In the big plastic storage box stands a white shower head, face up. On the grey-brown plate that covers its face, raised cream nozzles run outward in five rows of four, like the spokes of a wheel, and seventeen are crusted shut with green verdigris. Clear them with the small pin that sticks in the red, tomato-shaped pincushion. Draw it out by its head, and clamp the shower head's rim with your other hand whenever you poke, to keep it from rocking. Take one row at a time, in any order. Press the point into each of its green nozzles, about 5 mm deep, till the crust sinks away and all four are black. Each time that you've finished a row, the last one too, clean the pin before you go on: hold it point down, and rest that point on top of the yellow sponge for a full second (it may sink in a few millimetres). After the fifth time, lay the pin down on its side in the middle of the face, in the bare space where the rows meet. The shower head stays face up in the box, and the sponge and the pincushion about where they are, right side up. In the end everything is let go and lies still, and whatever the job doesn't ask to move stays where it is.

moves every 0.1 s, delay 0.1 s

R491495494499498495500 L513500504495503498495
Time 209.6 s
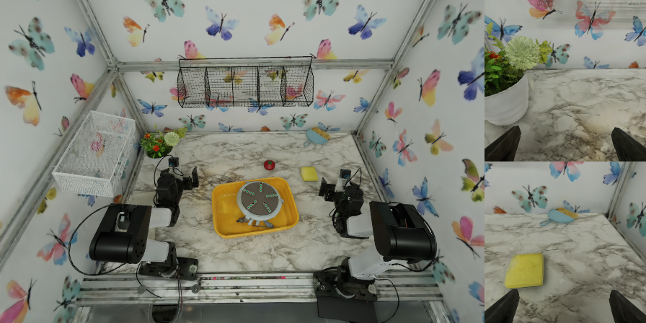C552 R592697378510529595599497490094 L436688385504523597600498496094

R481489487499495490500 L525500507490506497495
R465479475497491481495 L549497515483511494492
R454473466496488474495 L563493521477514492492
R449477460493488469492 L572500522471516490492
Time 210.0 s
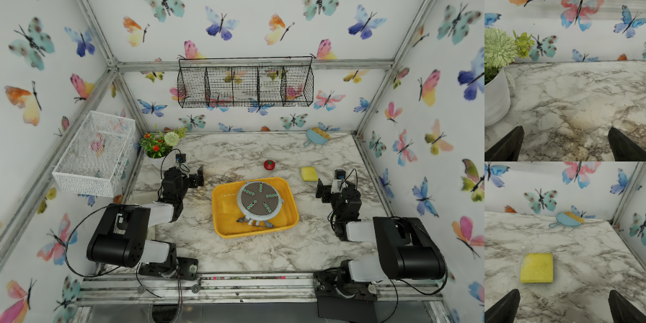C552 R583690374505526596599487498091 L447687389514532594599495487086

R452489456490490465492 L572514518465516491492
R455505454486492462492 L572529512461517491492
R458509455486494460492 L574533508460518491492
R460505457489495460492 L575529507461519491492
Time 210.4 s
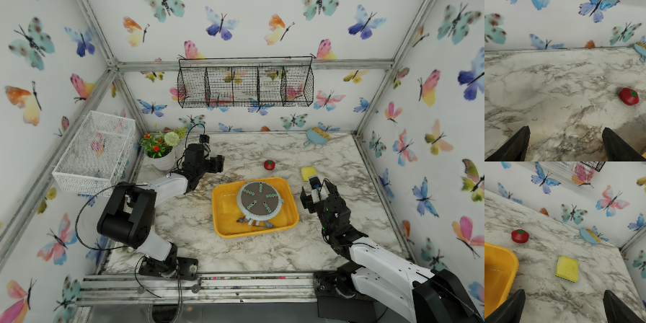C552 R561682360492527596590460518080 L470686399534554577594480473074

R461500458493496460492 L576525508462519490492
R463500459495496460492 L576523507463520490492
R463501460497496461492 L575524504462520489492
R464502461499496463492 L570524500464519490492
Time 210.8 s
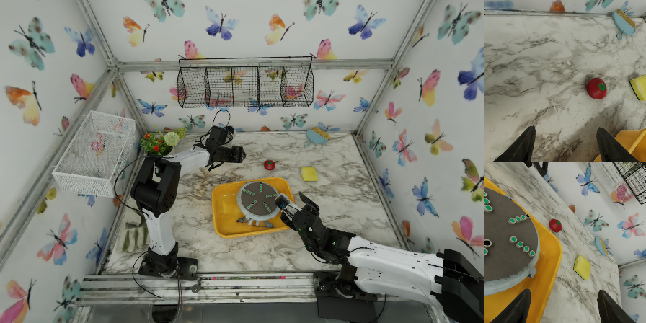C552 R539682345487538592564433537068 L495693408552571548585461465063

R463503461500496464492 L564523497465518491492
R467501464501496468492 L550519492470515493492
R469500468502495471492 L539514489474513494492
R481500475502497476492 L524510485479509496492
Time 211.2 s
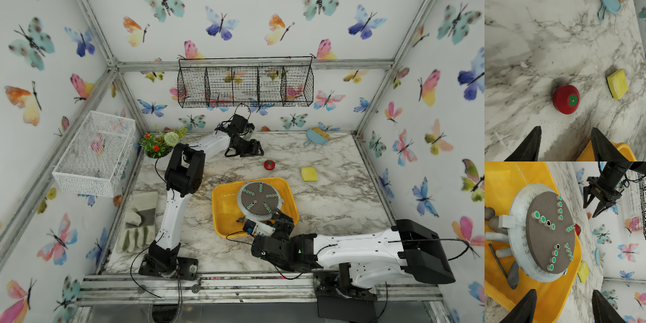C552 R521686331490545589531417546057 L515699414564574519575444465051

R487498481502497480492 L517507486483507497492
R495496488503499485492 L509506487488505499492
R497495492503499489492 L506505489491503499492
R501494496504500492492 L503505490494502500492
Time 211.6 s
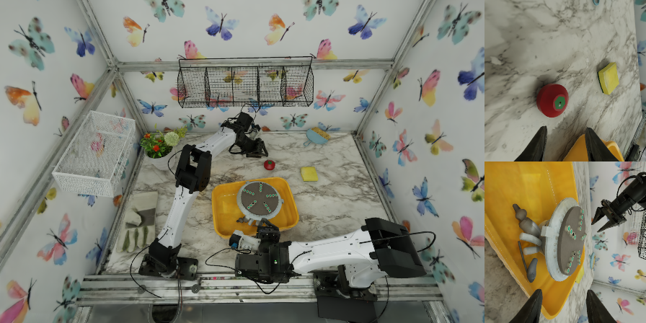C552 R514687325494548587513414549045 L520700413567574506571438468039

R503493499504501495492 L503504492495502499492
R503493500504501497492 L503503494496502499492
R503492501504501498494 L503503494496502499492
R502492501504500498500 L503503496497501500492
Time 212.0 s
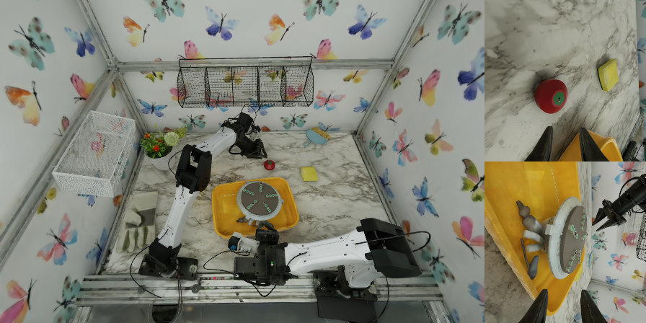C552 R514688324495548587510413549034 L520700411567574503571437469028

R501492501504500498500 L502502498498501500494
R501494501503500498500 L502501499
R500495501
R501498501
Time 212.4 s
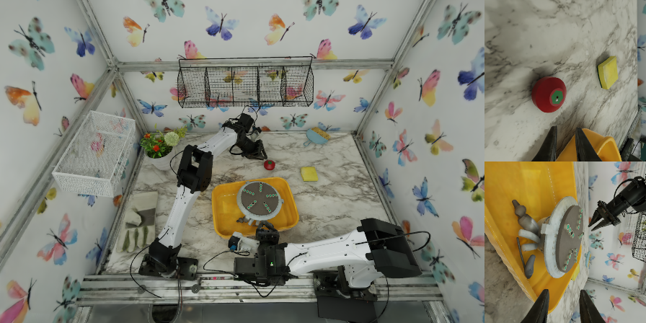C552 R514686324496546589509412546033 L521701410567574501571436470021

hold
hold
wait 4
R500506503500500500495 L501504503
R500510507500499501495 L503508506
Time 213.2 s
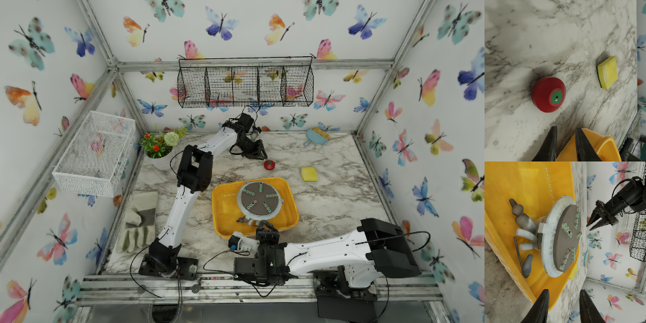C552 R514685324496545589509411546032 L521701410567574501571436470021

R500516511 L505511509501500500495
R501520513 L505513509500500500495
R499520515 L506514507
R497521515500498502500 L507513506
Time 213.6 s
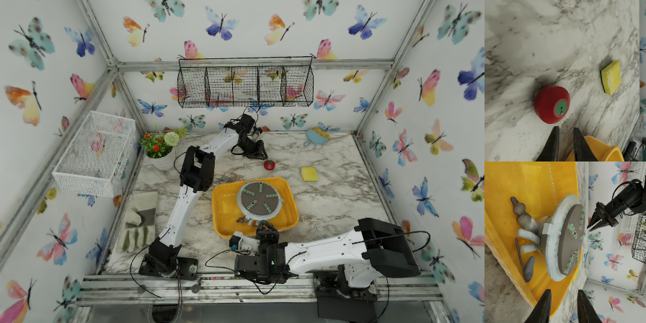C552 R515689327496545589508411545029 L523704413568574501570436470016

R497522515 L508510503
R496522515499497502500 L508508501
R494518514499497502500 L507506500
R493516513499497503500 L505504501
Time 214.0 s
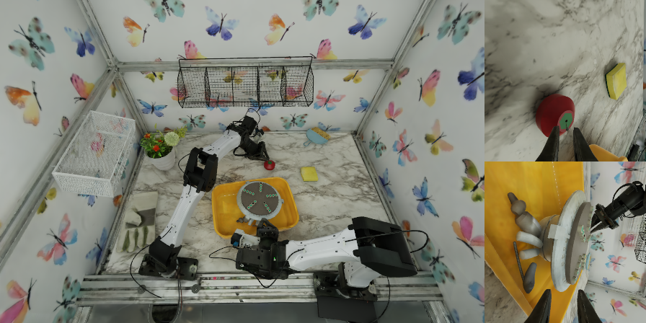C552 R515695331496544590508410544029 L525708414568574500570436469016

R493512511498497503495 L503502502
R494510510498497503495 L501501502
R495509508498498502494
R497509506498498502500
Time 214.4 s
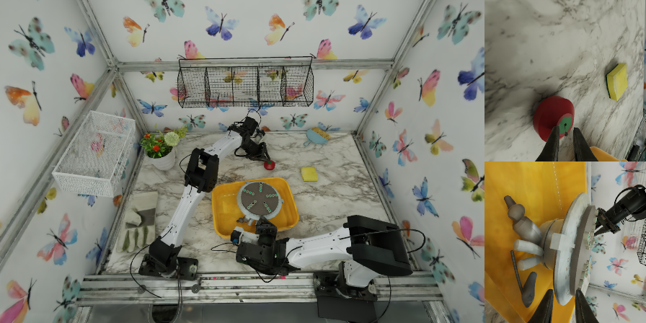C552 R514698334494543590508410543024 L526709414568574500570436469016

R498508504498498501500
R499507503497498501500
R499505502497498501500
R500506501497499501500
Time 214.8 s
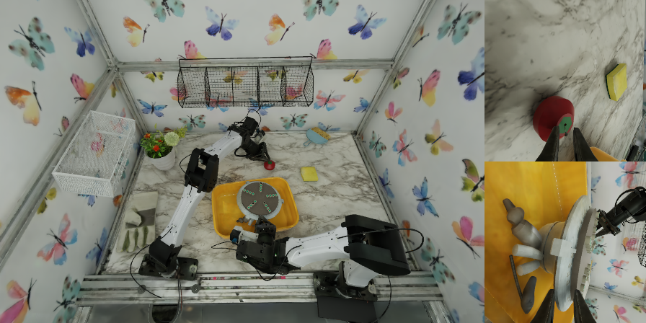C552 R514699335494543590508410543022 L526709414568574500570435470016

R500505501
R500505501
R500505501
R500503500
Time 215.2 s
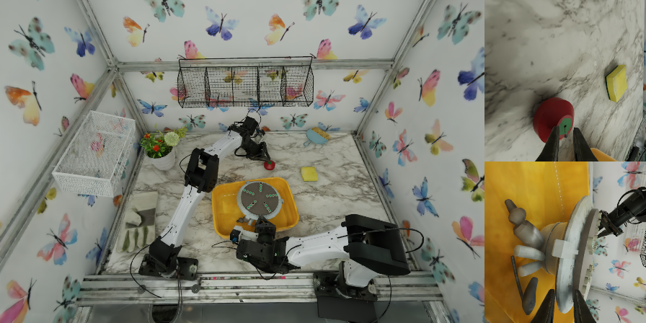C552 R514699336493544589508411545022 L526709415568574501570436470016

hold
hold
hold
hold
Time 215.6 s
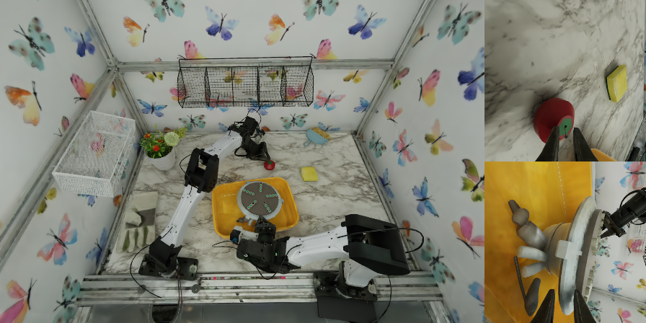C552 R514700335492545589509412546022 L526709415568574501570436470016

hold
R501500500501500500495 L500501499500500500495
R501500501501500500495 L500500499500500500495
R500499501501500500492 L500500500500500500494
R499498501501500500492 L501497501501500500495
R499498500500500500494 L500496501501500500495
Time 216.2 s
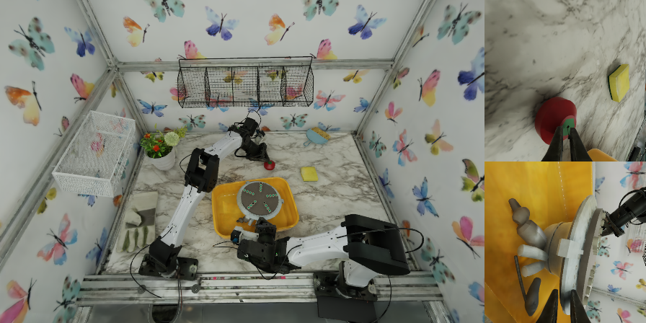C552 R514700336492545589508411545013 L526710414567574500571436470008

R499500500499500500495 L500496501501500500495
R499500499499499500495 L499497502
R499501499499499500495 L499497501
R500502499499499500495 L499497501
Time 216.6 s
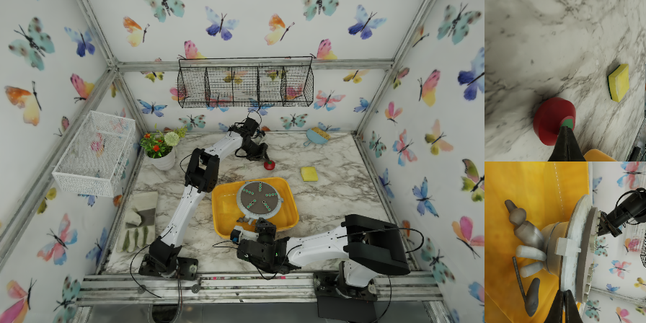C552 R514699336492544590509411544004 L526710414567574500571436470002

R500502500 L500497501500500500506
R501502500 L500497501
R501502500 L500497500
hold
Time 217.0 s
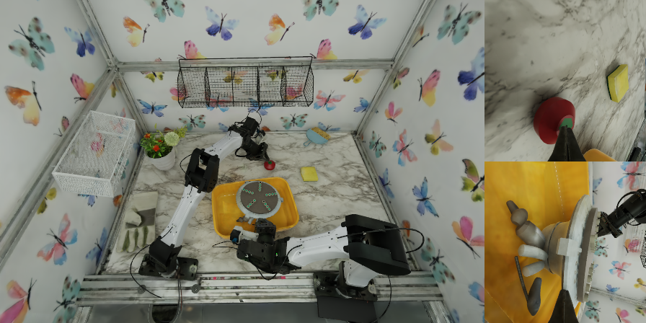C552 R513699336492544590509411544000 L526709414567574501571436470002

R501502500499500500506
hold
L498497501
L496494502
L494491504
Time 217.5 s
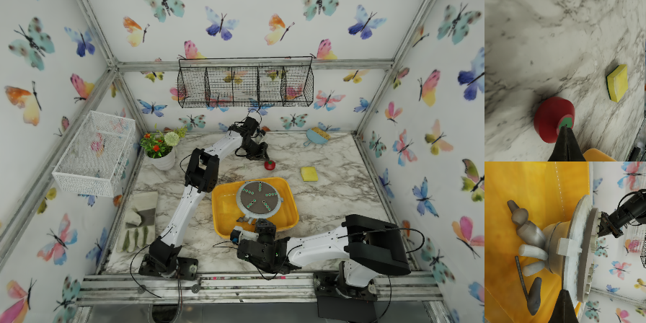C552 R514700336492544589508411544000 L526708414567574501571436470002

L492492505
L488492506
L485494508
L489480501502501500500
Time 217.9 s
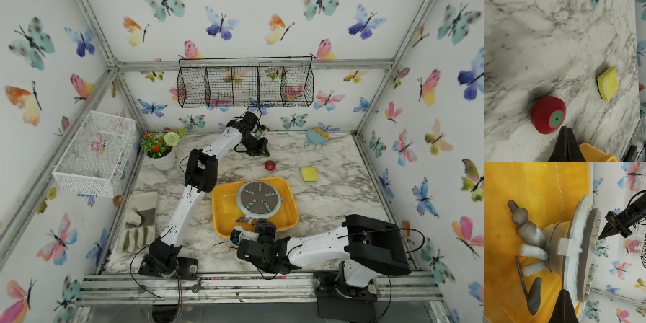C552 R514700336492544589508411545000 L525701416568573503570437468002

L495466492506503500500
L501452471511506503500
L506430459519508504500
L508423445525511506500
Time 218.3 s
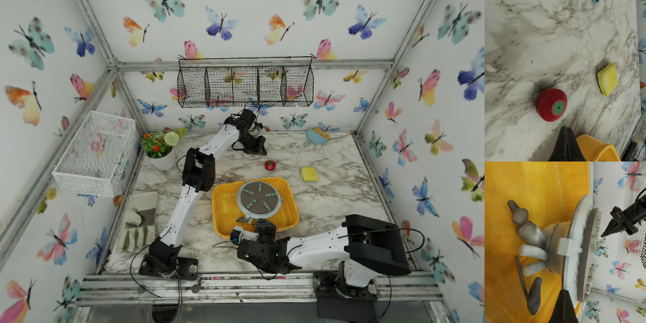C552 R514700336492544589508411545000 L522697413565576503572440466002

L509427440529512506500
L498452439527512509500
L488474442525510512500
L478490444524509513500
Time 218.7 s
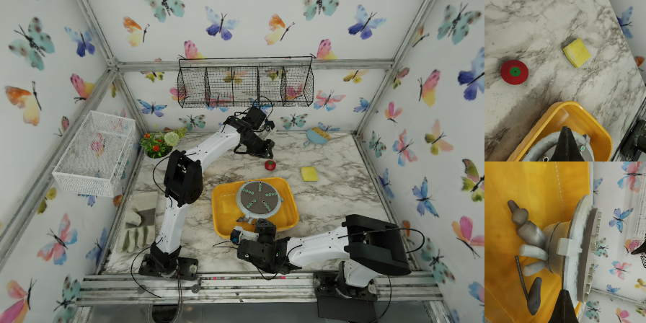C552 R514700336492544589508411545000 L525676389560579510569455443000

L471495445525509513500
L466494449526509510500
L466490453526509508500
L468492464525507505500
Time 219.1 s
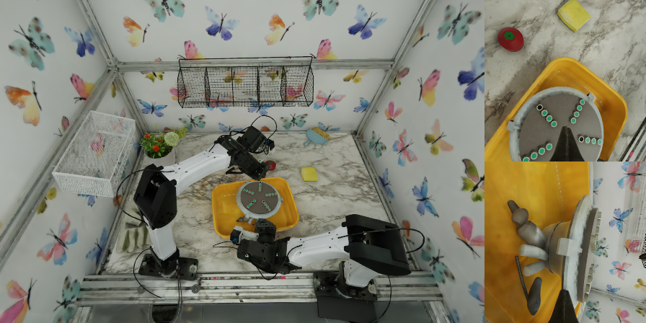C552 R514700336492544589508411545000 L515676366549585519566477429000

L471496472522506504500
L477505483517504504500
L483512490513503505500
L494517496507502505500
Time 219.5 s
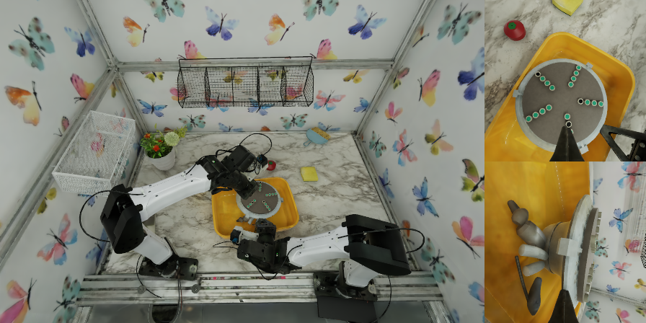C552 R514700336492544589508411545000 L506676353546584529561493421000

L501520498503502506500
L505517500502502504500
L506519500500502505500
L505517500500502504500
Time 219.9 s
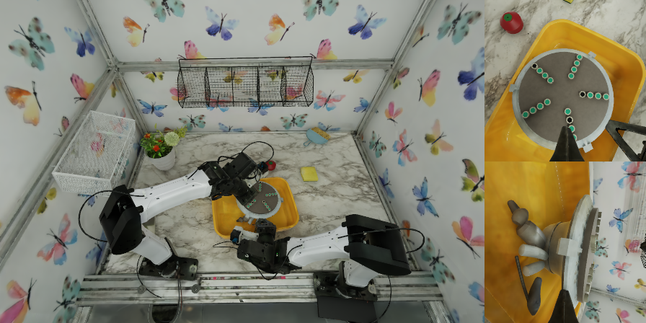C552 R514700336492544589508411545000 L506681351542586529559498419000

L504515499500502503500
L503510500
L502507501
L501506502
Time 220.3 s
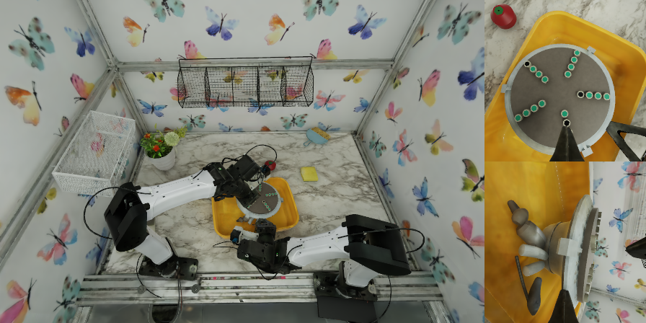C552 R514700336492544589508411545000 L507684351541587527558499418000

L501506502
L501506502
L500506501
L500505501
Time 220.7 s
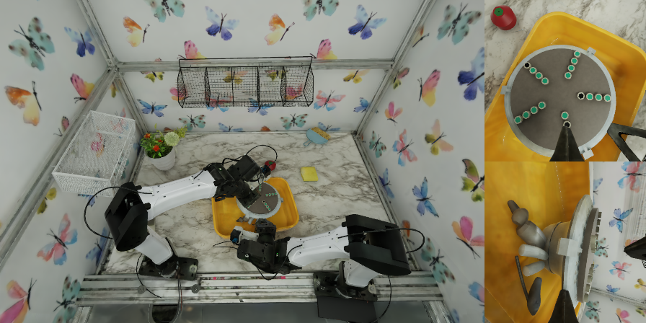C552 R514700336492544589508411545000 L507684351541587528557499418000

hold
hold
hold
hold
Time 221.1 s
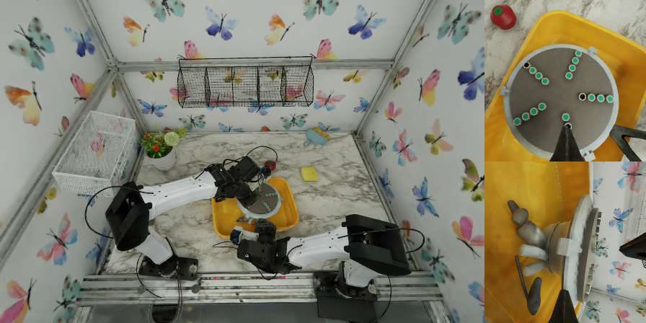C552 R514700336492544589508411545000 L507685351540587528557500418000

hold
R503494494500501500514 L496491497502500496514
R506486487500501500507 L493481495505500491506
R517471487 L487471492509500484500
R525453489 L484459490513500477500
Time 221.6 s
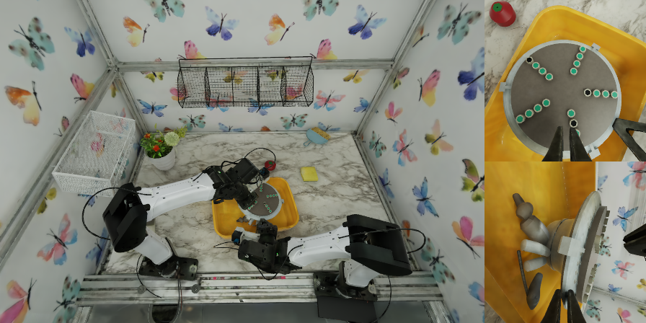C552 R516700334493547588507412547007 L505686350542586529557500418006

R535445511501508512505 L483460489514500474506
R544448530498516519505 L484465491514500473506
R544460546493520520500 L486474493516503476507
R535468547488519518500 L488479493519507480500
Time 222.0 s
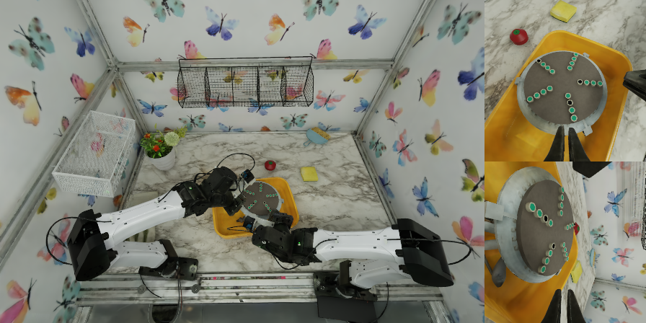C552 R527685340496548588526416547009 L497678345559570540557499418008

R513475548483513515500 L493481494525513488500
R497476551480509513500 L496481496531518495500
R488486555476505511500 L498481498538523503500
R486496554472503508500 L498483499543526509500
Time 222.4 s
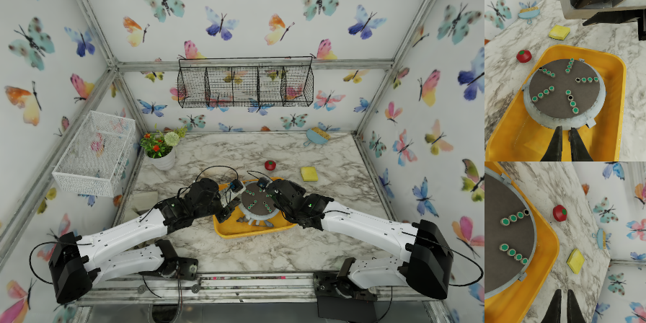C552 R536677359505562578550431552009 L493678342569556546547513413011

R483503552471500508500 L500484500545527514500
R480506550470498508500 L501485500546527518500
R479512544471496508500 L502486501546527520500
R479516539471495508500 L501488501546527522500
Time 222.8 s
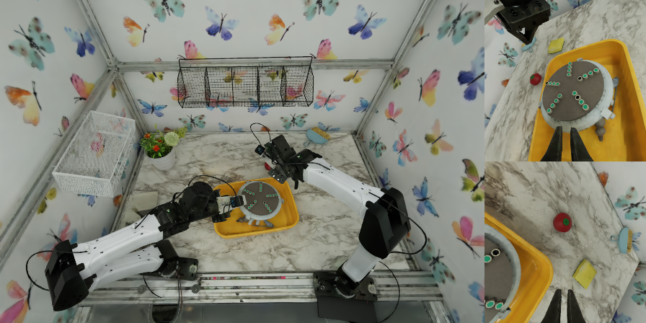C552 R532677382501582558561453564009 L492676341573549548518553417011

R481524528473494507500 L501489501545526522500
R482528521474494506500 L501490500544526522500
R486535512475495504500 L501491500539523520500
R489540509477495502500 L500491500535521517500
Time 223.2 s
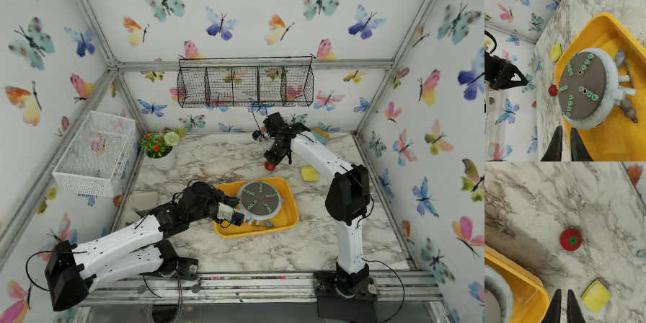C552 R528684397492593536564477573009 L492676341574548548483582445011

R495543501479496499500 L501491500527516512500
R499543497481497497500 L501491500521512509500
R504542493484498495500 L501491500513508504500
R507541493487499495500 L501491500508505501500
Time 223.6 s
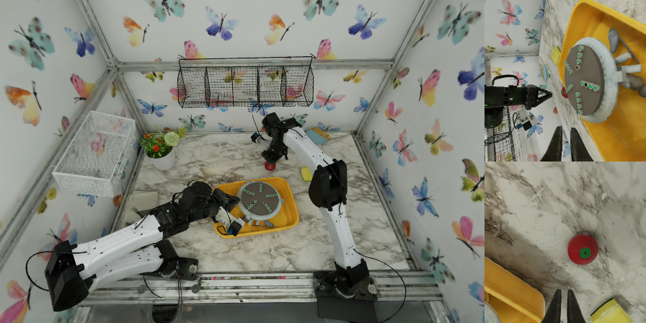C552 R527699402490598517564493577009 L492676342574548548462588471011

R508537493489499495500 L501491500505503498500
R507533495492499495500 L501491499503502497500
R503526497494499496500 L501491500502501497500
R500520497496498496500 L500491499501501497500
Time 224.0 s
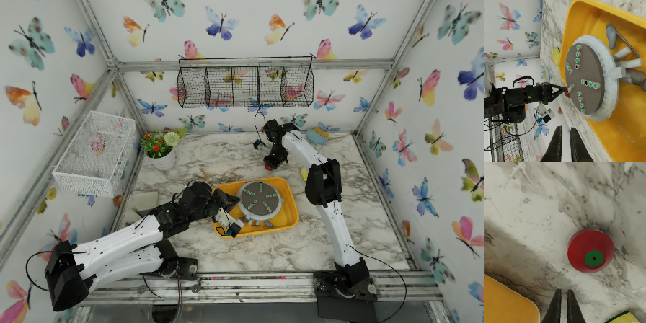C552 R531710401493600507565499576009 L492676342574547548459588476011

R498513497498498497500 L501492499501501497500
R497507498499498497500 L501494500
R497503498499498497500 L501496500
R497503497499498497500 L500498500
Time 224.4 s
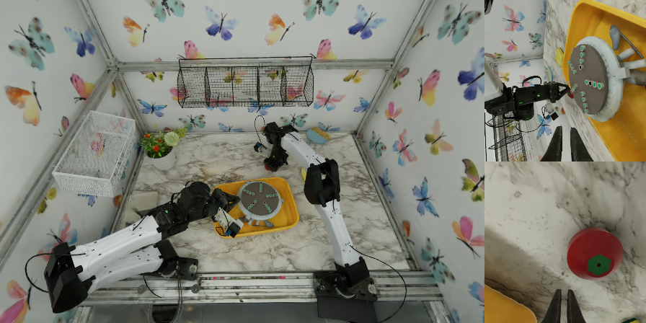C552 R531713401494600505566500576009 L492674341575545548461589477011

R497503498499498498500
R497504497499498497500
R497503497499498497500
R498502497500498498500
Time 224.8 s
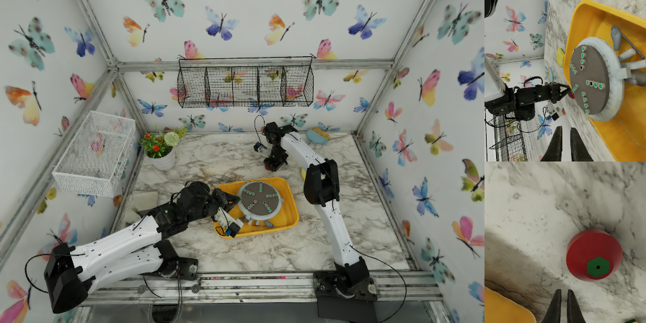C552 R531713401494600505566500576009 L492674341576545548461589477011

R499501497
R498500498
R498499498
R498497500
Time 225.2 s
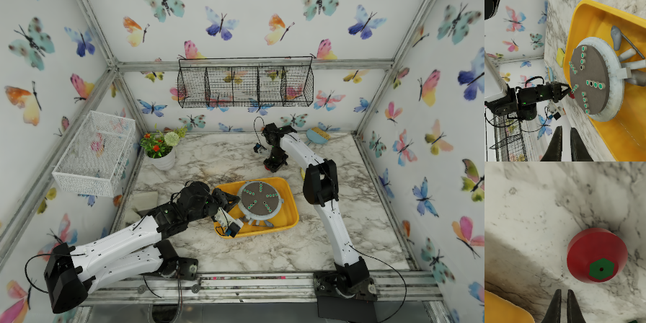C552 R531715401496600504565500576009 L492674341576545548462589477011

R499497500
R499495502
R500495502
R500494502
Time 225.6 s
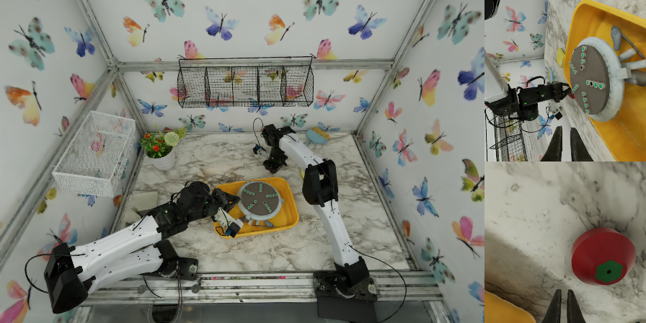C552 R531716400497600503564500577009 L492674341576545548462589477011

R500494502
R500494502
R500493502
R500494501
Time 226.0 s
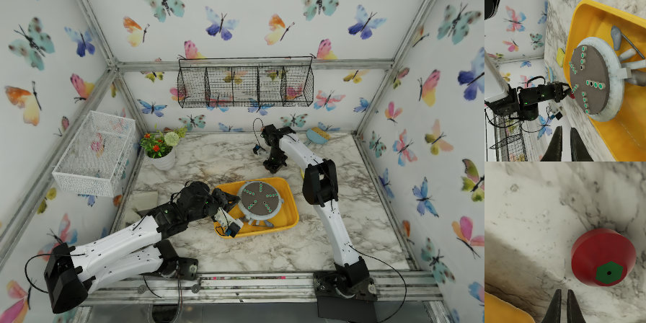C552 R531716400497600503564500577009 L492674341576545548462589477011

R500495501
R500497501
hold
R500502500
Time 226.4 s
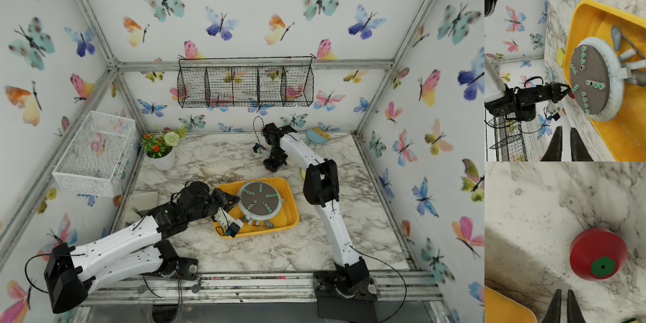C552 R531714400496600505564499577009 L492674341576545548462589477011

R500502500
R497508503
R495514505500500502500
R495519504499500501500
R497525500496500500500
R498528497495500500500
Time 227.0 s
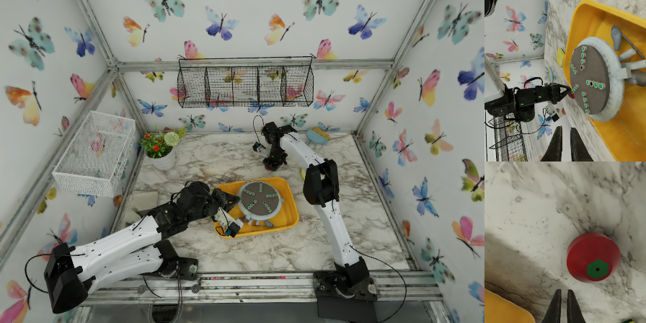C552 R530713402495600507564498577009 L492674341576545548462589477011

R498529496494500499500
R499529495494500499500
R499529495494500499500
R499528495494500499500
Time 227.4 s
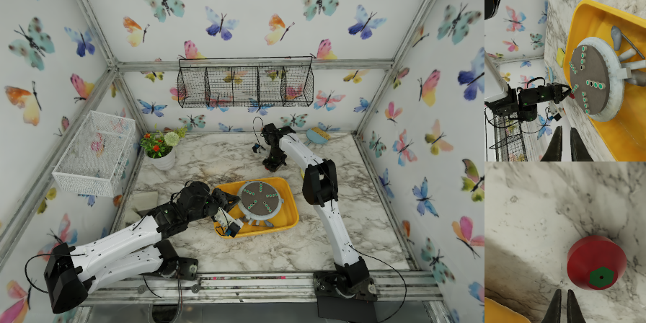C552 R530716402496600505564499577009 L492674341576545548462589477011

R499527495494500499500
R499527495494500499500
R499525495494500500500
R499522496495500500500
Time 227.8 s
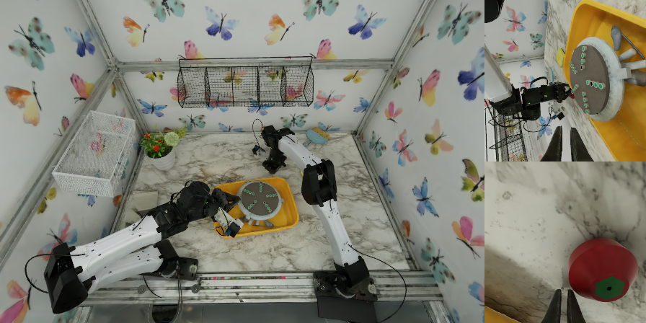C552 R531718401496600504564500577009 L492674341576545548462589477011

R499519497496500500500
R499519497496500500500
R499519497496500500500
R499519497496500500500
R499516497497500500500
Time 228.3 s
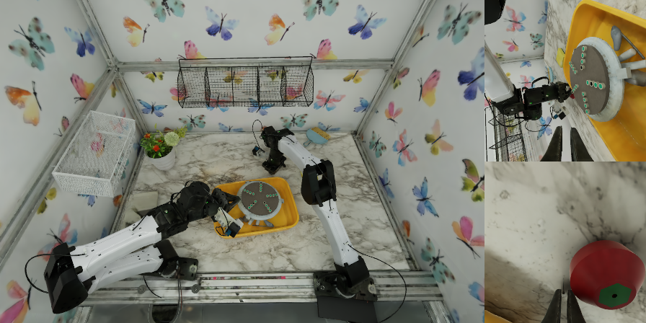C552 R530720401496600502564501577009 L492674341576545548462589477011

R499510498
R500500500500500500500
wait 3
R500501499
R501501498
R501503498499500499500
R502505497
R501505497498500499495
R501505498499500499495
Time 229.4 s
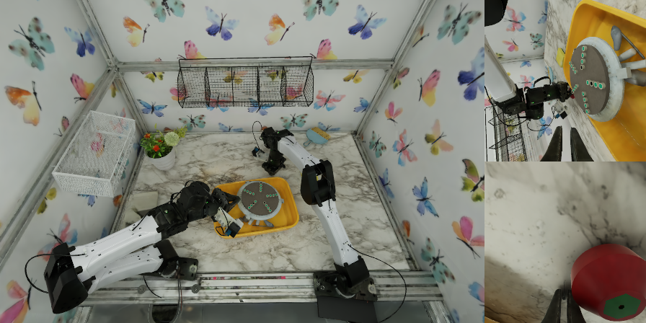C552 R530721401496600502564501577007 L492674341576545548462589477011

R501505498
R502505499
R502505498
R502505498
R501505498
R502505498
R502505498
R502504498
R501504498
R501504498
R501504498
R501504499
R501504499
R501504499
R501504499
R501504499
R501504499
R500504498
R500495500500500501500
R499486502502500502500
R498470505506500503500
R496455507509500504500
R494433506513500507500
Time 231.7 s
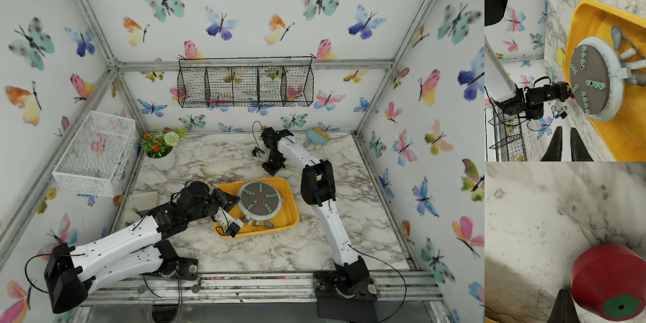C552 R530721401496600502564501577002 L492674341576545548462589477011

R492412506516500509500
R485395496517499514500
R479390486515498518500
R473401465509496520500 L503500502
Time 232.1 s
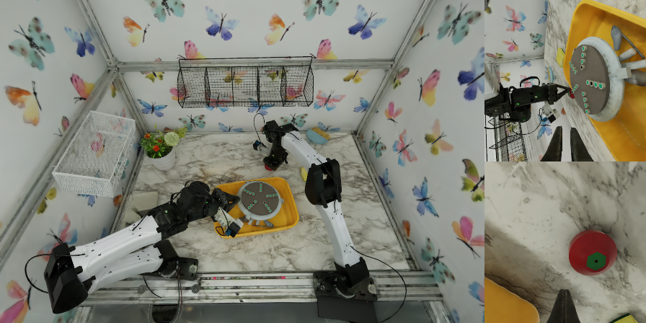C552 R530706400492599509564498577002 L492674341576545548462589477011

R467414452504494522500 L505500503
R466432441497494522500 L509500506
R466441438494494523500 L513499508
R470452436490495522500 L517499510500500499505
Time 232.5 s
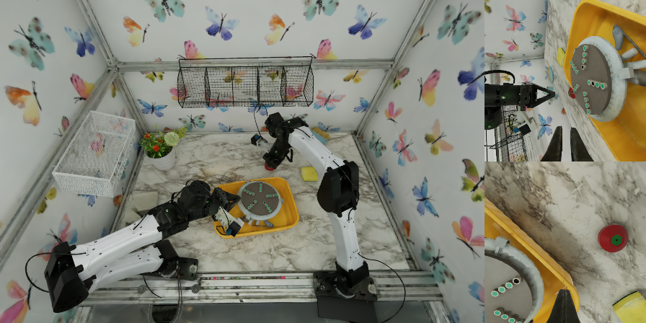C552 R523688386476597508559508580002 L493674342575545548461589477011

R472459434488495521500 L518497510501500498505
R474465434486496520500 L519495510502500497500
R475469435485496519500 L519495509502501497500
R478472443485497517500 L518493507503501496500
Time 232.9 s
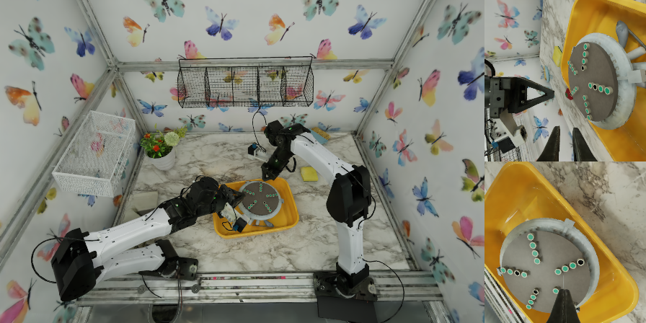C552 R517685367464593490553529580002 L497676346573548548459588474015

R481474451487498515500 L516493506502501497500
R485474463491499513500 L513494503502501497500
R489473472494500511500 L511495503502501497500
R490470483498500510500 L509496501502502498500
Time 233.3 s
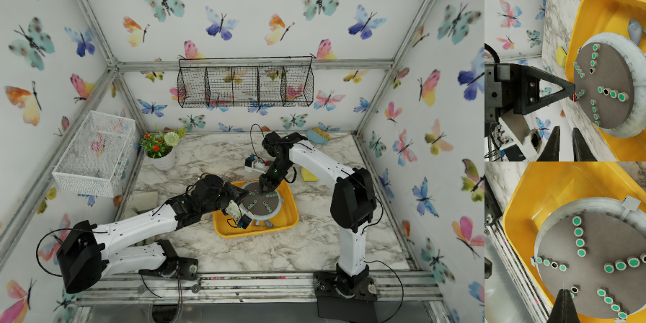C552 R513687353458587474548546575002 L500675348574547549461588475015

R492469489501501509500 L507497500
R493469492502501508500 L506497499
R494470492503500508500 L505497498
R494470493503500508500 L505498498
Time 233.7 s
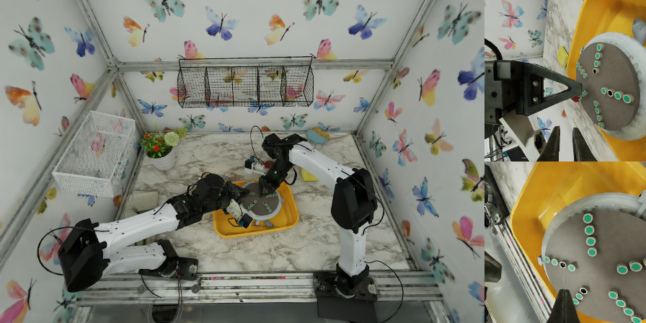C552 R513687351456585472548549573002 L501675349574546549461589475015

R494470494503500507500 L505498498
R495473495503500506500 L505499498
R497481496502500504500 L503499499
R498489500 L502500499
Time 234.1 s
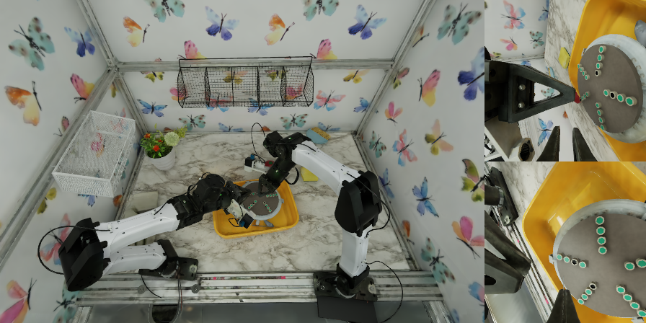C552 R511681349452583473545550574002 L502675348575545549462589476015

R499495502
R499499502
hold
hold
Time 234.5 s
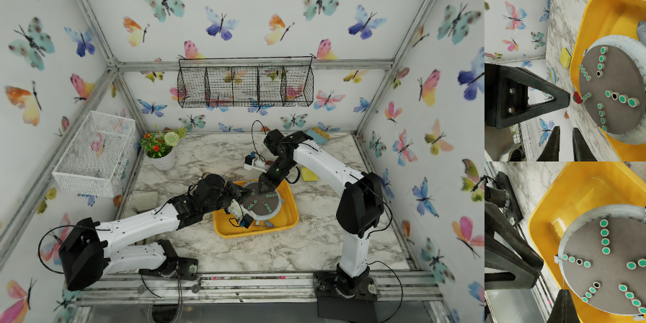C552 R511679349450583474544550574002 L502674348575544549462590477015

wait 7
L503503502501500501500
L506504504502501502500
L509505507504502503500
L510503510506502503500
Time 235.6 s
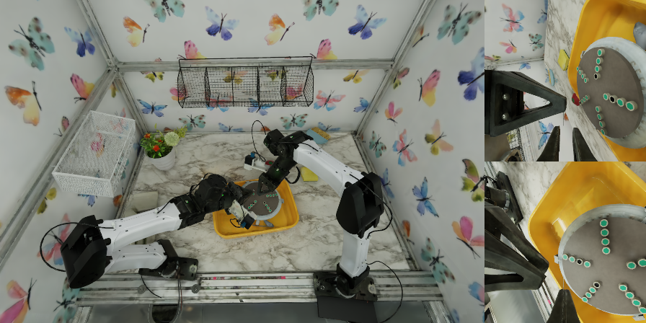C552 R511679349450583474544550574002 L503676348575546547459589478015

L510499510506502501500
L510496509506501499500
L508494508504500498500
L506494507503500498500
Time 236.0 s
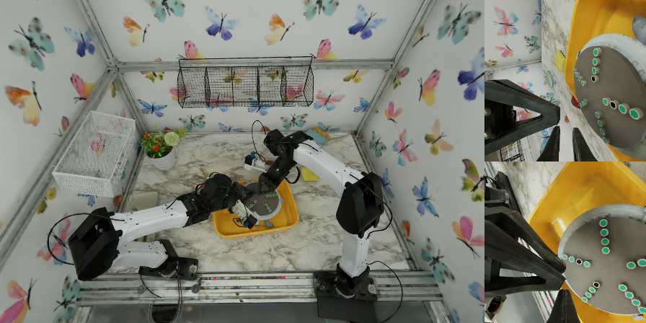C552 R511679350451583474545550574002 L506679350575547547456588481015

L505493506503500498500
L503493505502499498500
R498499498 L502493504
R498499498 L502493504
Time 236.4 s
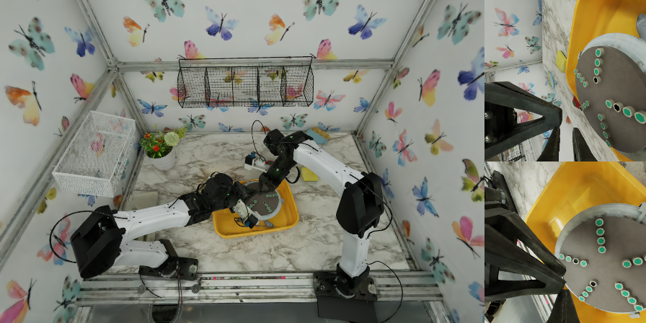C552 R511679350452584475546548575002 L507679351575547547456588482015

R498499498 L502493504
R498499498 L502493504
R498499499 L502494503
L501496501
hold
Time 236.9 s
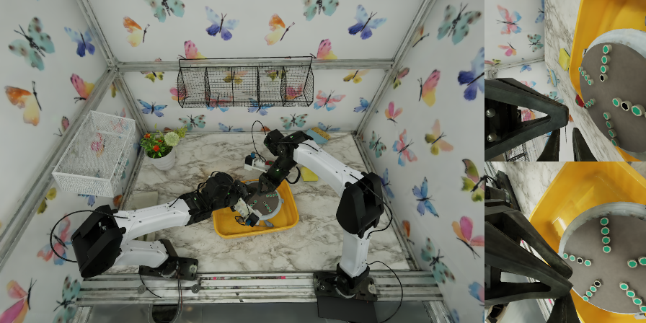C552 R511679349451583473545551574002 L507678352575545549457589483015

R500501502
R501502502
R501502502
R501501502
R500502502 L499500498500501500495
R501501502 L498500497500501500495
R501502502 L498500497
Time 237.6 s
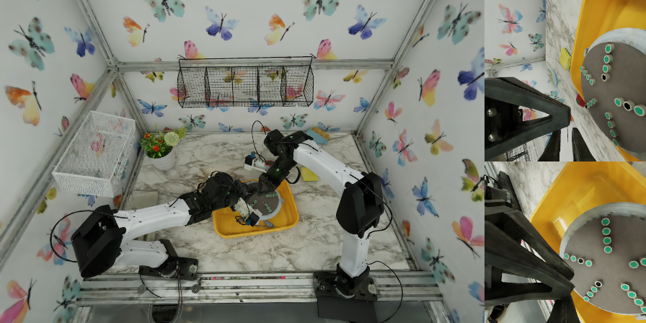C552 R511679349450583473545551574002 L507677352575545549458589483012

R501501502 L498501497
R501501502 L498501497500501500495
R501501502 L498501497500501500495
R501501501 L498502497500501501495
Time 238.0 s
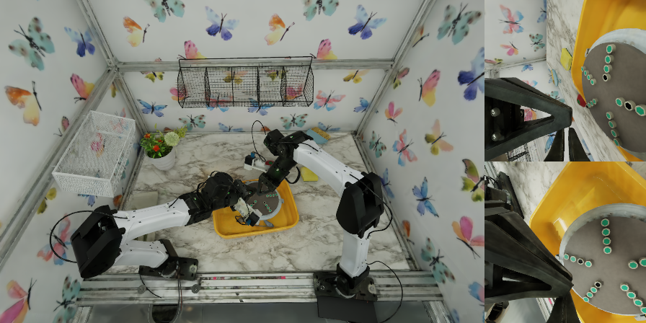C552 R511679349450582473545551574002 L507677352575545549458589483005

R501502501 L499500498
R501502501 L499501498
R501502502 L499501498
R502502502 L500501498
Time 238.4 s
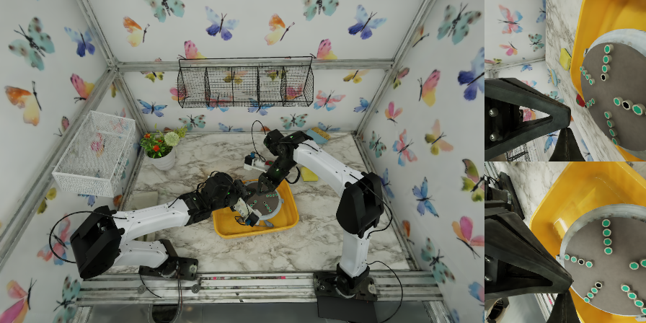C552 R511679349450582473544551574002 L507677352575545549458589483001

R502502502501501499514
R502502502501500499514
R501501501500500499509 L500502499
L500504500
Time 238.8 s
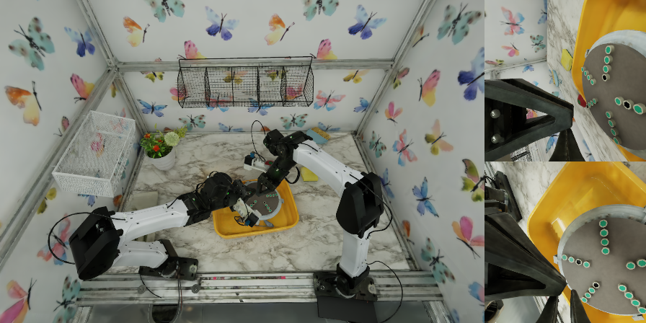C552 R511679349451583474545549575015 L507676351576544548458589484001

L500504500
L500503501
R502496499 L500503501
R504492500 L500503500
R506489502 L500503500
R507487503 L500503501
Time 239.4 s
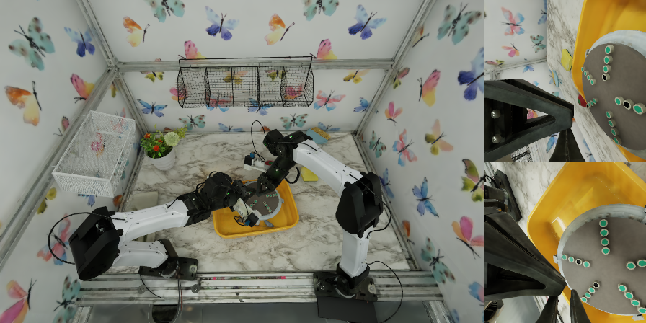C552 R511679350451583474544550575015 L507676351576544548458589485001

R506489502 L499504500
R505492501 L499505500
R504495498 L498504501
R504496497 L498504501
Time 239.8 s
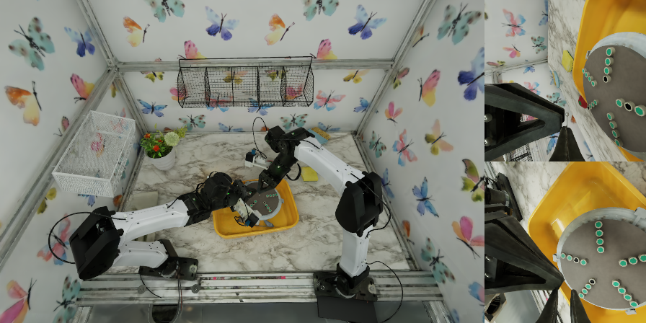C552 R512677351451583475544549575015 L507676351576544548458590485001

R504496497 L498503501
R503496497 L498503501
R502496497 L498503501
R501497498 L498503501
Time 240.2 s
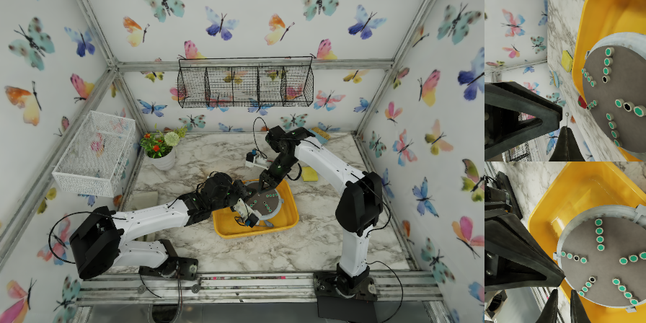C552 R512677351451583474544549575015 L507677351576544548458589485001

R500497498 L498502501
R500498499 L499501501
R499498499
R499498500
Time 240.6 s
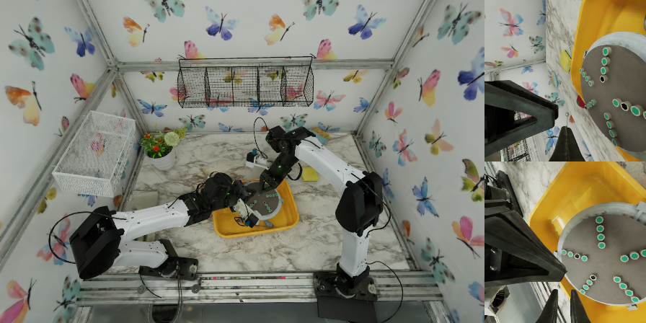C552 R513676350452583473545550574015 L507677351576545548457589484001

R499498500
R499498500
R499498499
hold
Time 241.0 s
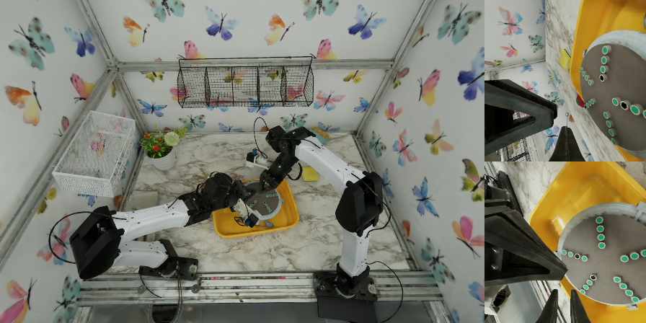C552 R513676350451583473545550574015 L507677351575545548457589484001

R501496501499504506500 L500500500493496496500
R502494503498507511500 L500500500487493492500
R504493504496511515500 L500501499476487485500
R503489505496512517500 L500501499467483479500
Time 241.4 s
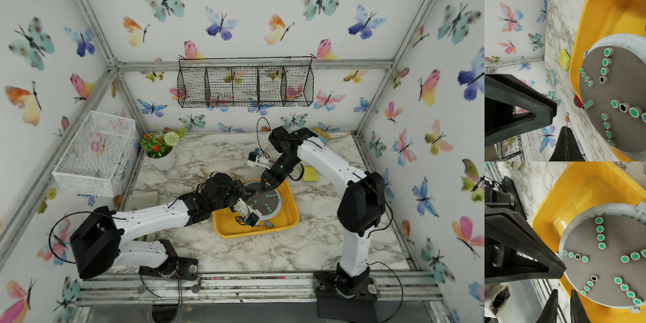C552 R514676351446580473545554571015 L507677351575545548462589476001

R500486505497513518500 L500502498460479475500
R498486505497512519500 L500501498457478473500
R495488505497512519500 L502500497456477471500
R494490506497512519500 L502499497455477470500
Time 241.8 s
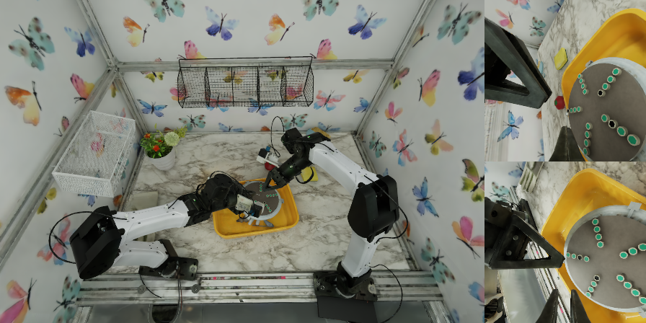C552 R516674352432569477544565562015 L506679351575546548488580441001

R492493505498509514500 L502499498455477470500
R491494504500505509500 L503496498456477469500
R491495504502503505500 L503495499456476469500
R493497501502502503500 L503494500456476469500
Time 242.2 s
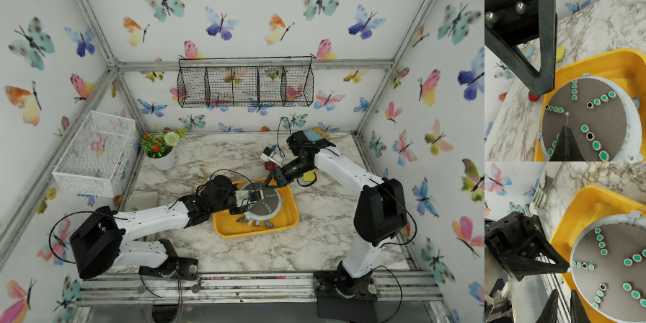C552 R515673353422560481541571556015 L506681350575547546523546414001

R495499499 L503493500461479472500
R497498498 L503493501466481474500
R497497497 L502493501478487482500
R497497496 L502492502487493488500
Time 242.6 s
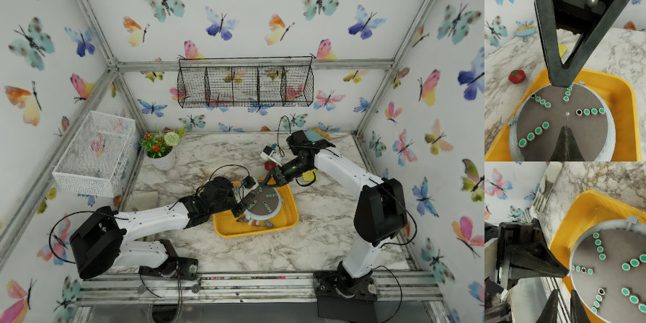C552 R514673355421559483542571556015 L506682349576547545549505413001

R498498496 L503491502495497492500
R498498497 L503491502499499494500
R497499498 L502491503501499495500
R498500499 L502492503501500496500
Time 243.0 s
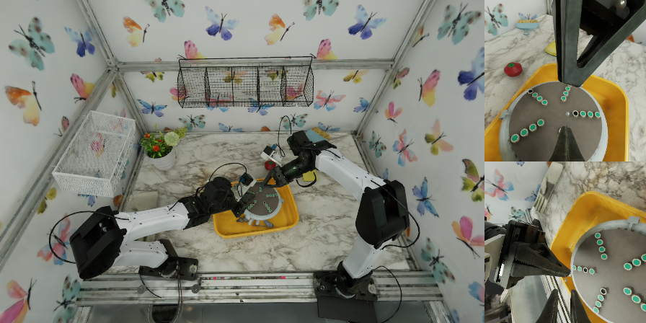C552 R514673354421559484541571557015 L506681349576546545553494416001

L501493502501500497500
L501495502
L500496501
L500497501
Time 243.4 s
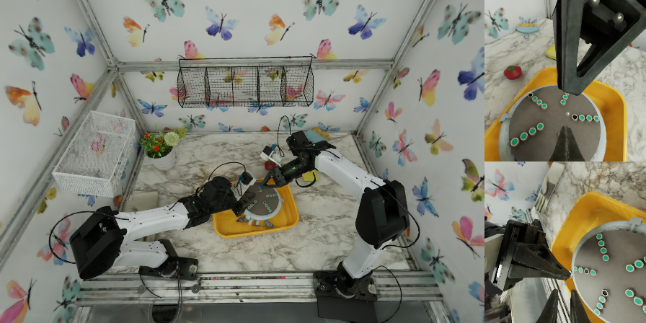C552 R513673354421559484541571557015 L507680349577544545553493416001

hold
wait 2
R498503498
R496506497
R493508496
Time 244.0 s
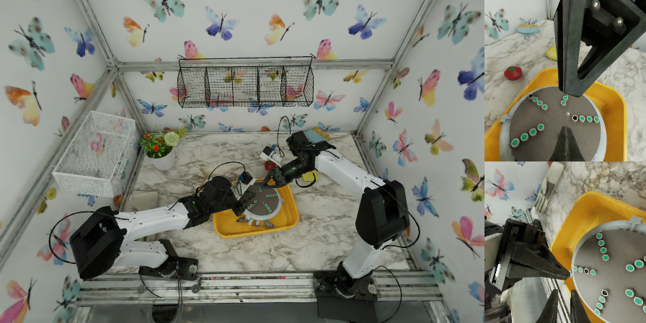C552 R513673353421559483541572556015 L507680350577544545553493416001

R491508497
R491506499
R492505501
R494503502
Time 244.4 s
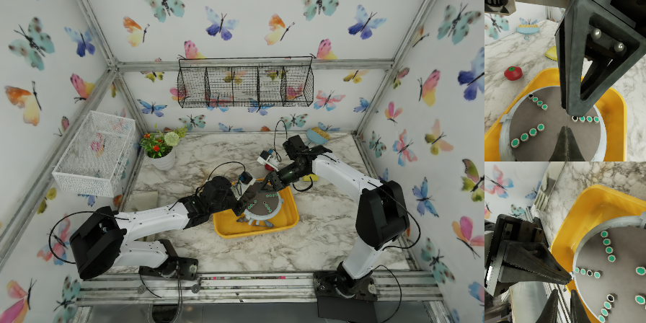C552 R511676351421558482540572556015 L507680350577544546553493416001

R495503503
R497501503
R498501503
R499501503
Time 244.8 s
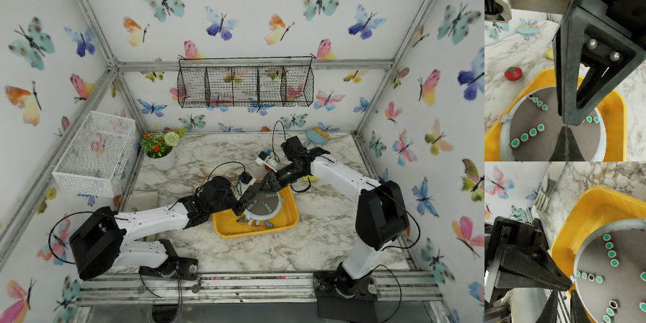C552 R510677351420558482540572556015 L507680350578544546553493416001

R500501502
R500501502
R500502502
R500502502
R500502502
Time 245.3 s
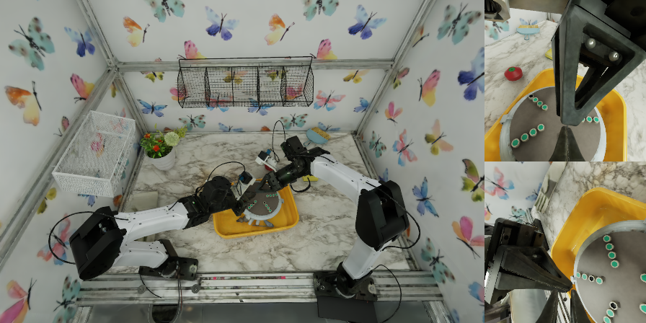C552 R509676351420558483540572556015 L507680350578544546553493416001

R501502501
hold
hold
hold
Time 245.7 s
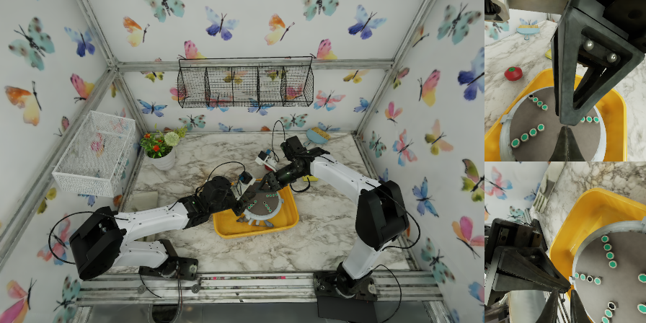C552 R509677352421559483541572557015 L507680350578544546553493416001

hold
hold
R500499500500499500495
R500499500499499500495
R500499500500499500494
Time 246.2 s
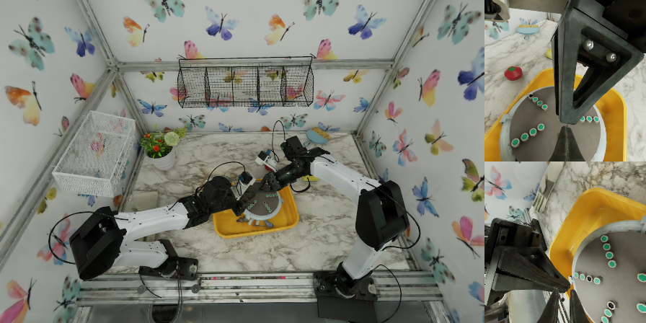C552 R509677352421559484541571557012 L507680350577544546553493416001

R500499500500500500495
R500499501500500501495
R500499501500500501495
hold
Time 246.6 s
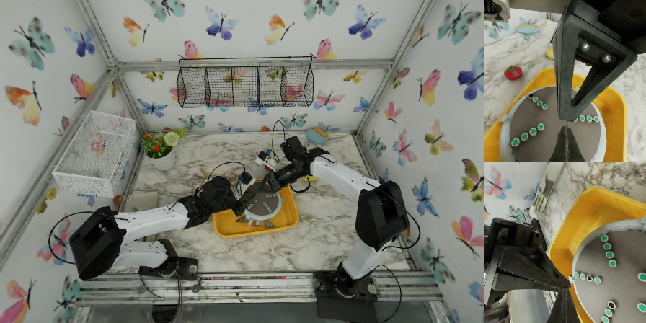C552 R509677352421559483541572556002 L507680350577544545553493416001

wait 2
R499499500500499501506 L500499500501500500522
L500499500501500500522
L500500500501500500515
hold
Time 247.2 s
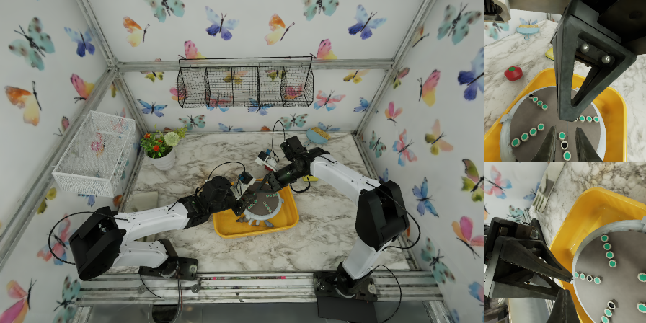C552 R509677352421559483541571557002 L507680350577544546553493416021

hold
hold
L497499498
L494497496
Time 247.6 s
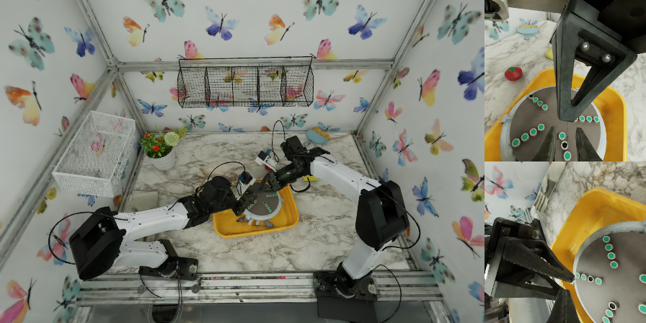C552 R509676351420558483540572557002 L507680350578544546553493416022

R502503500502501496500 L488494492494497496500
R505504499506502492500 L482496489488494494500
R510506499512505486500 L477502487476488489500
R514507497518506480500 L474511486465483486500
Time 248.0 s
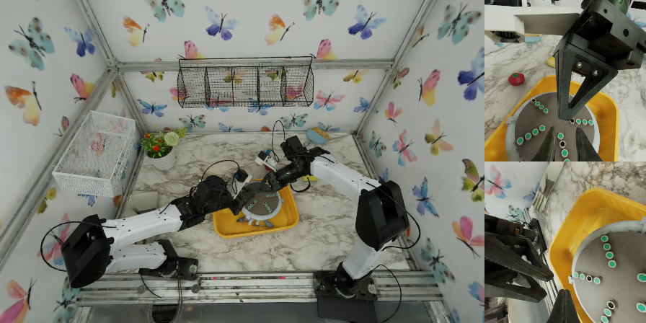C552 R510677352422560484542570558002 L504673348579538548555488417022

R517507496522508477500 L473521485457481484505
R519510499523509475500 L473526485454479482505
R521514503523511474500 L474530486452478481500
R523515506523512473500 L475532486452478480500
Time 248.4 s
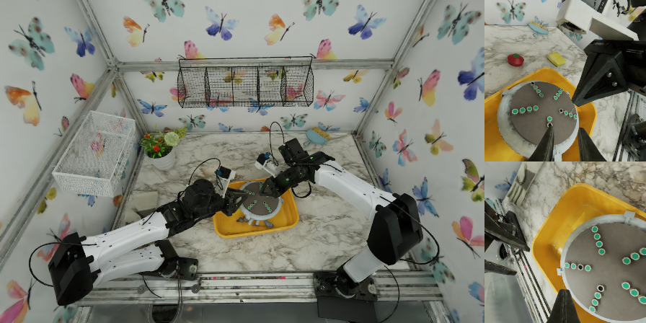C552 R512677348434575499554548569002 L497671344579537549561452437026

R524514507524513473500 L477534488452478479500
R525511508526513474500 L478536489452477479500
R523508509522512479500 L482538490452477479505
R520505511519512484500 L486539492452477479505
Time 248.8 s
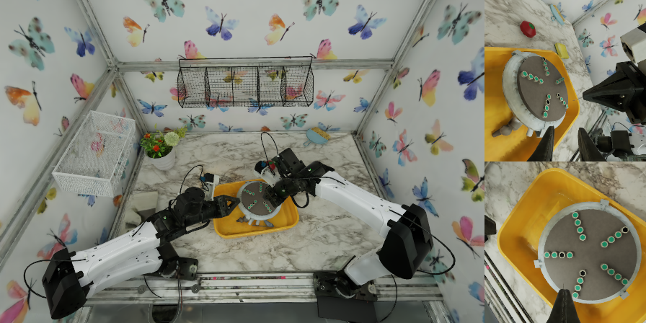C552 R517681346455587519565518574002 L490676341578538550555420476027

R515503513513511490500 L491536495460481483500
R511501511509509494500 L494532497468485487500
R508500509507507497500 L496522499479490492500
R506500508506506498500 L498515500487494495500
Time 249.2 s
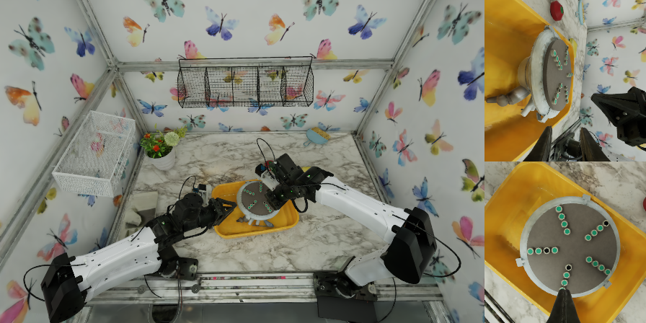C552 R520682348465589529570505572002 L488682339577541549540409514030

R505500506505505499500 L498512500492496498500
R504500505504504500500 L498512500495497500500
R503499504503503500500 L498513499496498501500
R501498503503502500500 L498514499496499501500
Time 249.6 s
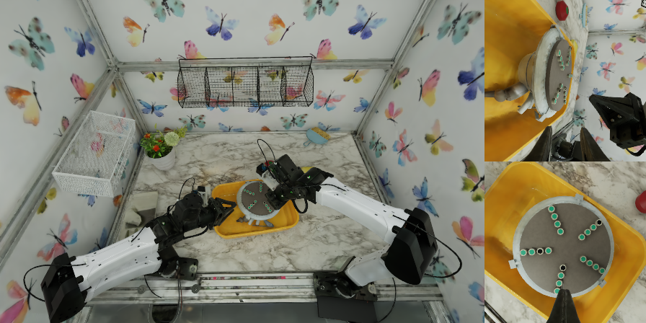C552 R521682349467589532572502570002 L488683339577541550535409520030

R500498502 L498512499497499502500
L499508499
L500502500
hold
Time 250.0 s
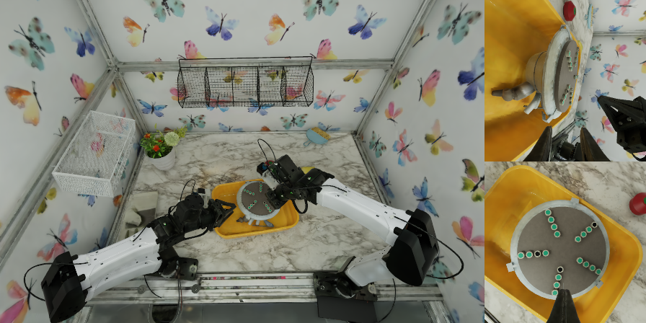C552 R521681350467588535573500568002 L487686339576543549536410524030

hold
hold
L502505501
L504509503
R499504498498499499500 L507515505
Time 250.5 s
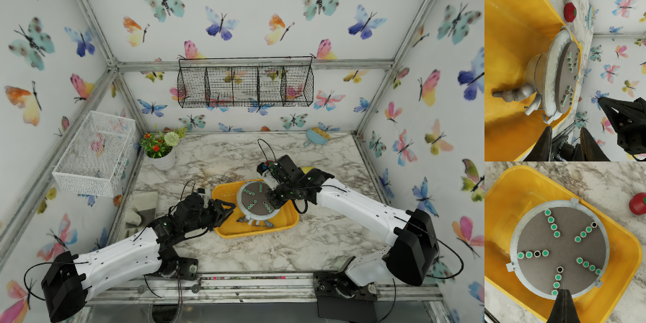C552 R521681350467588535573500568002 L487687340575544550536410524031

R498508496497499498500 L509517506
R497511496496498498500 L512513508503501498500
R496514495496498497500 L515508509504501497500
R497516496495498496500 L517500510505501495500
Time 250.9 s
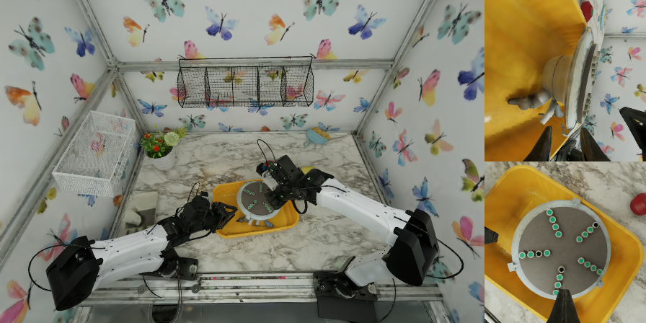C552 R521682349467588535572500569002 L489696341573549548540413527031

R497517496495499496500 L517495510506501495500
R498516497495499496500 L515493509506501495495
R499514498496499497500 L513491508505501495495
R499512498496499497500 L511492507504501496493
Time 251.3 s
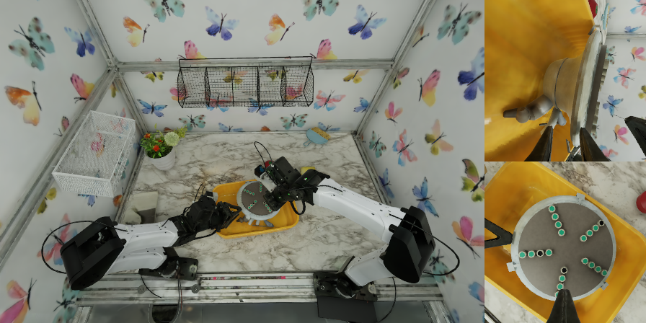C552 R520684348468589533572500570002 L493699343573548548540412526028

R499511498497499497500 L509493505504501497500
R499510498497500498500 L508492504504501497500
R500509498497500498500 L506493502503500498500
R500509499497500498500 L505493501
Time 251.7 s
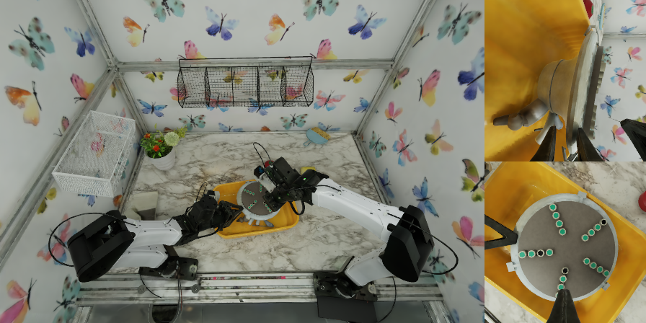C552 R520685348469589532572500570002 L494699345574546549539411525023

R500508499497500498500 L504493501
R500507499498500498500 L503494502
R500504499 L503494501
L503494501
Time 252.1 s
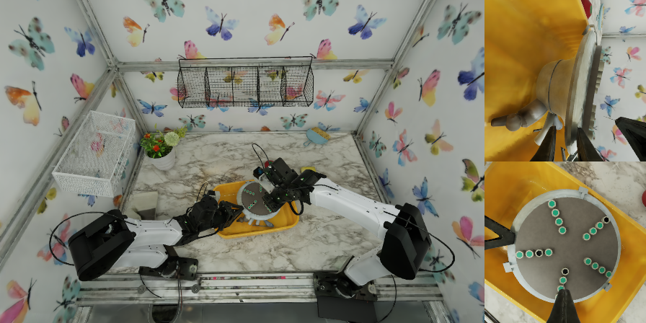C552 R520687348470590531572500570002 L495699345574545550538411524023

L503495501
L502495501
L502495502
L502495501
L502496501
hold
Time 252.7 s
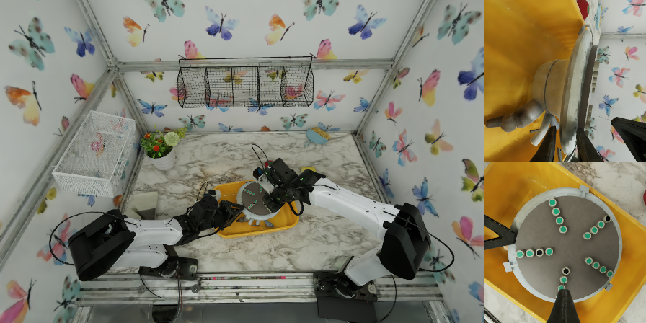C552 R520687348470591530572500570002 L495698345574544550538410523023

hold
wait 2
L500502500500501500495
L500503500500501500495
L500503500500501500492
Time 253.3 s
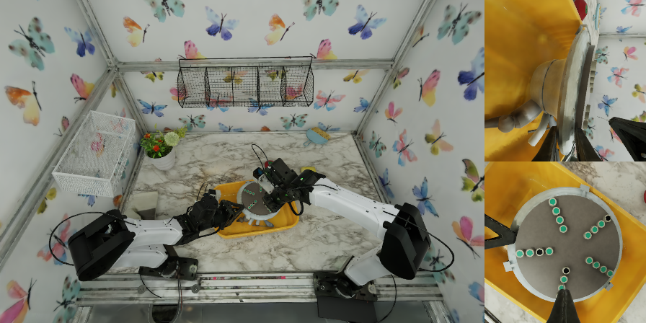C552 R520687348470591530572500570002 L495697345574544550537410523020

L501503499500501500492
L501502499500501500493
L500502500500501500495
L500502500500500500495
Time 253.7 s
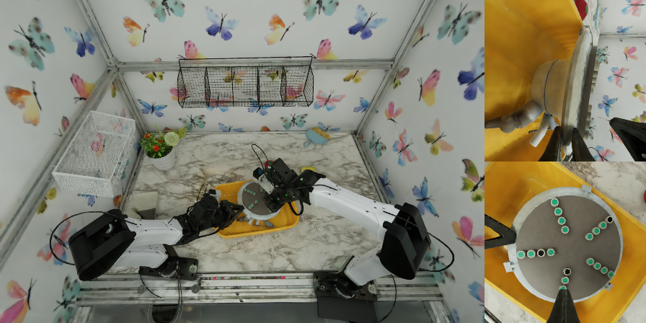C552 R520687348470591530572500570002 L496698345575544550537410523013

L500503499500501500495
L499503499500500500506
L499503499
L498503498
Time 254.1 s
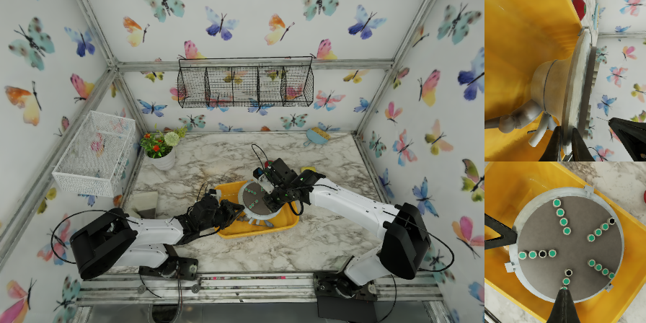C552 R520687348470591530572500570002 L496697345575543550537410522013

L499503498
L499503499
L498503499
L498502500
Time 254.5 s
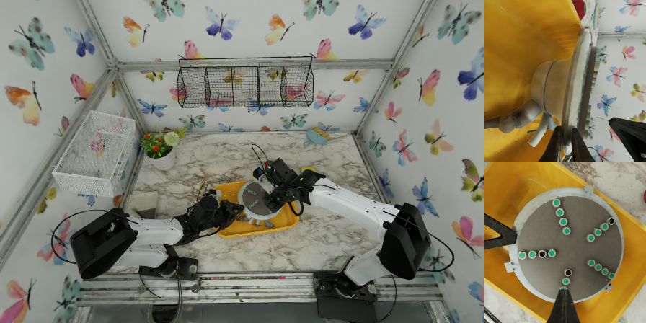C552 R520687348470591530572500570002 L496698345575543550537410522013

L499502499
L499502499
L499502499
L499502500
L499502500
L499502500
L499502499
L499502499
R502500501499500500500 L499502499
R505502502499501499500 L499502499
R505504502 L499502499
R503506502498501498500
R503505502
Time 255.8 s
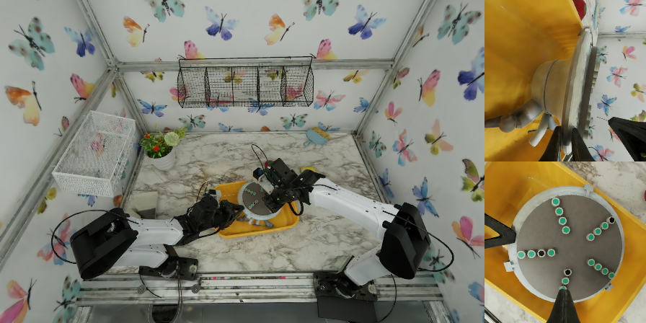C552 R520687348471591530572500570002 L496698345575543550537410522013

R503504502
R503500502
R503498503
R503498503
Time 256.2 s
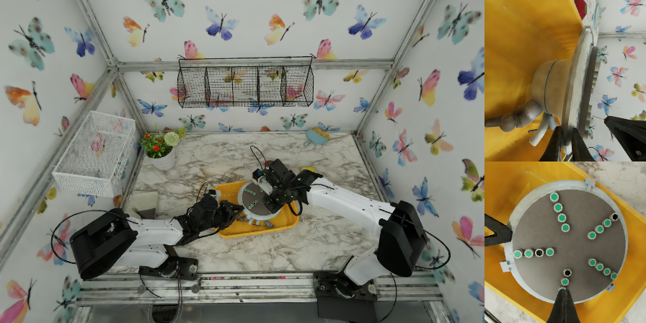C552 R520689348472592528572500570002 L496698345575543550537410522012

R502498503
R502499502
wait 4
R499499499500499500490
R499499498
R498504498499499499498
R498509499498499498498
R498514499497499497498
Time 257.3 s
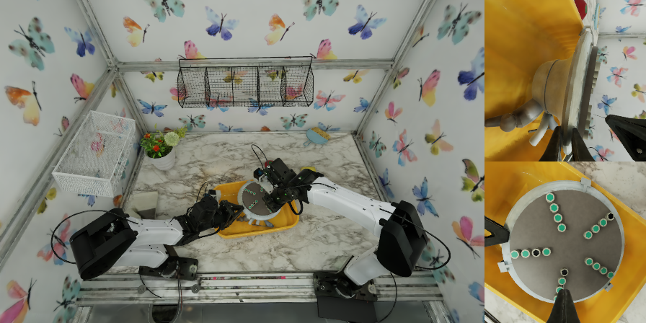C552 R521689348473592528572500569002 L496698345575543550537410523012

R498518499496499496498
R498518499496499496498
R498519499496499496498
R498520499496499497498
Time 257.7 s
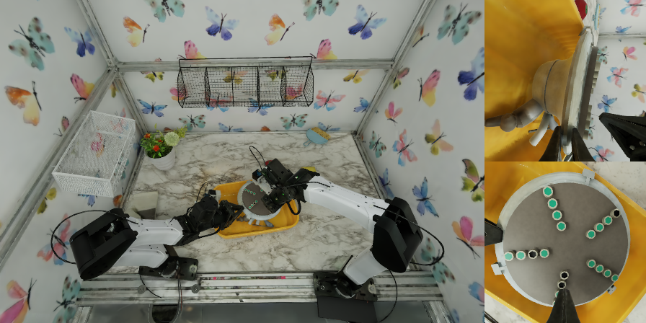C552 R520692348475593525572500569002 L495698345575543550537410523012

R498520498496499497498
R500498498502499502499
R501475497507499506498
R501471496508499507499
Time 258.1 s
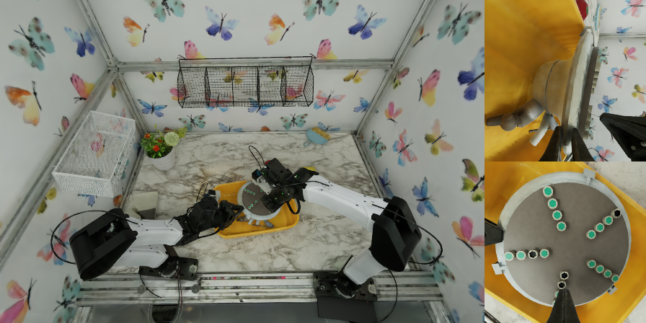C552 R520691348475594525572501569002 L495698345574544551537410523012

R502470496508499508498
R502488494503499503498
R502506493499499498498
R502517492496499495498
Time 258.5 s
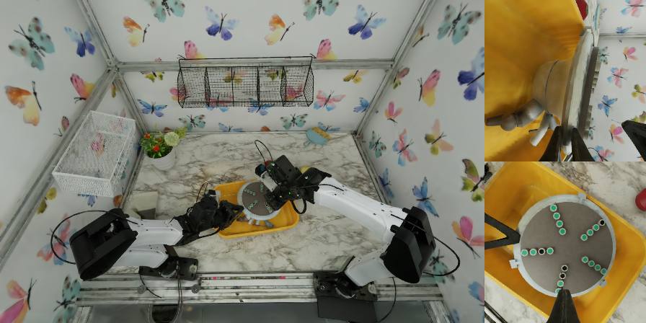C552 R520683348469590532572501569002 L495698345574544551537410523012

R503522491494498494498
R503522491494499494499
R503518491495499495499
R503513492496499496498
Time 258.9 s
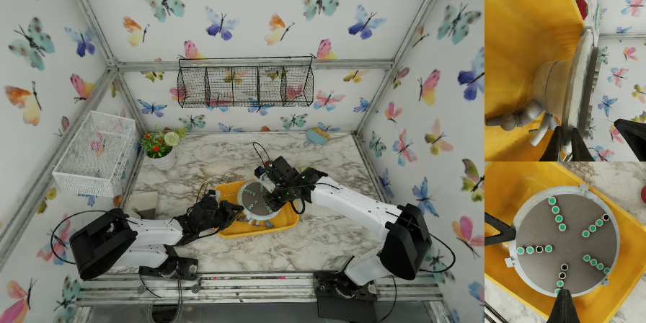C552 R521686348472591529572501569002 L495698345574544551537410523012

R502511492497498497499
R502511493497498497499
R501510493498499498499
R501510494498499498498
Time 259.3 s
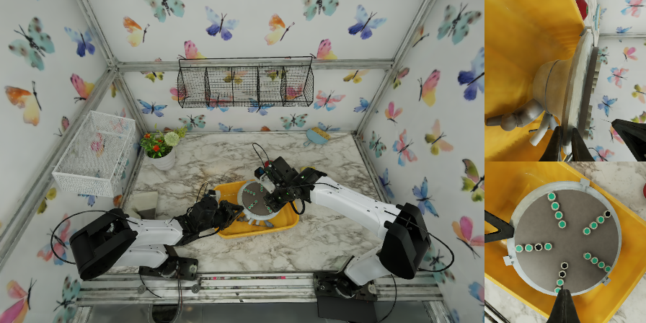C552 R521686347473592528572501569002 L495698345574544551537410523012

R501509494498499498499
R500505497
R499502498
hold
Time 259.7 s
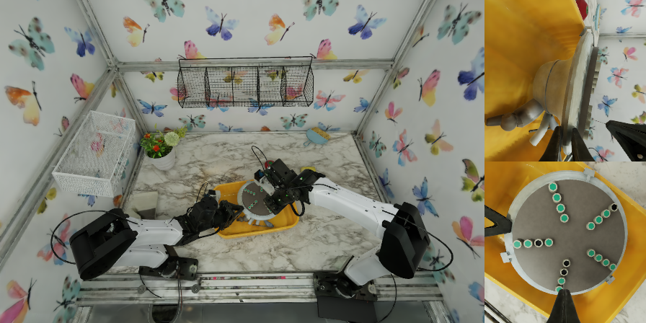C552 R522689346474593526572501570002 L495698345574544551537410523012

hold
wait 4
R499500499
R498505499499499499499
R498509500498499498499
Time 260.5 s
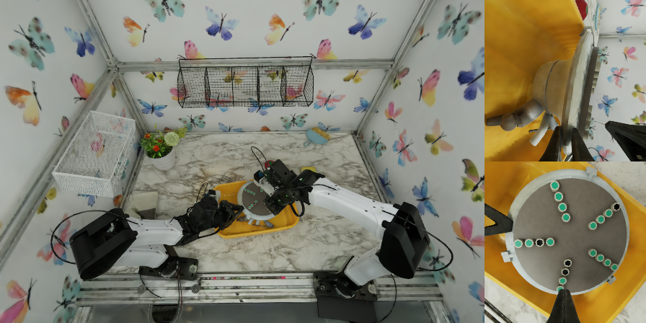C552 R522689345474593525571501570002 L495698345575543551537410523012

R499514501497499497499
R499516501497500497499
R499515501497500497499
R499518501496500496499
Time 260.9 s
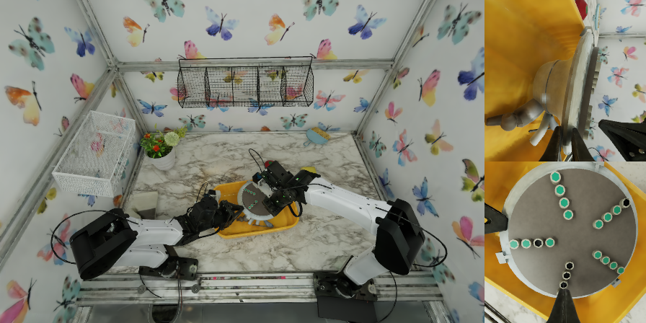C552 R521692345476594523571501570002 L495698345575543551537410522012

R499518501496500496499
R499519501496500496499
R500497500502500501498
R501476499507500506499
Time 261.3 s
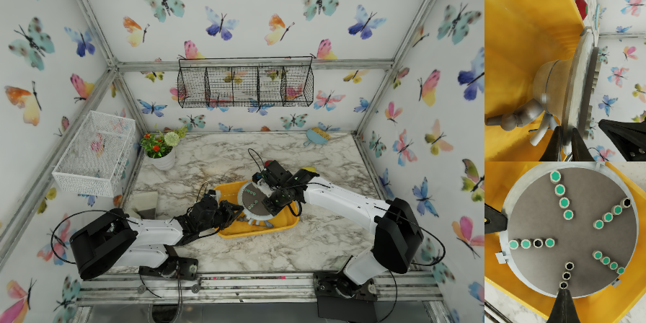C552 R521692345477595522571501570002 L495698345575543551537410522012

R501472499508500508499
R501468499508500508498
R500480499505499505498
R501495498500499500499
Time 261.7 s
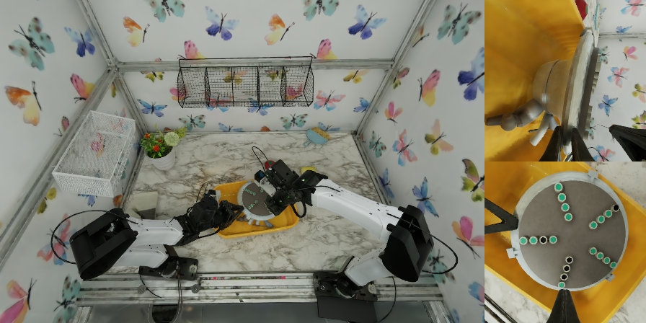C552 R522686344472592527571501571002 L495698345575543551537410522012

R501505497498499498499
R502510495496499496498
R502509496496499496499
R502508496497499496499
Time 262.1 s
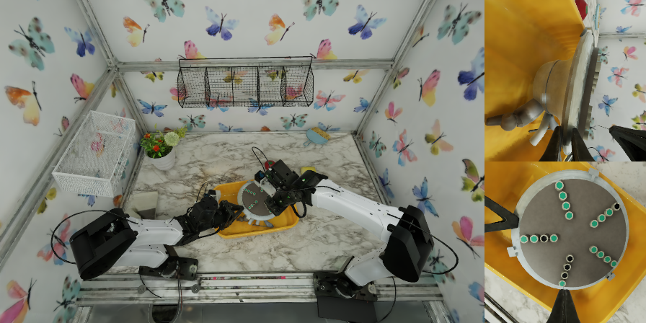C552 R522688344474593525571501571002 L495698345575543551537410522012

R502503497
hold
hold
hold
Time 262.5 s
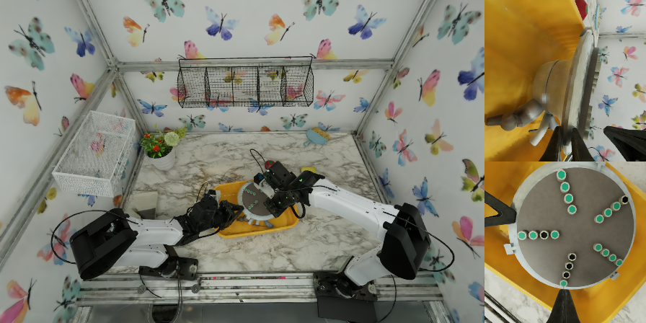C552 R522689343476594523570501571002 L495698345575543551537410522012

hold
R501498499
R502498499
R501503499498500499499
R500508500498500498499
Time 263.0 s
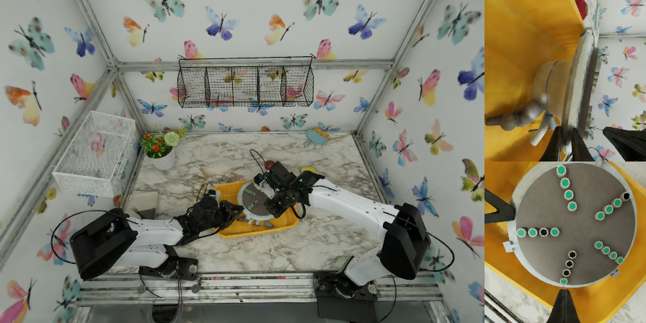C552 R523690342476595522570501571002 L495698345575543551537410523012

R499513501497500497499
R499516501496500496499
R499517501496500496499
R499519502496500496499
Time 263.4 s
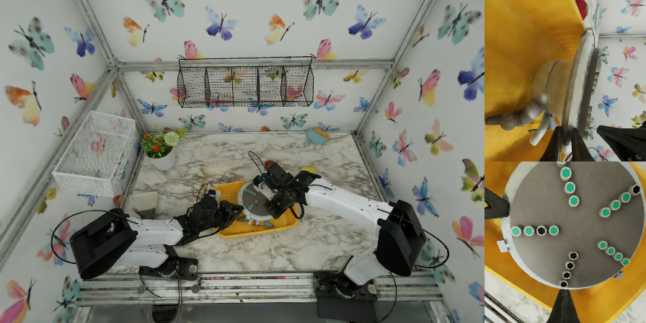C552 R523692342479596520570501571002 L495698345575543551537410523012

R499519502496500496499
R499519503497500497499
R500496502503500502499
R501473502508500508499
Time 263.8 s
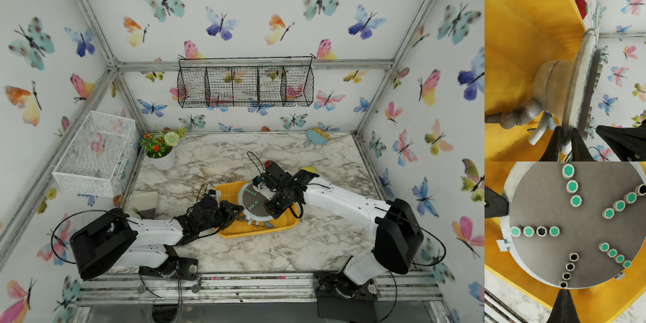C552 R523693342480596518570501571002 L495698345575543550537410522012

R502469501509500509499
R501466502510500509499
R508472519507505506499
R515479535504510503499
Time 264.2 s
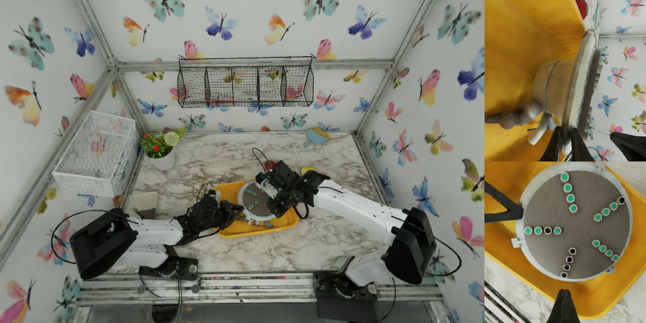C552 R523685341474593524570501572002 L495698345575543550537410523012

R525483558503516501499
R530486572503518501499
R537495574502519500499
R542501572502519500499
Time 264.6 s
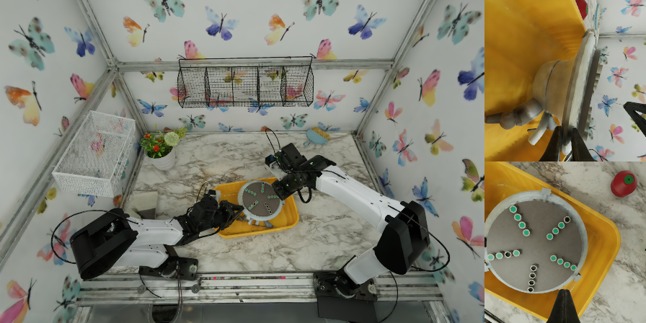C552 R531682359478593530581500558002 L495698345575543550537410523012

R549508564503518501499
R553512560504518501499
R557516556505519501499
R558517557506519501499
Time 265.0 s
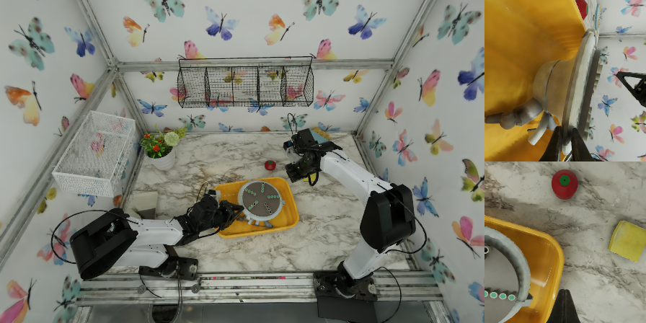C552 R549688377487594532592500538002 L495698345575543550537410523012

R558520557507519501499
R558522558508519501499
R543526547508517500499
R528528536508514500498
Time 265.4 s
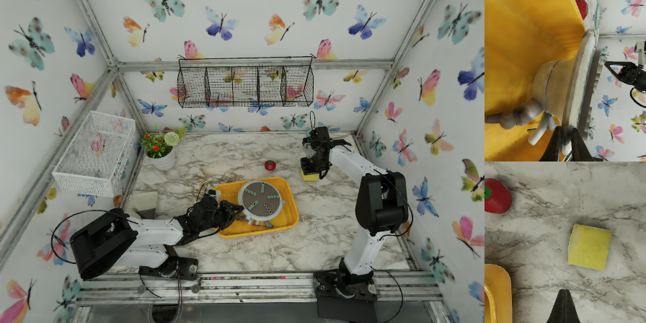C552 R567699390494594533598500518002 L495698345575543550537410523012

R513522525506510500499
R506520516504506500498
R504518512502504500498
R504517509501504500499
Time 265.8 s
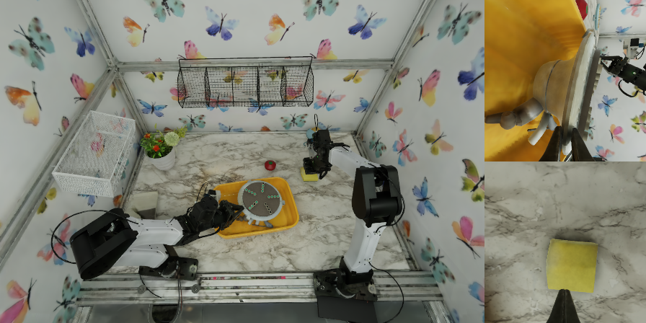C552 R572706396498593536599498511002 L495698345575543550537410523012

R504516508501503500499
R504515507500503500499
R504510506501503500499
R504506505501503500499
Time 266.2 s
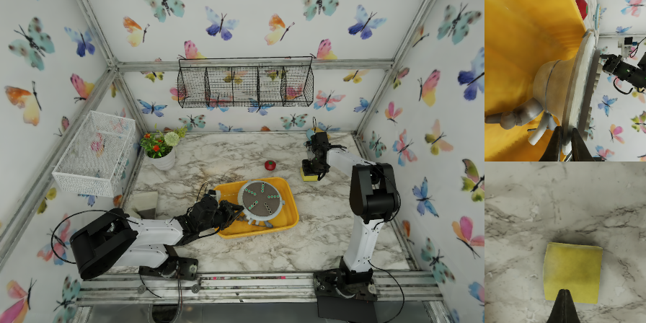C552 R572711397498594534599498510002 L495698345575543550537410523012

R505504505501503500499
R505504505501503500499
R504504505502503500499
R504504505502503500499
R503504505
R503504503
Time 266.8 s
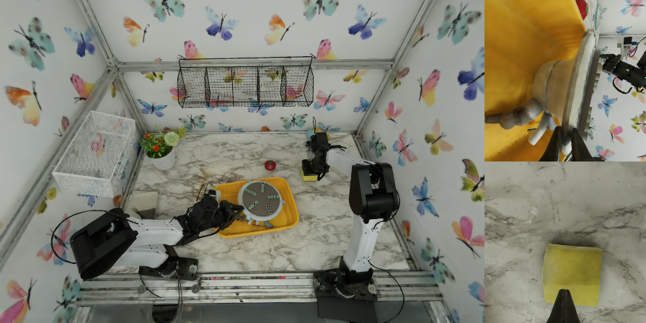C552 R572711398498594535600499509002 L495698345575543550537410523012

R502504502
R502504501
R502504501
R502503500
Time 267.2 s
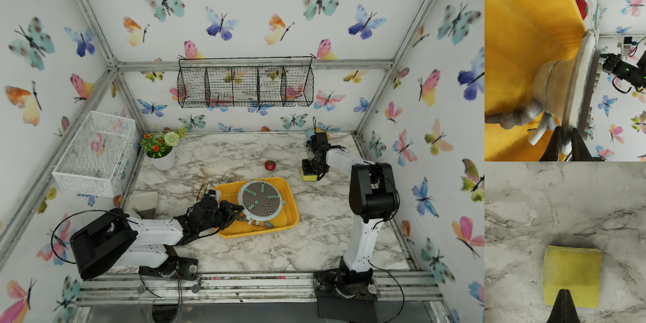C552 R572711398498593536600499508002 L495698345575543550537410523012

R502503500
R502503500
R502503500
R502503500
R502503500
R502503500
R502503500
R502503500
R502502500
R502502500
R502502500
R502502500
R502502500
R502502500
R502485499502500500499
R502469498505500501499
R493455489505495501499
R485442480505491501499
R469435465505486501499
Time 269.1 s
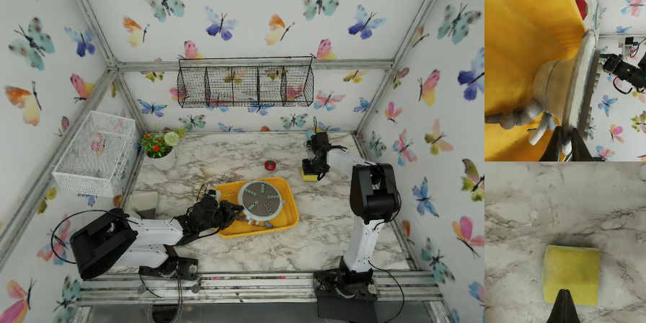C552 R572708398498593538600499508002 L495698345575543550537410523012

R454437452504481501499
R443446441502478501499
R443452437500478501499
R447457437499479501499
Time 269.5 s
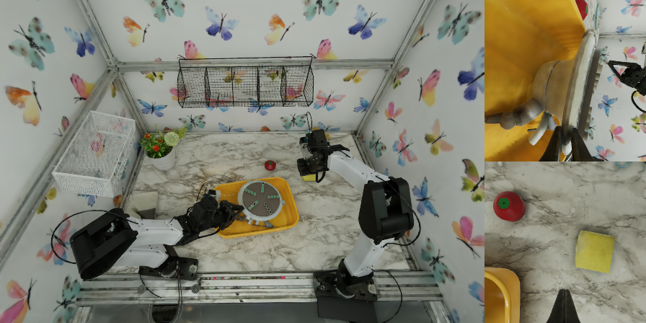C552 R559693386492590542597498524002 L495698345575543550537410523012

R448459437500479501499
R453472442499482501499
R459484448499484501499
R471498461496489500499
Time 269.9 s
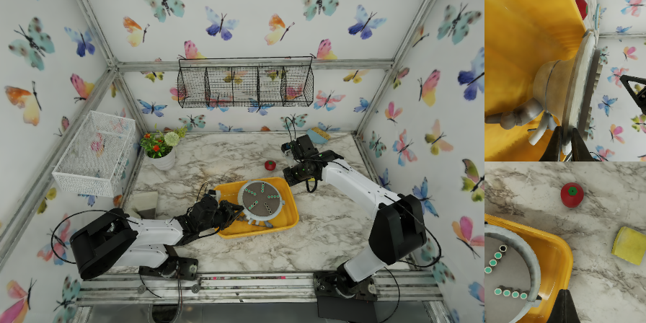C552 R541684371482590541590498544002 L495698345575543550537410523012

R480506471494492498499
R486505481495494498499
R489508484494495497499
R491506485495495498499
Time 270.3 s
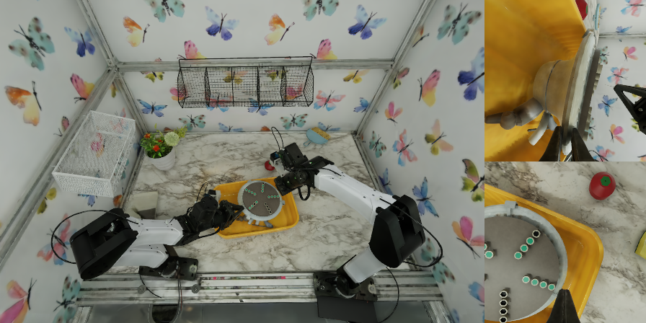C552 R533688364481592535586498552002 L495698345575543550537410523012

R492502486496496499499
R495496487498497500499
R497494489498497500499
R499493490
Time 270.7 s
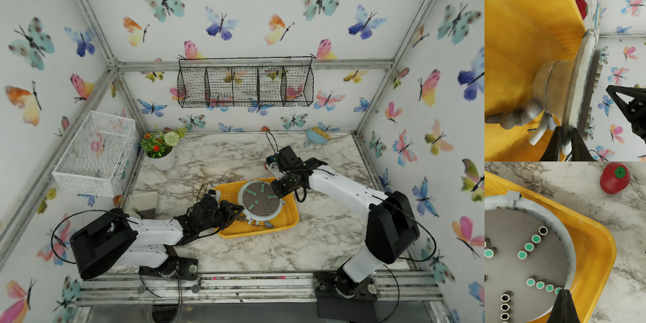C552 R531691362482593532584498554002 L495698345575543550537410523012

R499492491
R499492491
R499492491
R499492492
R498491494
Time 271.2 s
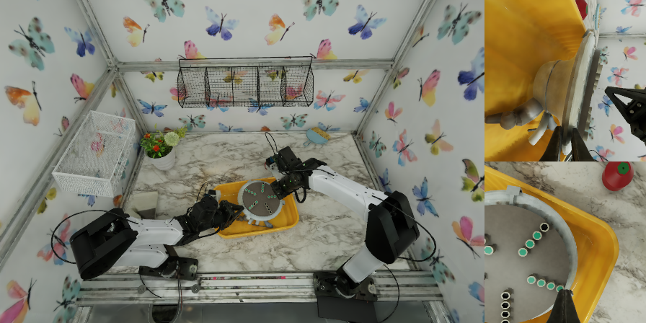C552 R531692361482594531584498554002 L495698345575543550537410523012

R498490497
R498490500
R498490502502500502499
R498493502
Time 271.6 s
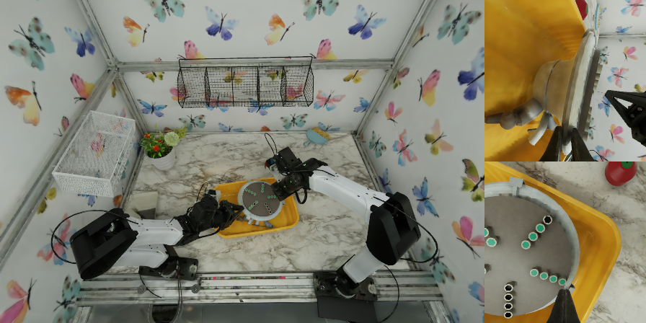C552 R532691360483594530584498555002 L495698345575543550537410523012

R498497502
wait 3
R500506499498500499499
R500512498497499498499
R500518498495499497499
R500524499494500495499
R500529499493500495499
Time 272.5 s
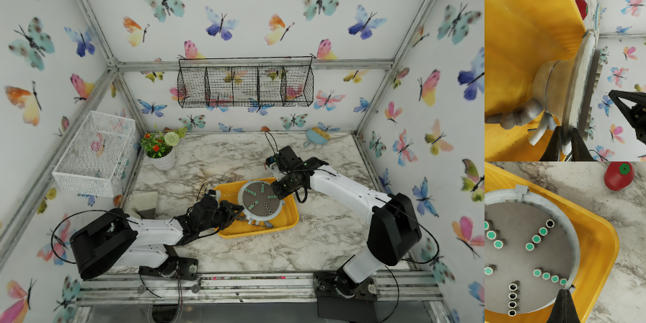C552 R531690360482594530583499555002 L495698345575543550537410523012

R500529499493500495499
R501524498494500496499
R501525497494500496499
R502503495499499500499
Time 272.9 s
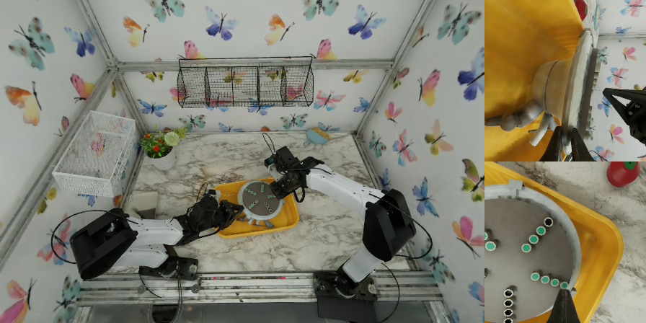C552 R531692361484595528583498555002 L495698345574543551537410523012

R503481494504499503499
R503477493505500504499
R504476493506500504499
R500492495502499501499
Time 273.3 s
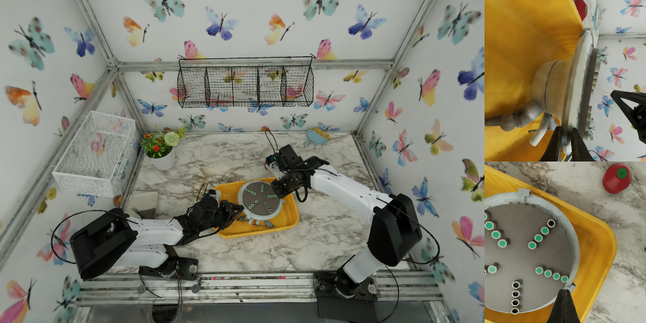C552 R531687360480592533583499555002 L495698345574543551537410523012

R496509495498498499499
R494520496496498497499
R493525497495498496499
R495525499495498496499
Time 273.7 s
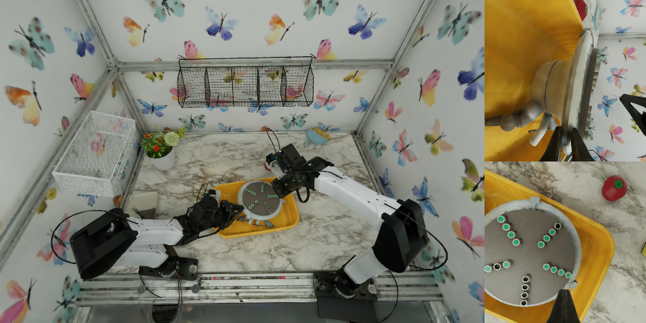C552 R530684359478592534582499557002 L495698345574543551537410523012

R497521500496499497499
R499515501
R499511501
R499511501
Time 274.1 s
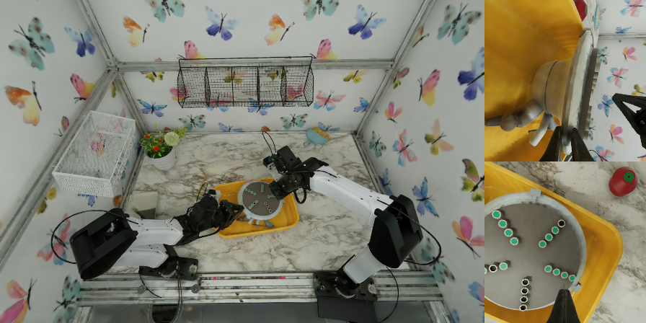C552 R529687359480593531582499558002 L495698345574543551537410523012

R499511501
R499510500
R500508499
R500505498
R501503499
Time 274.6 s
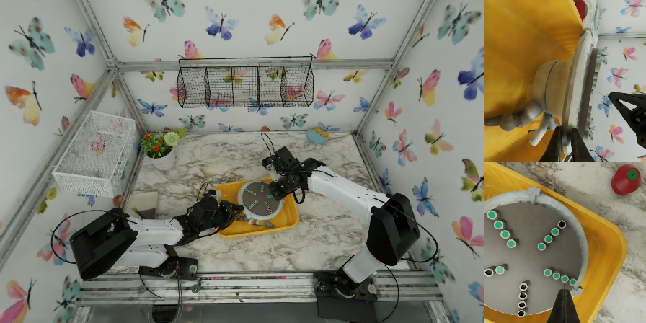C552 R528690359480593530582499558002 L495698345574543551537410523012

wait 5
R500501500
R499501501
R499506502
R499509502499500499498
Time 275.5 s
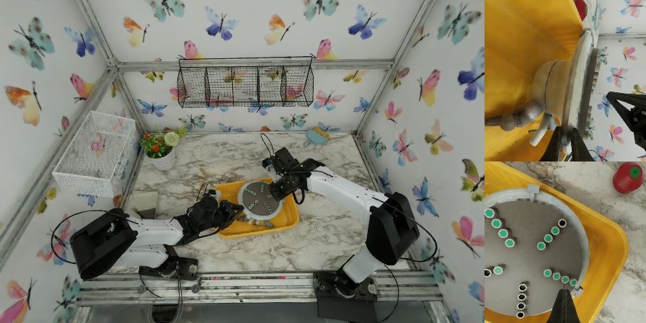C552 R528691359481594530582499558002 L495698345574543551537410523012

R499513502498500498498
R499514502497500497498
R500516501496500497498
R500519501496500497498
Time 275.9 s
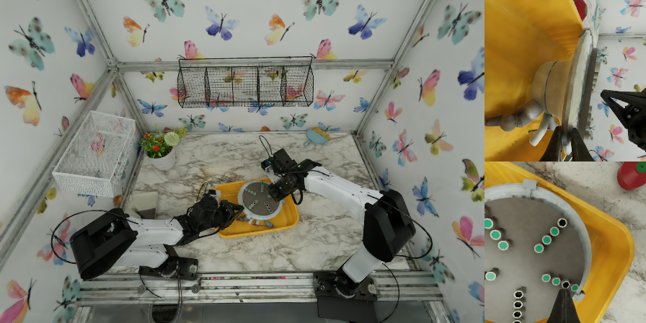C552 R528693359482594528582499558002 L495698345575543551537410523012

R500519501496500496498
R500519500496500496498
R501497498501500500498
R502476496506500504498
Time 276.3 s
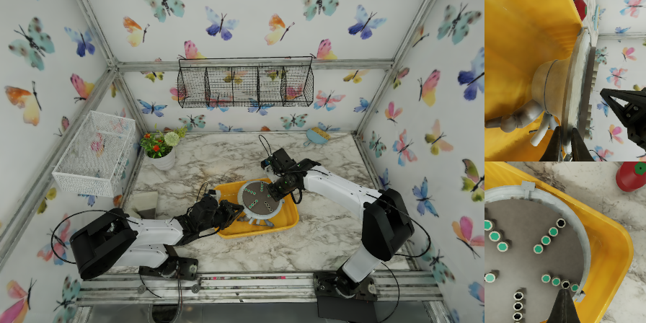C552 R528693360482594528582498558002 L496698345575543551536410523012

R502472496507500505498
R502468496507500506498
R498477499505499504498
R495490499503498502498
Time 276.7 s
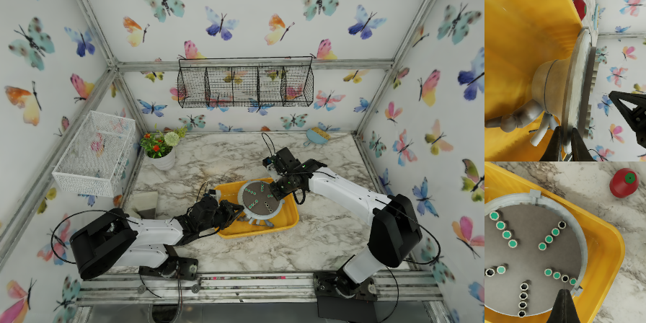C552 R528688359479592533582498558002 L496698345575543551537410522012

R492501499500498501498
R491506500499498500498
R492507501
R493505501500498500498
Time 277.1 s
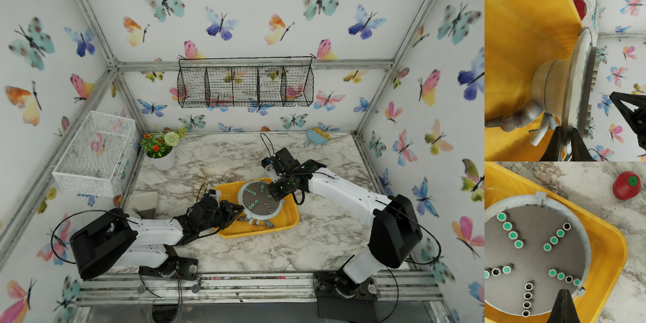C552 R527689359479592532581498559002 L496698345575543550537410522012

R495499501
R496497501
R498497501
R498498501
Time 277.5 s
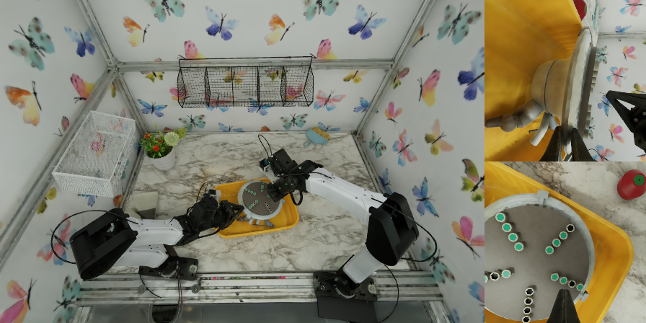C552 R526690359479592531580498559002 L496698345575543550537410522012

R498497500
R498498500
R499498500
R499498500
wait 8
R500503501499501499498
R500509501498501498498
R499514502497501497498
R500520502495501496498
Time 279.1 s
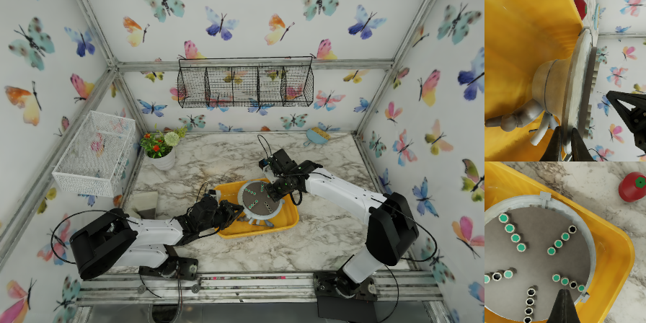C552 R525690359478592531580498560002 L496698345575543550537410523012

R500523502495501496498
R500523502495501496498
R501521501495501496498
R501522501495501496498
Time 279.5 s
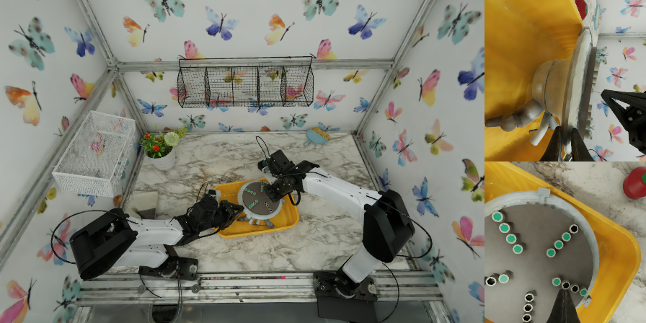C552 R525693359479593530580498560002 L495698345575543551536410523012

R502498499500501500498
R503473498506501505498
R504469498507501505498
R504468498507501506498
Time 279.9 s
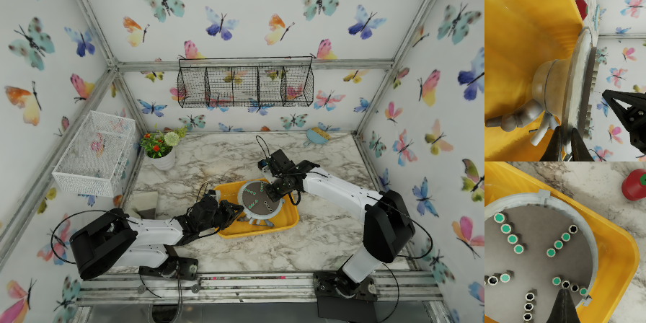C552 R525690359478592532580498560002 L495698345575543551536410524012

R500486498503500502498
R497505498499499499498
R494515498497499497498
R493520499496499497498
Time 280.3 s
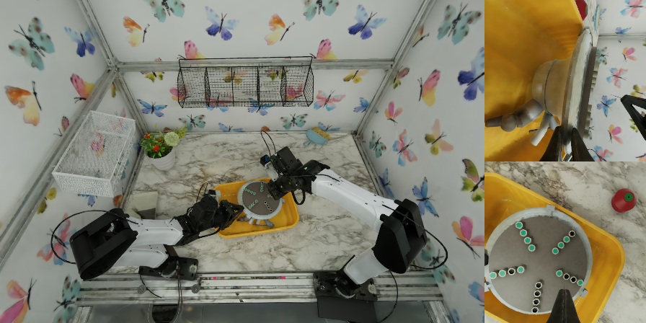C552 R524684359474589537579499561002 L495698345575543551536410524012

R494519501496499497498
R496515502497500498498
R498509502
R498506502
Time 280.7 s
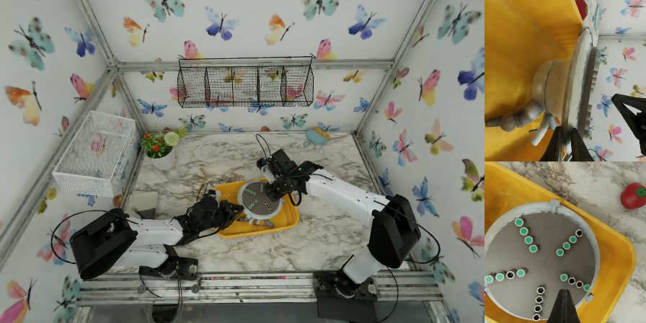C552 R523688358475591534578498562002 L495698345575543551536410524012

R499506501
R499506501
R499506501
R499505501
R500503500
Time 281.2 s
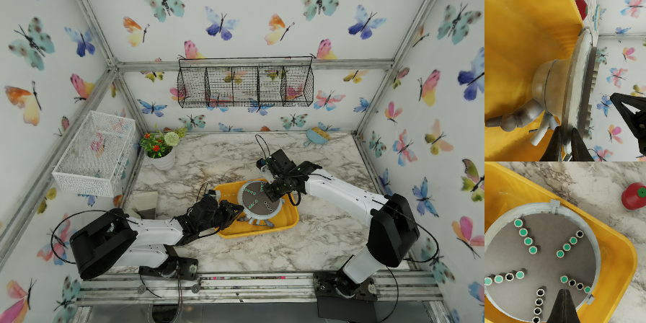C552 R522689358475591533578498562002 L495698345575543551536410524012

hold
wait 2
R499505501499500499498
R499510502498500498499
R499515502497500497498
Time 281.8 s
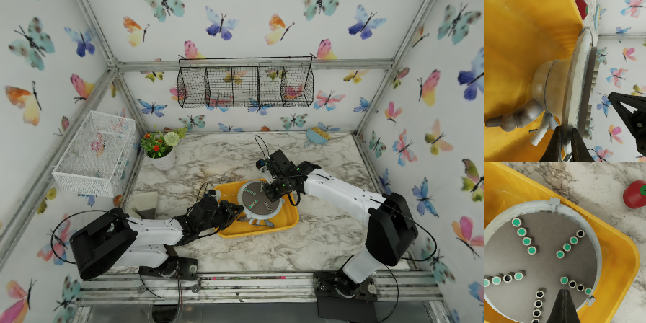C552 R522690358476592532578499562002 L495698345575543551536410524012

R499517502497500497499
R500517501497500497499
R500521501496500496499
R500521501496500496499
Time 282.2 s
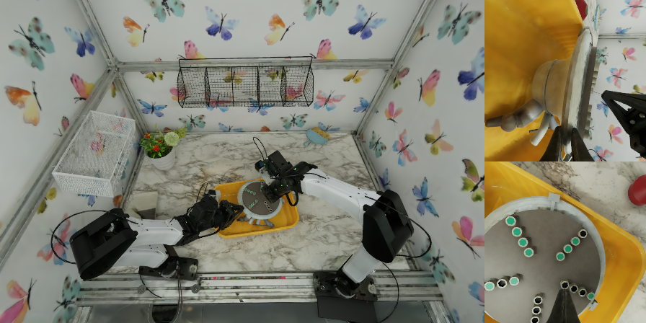C552 R522692359477592531578499562002 L495698345575543551536410524012

R500522500495500496499
R502498498501500500499
R503474497506500505499
R503470497507500506499
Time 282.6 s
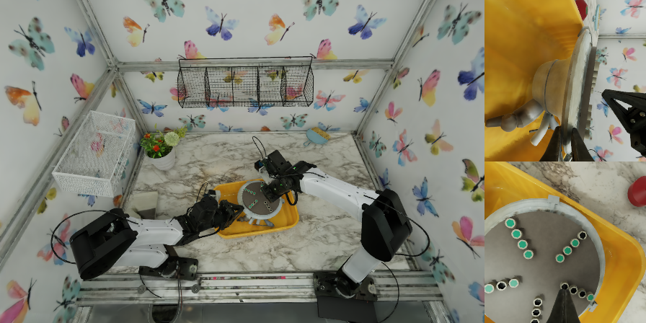C552 R522692359477592531578498562002 L495698345575543551536410524012

R503467497508500506499
R509479500504502503499
R515493502500504500498
R521504504497506497499
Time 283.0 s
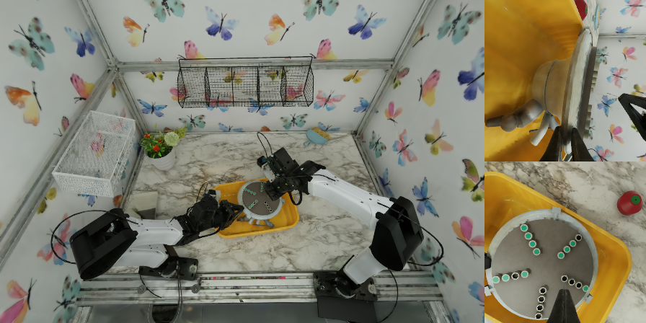C552 R522685359473589536578499562002 L495698345575543551537410523012

R525509505495507496499
R525514504493507495499
R522519503492506494499
R518518500493505495499
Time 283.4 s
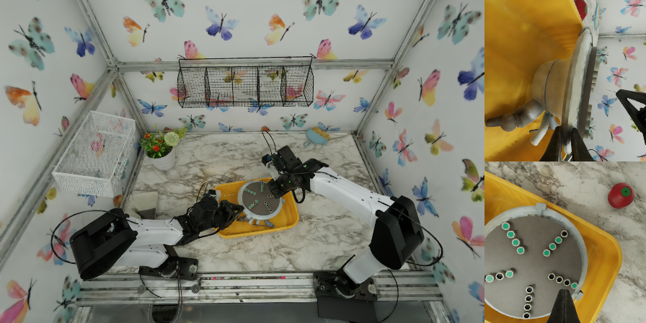C552 R527687361477591535581499558002 L495698345575543551537410523012

R514513499494504496499
R512506499496503497499
R510505498497502498499
R509504498497502498499
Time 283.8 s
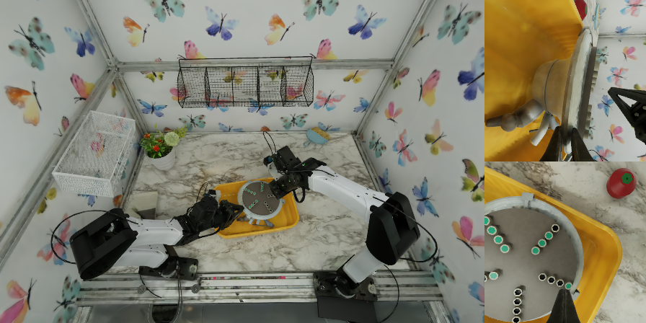C552 R529690361480593532583499556002 L495698345575543551537410523012

R508503498498502498499
R508503498498502498499
R508503498498502498499
R507503499498502498499
R506502499
R503502499
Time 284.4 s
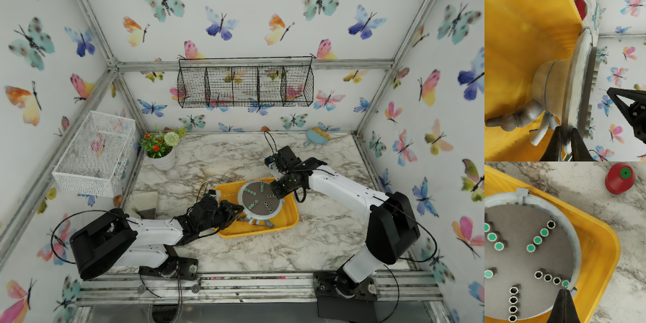C552 R530690361481593531583499555002 L495698345575543551537410523012

hold
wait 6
R500505500499500499498
R501510501498500498499
R501515501496500498499
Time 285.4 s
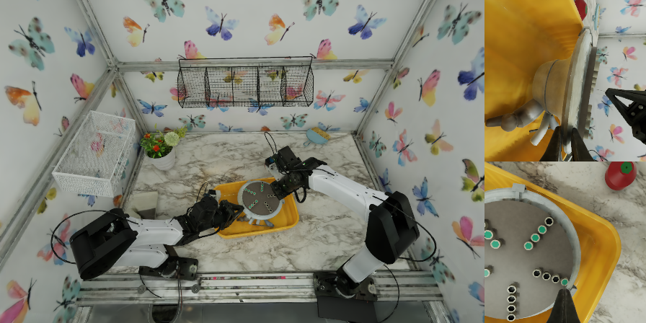C552 R531691361482594529584499555002 L495698345575543551537410523012

R500518501496500497499
R500518501496500497499
R500522501495500497499
R500522501495500497499
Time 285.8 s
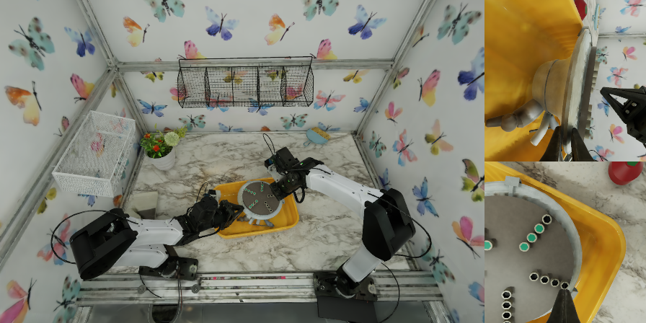C552 R531694361484595527584499555002 L495698345575543551537410523012

R501523499495500497499
R501498497501499501499 L499503500499500502506
R500473495506499506498 L499504499
R501469495507499506498 L499504499
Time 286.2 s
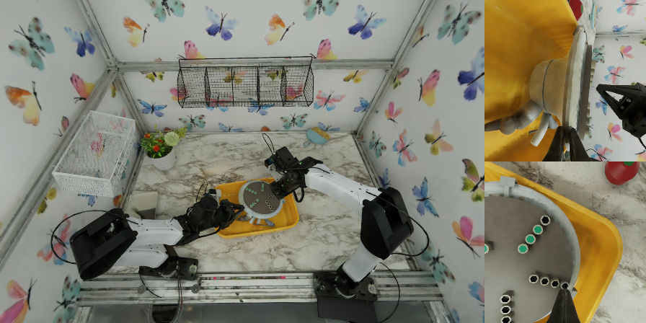C552 R532694362485595528584497554002 L496697345576542551536409521008

R500466495508499507499 L499504499498500501506
R506466511506503505499
R512468525503507503499
R526479544502512502498
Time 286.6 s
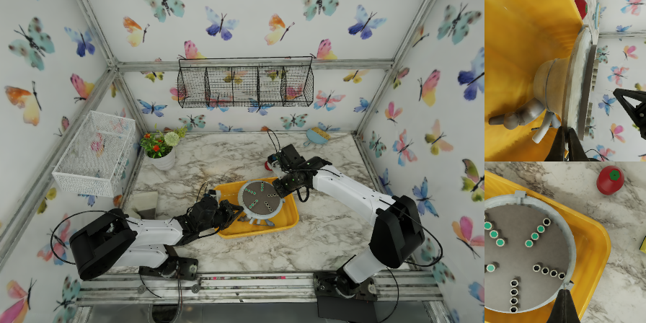C552 R533686362482592534585498553002 L495698345575543550537410522006

R537491555502514502499
R549510551500515501498
R553517548500514501499
R552515548503513502499
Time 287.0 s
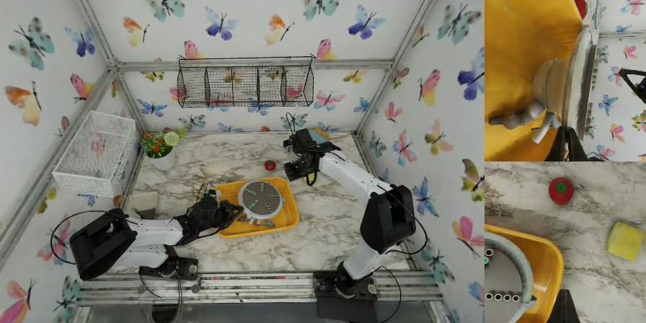C552 R548687378489593535594498534002 L495698345575543550537410522006

R551512552505512503499
R550514554507512503498
R550517555507512502499
R534522542507510502499
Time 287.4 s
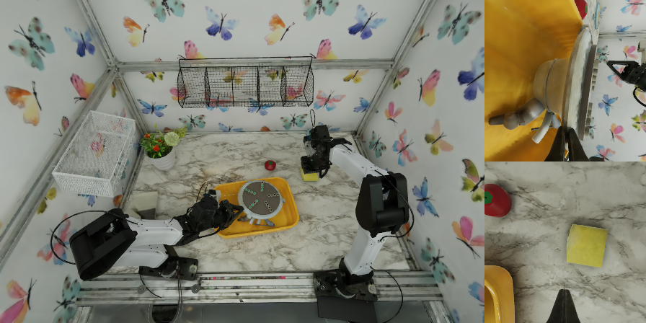C552 R568696391496594534599499515002 L495698345575543550537410522006

R519525532507508501499
R504520521506504501499
R498518514504501501499
R497516511502500501499
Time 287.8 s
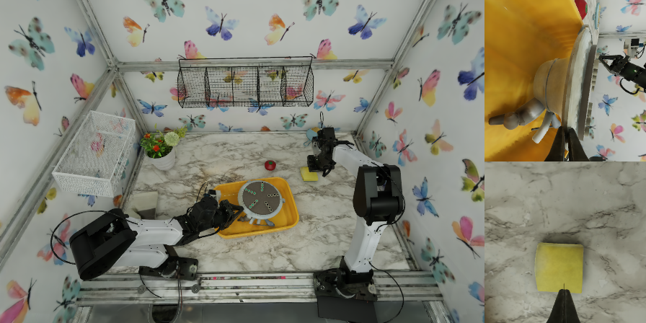C552 R576705398498593536600500506002 L495698345575543550537410522006

R497514509501500501499
R497513507
R497511507500500500499
R497507506
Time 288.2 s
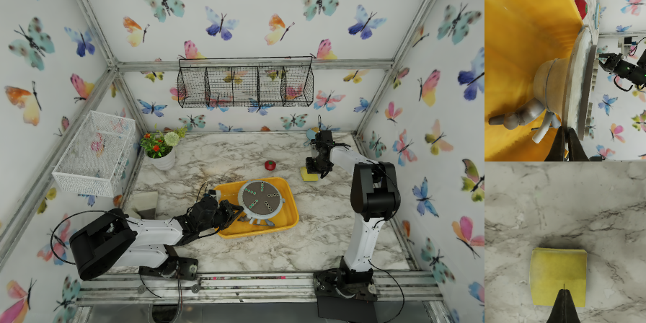C552 R576710399498594535600500506002 L495698345575543550537410522006

R497504506
R497503505
R497503505
R497503505
R497503505
R497503505
R498503505
R497503504
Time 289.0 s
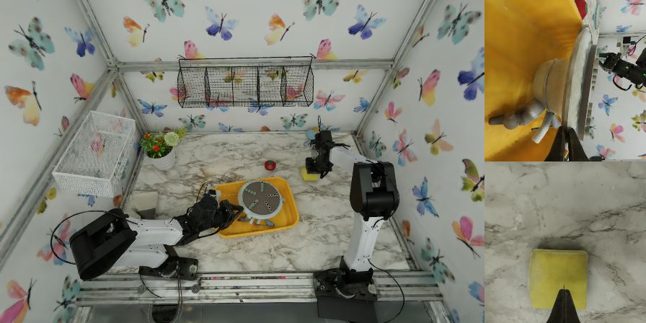C552 R576711400498594535600500505002 L495698345575543550537410522006

R498502503
R498502503
R498502503
R498502502
R498502502
R498502502
R498502502
R498502502
R498502502
R498502502
R498502502
R498502502 L501499501500500500514
R498501502 L501499501500500500514
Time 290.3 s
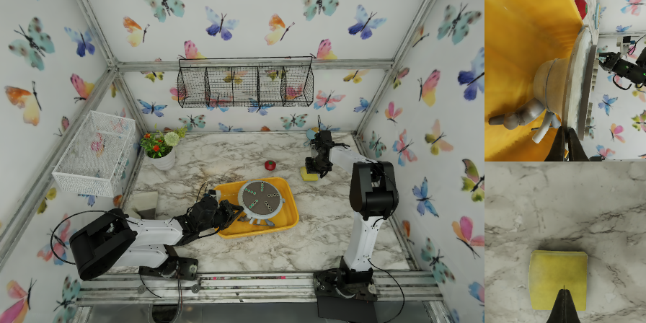C552 R576711400498594535600500505002 L495698345575544550538410523008

R498501502 L502497502501500499510
R498501502 L504494503
R498501502 L505494503
R498501502 L506493504
R498485500504499501499 L506491504502500497500
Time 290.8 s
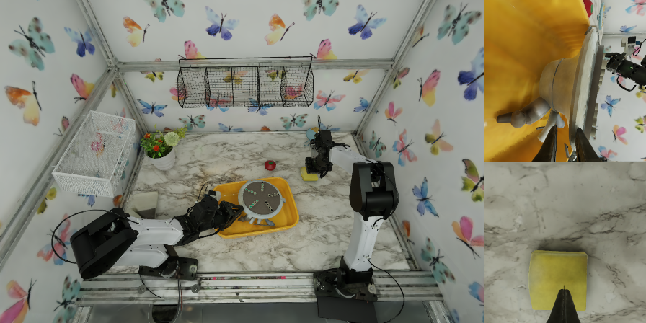C552 R576711400498594535600500505002 L495700345574546550539411524020

R498469499507499501499 L505491505502500497500
R488454492507494501499 L504491504502500497495
R479441485507489501499 L504492503502500498495
R463435471506484501499 L504493502502500498492
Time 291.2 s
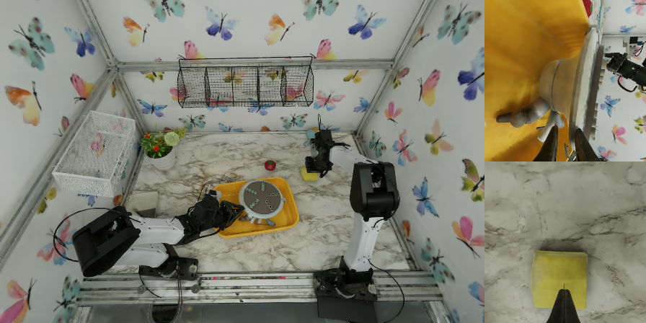C552 R575708400498593537600500506002 L496699345574545550538411524018

R451438460505480501499 L503495502502500499493
R444445452503478501499 L502496503501500499494
R443454446500478501499 L502497502501500500495
R445459445499479501499 L501498501501500500495
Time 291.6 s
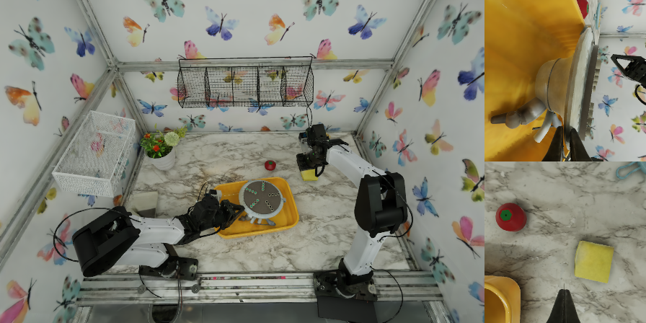C552 R558692392490590542597499525002 L496698346575544550537410523007

R447461444500480501499 L501499501501500500495
R447467442500480501499
R447471442501480501499
R447481442500480501499 L501496502
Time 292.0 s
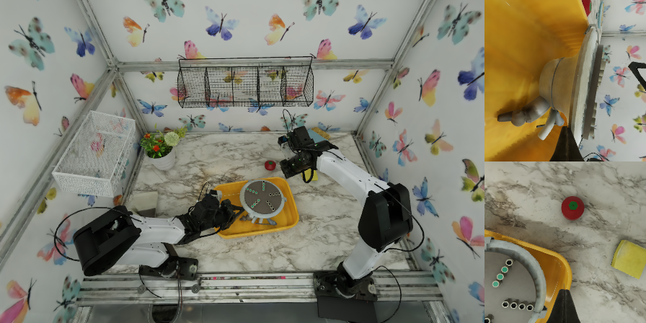C552 R537682378480590539589500546002 L496700345574547548539412525000

R448488443500481501498 L503487504504500496500
R456492450501485501499 L504485504505500495506
R464491457502488501499 L504485504505500495500
R478495469501492500499 L505486503504500495500
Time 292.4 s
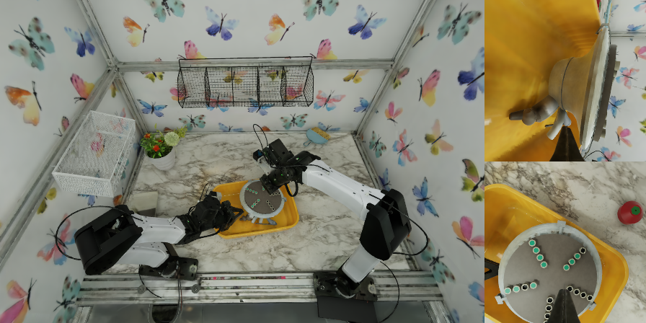C552 R517683361472591532575500566002 L496702345573548548541413526000

R487499479500495499499 L503488503504500496500
R494503486499497498499 L502492502503500498500
R497508489498497497499 L501496502
R498509490498498497499 L501498501
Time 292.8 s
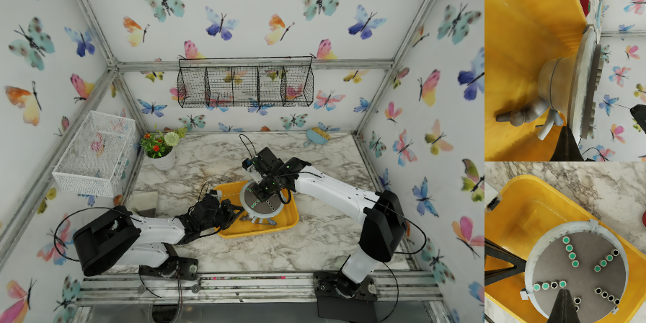C552 R510684355471591529570500571002 L496699345575544549537410523000

R499506490498498498499
R501500492
R503497494
R505496495
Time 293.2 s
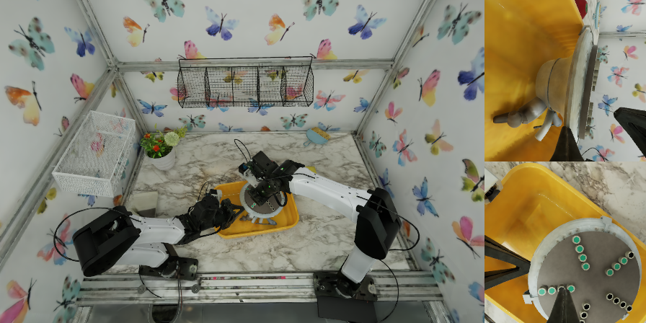C552 R509688353472593526569500573002 L496698346575544550537410523000

R505496496
R505496496
R505496496
R504495496
R504494497
R503493497
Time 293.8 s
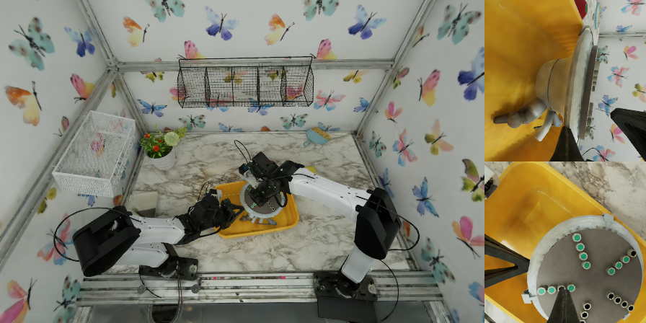C552 R509688353473593525569500573002 L496698346575544550537410522000

R503493498
R502495498
R501497499
hold
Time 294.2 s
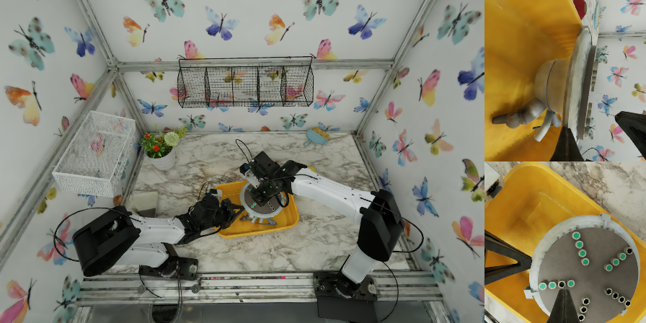C552 R510687352472592526569500573002 L497698346575543550537410522000

hold
hold
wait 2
L499502500499500500528
L499501500499500500528
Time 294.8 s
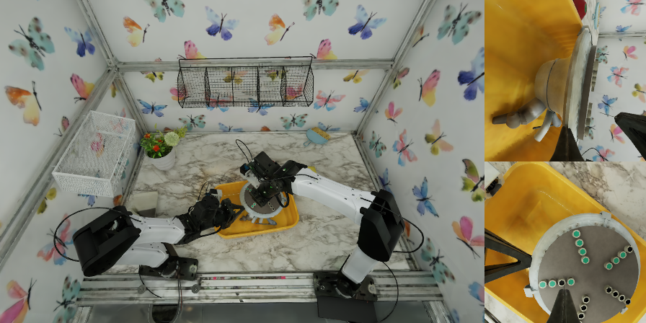C552 R510687352472593526569500573002 L497697346575543550537410522005

L498505499498500502518
L495512497497500504500
L497506498
hold
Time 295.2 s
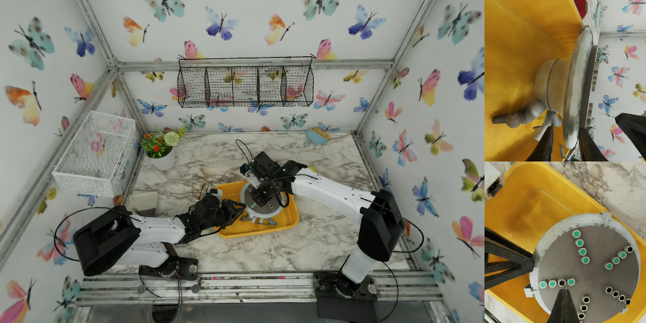C552 R510687352472593526569500573002 L497698346575544550538410523028

L500499500
L501497500501500498500
L503496500502500497500
L504495501504499496500
L505495501505499494500
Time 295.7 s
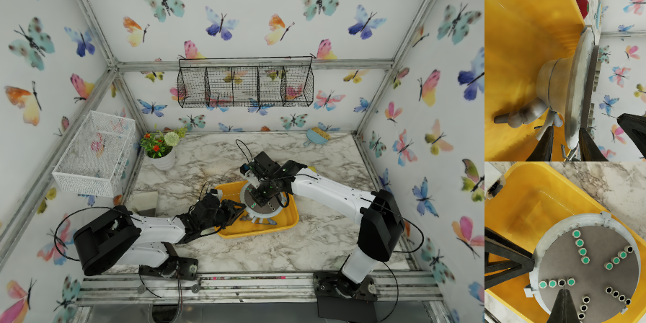C552 R510687352472593526569500573002 L497699346575544550538410523028

L505493501506499493500
L505491503506498492500
L506488503507498491500
L506489503506498491495
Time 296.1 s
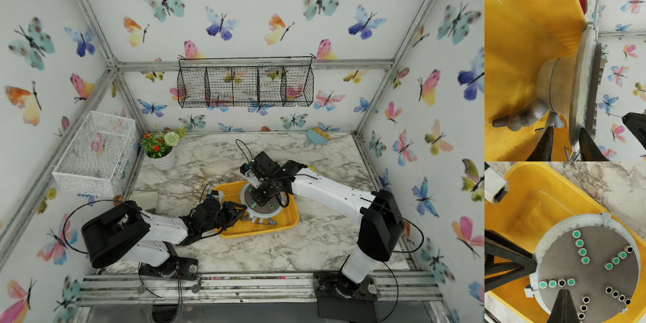C552 R510686352472593526569500573002 L498700346575542551536409520028

L505490503506498491495
L504490503505499493500
L502491502503499494500
L501492501502499495500
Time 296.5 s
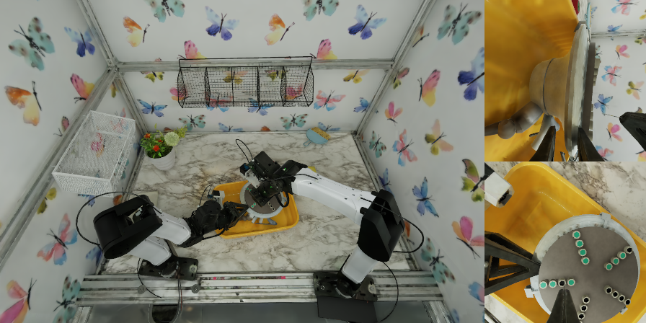C552 R510686352472593526569500573002 L499699346577536553532407517024

L501493501502499496500
L500494501501499497500
L500495500501499497500
L500496500
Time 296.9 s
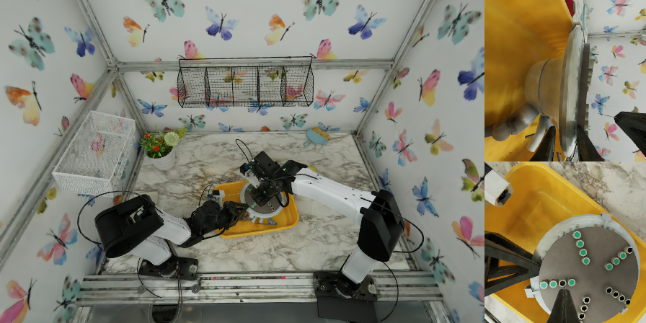C552 R510686352472593526569500573002 L500698347577534554530406516024

L500497500
hold
hold
hold
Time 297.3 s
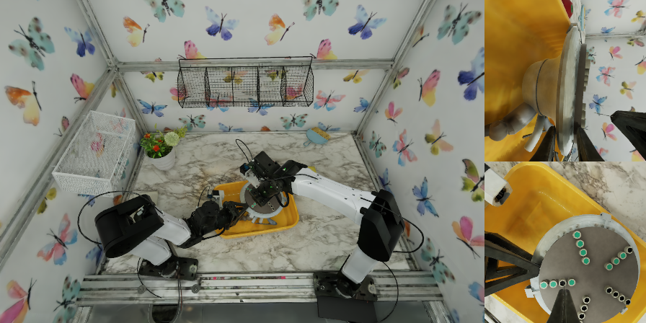C552 R510686352472593526569500573002 L499698346578532554529405515024

R500501500500500500506 L501500500500500500495
L501500500500500500495
L501500500500500500493
hold
hold
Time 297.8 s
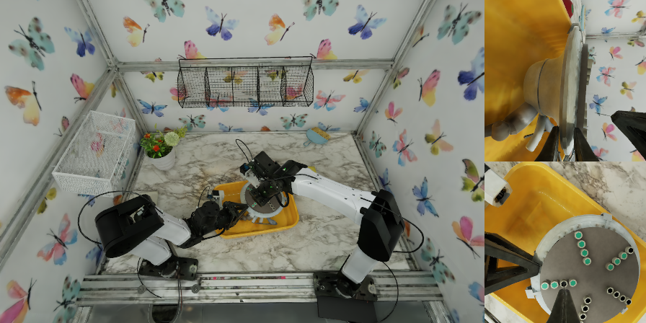C552 R510686352472593526569500573002 L499698346577533554529406516016

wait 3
R503500502
R505500503500502499500
R507501504 L501499501501500500495
R508501505499502499500 L501499501501500500495
R509501505 L501499501501500500494
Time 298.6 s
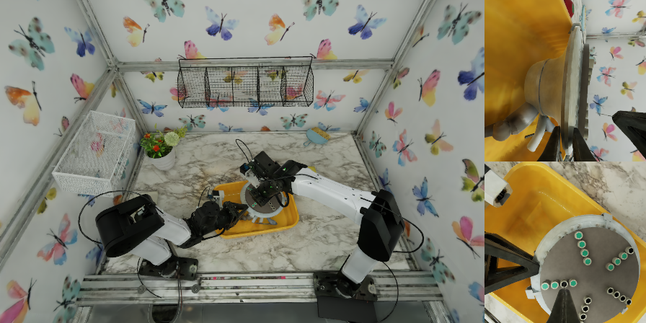C552 R510686352472593526569500573002 L499698346577533554529406516014

R509501505499503499500 L501499500500501500506
R507501502
R505501501
R505501500
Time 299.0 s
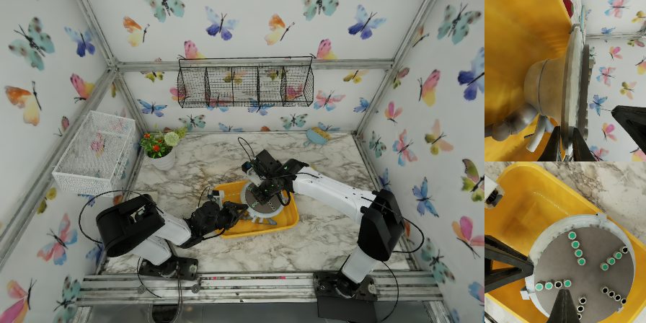C552 R511686353473593526570500571002 L500698346577532554529405516014

R505501500
R505501500
R504501500
R503501499
R502501499
hold
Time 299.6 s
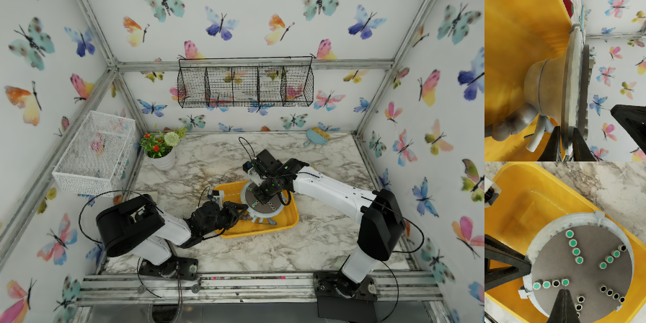C552 R512686354473593526571500571002 L500698346577532554529405516014

hold
hold
hold
hold
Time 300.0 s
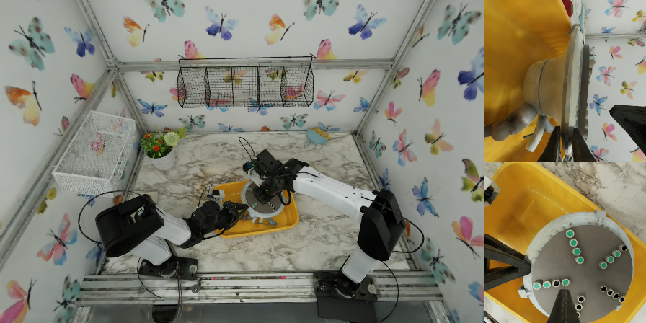C552 R512687353474593526571500571002 L500698346578532554529405515014

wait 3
R502501500
R503501500499500499500
R503501500
R502501499
hold
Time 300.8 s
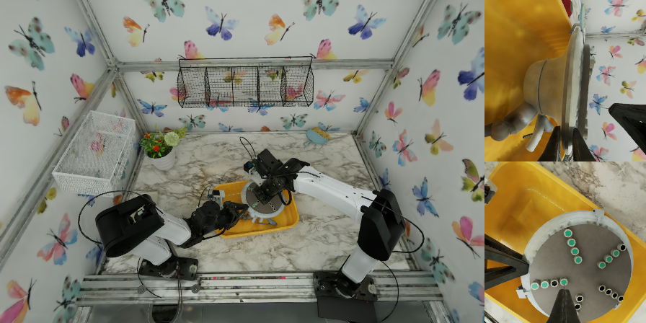C552 R513687354474593526571500570002 L500698346578532554529405515014

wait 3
R499505500499500499490
R499510500498500498498
R499516500497500497499
R499521500496500495498
R499523500495500495498
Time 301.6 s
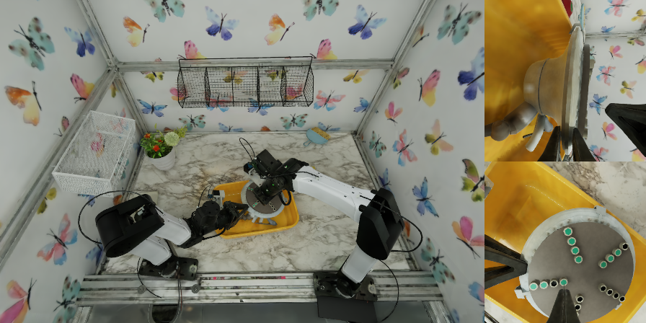C552 R513689353476594524571500570002 L500698346578532554529405515014

R499523500496500495498
R499521500496499496499
R499521500496500496498
R500498499501500501499
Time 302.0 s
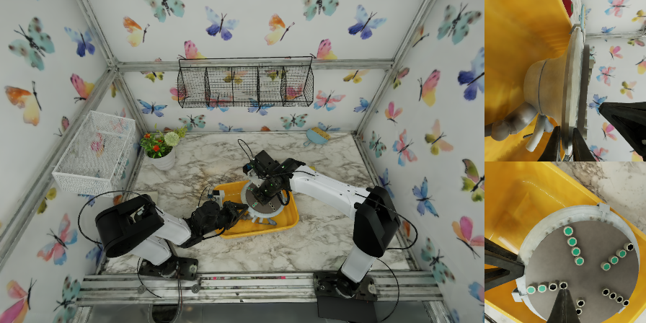C552 R513690354477595523571500570002 L500698347578533554529406516014

R502474498506500506499
R502470497507500506499
R502468497508500507498
R496483493504498504499
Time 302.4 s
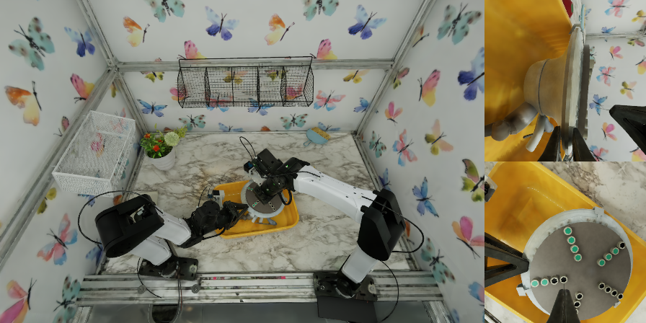C552 R513685353474593526571500570002 L500698347578533554529406516014

R491499489501495500499
R488511487498494498499
R486516485497494496499
R488517488497495496499
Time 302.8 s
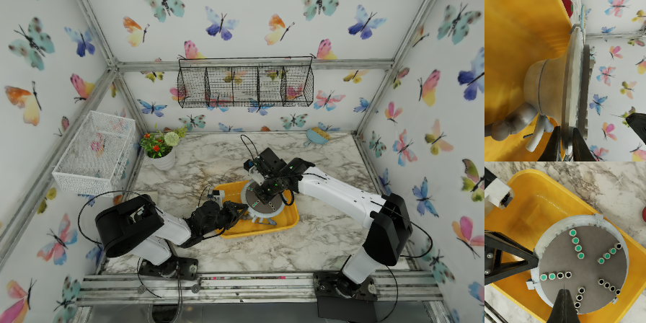C552 R512682352471592528570500572002 L500698347578533554529406515014

R491516490497496497499
R494510493498497498499
R496507495
R497507495
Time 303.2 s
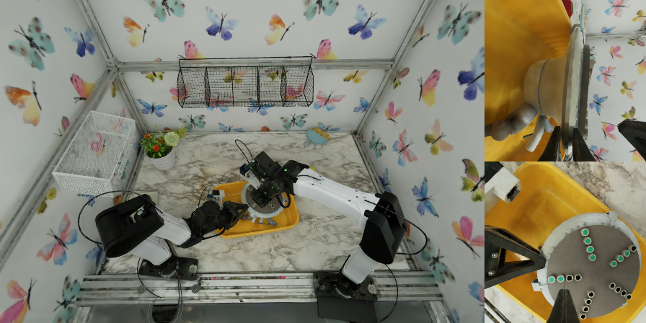C552 R510684350472593525567500574002 L500698347578533554529406515014

R497507496
R497507496
R497507496
R497506496
R498505497
R500504499
hold
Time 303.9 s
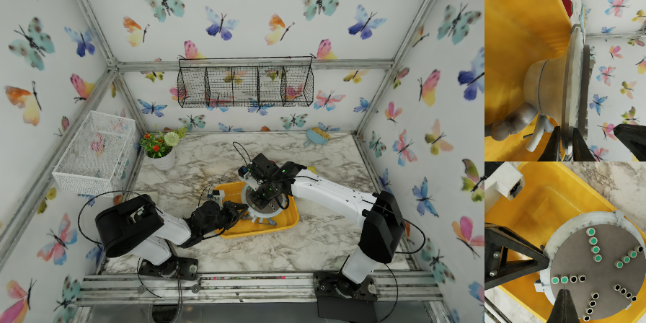C552 R509686348473593524566500575002 L500698347578533554529406515014

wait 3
R499499502
R498499503501501501499
R498504503500501500499
R498509503499501499499
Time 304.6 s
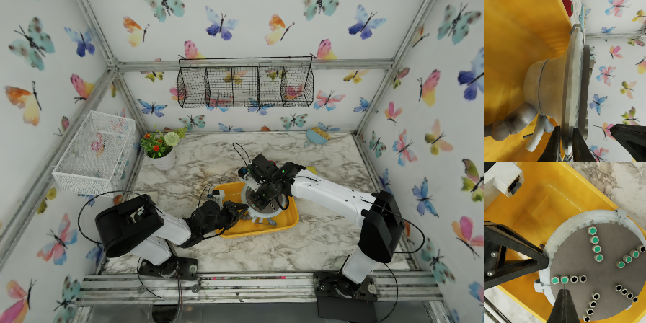C552 R509686348473593524566500575002 L500698347578533554529406515014

R498515502498501497499
R499517501497501496499
R499518500497501496499
R500521500496501495499
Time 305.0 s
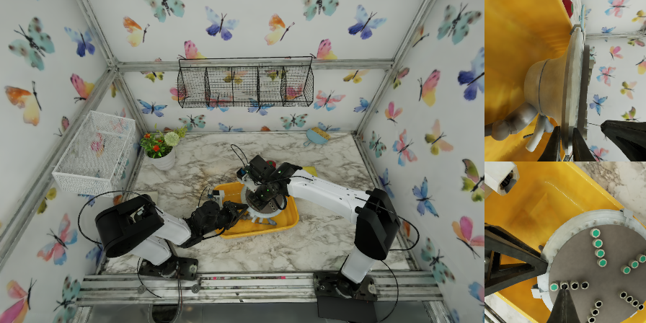C552 R508689349474594522566500575002 L500698347577533554529406515014

R500521500496501495499
R501521500496501495499
R504496498501501500498 L503498499
R506471496505501506498 L503497499
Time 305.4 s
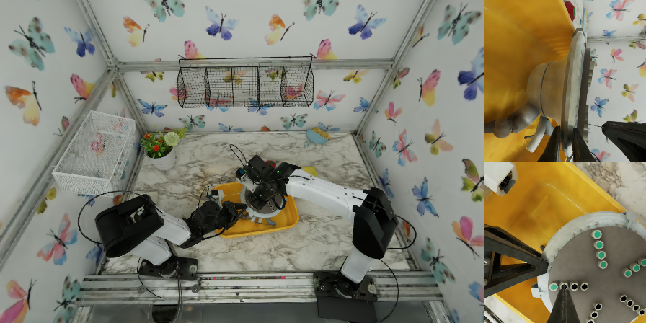C552 R507690349474594522566500575002 L499699347576534556530406516014

R506467496506501507499 L503497499
R506464497507501507499 L503497499
R502476496504500504498 L503498499
R499492494501499501499 L502499500
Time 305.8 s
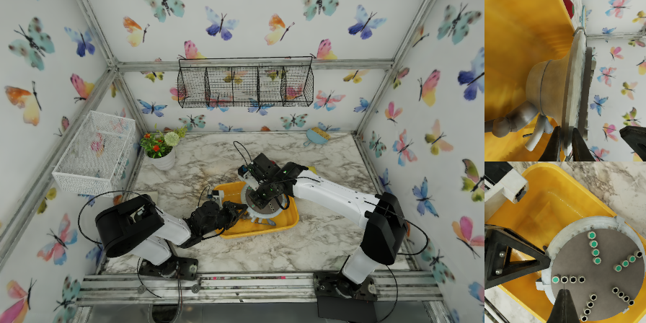C552 R508684349470592526566500575002 L499698347577533554529406515013

R497503493499498498499
R496509492498498497499
R497509494498499497499
R498508496498499497498
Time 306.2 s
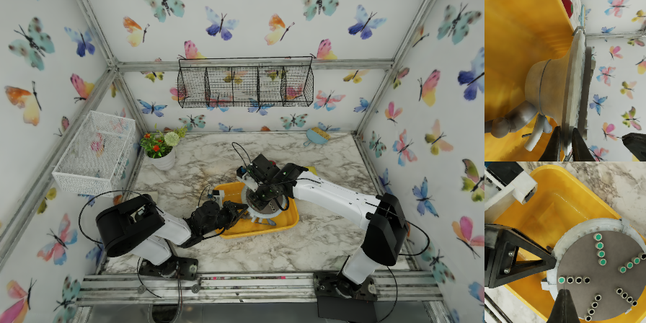C552 R507684347470592525564500577002 L500698347578532554529405515013

R500503497
R501500498
R501499498
R501499498
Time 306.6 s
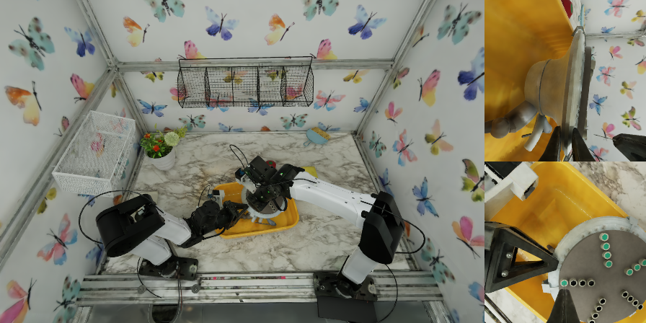C552 R506686347471593524564500577002 L500698347578532554529405515013

R501499498
R501499498
R501499499
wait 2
R500498500
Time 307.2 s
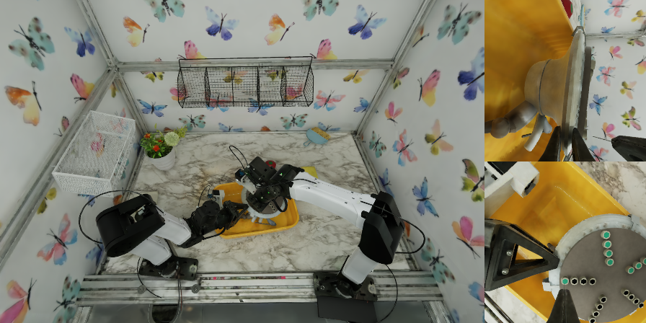C552 R507686346472593523564500577002 L500698347578532554529405515013

R499498501
R499498501
R499498500
R498503501499500500499
R498508502498500499499
R498514502497500497499
R498518502497500496499
R498519502496500496499
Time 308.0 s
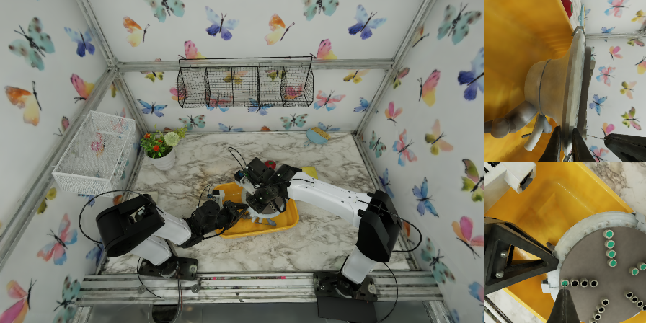C552 R507689346474594522564500577002 L500698347577532554529405515013

R499521501496500496499
R499521500496500496499
R501520499496501496499
R503495498501501502499 L501497499
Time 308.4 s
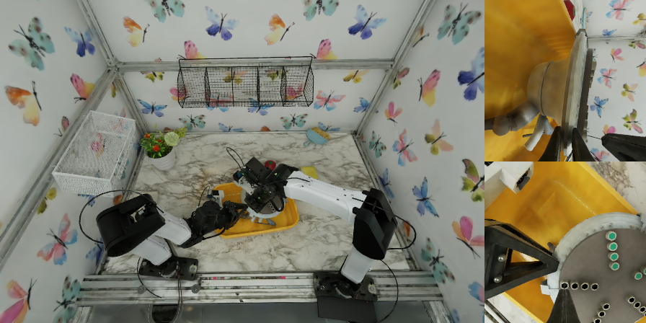C552 R506690347475594521564500577002 L499698347576533555529406516013

R504469497506500508499 L501497499
R504465497507500509499 L501497499
R504464497507500509499 L501497499
R517479510504505506498 L501498499
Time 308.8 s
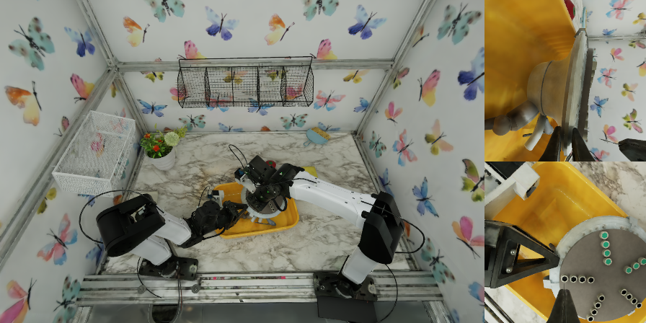C552 R506683346470592525564500577002 L499698347577533555529406516013

R530494523501509502499 L501498499
R547500538500515501499
R559501547500518501499
R562500548500518501499
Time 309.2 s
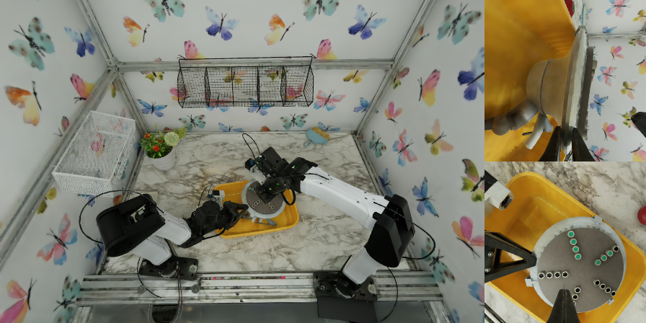C552 R516681355472591530572499569002 L500698347578533554529406516013

R561499547500517501499
R559503545500517501498 L499499501
R557507546500517501499 L499499501501499500506
R556514548499516502499
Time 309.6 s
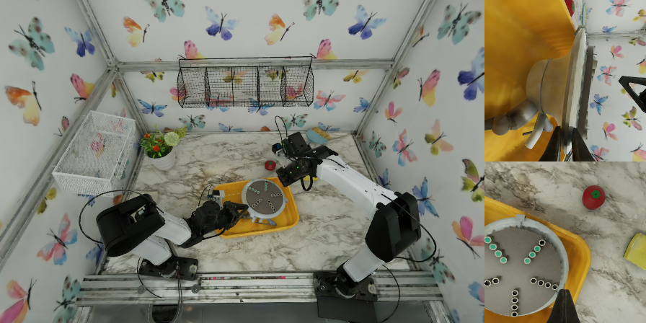C552 R538681371481591536587499550002 L500698346578533554529406516013

R555518550500516502499 L499499501
R555521551502517502499 L499499501
R554521551503517502499
R553524551504517502499
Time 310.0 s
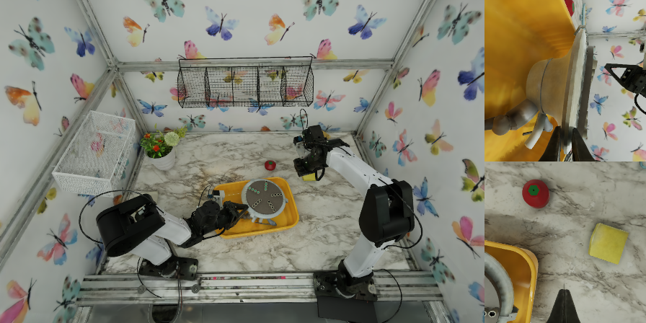C552 R557689384489593535595499530002 L500698346578533554529406516013

R554526552504518502499
R539531541504516502499
R525533529504514501499
R511528518503509501499
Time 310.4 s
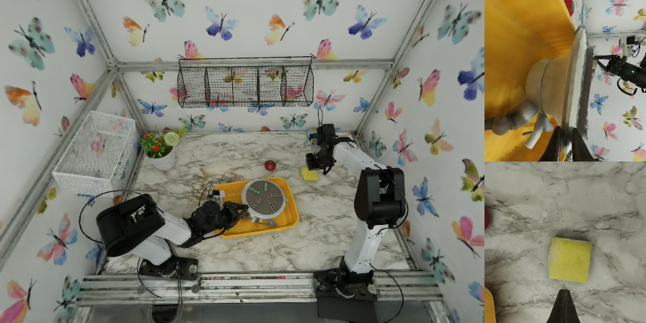C552 R573700397496593536599500513002 L500698346578533554530406515013

R504525511502506501499
R503523507500504501499
R504523504499503501499
R503522502498502501498
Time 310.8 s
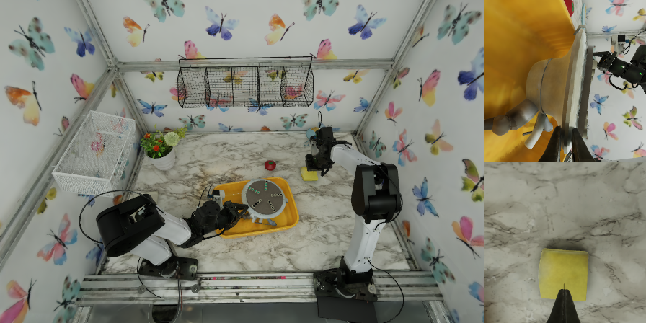C552 R574706400497593537600500508002 L500698346578533554530406515013

R503521501
R503516500
R503512500
R503509500
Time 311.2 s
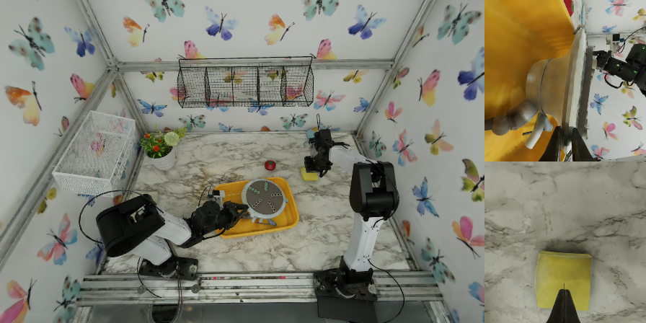C552 R574710401497593536600500508002 L500698346578533554529406515013

R502509500
R502509499
R503509499
R502508499
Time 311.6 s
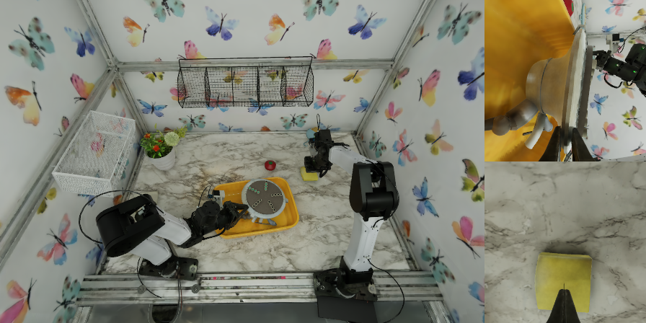C552 R574710401497593536600500508002 L500698346578533554529406515012

R502506499
R502504499
R502503499
R502503499
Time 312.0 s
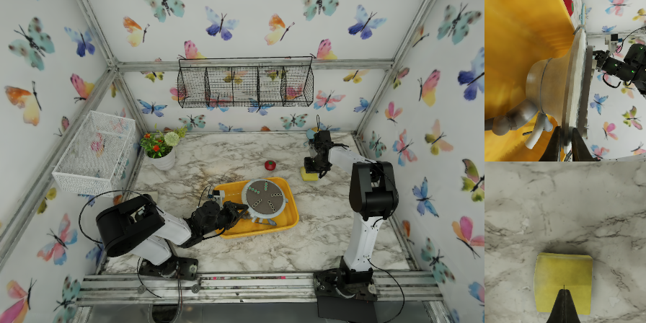C552 R574711401497593536600500507002 L500698346578533554529406515012

R502503499
R502503499
R501503499
R501503499
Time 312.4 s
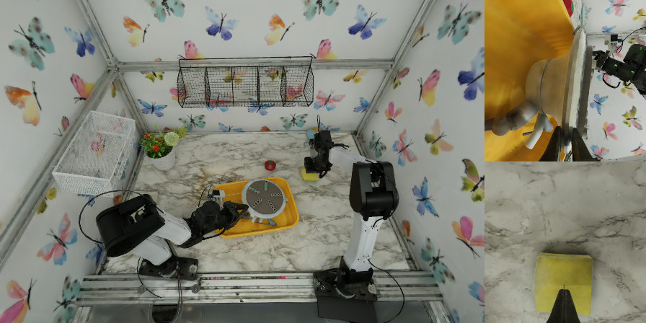C552 R574711401496593537600501507002 L500698346578533554529406515012

R501502499
R501503499
R501502499
R501502499
R501502499
R501502499
R501502499
R500502499
R500502499
R500501499
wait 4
R501485498502500499498
R501468496504500499498
R492455490505496500498
R484441484505492500498
R467432474507487501498
R451428469509483502498
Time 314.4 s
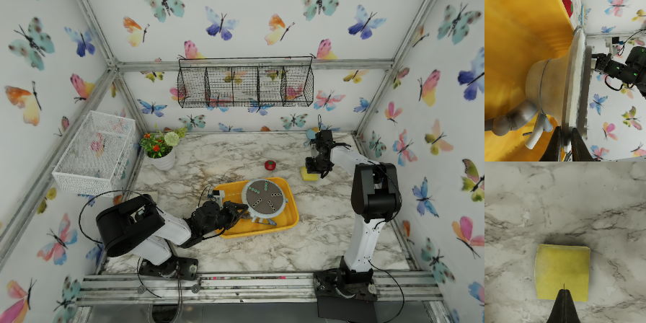C552 R574707398497594535600501508002 L500698346578533554529406515012

R439432463509480502499
R438438459508480503499
R441444458507481503499
R442446458507481503499
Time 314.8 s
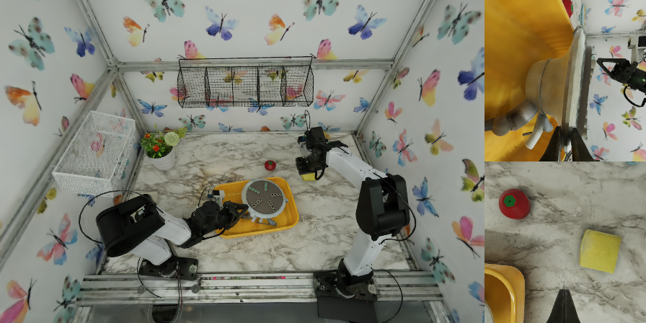C552 R557693387490592538597500526002 L500698346578533554529406515012

R437453465507481504499
R433459470507482504499
R437468482507485504499
R443471494508488505499
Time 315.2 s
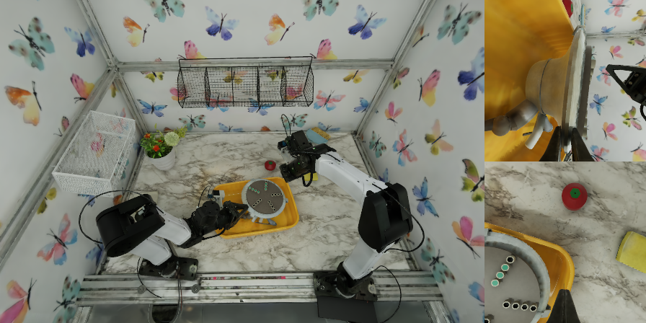C552 R538687376482592536589500545002 L500698346578533554529406515012

R457481499506491505498
R468492497503493503499
R475493496502495503499
R477490496503495503499
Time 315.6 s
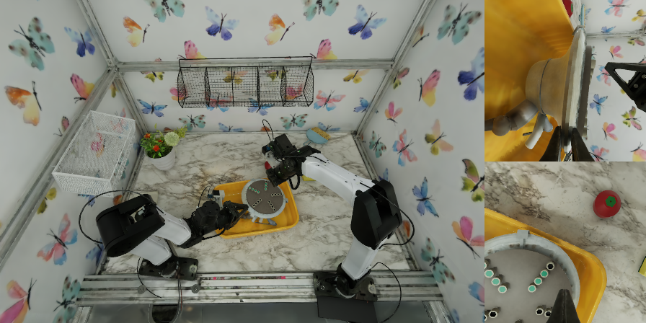C552 R527690373480593533584499554002 L500698346578533554529406515012

R479486498503496504499
R480483498504496505499
R483480500505497505499
R484480500504497506499
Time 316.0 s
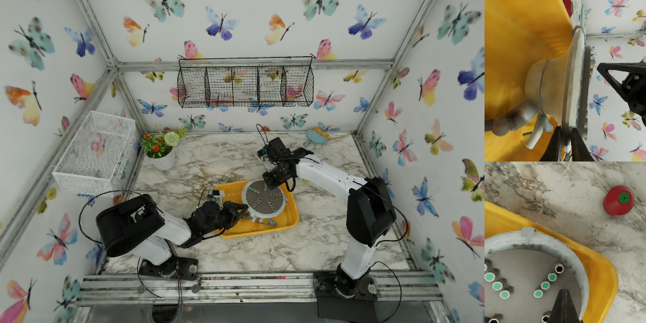C552 R525692372482593531583498555002 L500698346578532554529405515012

R485480500504497506499
R485480500504497506499
R485480500504497506499
R485480500504497506499
R486480500504498506499
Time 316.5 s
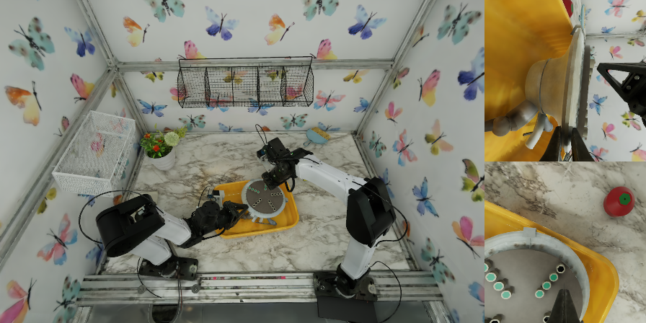C552 R524692372482593531583497556002 L500698346578532554529405515012

R491482502503499505499
R496485502503500504499
R499488502503500503499
R501491501
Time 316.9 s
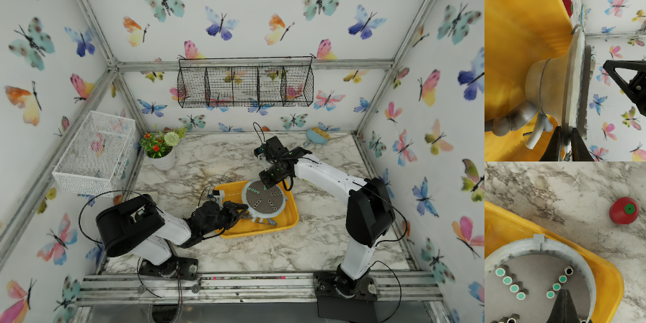C552 R520690372478592532582500558002 L500698346578532554529405515012

R502493500
R502497500
R502501500
R502503500
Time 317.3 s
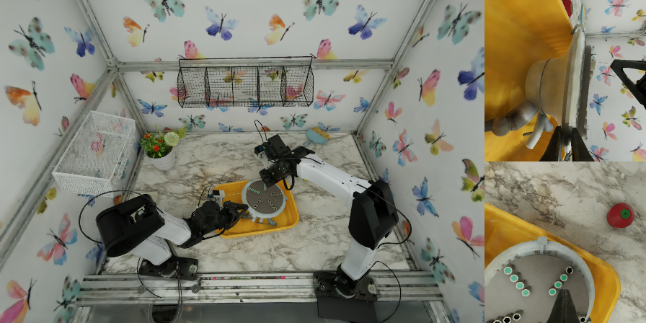C552 R520687372476591534582500558002 L500698346578532554529405515012

R502504499
R501504499
R501504499
R501504499
R502504499
R501503499
R501502500
hold
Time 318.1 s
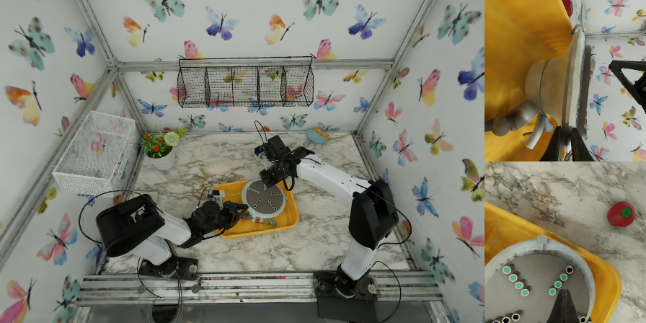C552 R520687372476591534582500558002 L500698346578532554529405515012

hold
R498502501
R497503502
R497504503
R498504503
R498505503
R499505503
R499505502
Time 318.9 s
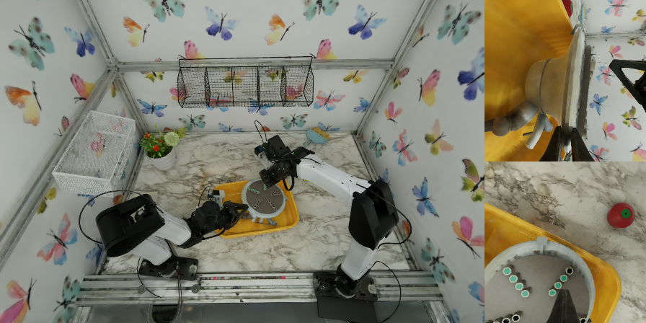C552 R520687372476591534582500558002 L500698346578532554529405515012

R499505502
R499505502
R499505502
R499504501
hold
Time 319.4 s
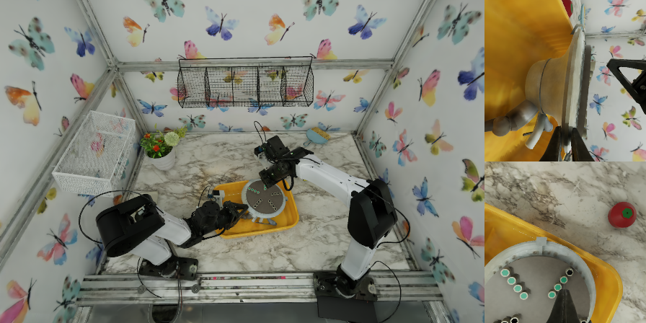C552 R520689372476591533582500558002 L500698346578532554529405515012

R499498501
R499498501
hold
hold
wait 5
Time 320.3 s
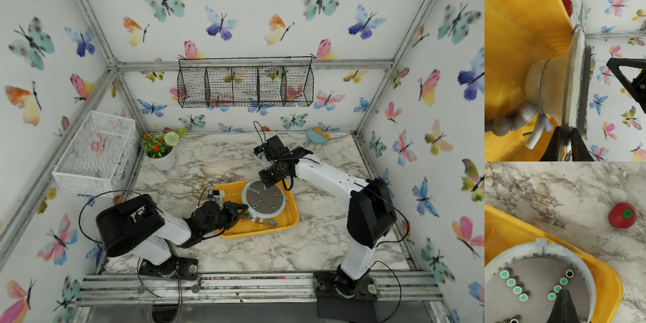C552 R520688373476591534582500558002 L500698346578532554529405515012

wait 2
R500506499498500499499
R500511499497500498499
R500517499496500497499
R501519498496500497499
R501520497495500497499
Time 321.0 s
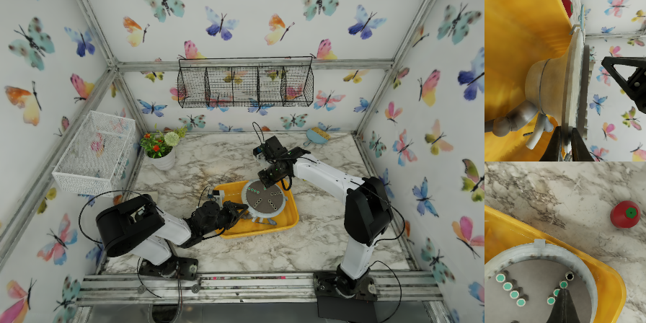C552 R519691373477592532582500558002 L500698347577532554529405515012

R502525496494500496499
R503523495494500496499 L500501500500500500506
R504519493495500496499
R505495492500500500499
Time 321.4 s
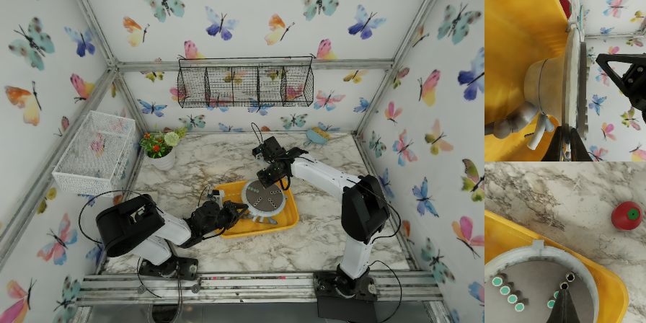C552 R519692374478592532582500557002 L500697347578532554528405515009

R505471491505500503499 L500502500499500501506
R506467490505500504499 L500502500
R506465490506499504499 L500502500
R504480488502499502499 L500503500499500501506
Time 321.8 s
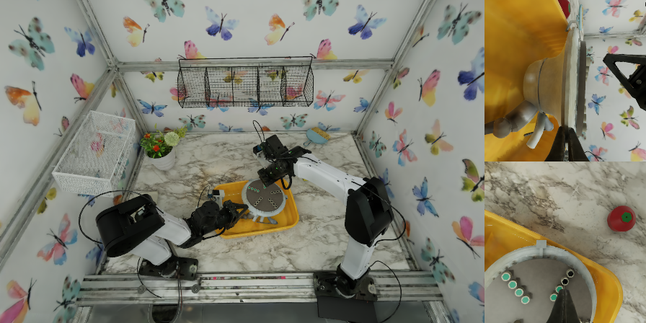C552 R519687374475590536582500557002 L500697347578531554528405514006

R503498487498498499499 L500503500
R502511486495498496499 L500503500
R501517485493498495499 L500503500
R502518487493498495499 L500503500
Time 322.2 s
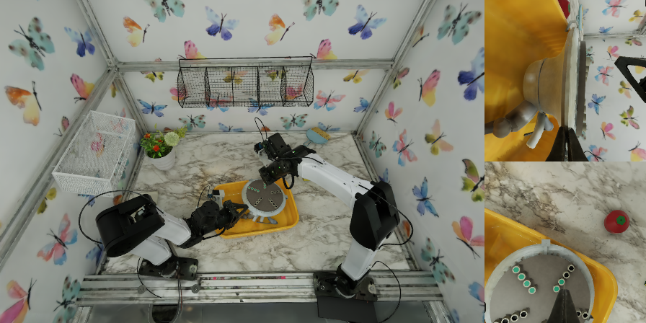C552 R519684373474590536582500558002 L500697347578531554528405514005

R503517489494498496499 L500503500
R503511491496499497499 L500503500
R503506492497499498499 L500503500
R503506492497499498499 L500502500
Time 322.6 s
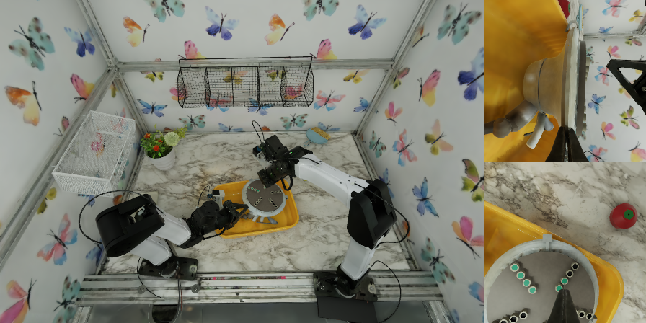C552 R519687372476591533581500558002 L500697347578531554528405514005

R503506492497499498499 L500502500
R503506492497499498498 L500502500
R502506493498499498499 L500502500
R502505494 L500502500
R502504496 L499502500
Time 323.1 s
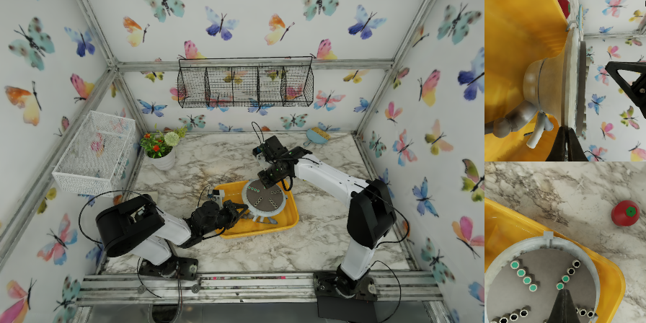C552 R519688370477592532581500559002 L500697347578531554528405514005

R502501498 L499502500
L499503500
L500502499
L500502499
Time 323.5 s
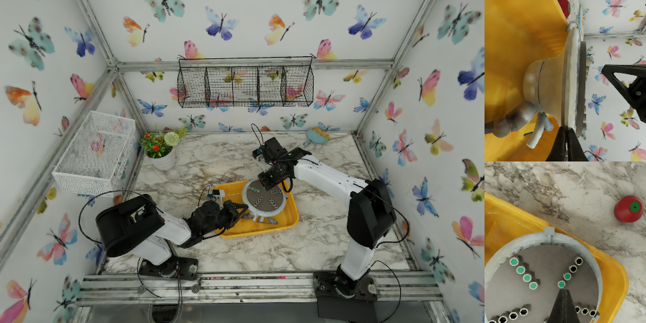C552 R519689369478593531581500559002 L500697347578531554528405514005

L499502499
R500498501 L499502500
R500498501 L499502500
R500498501 L499502500
R500498500 L499502500
R500498500 L499502500
R500494500501500501499 L500501499500500501514
R500489500502500502499 L499500499499500501512
R501489503503501502499 L501496501499499501517
R502489505503501503499 L503488504500499501509
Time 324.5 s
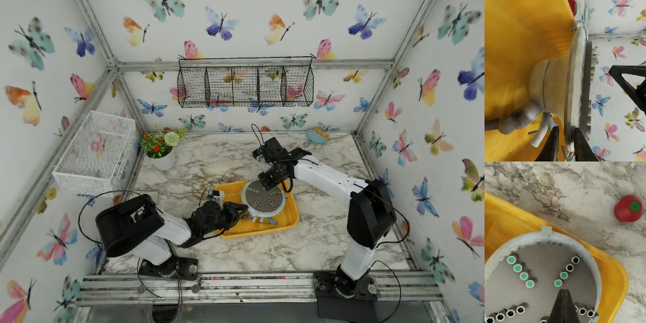C552 R519689369478592531581500559002 L499699346577535554531406517019

R503492507503502502499 L505487505500499500506
R502494508503502502499 L506485505501499498500
R502495508503502502499 L505487505502499497500
R502495508502501502499 L505486505503499496500
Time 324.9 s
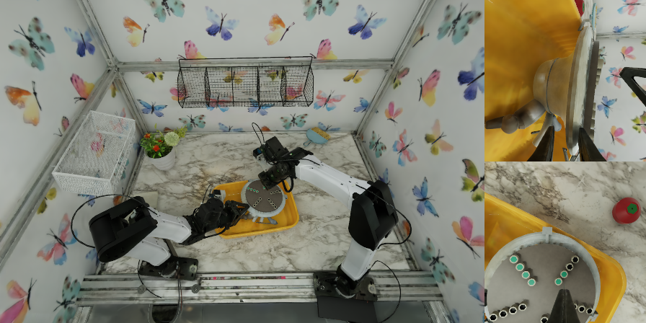C552 R519688369477592532581500559002 L500700347575541552536409520026

R502495507502501502499 L506486505503499495500
R501495506502501502499 L506486505504499495500
R501495506502501502499 L505487505504499494500
R501495506502501502499 L505487505504499494500
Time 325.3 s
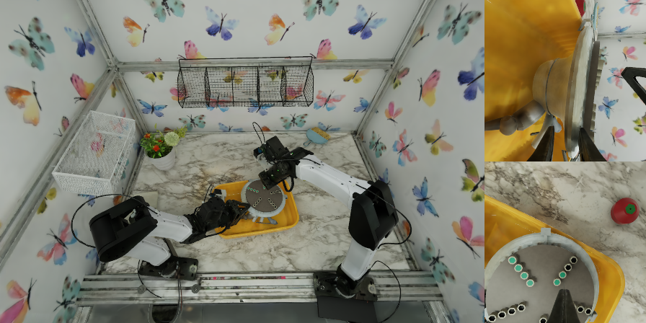C552 R520688370477592532581500559002 L501700347574542552537409521026

R500495505 L505487504504499494500
R499496504 L504487504504499494500
R498496502 L504487504503499495500
R499497501 L503487504503499495500
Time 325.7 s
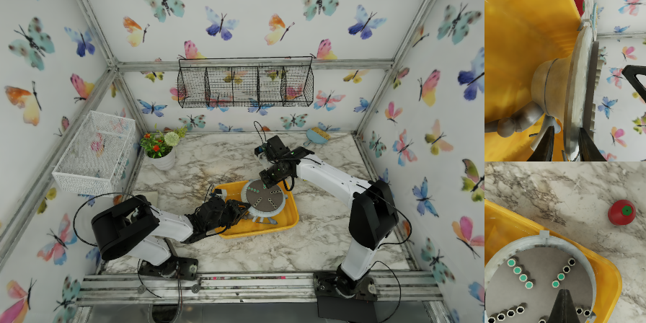C552 R520687371477591533582500558002 L501700348575541552536409520026

R499497501 L503487503503499495500
R499498500 L503487503503499495500
L503487503503499495500
L503489503503499496500
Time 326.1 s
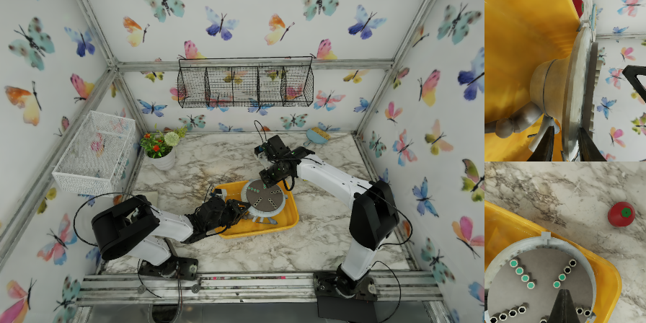C552 R520687371476591534582500558002 L501699348575540553535409520026

L502491502503500497500
L502494501
L502494501
L501495501
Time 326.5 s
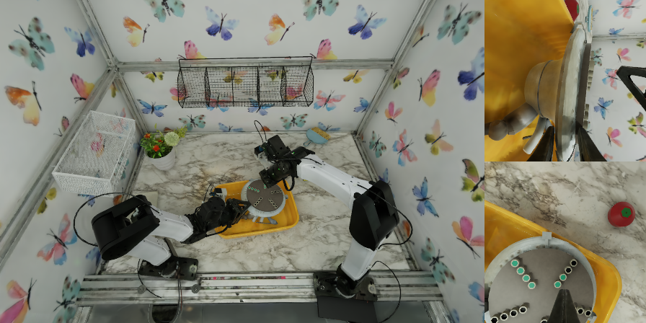C552 R520687371476591534582500558002 L502698348575538554533408519026

L501496500
L501496500
L500498500
hold
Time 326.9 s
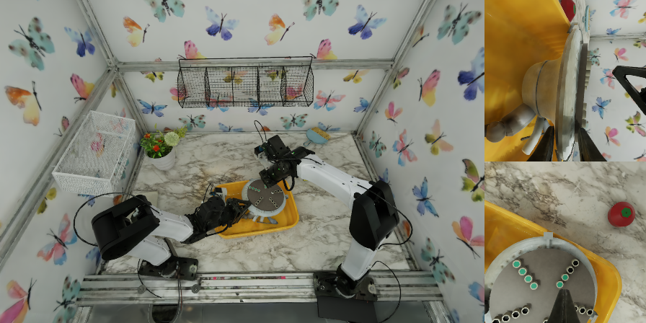C552 R520687371476591534582500558002 L502697348576537554532407518026

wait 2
L500500500500500500495
L500501500500500500495
L500501500500500500492
L500501500500500500493
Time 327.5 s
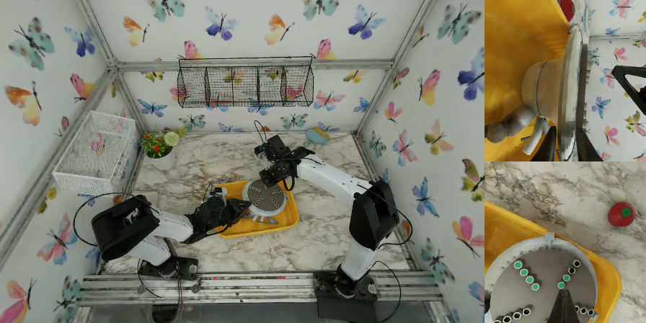C552 R520687371476591534582500558002 L502697348576537554532407518021

L500501500500500500495
hold
L500502500
L500502500
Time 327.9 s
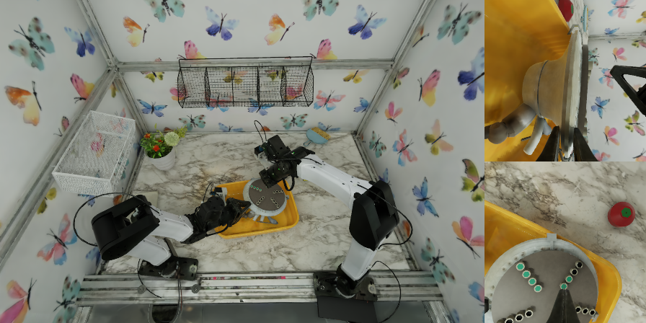C552 R520687371476591534582500558002 L502696349576536554532407517016

L500503500
L500503500
L499503500
L499503499
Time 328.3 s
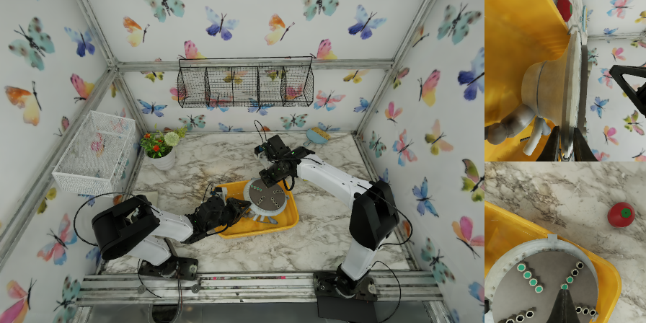C552 R520686371476591534582500558002 L502696349576535554531407517016

L499503499
L499504499
L499503499499500501495
L499503499499500501495
L499503499499500501495
L499503499499500501506
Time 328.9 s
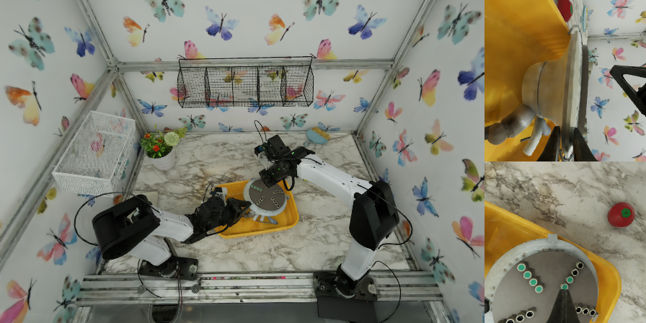C552 R520686371476591534582500558002 L502696349576536554531407517015

L499503499
L499502499
L499502499
L499502499
L499502499
L499502499
L499502499
L499502500
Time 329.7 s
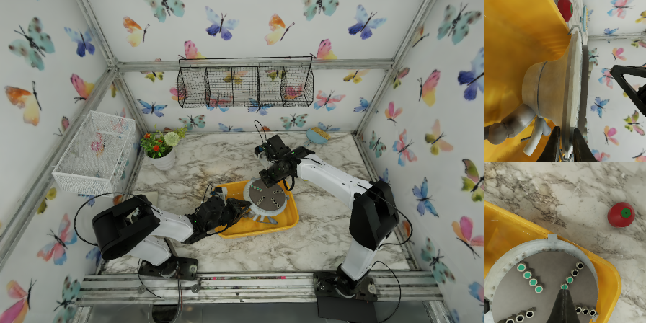C552 R520686371476591534582500558002 L502696349576536554531407517015

L500502500
L500502500
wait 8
R504501501499501499499
R508502502
R507507502498502498499
R507512502497502497499
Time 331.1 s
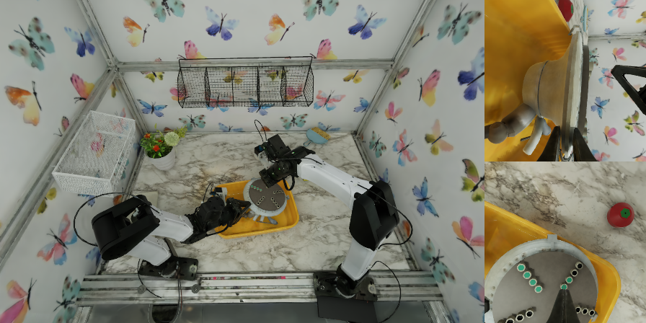C552 R520686372476591534582500558002 L502696349576536554532407518015

R505512500497501498499
R504512500497501498499
R504512500497501498499
R504512500497501498499
R504512500497501498499
R504512500497501498499
R503512500497500498499
R502510499497500498499
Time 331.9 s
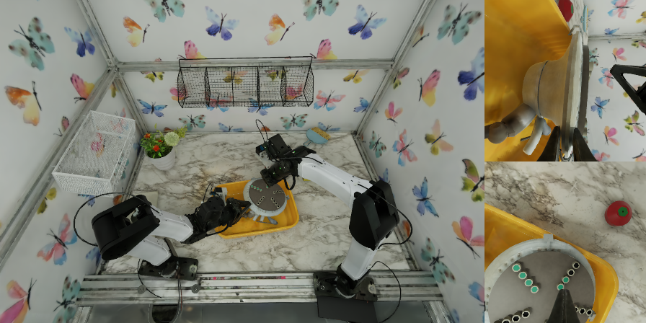C552 R521687372477591534582500557002 L502696349576536554532407518015

R501507499
R501503498
hold
hold
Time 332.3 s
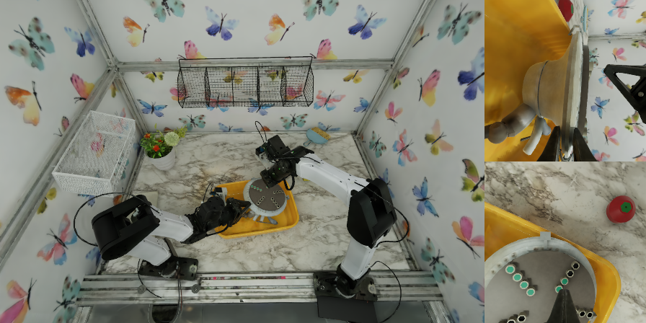C552 R522689372478592532583500556002 L502696349576536554532407518015

hold
R500505500499500499499
R500511500498500498499
R500517500497500497498
R500520501496500497499
R500520501496500497499
R501523500495500496499
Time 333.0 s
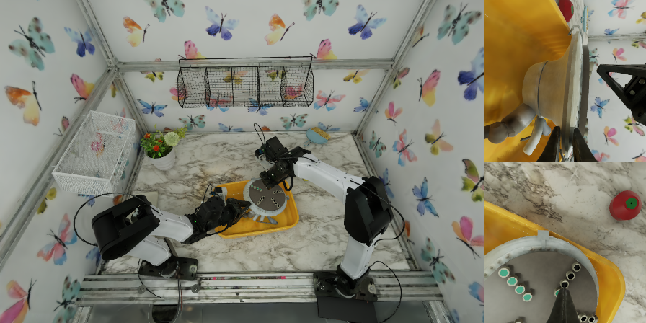C552 R521692372480593529583500556002 L502696349576536554531407518015

R501522500496500496499
R501522499496500497499
R502497498501500500499
R502472497506500504499
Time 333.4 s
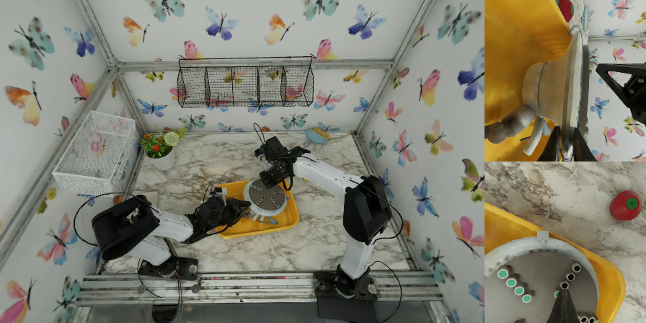C552 R521692372480593529583500556002 L502696349576536554531407518015

R503468496507500504499
R503465496508500505499
R501477494505499503499
R499494492501499500499
R498508491497498498499
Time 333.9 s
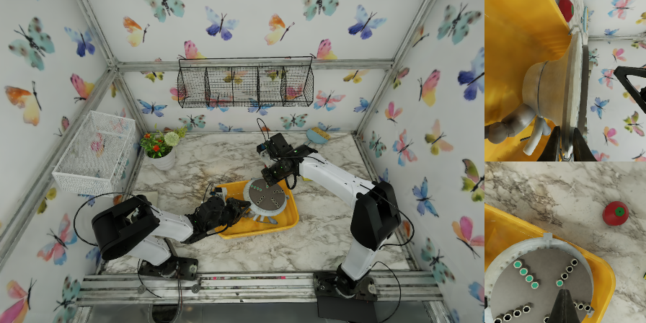C552 R522685372476591534583500556002 L502696349576536554531407518015

R497514490495498496499
R497513491496498497499
R496512492496498497499
R496506493498498498499
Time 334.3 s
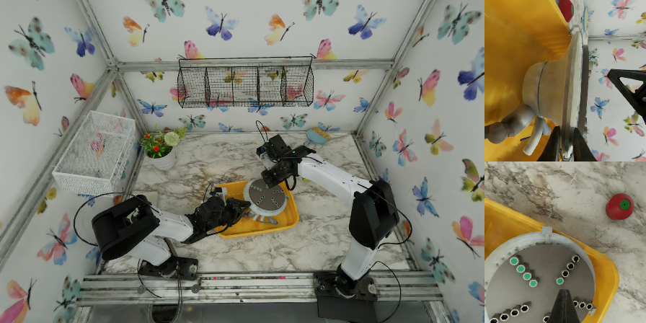C552 R522688371479593531582500557002 L502696349576536554531407518015

R496504495
R496503496
R496502496
R496502496
R497502497
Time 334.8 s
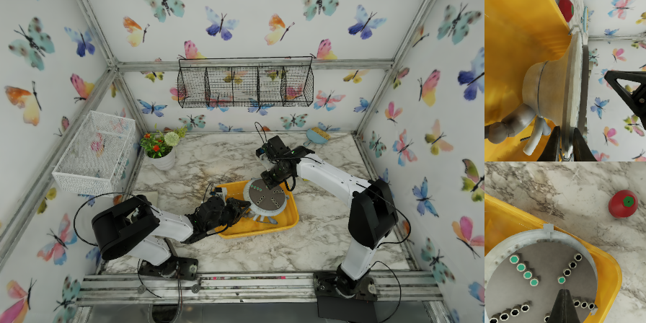C552 R522688370479593530582500557002 L502696349576536554531407518015

R498502498
hold
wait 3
R501505501
R502510502498501499499
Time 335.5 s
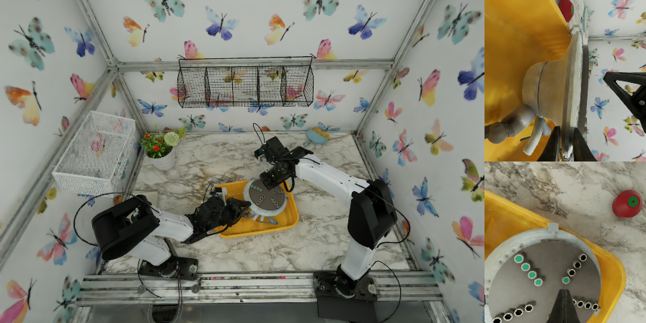C552 R521689369479593529581500558002 L502696349576536554531407518015

R501515503497501498499
R500516505497501498499
R500519505496501498499
R501524504495501497498
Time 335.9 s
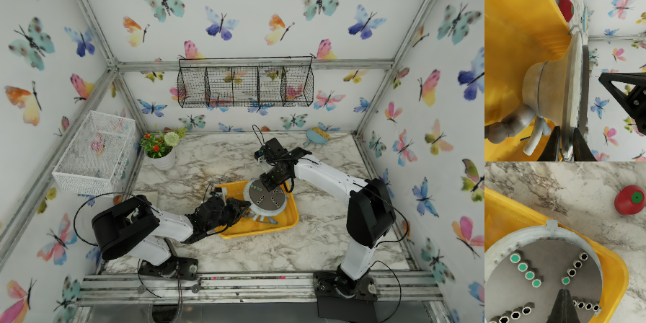C552 R521691369480594527581500558002 L502696349576536554531407518015

R501525504496501497499
R501525503496501497499
R502497501502501501498
R504474500506501505498
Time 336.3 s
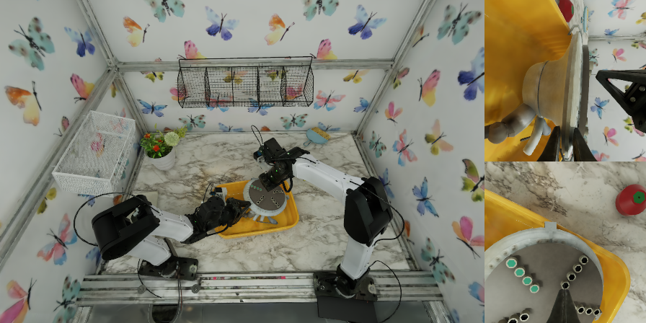C552 R521692369481595527581500558002 L502696349576536554531407518015

R504470499507501505498
R504465499508501506499
R519466508507505505498
R536471515505509503498
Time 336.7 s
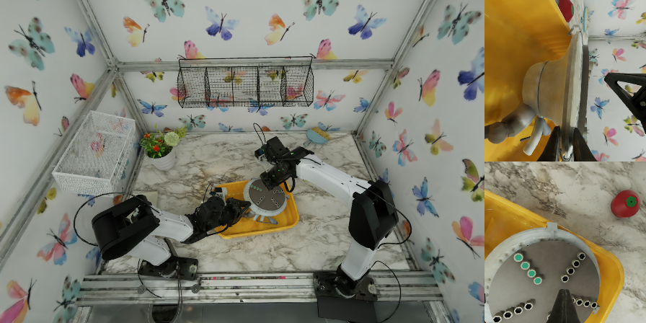C552 R522687369479593530581500558002 L502696349576536554531407518015

R558481524503514502499
R572486531502517501498
R573496534502518501498
R569504536502517501499
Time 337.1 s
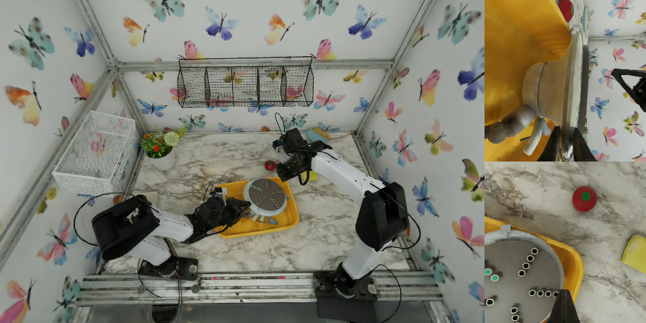C552 R539685377484592535590499543002 L502696349576536554531407518015

R562513539502516502499
R559522545503516502498
R557530548503516501499
R556530550504516501499
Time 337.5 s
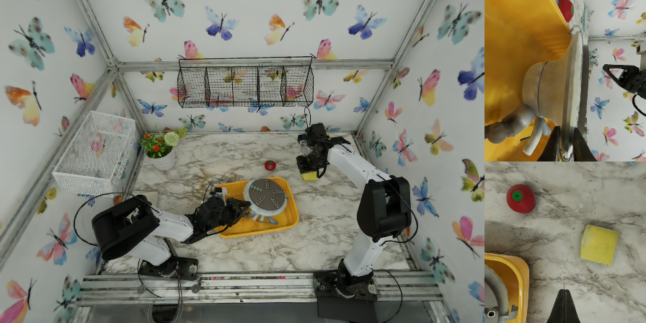C552 R562692388492593535597500524002 L502696349576536554531407518015

R540527542506514501499
R526523535508512501499
R511516525508508501499
R505515517505505501498
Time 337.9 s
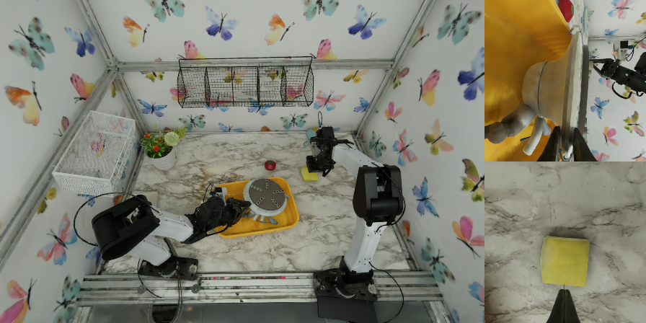C552 R574704397497594534599500510002 L502696349576536554531407518015

R504514512503504501499
R504513510502503500499
R503511508501503500499
R504511508
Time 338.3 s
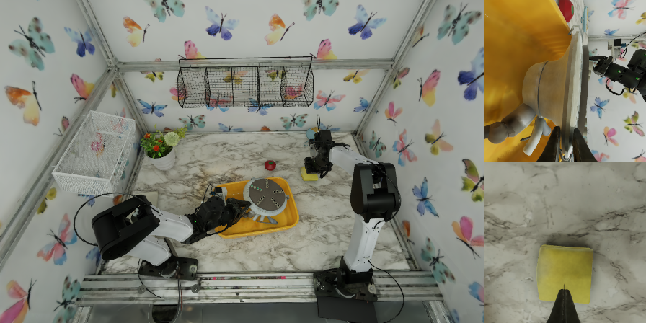C552 R574710399497594535600500509002 L502696349576536554531407518015

R504506507
R504503507
R504503507
R504503506
R504503506
R504503506
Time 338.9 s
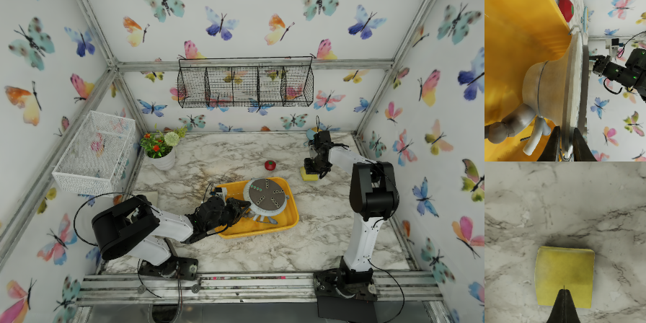C552 R574711399497594534600500508002 L502696349576536554531407518015

R504503506
R503503504
R502503503
R502502502
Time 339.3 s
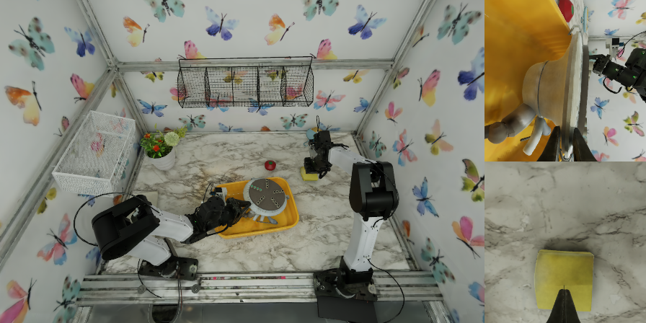C552 R574711400497593536600501507002 L502696349576536554531407518015

R502502501
R502502500
R502502500
R501502499
R501502499
R501502499
R501502499
R501502499
R501502499
R501502499
R501502499
R501502499
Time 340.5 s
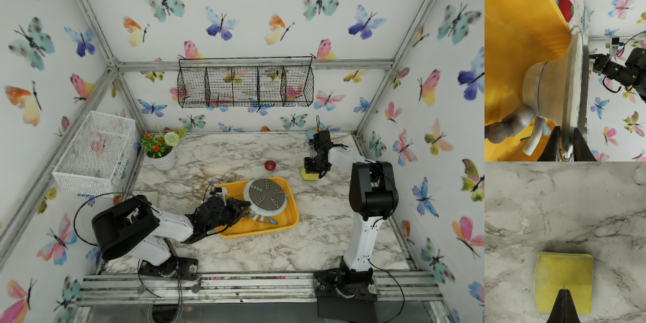C552 R574711401497593537600500507002 L502696349576536554531407518015

R501501499
R501501499
R501502499
R501502499
R501501499
R501501498
R501501498
R501485497501500500499
R501469496504500500499
R493454490505495501498
R484440483505491501498
R466430471506486502499
R451428462506482502498
R438434454505478502499
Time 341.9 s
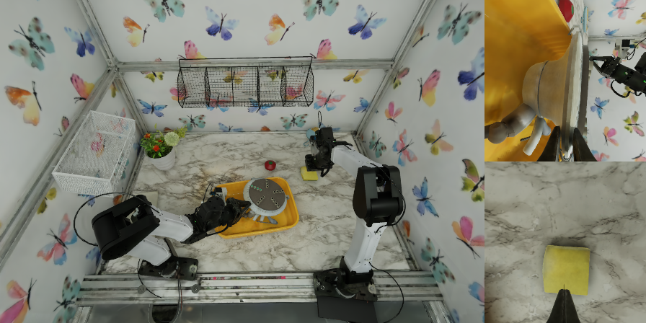C552 R571701398496591540599499511002 L502696349576536554531407518015

R437442449503477502499
R438449449502478502499
R438453450501479502498
R433460455502479503499
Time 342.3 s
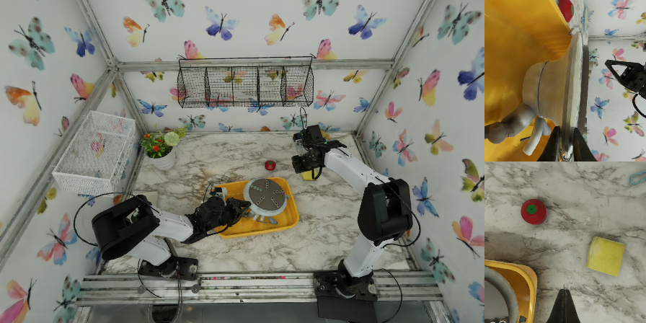C552 R551687387487589543595499531002 L502696349576536554531407518015

R431464461502480503499
R428466470504481504499
R427466477505483505499
R434473481504485504499
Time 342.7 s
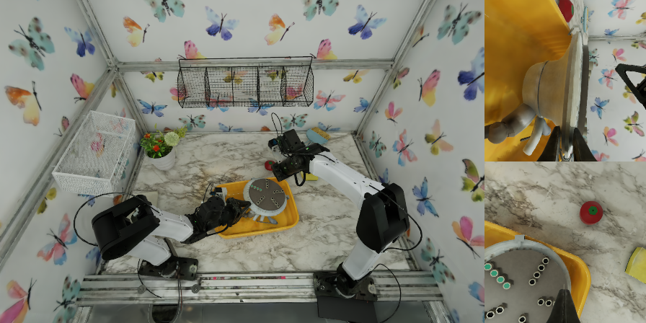C552 R528682376477589540585499552002 L502696349576536554531407518015

R444481484503487503499
R462490484501491501499
R474494484499493500499
R482495486499495500499
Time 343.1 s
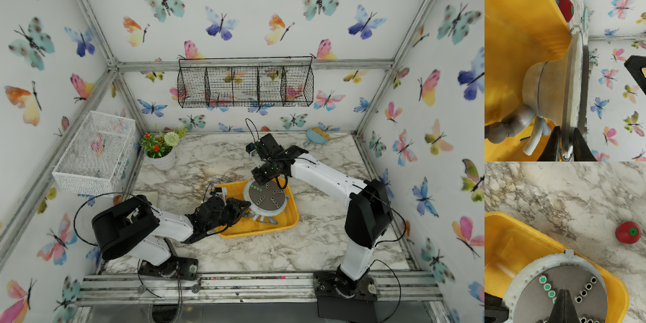C552 R511684372472589536578499563002 L502696349576536554531407518015

R485494488499495500499
R487490489499496501499
R488487489500496501499
R490483491501497502499
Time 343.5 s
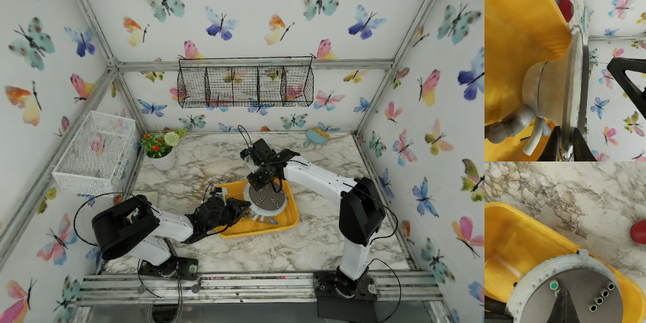C552 R508689369473591532576499565002 L502696349576536554531407518015

R492481492501497503499
R493481492501497503499
R493481492500497503499
R493481492501497503499
R493481492501497503499
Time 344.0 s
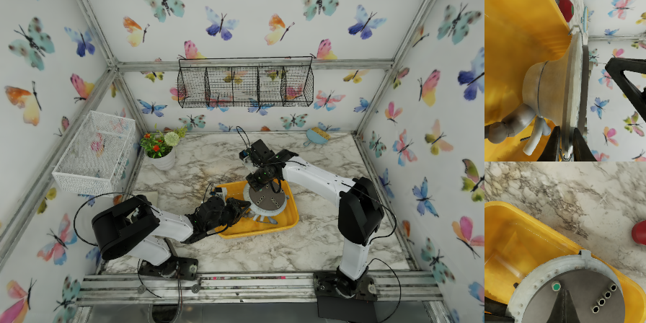C552 R507689369474591532575498566002 L502696349576536554531407518015

R495483493501498502499
R498485495
R500487496
R501490497
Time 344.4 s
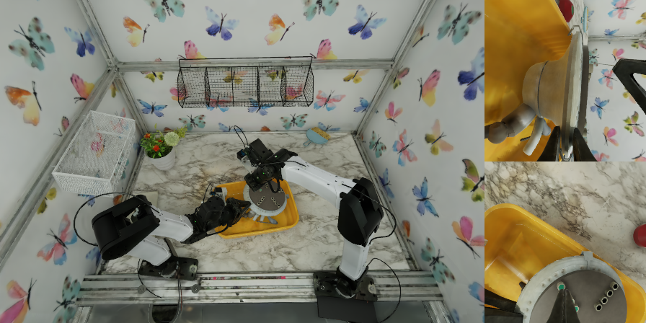C552 R506687368473591532574499567002 L502696349576536554531407518015

R500491498
R500494500
R499498500
hold
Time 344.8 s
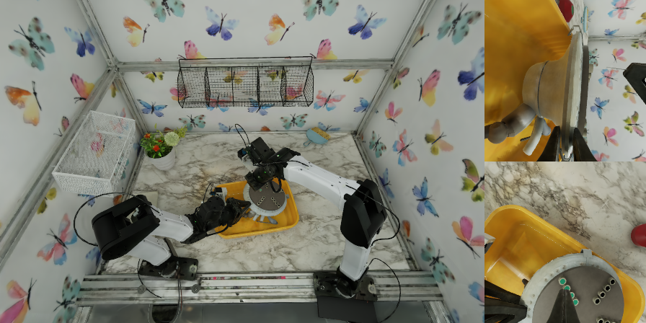C552 R506684367471590533574499567002 L502696349576536554531407518015

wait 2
R499507500498500499499
R499513500497499498499
R499519500496499497499
R499525501495500496499
R499531501494500494499
R499535501493500494499
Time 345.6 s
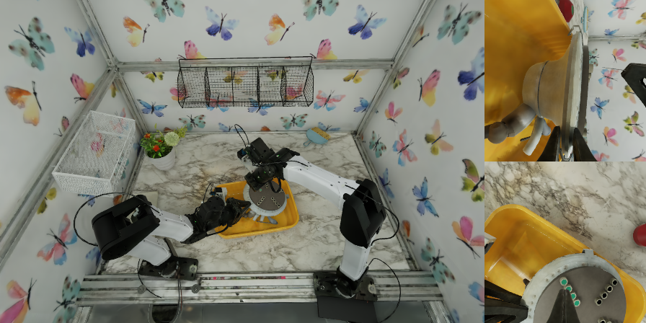C552 R506686367472591531574500567002 L502696349576536554531407518015

R500529501495500495499
R501522500496500496499
R502497499501500500499
R503473498505500505499
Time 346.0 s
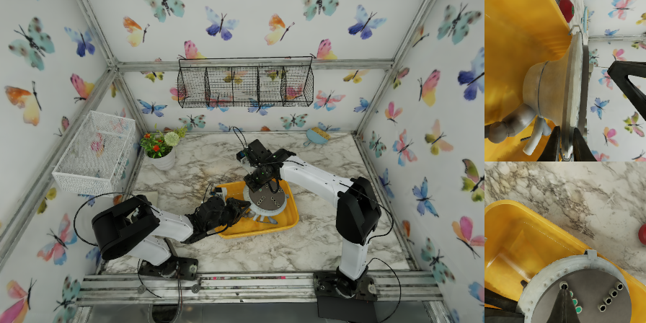C552 R505688367473592530574500567002 L502696349576536555531407518015

R503469498506500505499
R503468497506500505499
R506489498502500501499
R508509499497501497499
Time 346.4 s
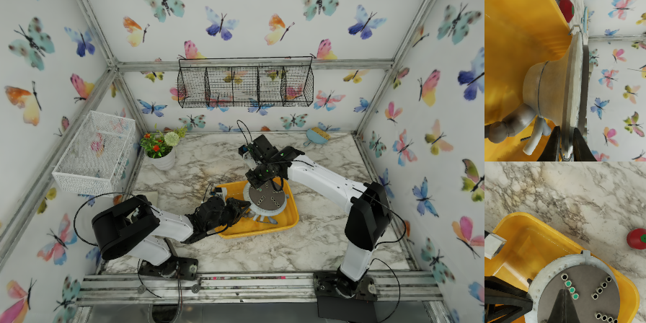C552 R506679367468588536574500567002 L502696349576536555531407518015

R509522500494501494499
R510529500492502493499
R509529501493501493499
R508528502493501493499
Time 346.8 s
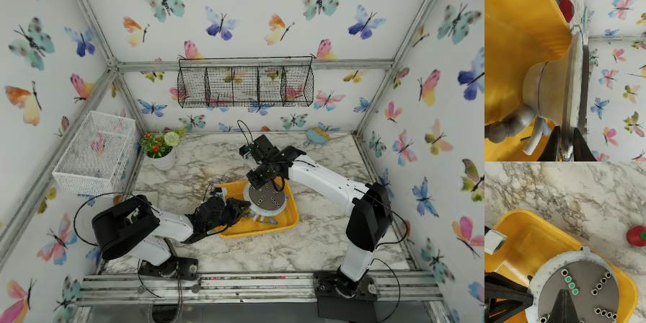C552 R507679366469589534574500567002 L502696349576536555531407518015

R508522502495501495499
R507518503496501496499
R506516504497501497499
R506516504497501497499
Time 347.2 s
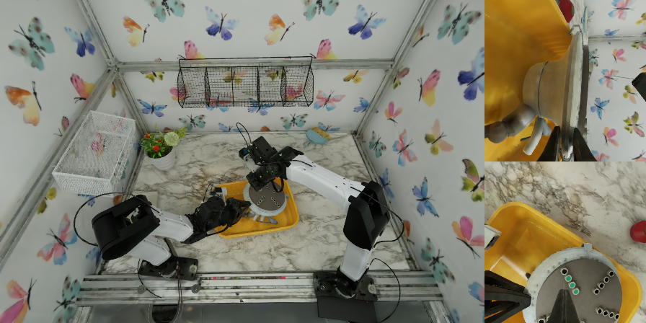C552 R507682365471590532574500567002 L502696349576536555531407518015

R506516504497501497499
R505515503497501497499
R503512501498501497499
R502507499
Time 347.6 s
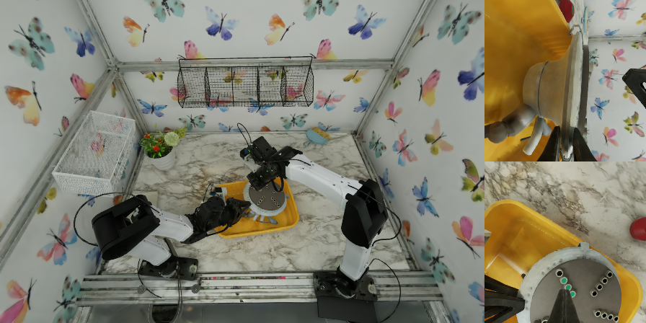C552 R508685367473591530575500566002 L502696349576536555531407518015

R501503498
R501502498
R501501499
hold
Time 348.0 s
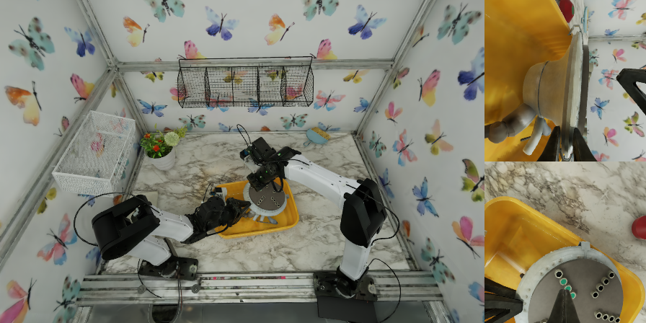C552 R508686367474592530575500566002 L502696349576536555531407518015

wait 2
R500506500499500499499
R500511500498500498499
R500517500496500497499
R500520501496500497499
R500521501496500497499
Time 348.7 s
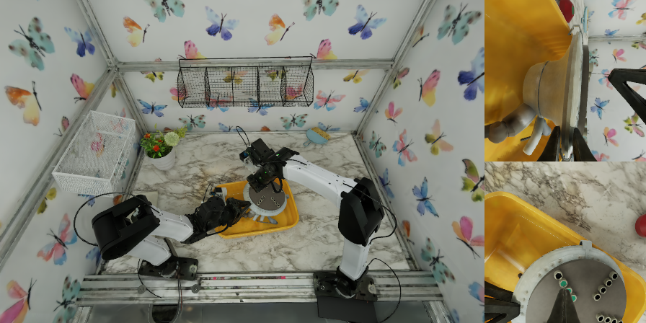C552 R509689366476593528575500566002 L502696349576536555531407518015

R499522500496500496499
R499522500496499496499
R499522500495499496499
R501496499500500501499
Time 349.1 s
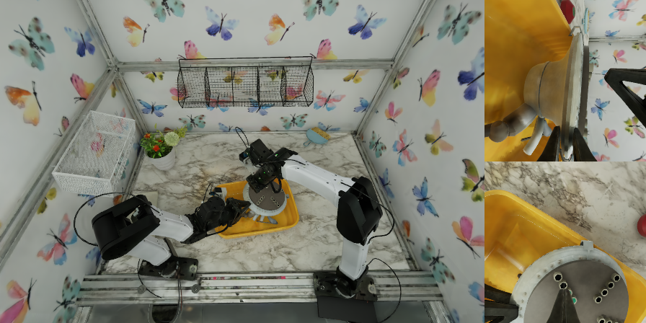C552 R508689367476593527575500566002 L502697349575537555531407519015

R502471497505500505499
R503466496506500506499 L501499499
R503463496507500506499 L501499499
R503474498505500504499 L502499499
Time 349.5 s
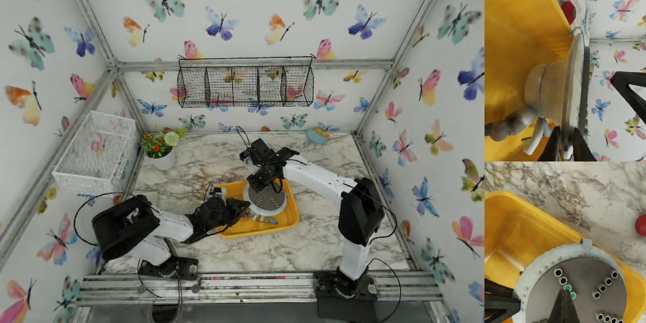C552 R509686366475592529575500566002 L501697349575537555532407519015

R504490499501500501499 L502499498
R506504499498501498499 L502499498
R506511499496501497499 L501499499
R506512500496501497499 L501499499
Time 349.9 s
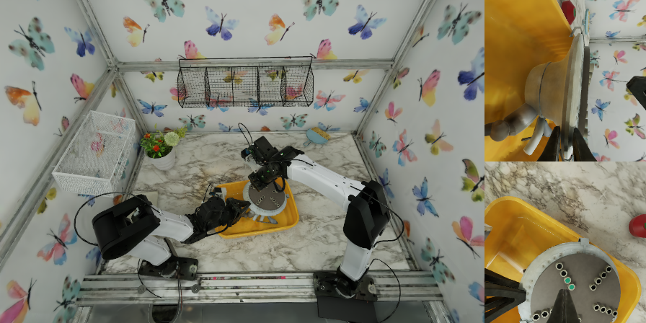C552 R509683365474592530575500566002 L502697349575537555532407519015

R506512501496501497499 L501499499
R504507501498501498499 L501499498
R503503501 L501499498
R502501501 L501499499
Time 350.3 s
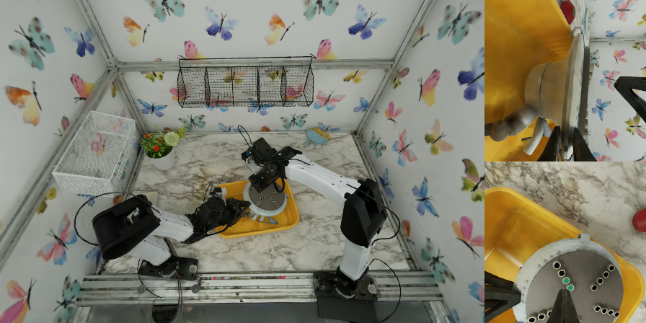C552 R510686365476593527575500566002 L502697349575537555532407518015

R502500502
R502500502
R501500502 L501499498
R501500502 L501499498
R501499502
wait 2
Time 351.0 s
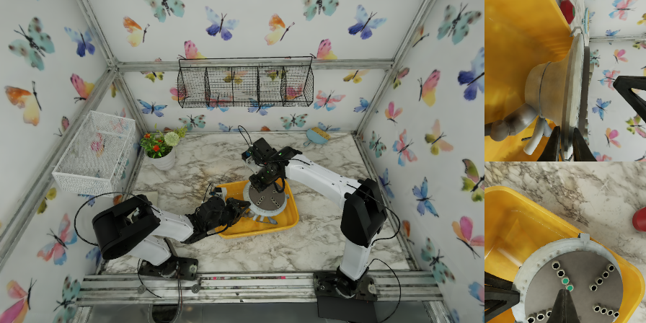C552 R511687365477593527576500566002 L502697349575537555532407518015

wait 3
R499505501499500500499
R499510501498500499499
R499515501497500498499
R498518501496500497499
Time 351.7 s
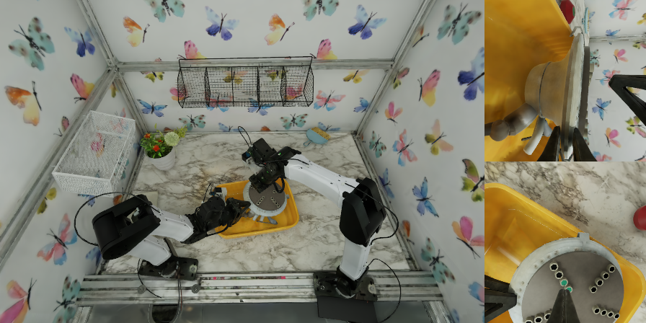C552 R511689366478594526576500565002 L502697349575537555532407518015

R498518501496500497499
R499523501495500497499
R499523500496500497499
R500523499496500497499
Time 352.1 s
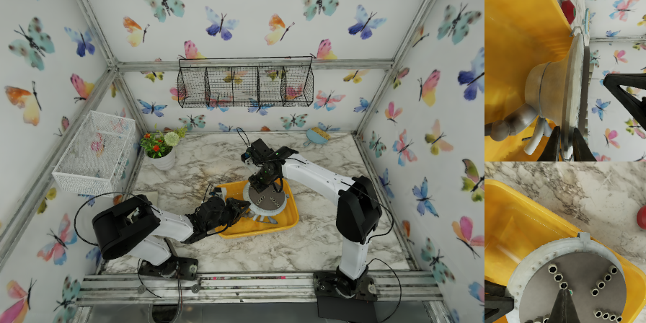C552 R511690366479595524576500565002 L502697349575537555532407519015

R500497498501500502499
R501471498506500506499
R501467497507499507499
R502464497508499507499
R504476497505500505499
R505493497500500501499
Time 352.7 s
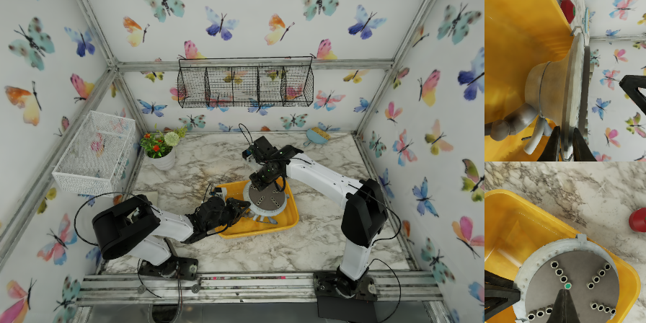C552 R511684366476593528576500565002 L502697349575537555532407518015

R506508497497501498499
R506515496495500496499
R505515496495500496499
R505514496495500497499
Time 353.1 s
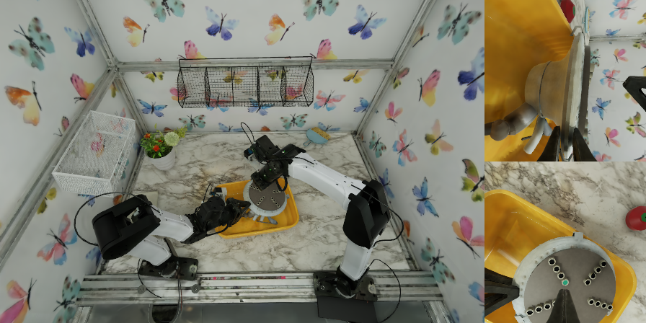C552 R513685366477593527576500565002 L502697349575537555532407518015

R504507497
R502503497
R500502497
R500502497
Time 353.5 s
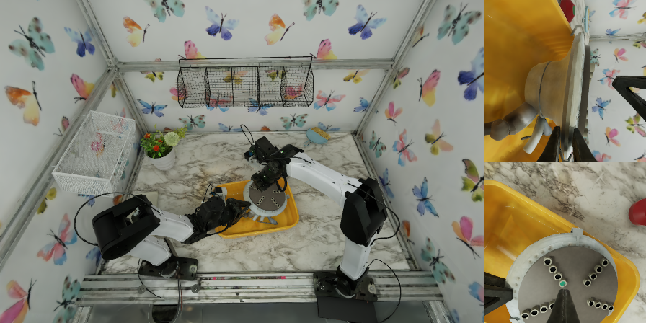C552 R514687366479595525577500564002 L502697349575537554532407518015

R500502496
R500502497
R500502497
R500501497
R500501498
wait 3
R498499497
R497499495500499500499
R498498496
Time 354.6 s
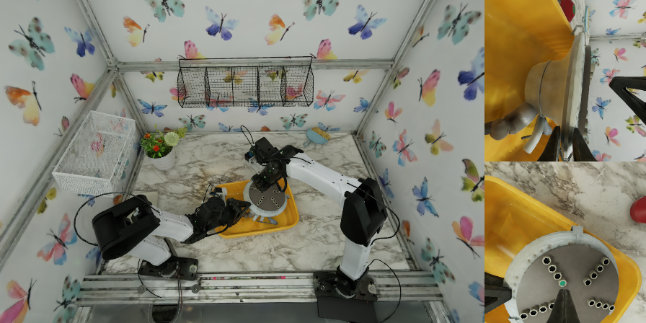C552 R514688365480595524577500564002 L502697349575537554532407518014

R498497497
R498497498
R498497498
R498497498
R498497498
R498496498
R498497499
R499497499
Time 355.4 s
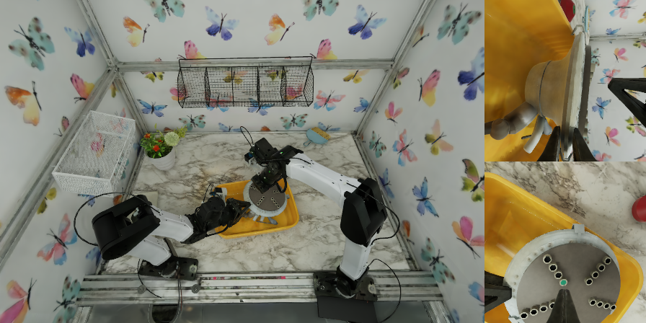C552 R514688364480595524577500564002 L502697348575537554532407518014

R499497500
R500497500
R500497500
R500497500
R500497500
R500498500
hold
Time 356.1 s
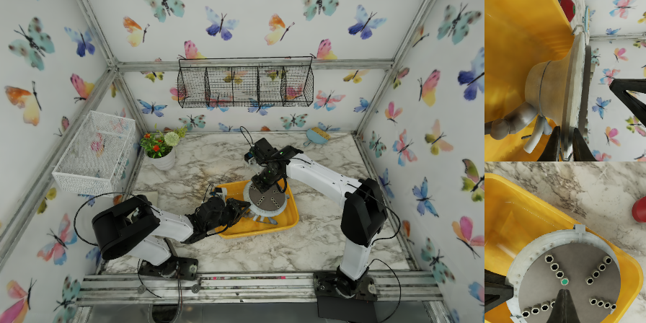C552 R514687364480595524576500565002 L502697348575537554532407518014

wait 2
R500505501499500499499
R499511501498500498499
R499517501497500497499
R499523501496500496499
R499529501494500495499
R500534502493500494499
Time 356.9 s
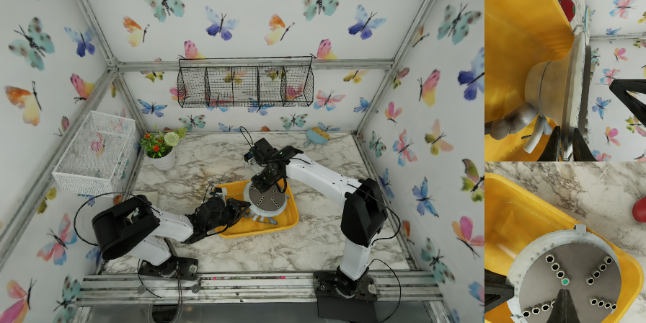C552 R514688364480595523576500565002 L502697348575537554532407518014

R500529502494500495499
R501524501495500496499
R502498499500500500499
R503472499506500504499 L501499500
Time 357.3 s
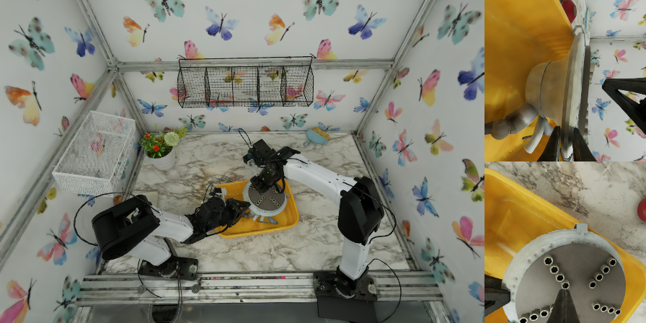C552 R513690364481596522576500565002 L501697349575537555532407519014

R504468498507500505499
R503467499507500505499 L501498500
R518482507504504503499 L501499500
R533498516501508500499 L501499500
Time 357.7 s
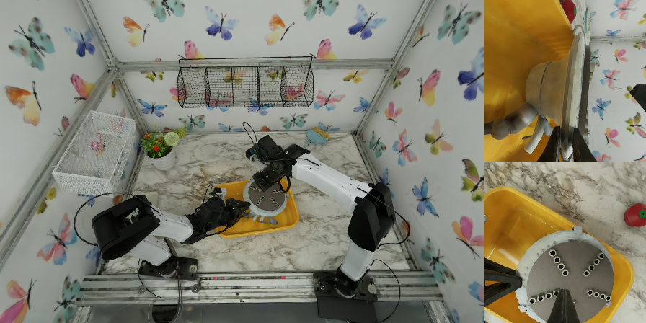C552 R514680364475593529576500565002 L502697349575537555532407519014

R553506526499514499499 L501499500
R567503534500517499499
R570503538502518500499
R567504538502516501499
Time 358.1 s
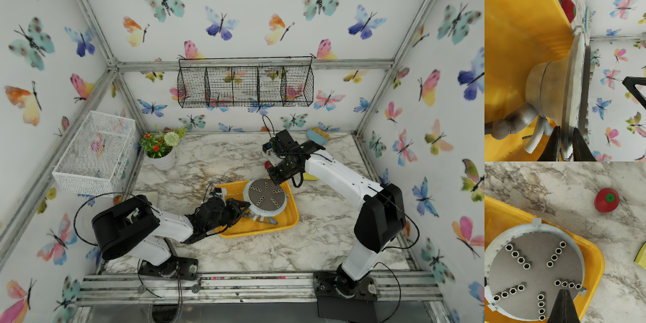C552 R531681371482593531586500552002 L502697349575537555533407518014

R562512540502516501499
R559518544503515501499
R556527546503515501499
R555536549501515500499
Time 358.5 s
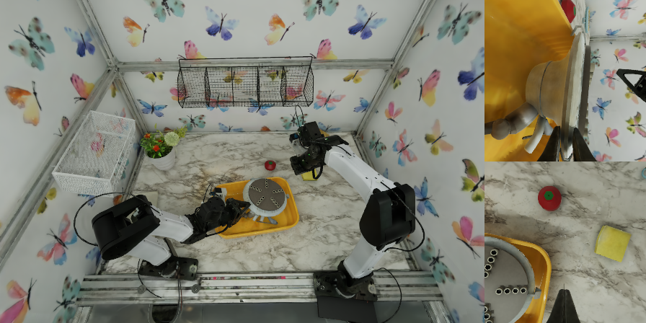C552 R553682382488592537595499533002 L502697349575537555533407518014

R554544549500516500499
R553545549501516501499
R539541541504514501499
R525537533505512501499
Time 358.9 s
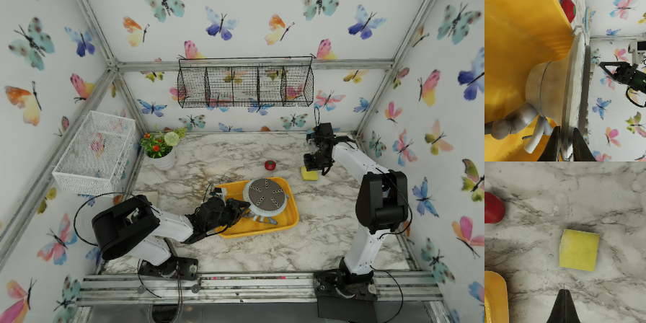C552 R570696393495594535599499515002 L502697349575537555533407518014

R511531524504508500499
R505532515501505500499
R504531511499504500499
R504530508498503500499
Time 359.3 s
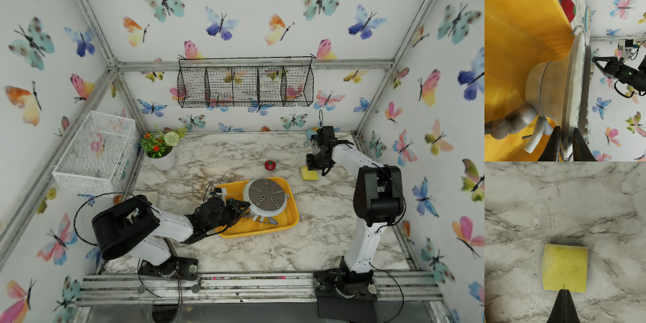C552 R574703399497592538600500509002 L502697348575537554532407518014

R505527507498503499499
R505527506497502499499
R505522505497502499499
R505519504
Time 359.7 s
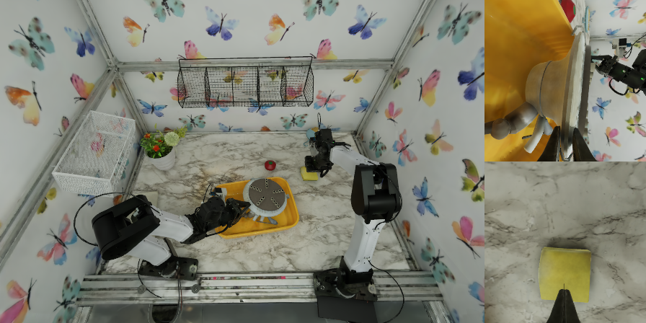C552 R574708400497593537600500508002 L502697348575537554532407518014

R505514505
R505512505
R505512505
R505512505
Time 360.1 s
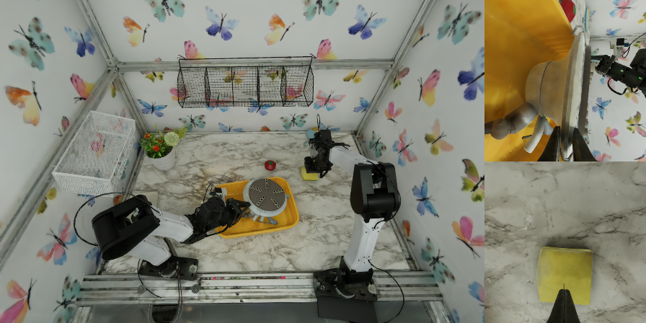C552 R574709399497593536600500508002 L502697348575537554532407518014

R503510504
R502505504
R502503504
R502503503
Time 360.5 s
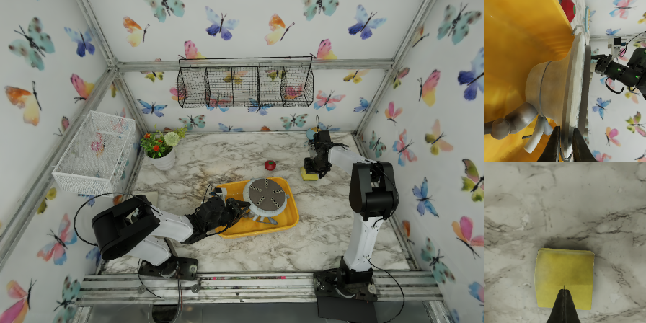C552 R574711400497594535600500507002 L502697348575537554532407518014

R502503502
R502503502
R502502501
R502502501
R501502501
R501502501
R501502500
R501502500
R501502500
R501502500
R501502500
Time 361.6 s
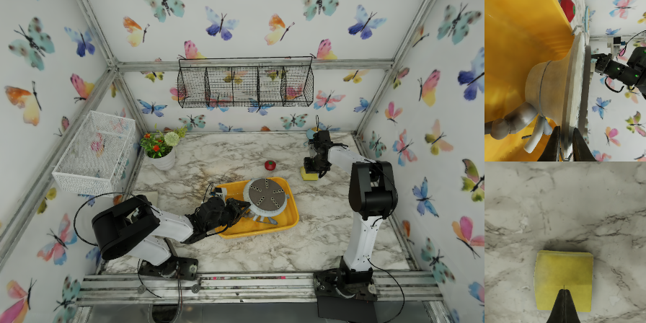C552 R574711401498593536600500507002 L502697348575537554532407518014

R501502500
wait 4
R501502499
hold
R501502499
R501485498503500500499
R501469497505500501499
R493453489512496503499
R484438480519491506499
R467428467526486509499
R451424464531482511499
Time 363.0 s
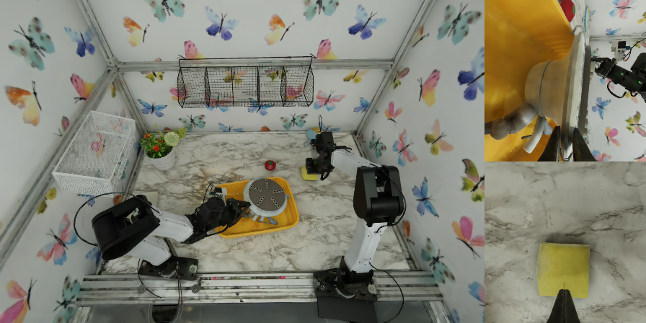C552 R574705396496590543600500508002 L502697349575537554532407518014

R439429462533478512499
R433435461534476512499
R433442460534477512499
R433446459534478513499
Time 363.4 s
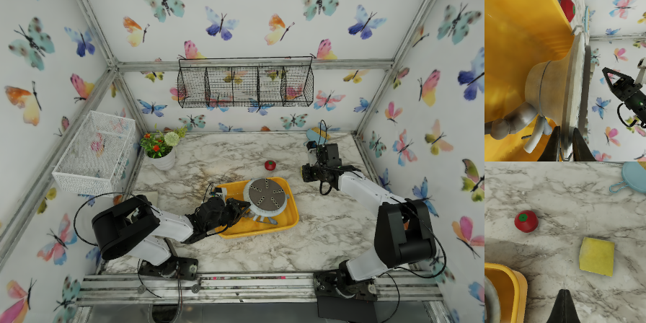C552 R559689383479574564597505526002 L502697349575537554532407518014

R429457460535478513499
R428467460535479514499
R436476466532482514499
R445477473530486514499
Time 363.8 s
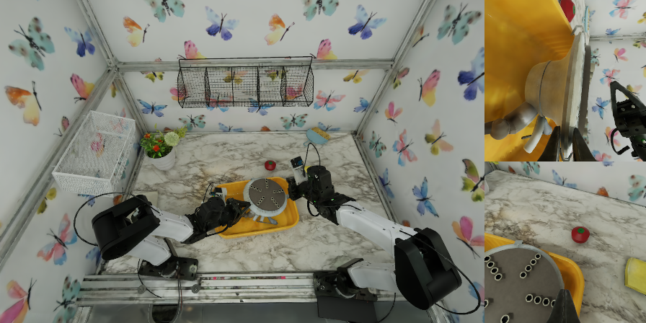C552 R537686368457552573587503549002 L502697349575537554532407518014

R462477485522491511499
R472484490513493507499
R482490493506495504499
R485498491502495502499
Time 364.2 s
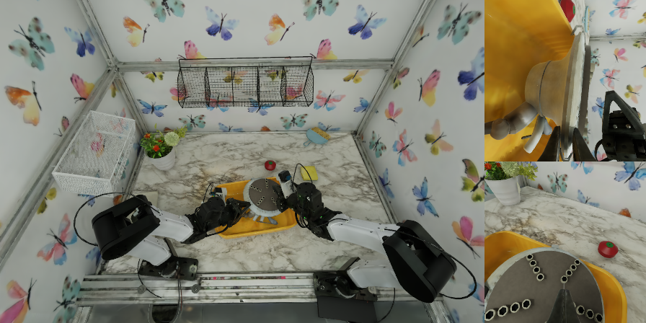C552 R525687363446539575581500558002 L502697349575537554532407518014

R487503490500495501499
R489504490500495500499
R491501490500496500499
R492499490500496501499
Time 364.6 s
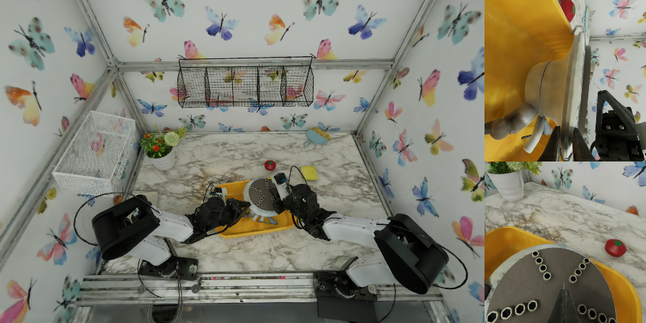C552 R523690362445541573580500560002 L502697349575537554532407518014

R493496491501497501499
R495494492501497502499
R495492492502497502499
R496491493502497502499
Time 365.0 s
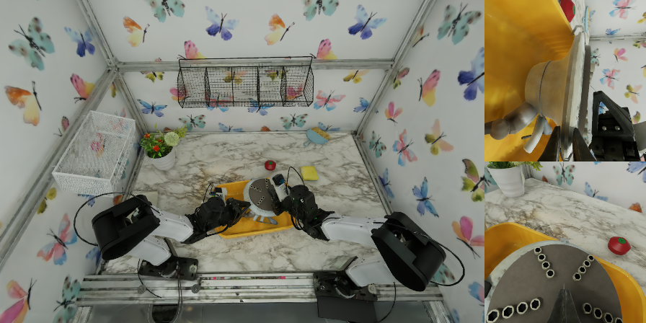C552 R522692361445542572579499561002 L502697349575537554532407518014

R496491493502497502499
R496492493502497502499
R496492493502497502499
R497491495502498502499
R498492498
R499496499
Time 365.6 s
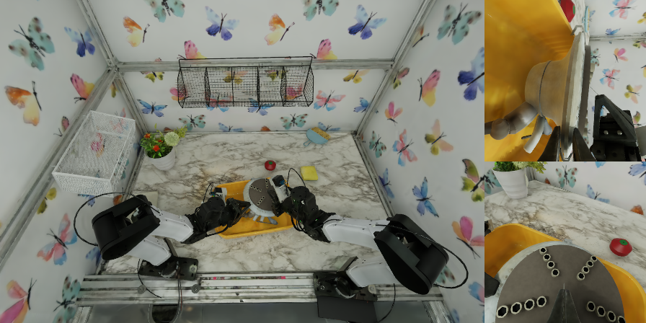C552 R521690360443541572578499562002 L502697349575537554532407518014

hold
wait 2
R500504499498499499499
R500508498497499498499
R500510498497499498499
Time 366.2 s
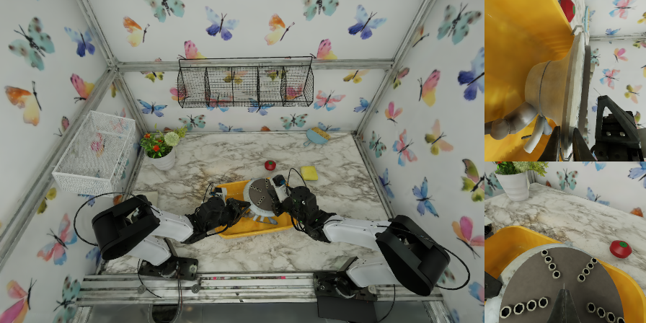C552 R521690360443540572578500562002 L502697349575537554532407518014

R501511499497500497499
R501511499497500497514
R501511499497500497513
R501511499497500497510
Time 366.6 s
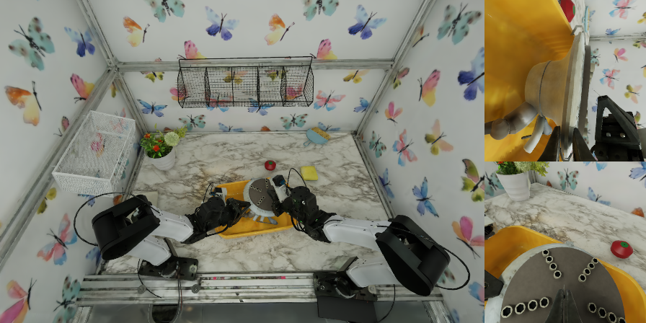C552 R521690360443540571578500563009 L502697349575537554532407518014

R501511499497500498500
R501511499497500497500
R501509499497500498500
R501496499 L500500500500500500514
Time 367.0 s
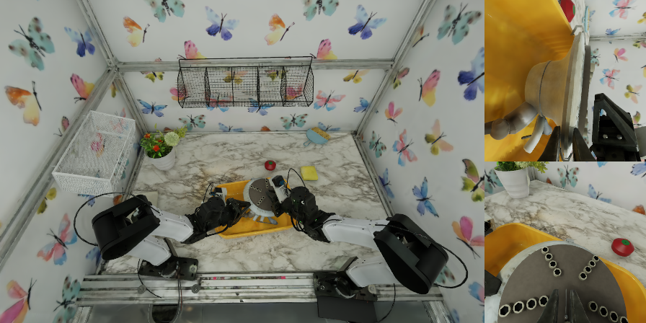C552 R521691360443541571578500563014 L502697349575537554532407518014

R501484500 L500499500
R504464495 L500499500500500500506
R506443493
R515439482502500502511 L494498496
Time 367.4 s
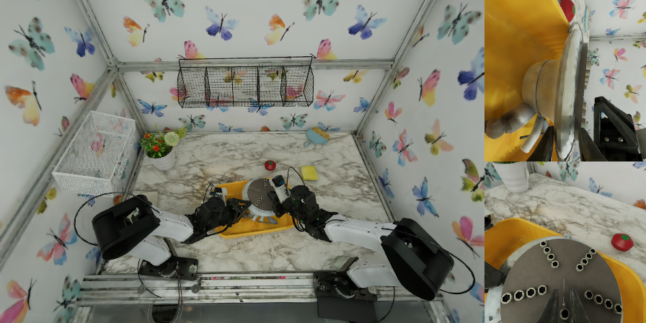C552 R522688358444544570578500563014 L502697349576537554532407518026

R523450472500500500511 L489496493
R529466463497500497517 L480491486499500502500
R531474461495500496512 L471489480497500504500
R525480468495500496510 L471487480493500510507
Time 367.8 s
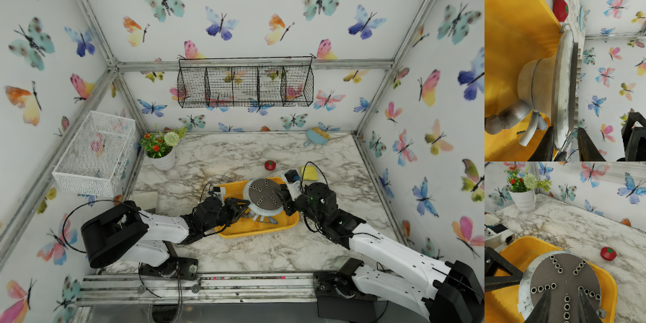C552 R528670350442539572578500563032 L500691347577533555529406516025

R520486476496501497505 L473494481488500518507
R512495487496501497500 L477501484483500525510
R507499493497501498500 L478501485481500527507
R504495498 L478511486483500526506
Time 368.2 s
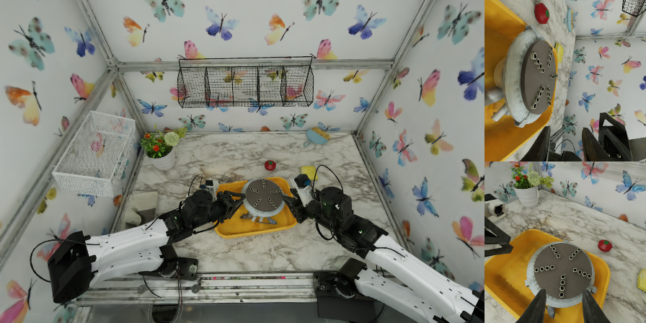C552 R533667343443543570577500564039 L496675344576535554531406517036

R502490500 L479520486485500523500
R501488501 L481528487488500518500
R501487501 L485528490491500514500
R501488501 L489521493494500510500
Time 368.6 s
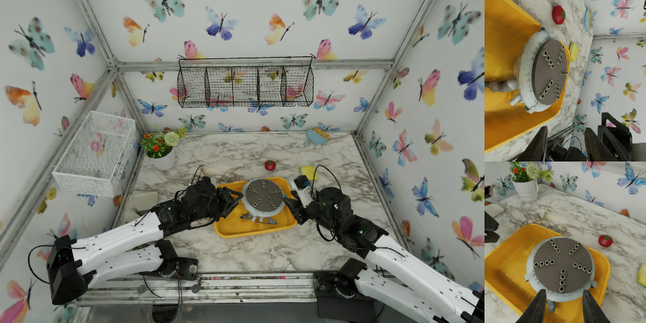C552 R534668342443545569577500564039 L493674342570551550544414526039

R501491501 L492514495496500507500
R501495501 L494511496497500505500
L495509497497500504500
L496507497498500503500
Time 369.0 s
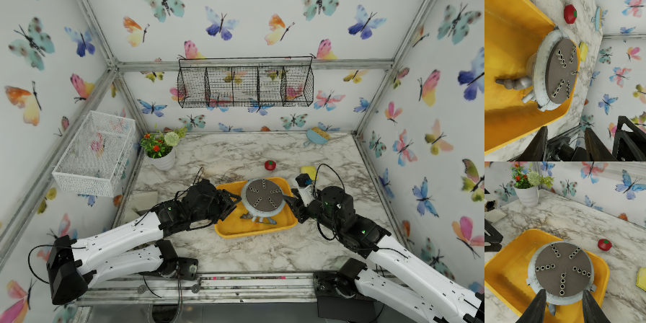C552 R534665342443543570577500563039 L491676341568556548548417529039

L497505498
L498503499
hold
hold
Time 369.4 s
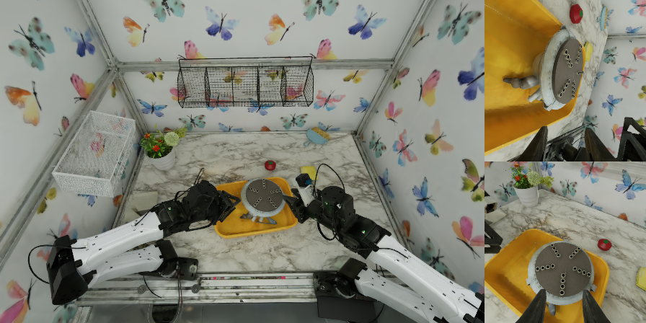C552 R534665342443543570577500563039 L491678340566558547550419531039

hold
hold
hold
hold
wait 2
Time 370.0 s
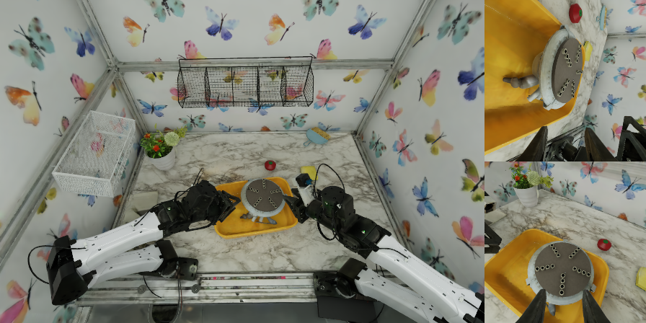C552 R534665342443543570578500563039 L491678340567558547550419530039

hold
hold
hold
hold
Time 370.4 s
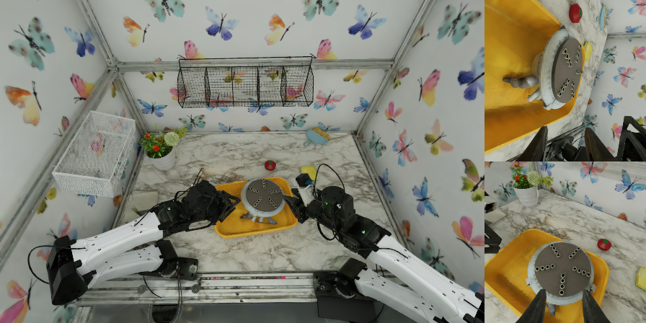C552 R534665342443543570578500563039 L491678340567558547550419530039

hold
hold
hold
hold
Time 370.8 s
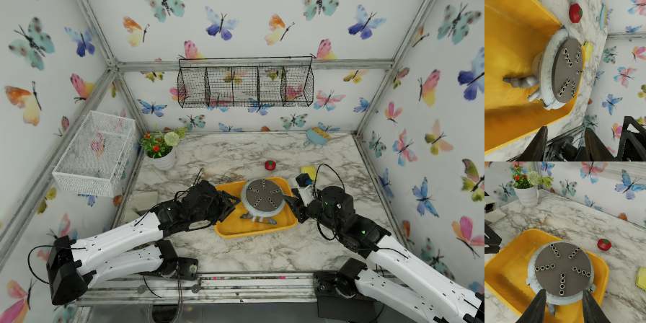C552 R534665342443543570578500563039 L491678340567558547550419530039

done
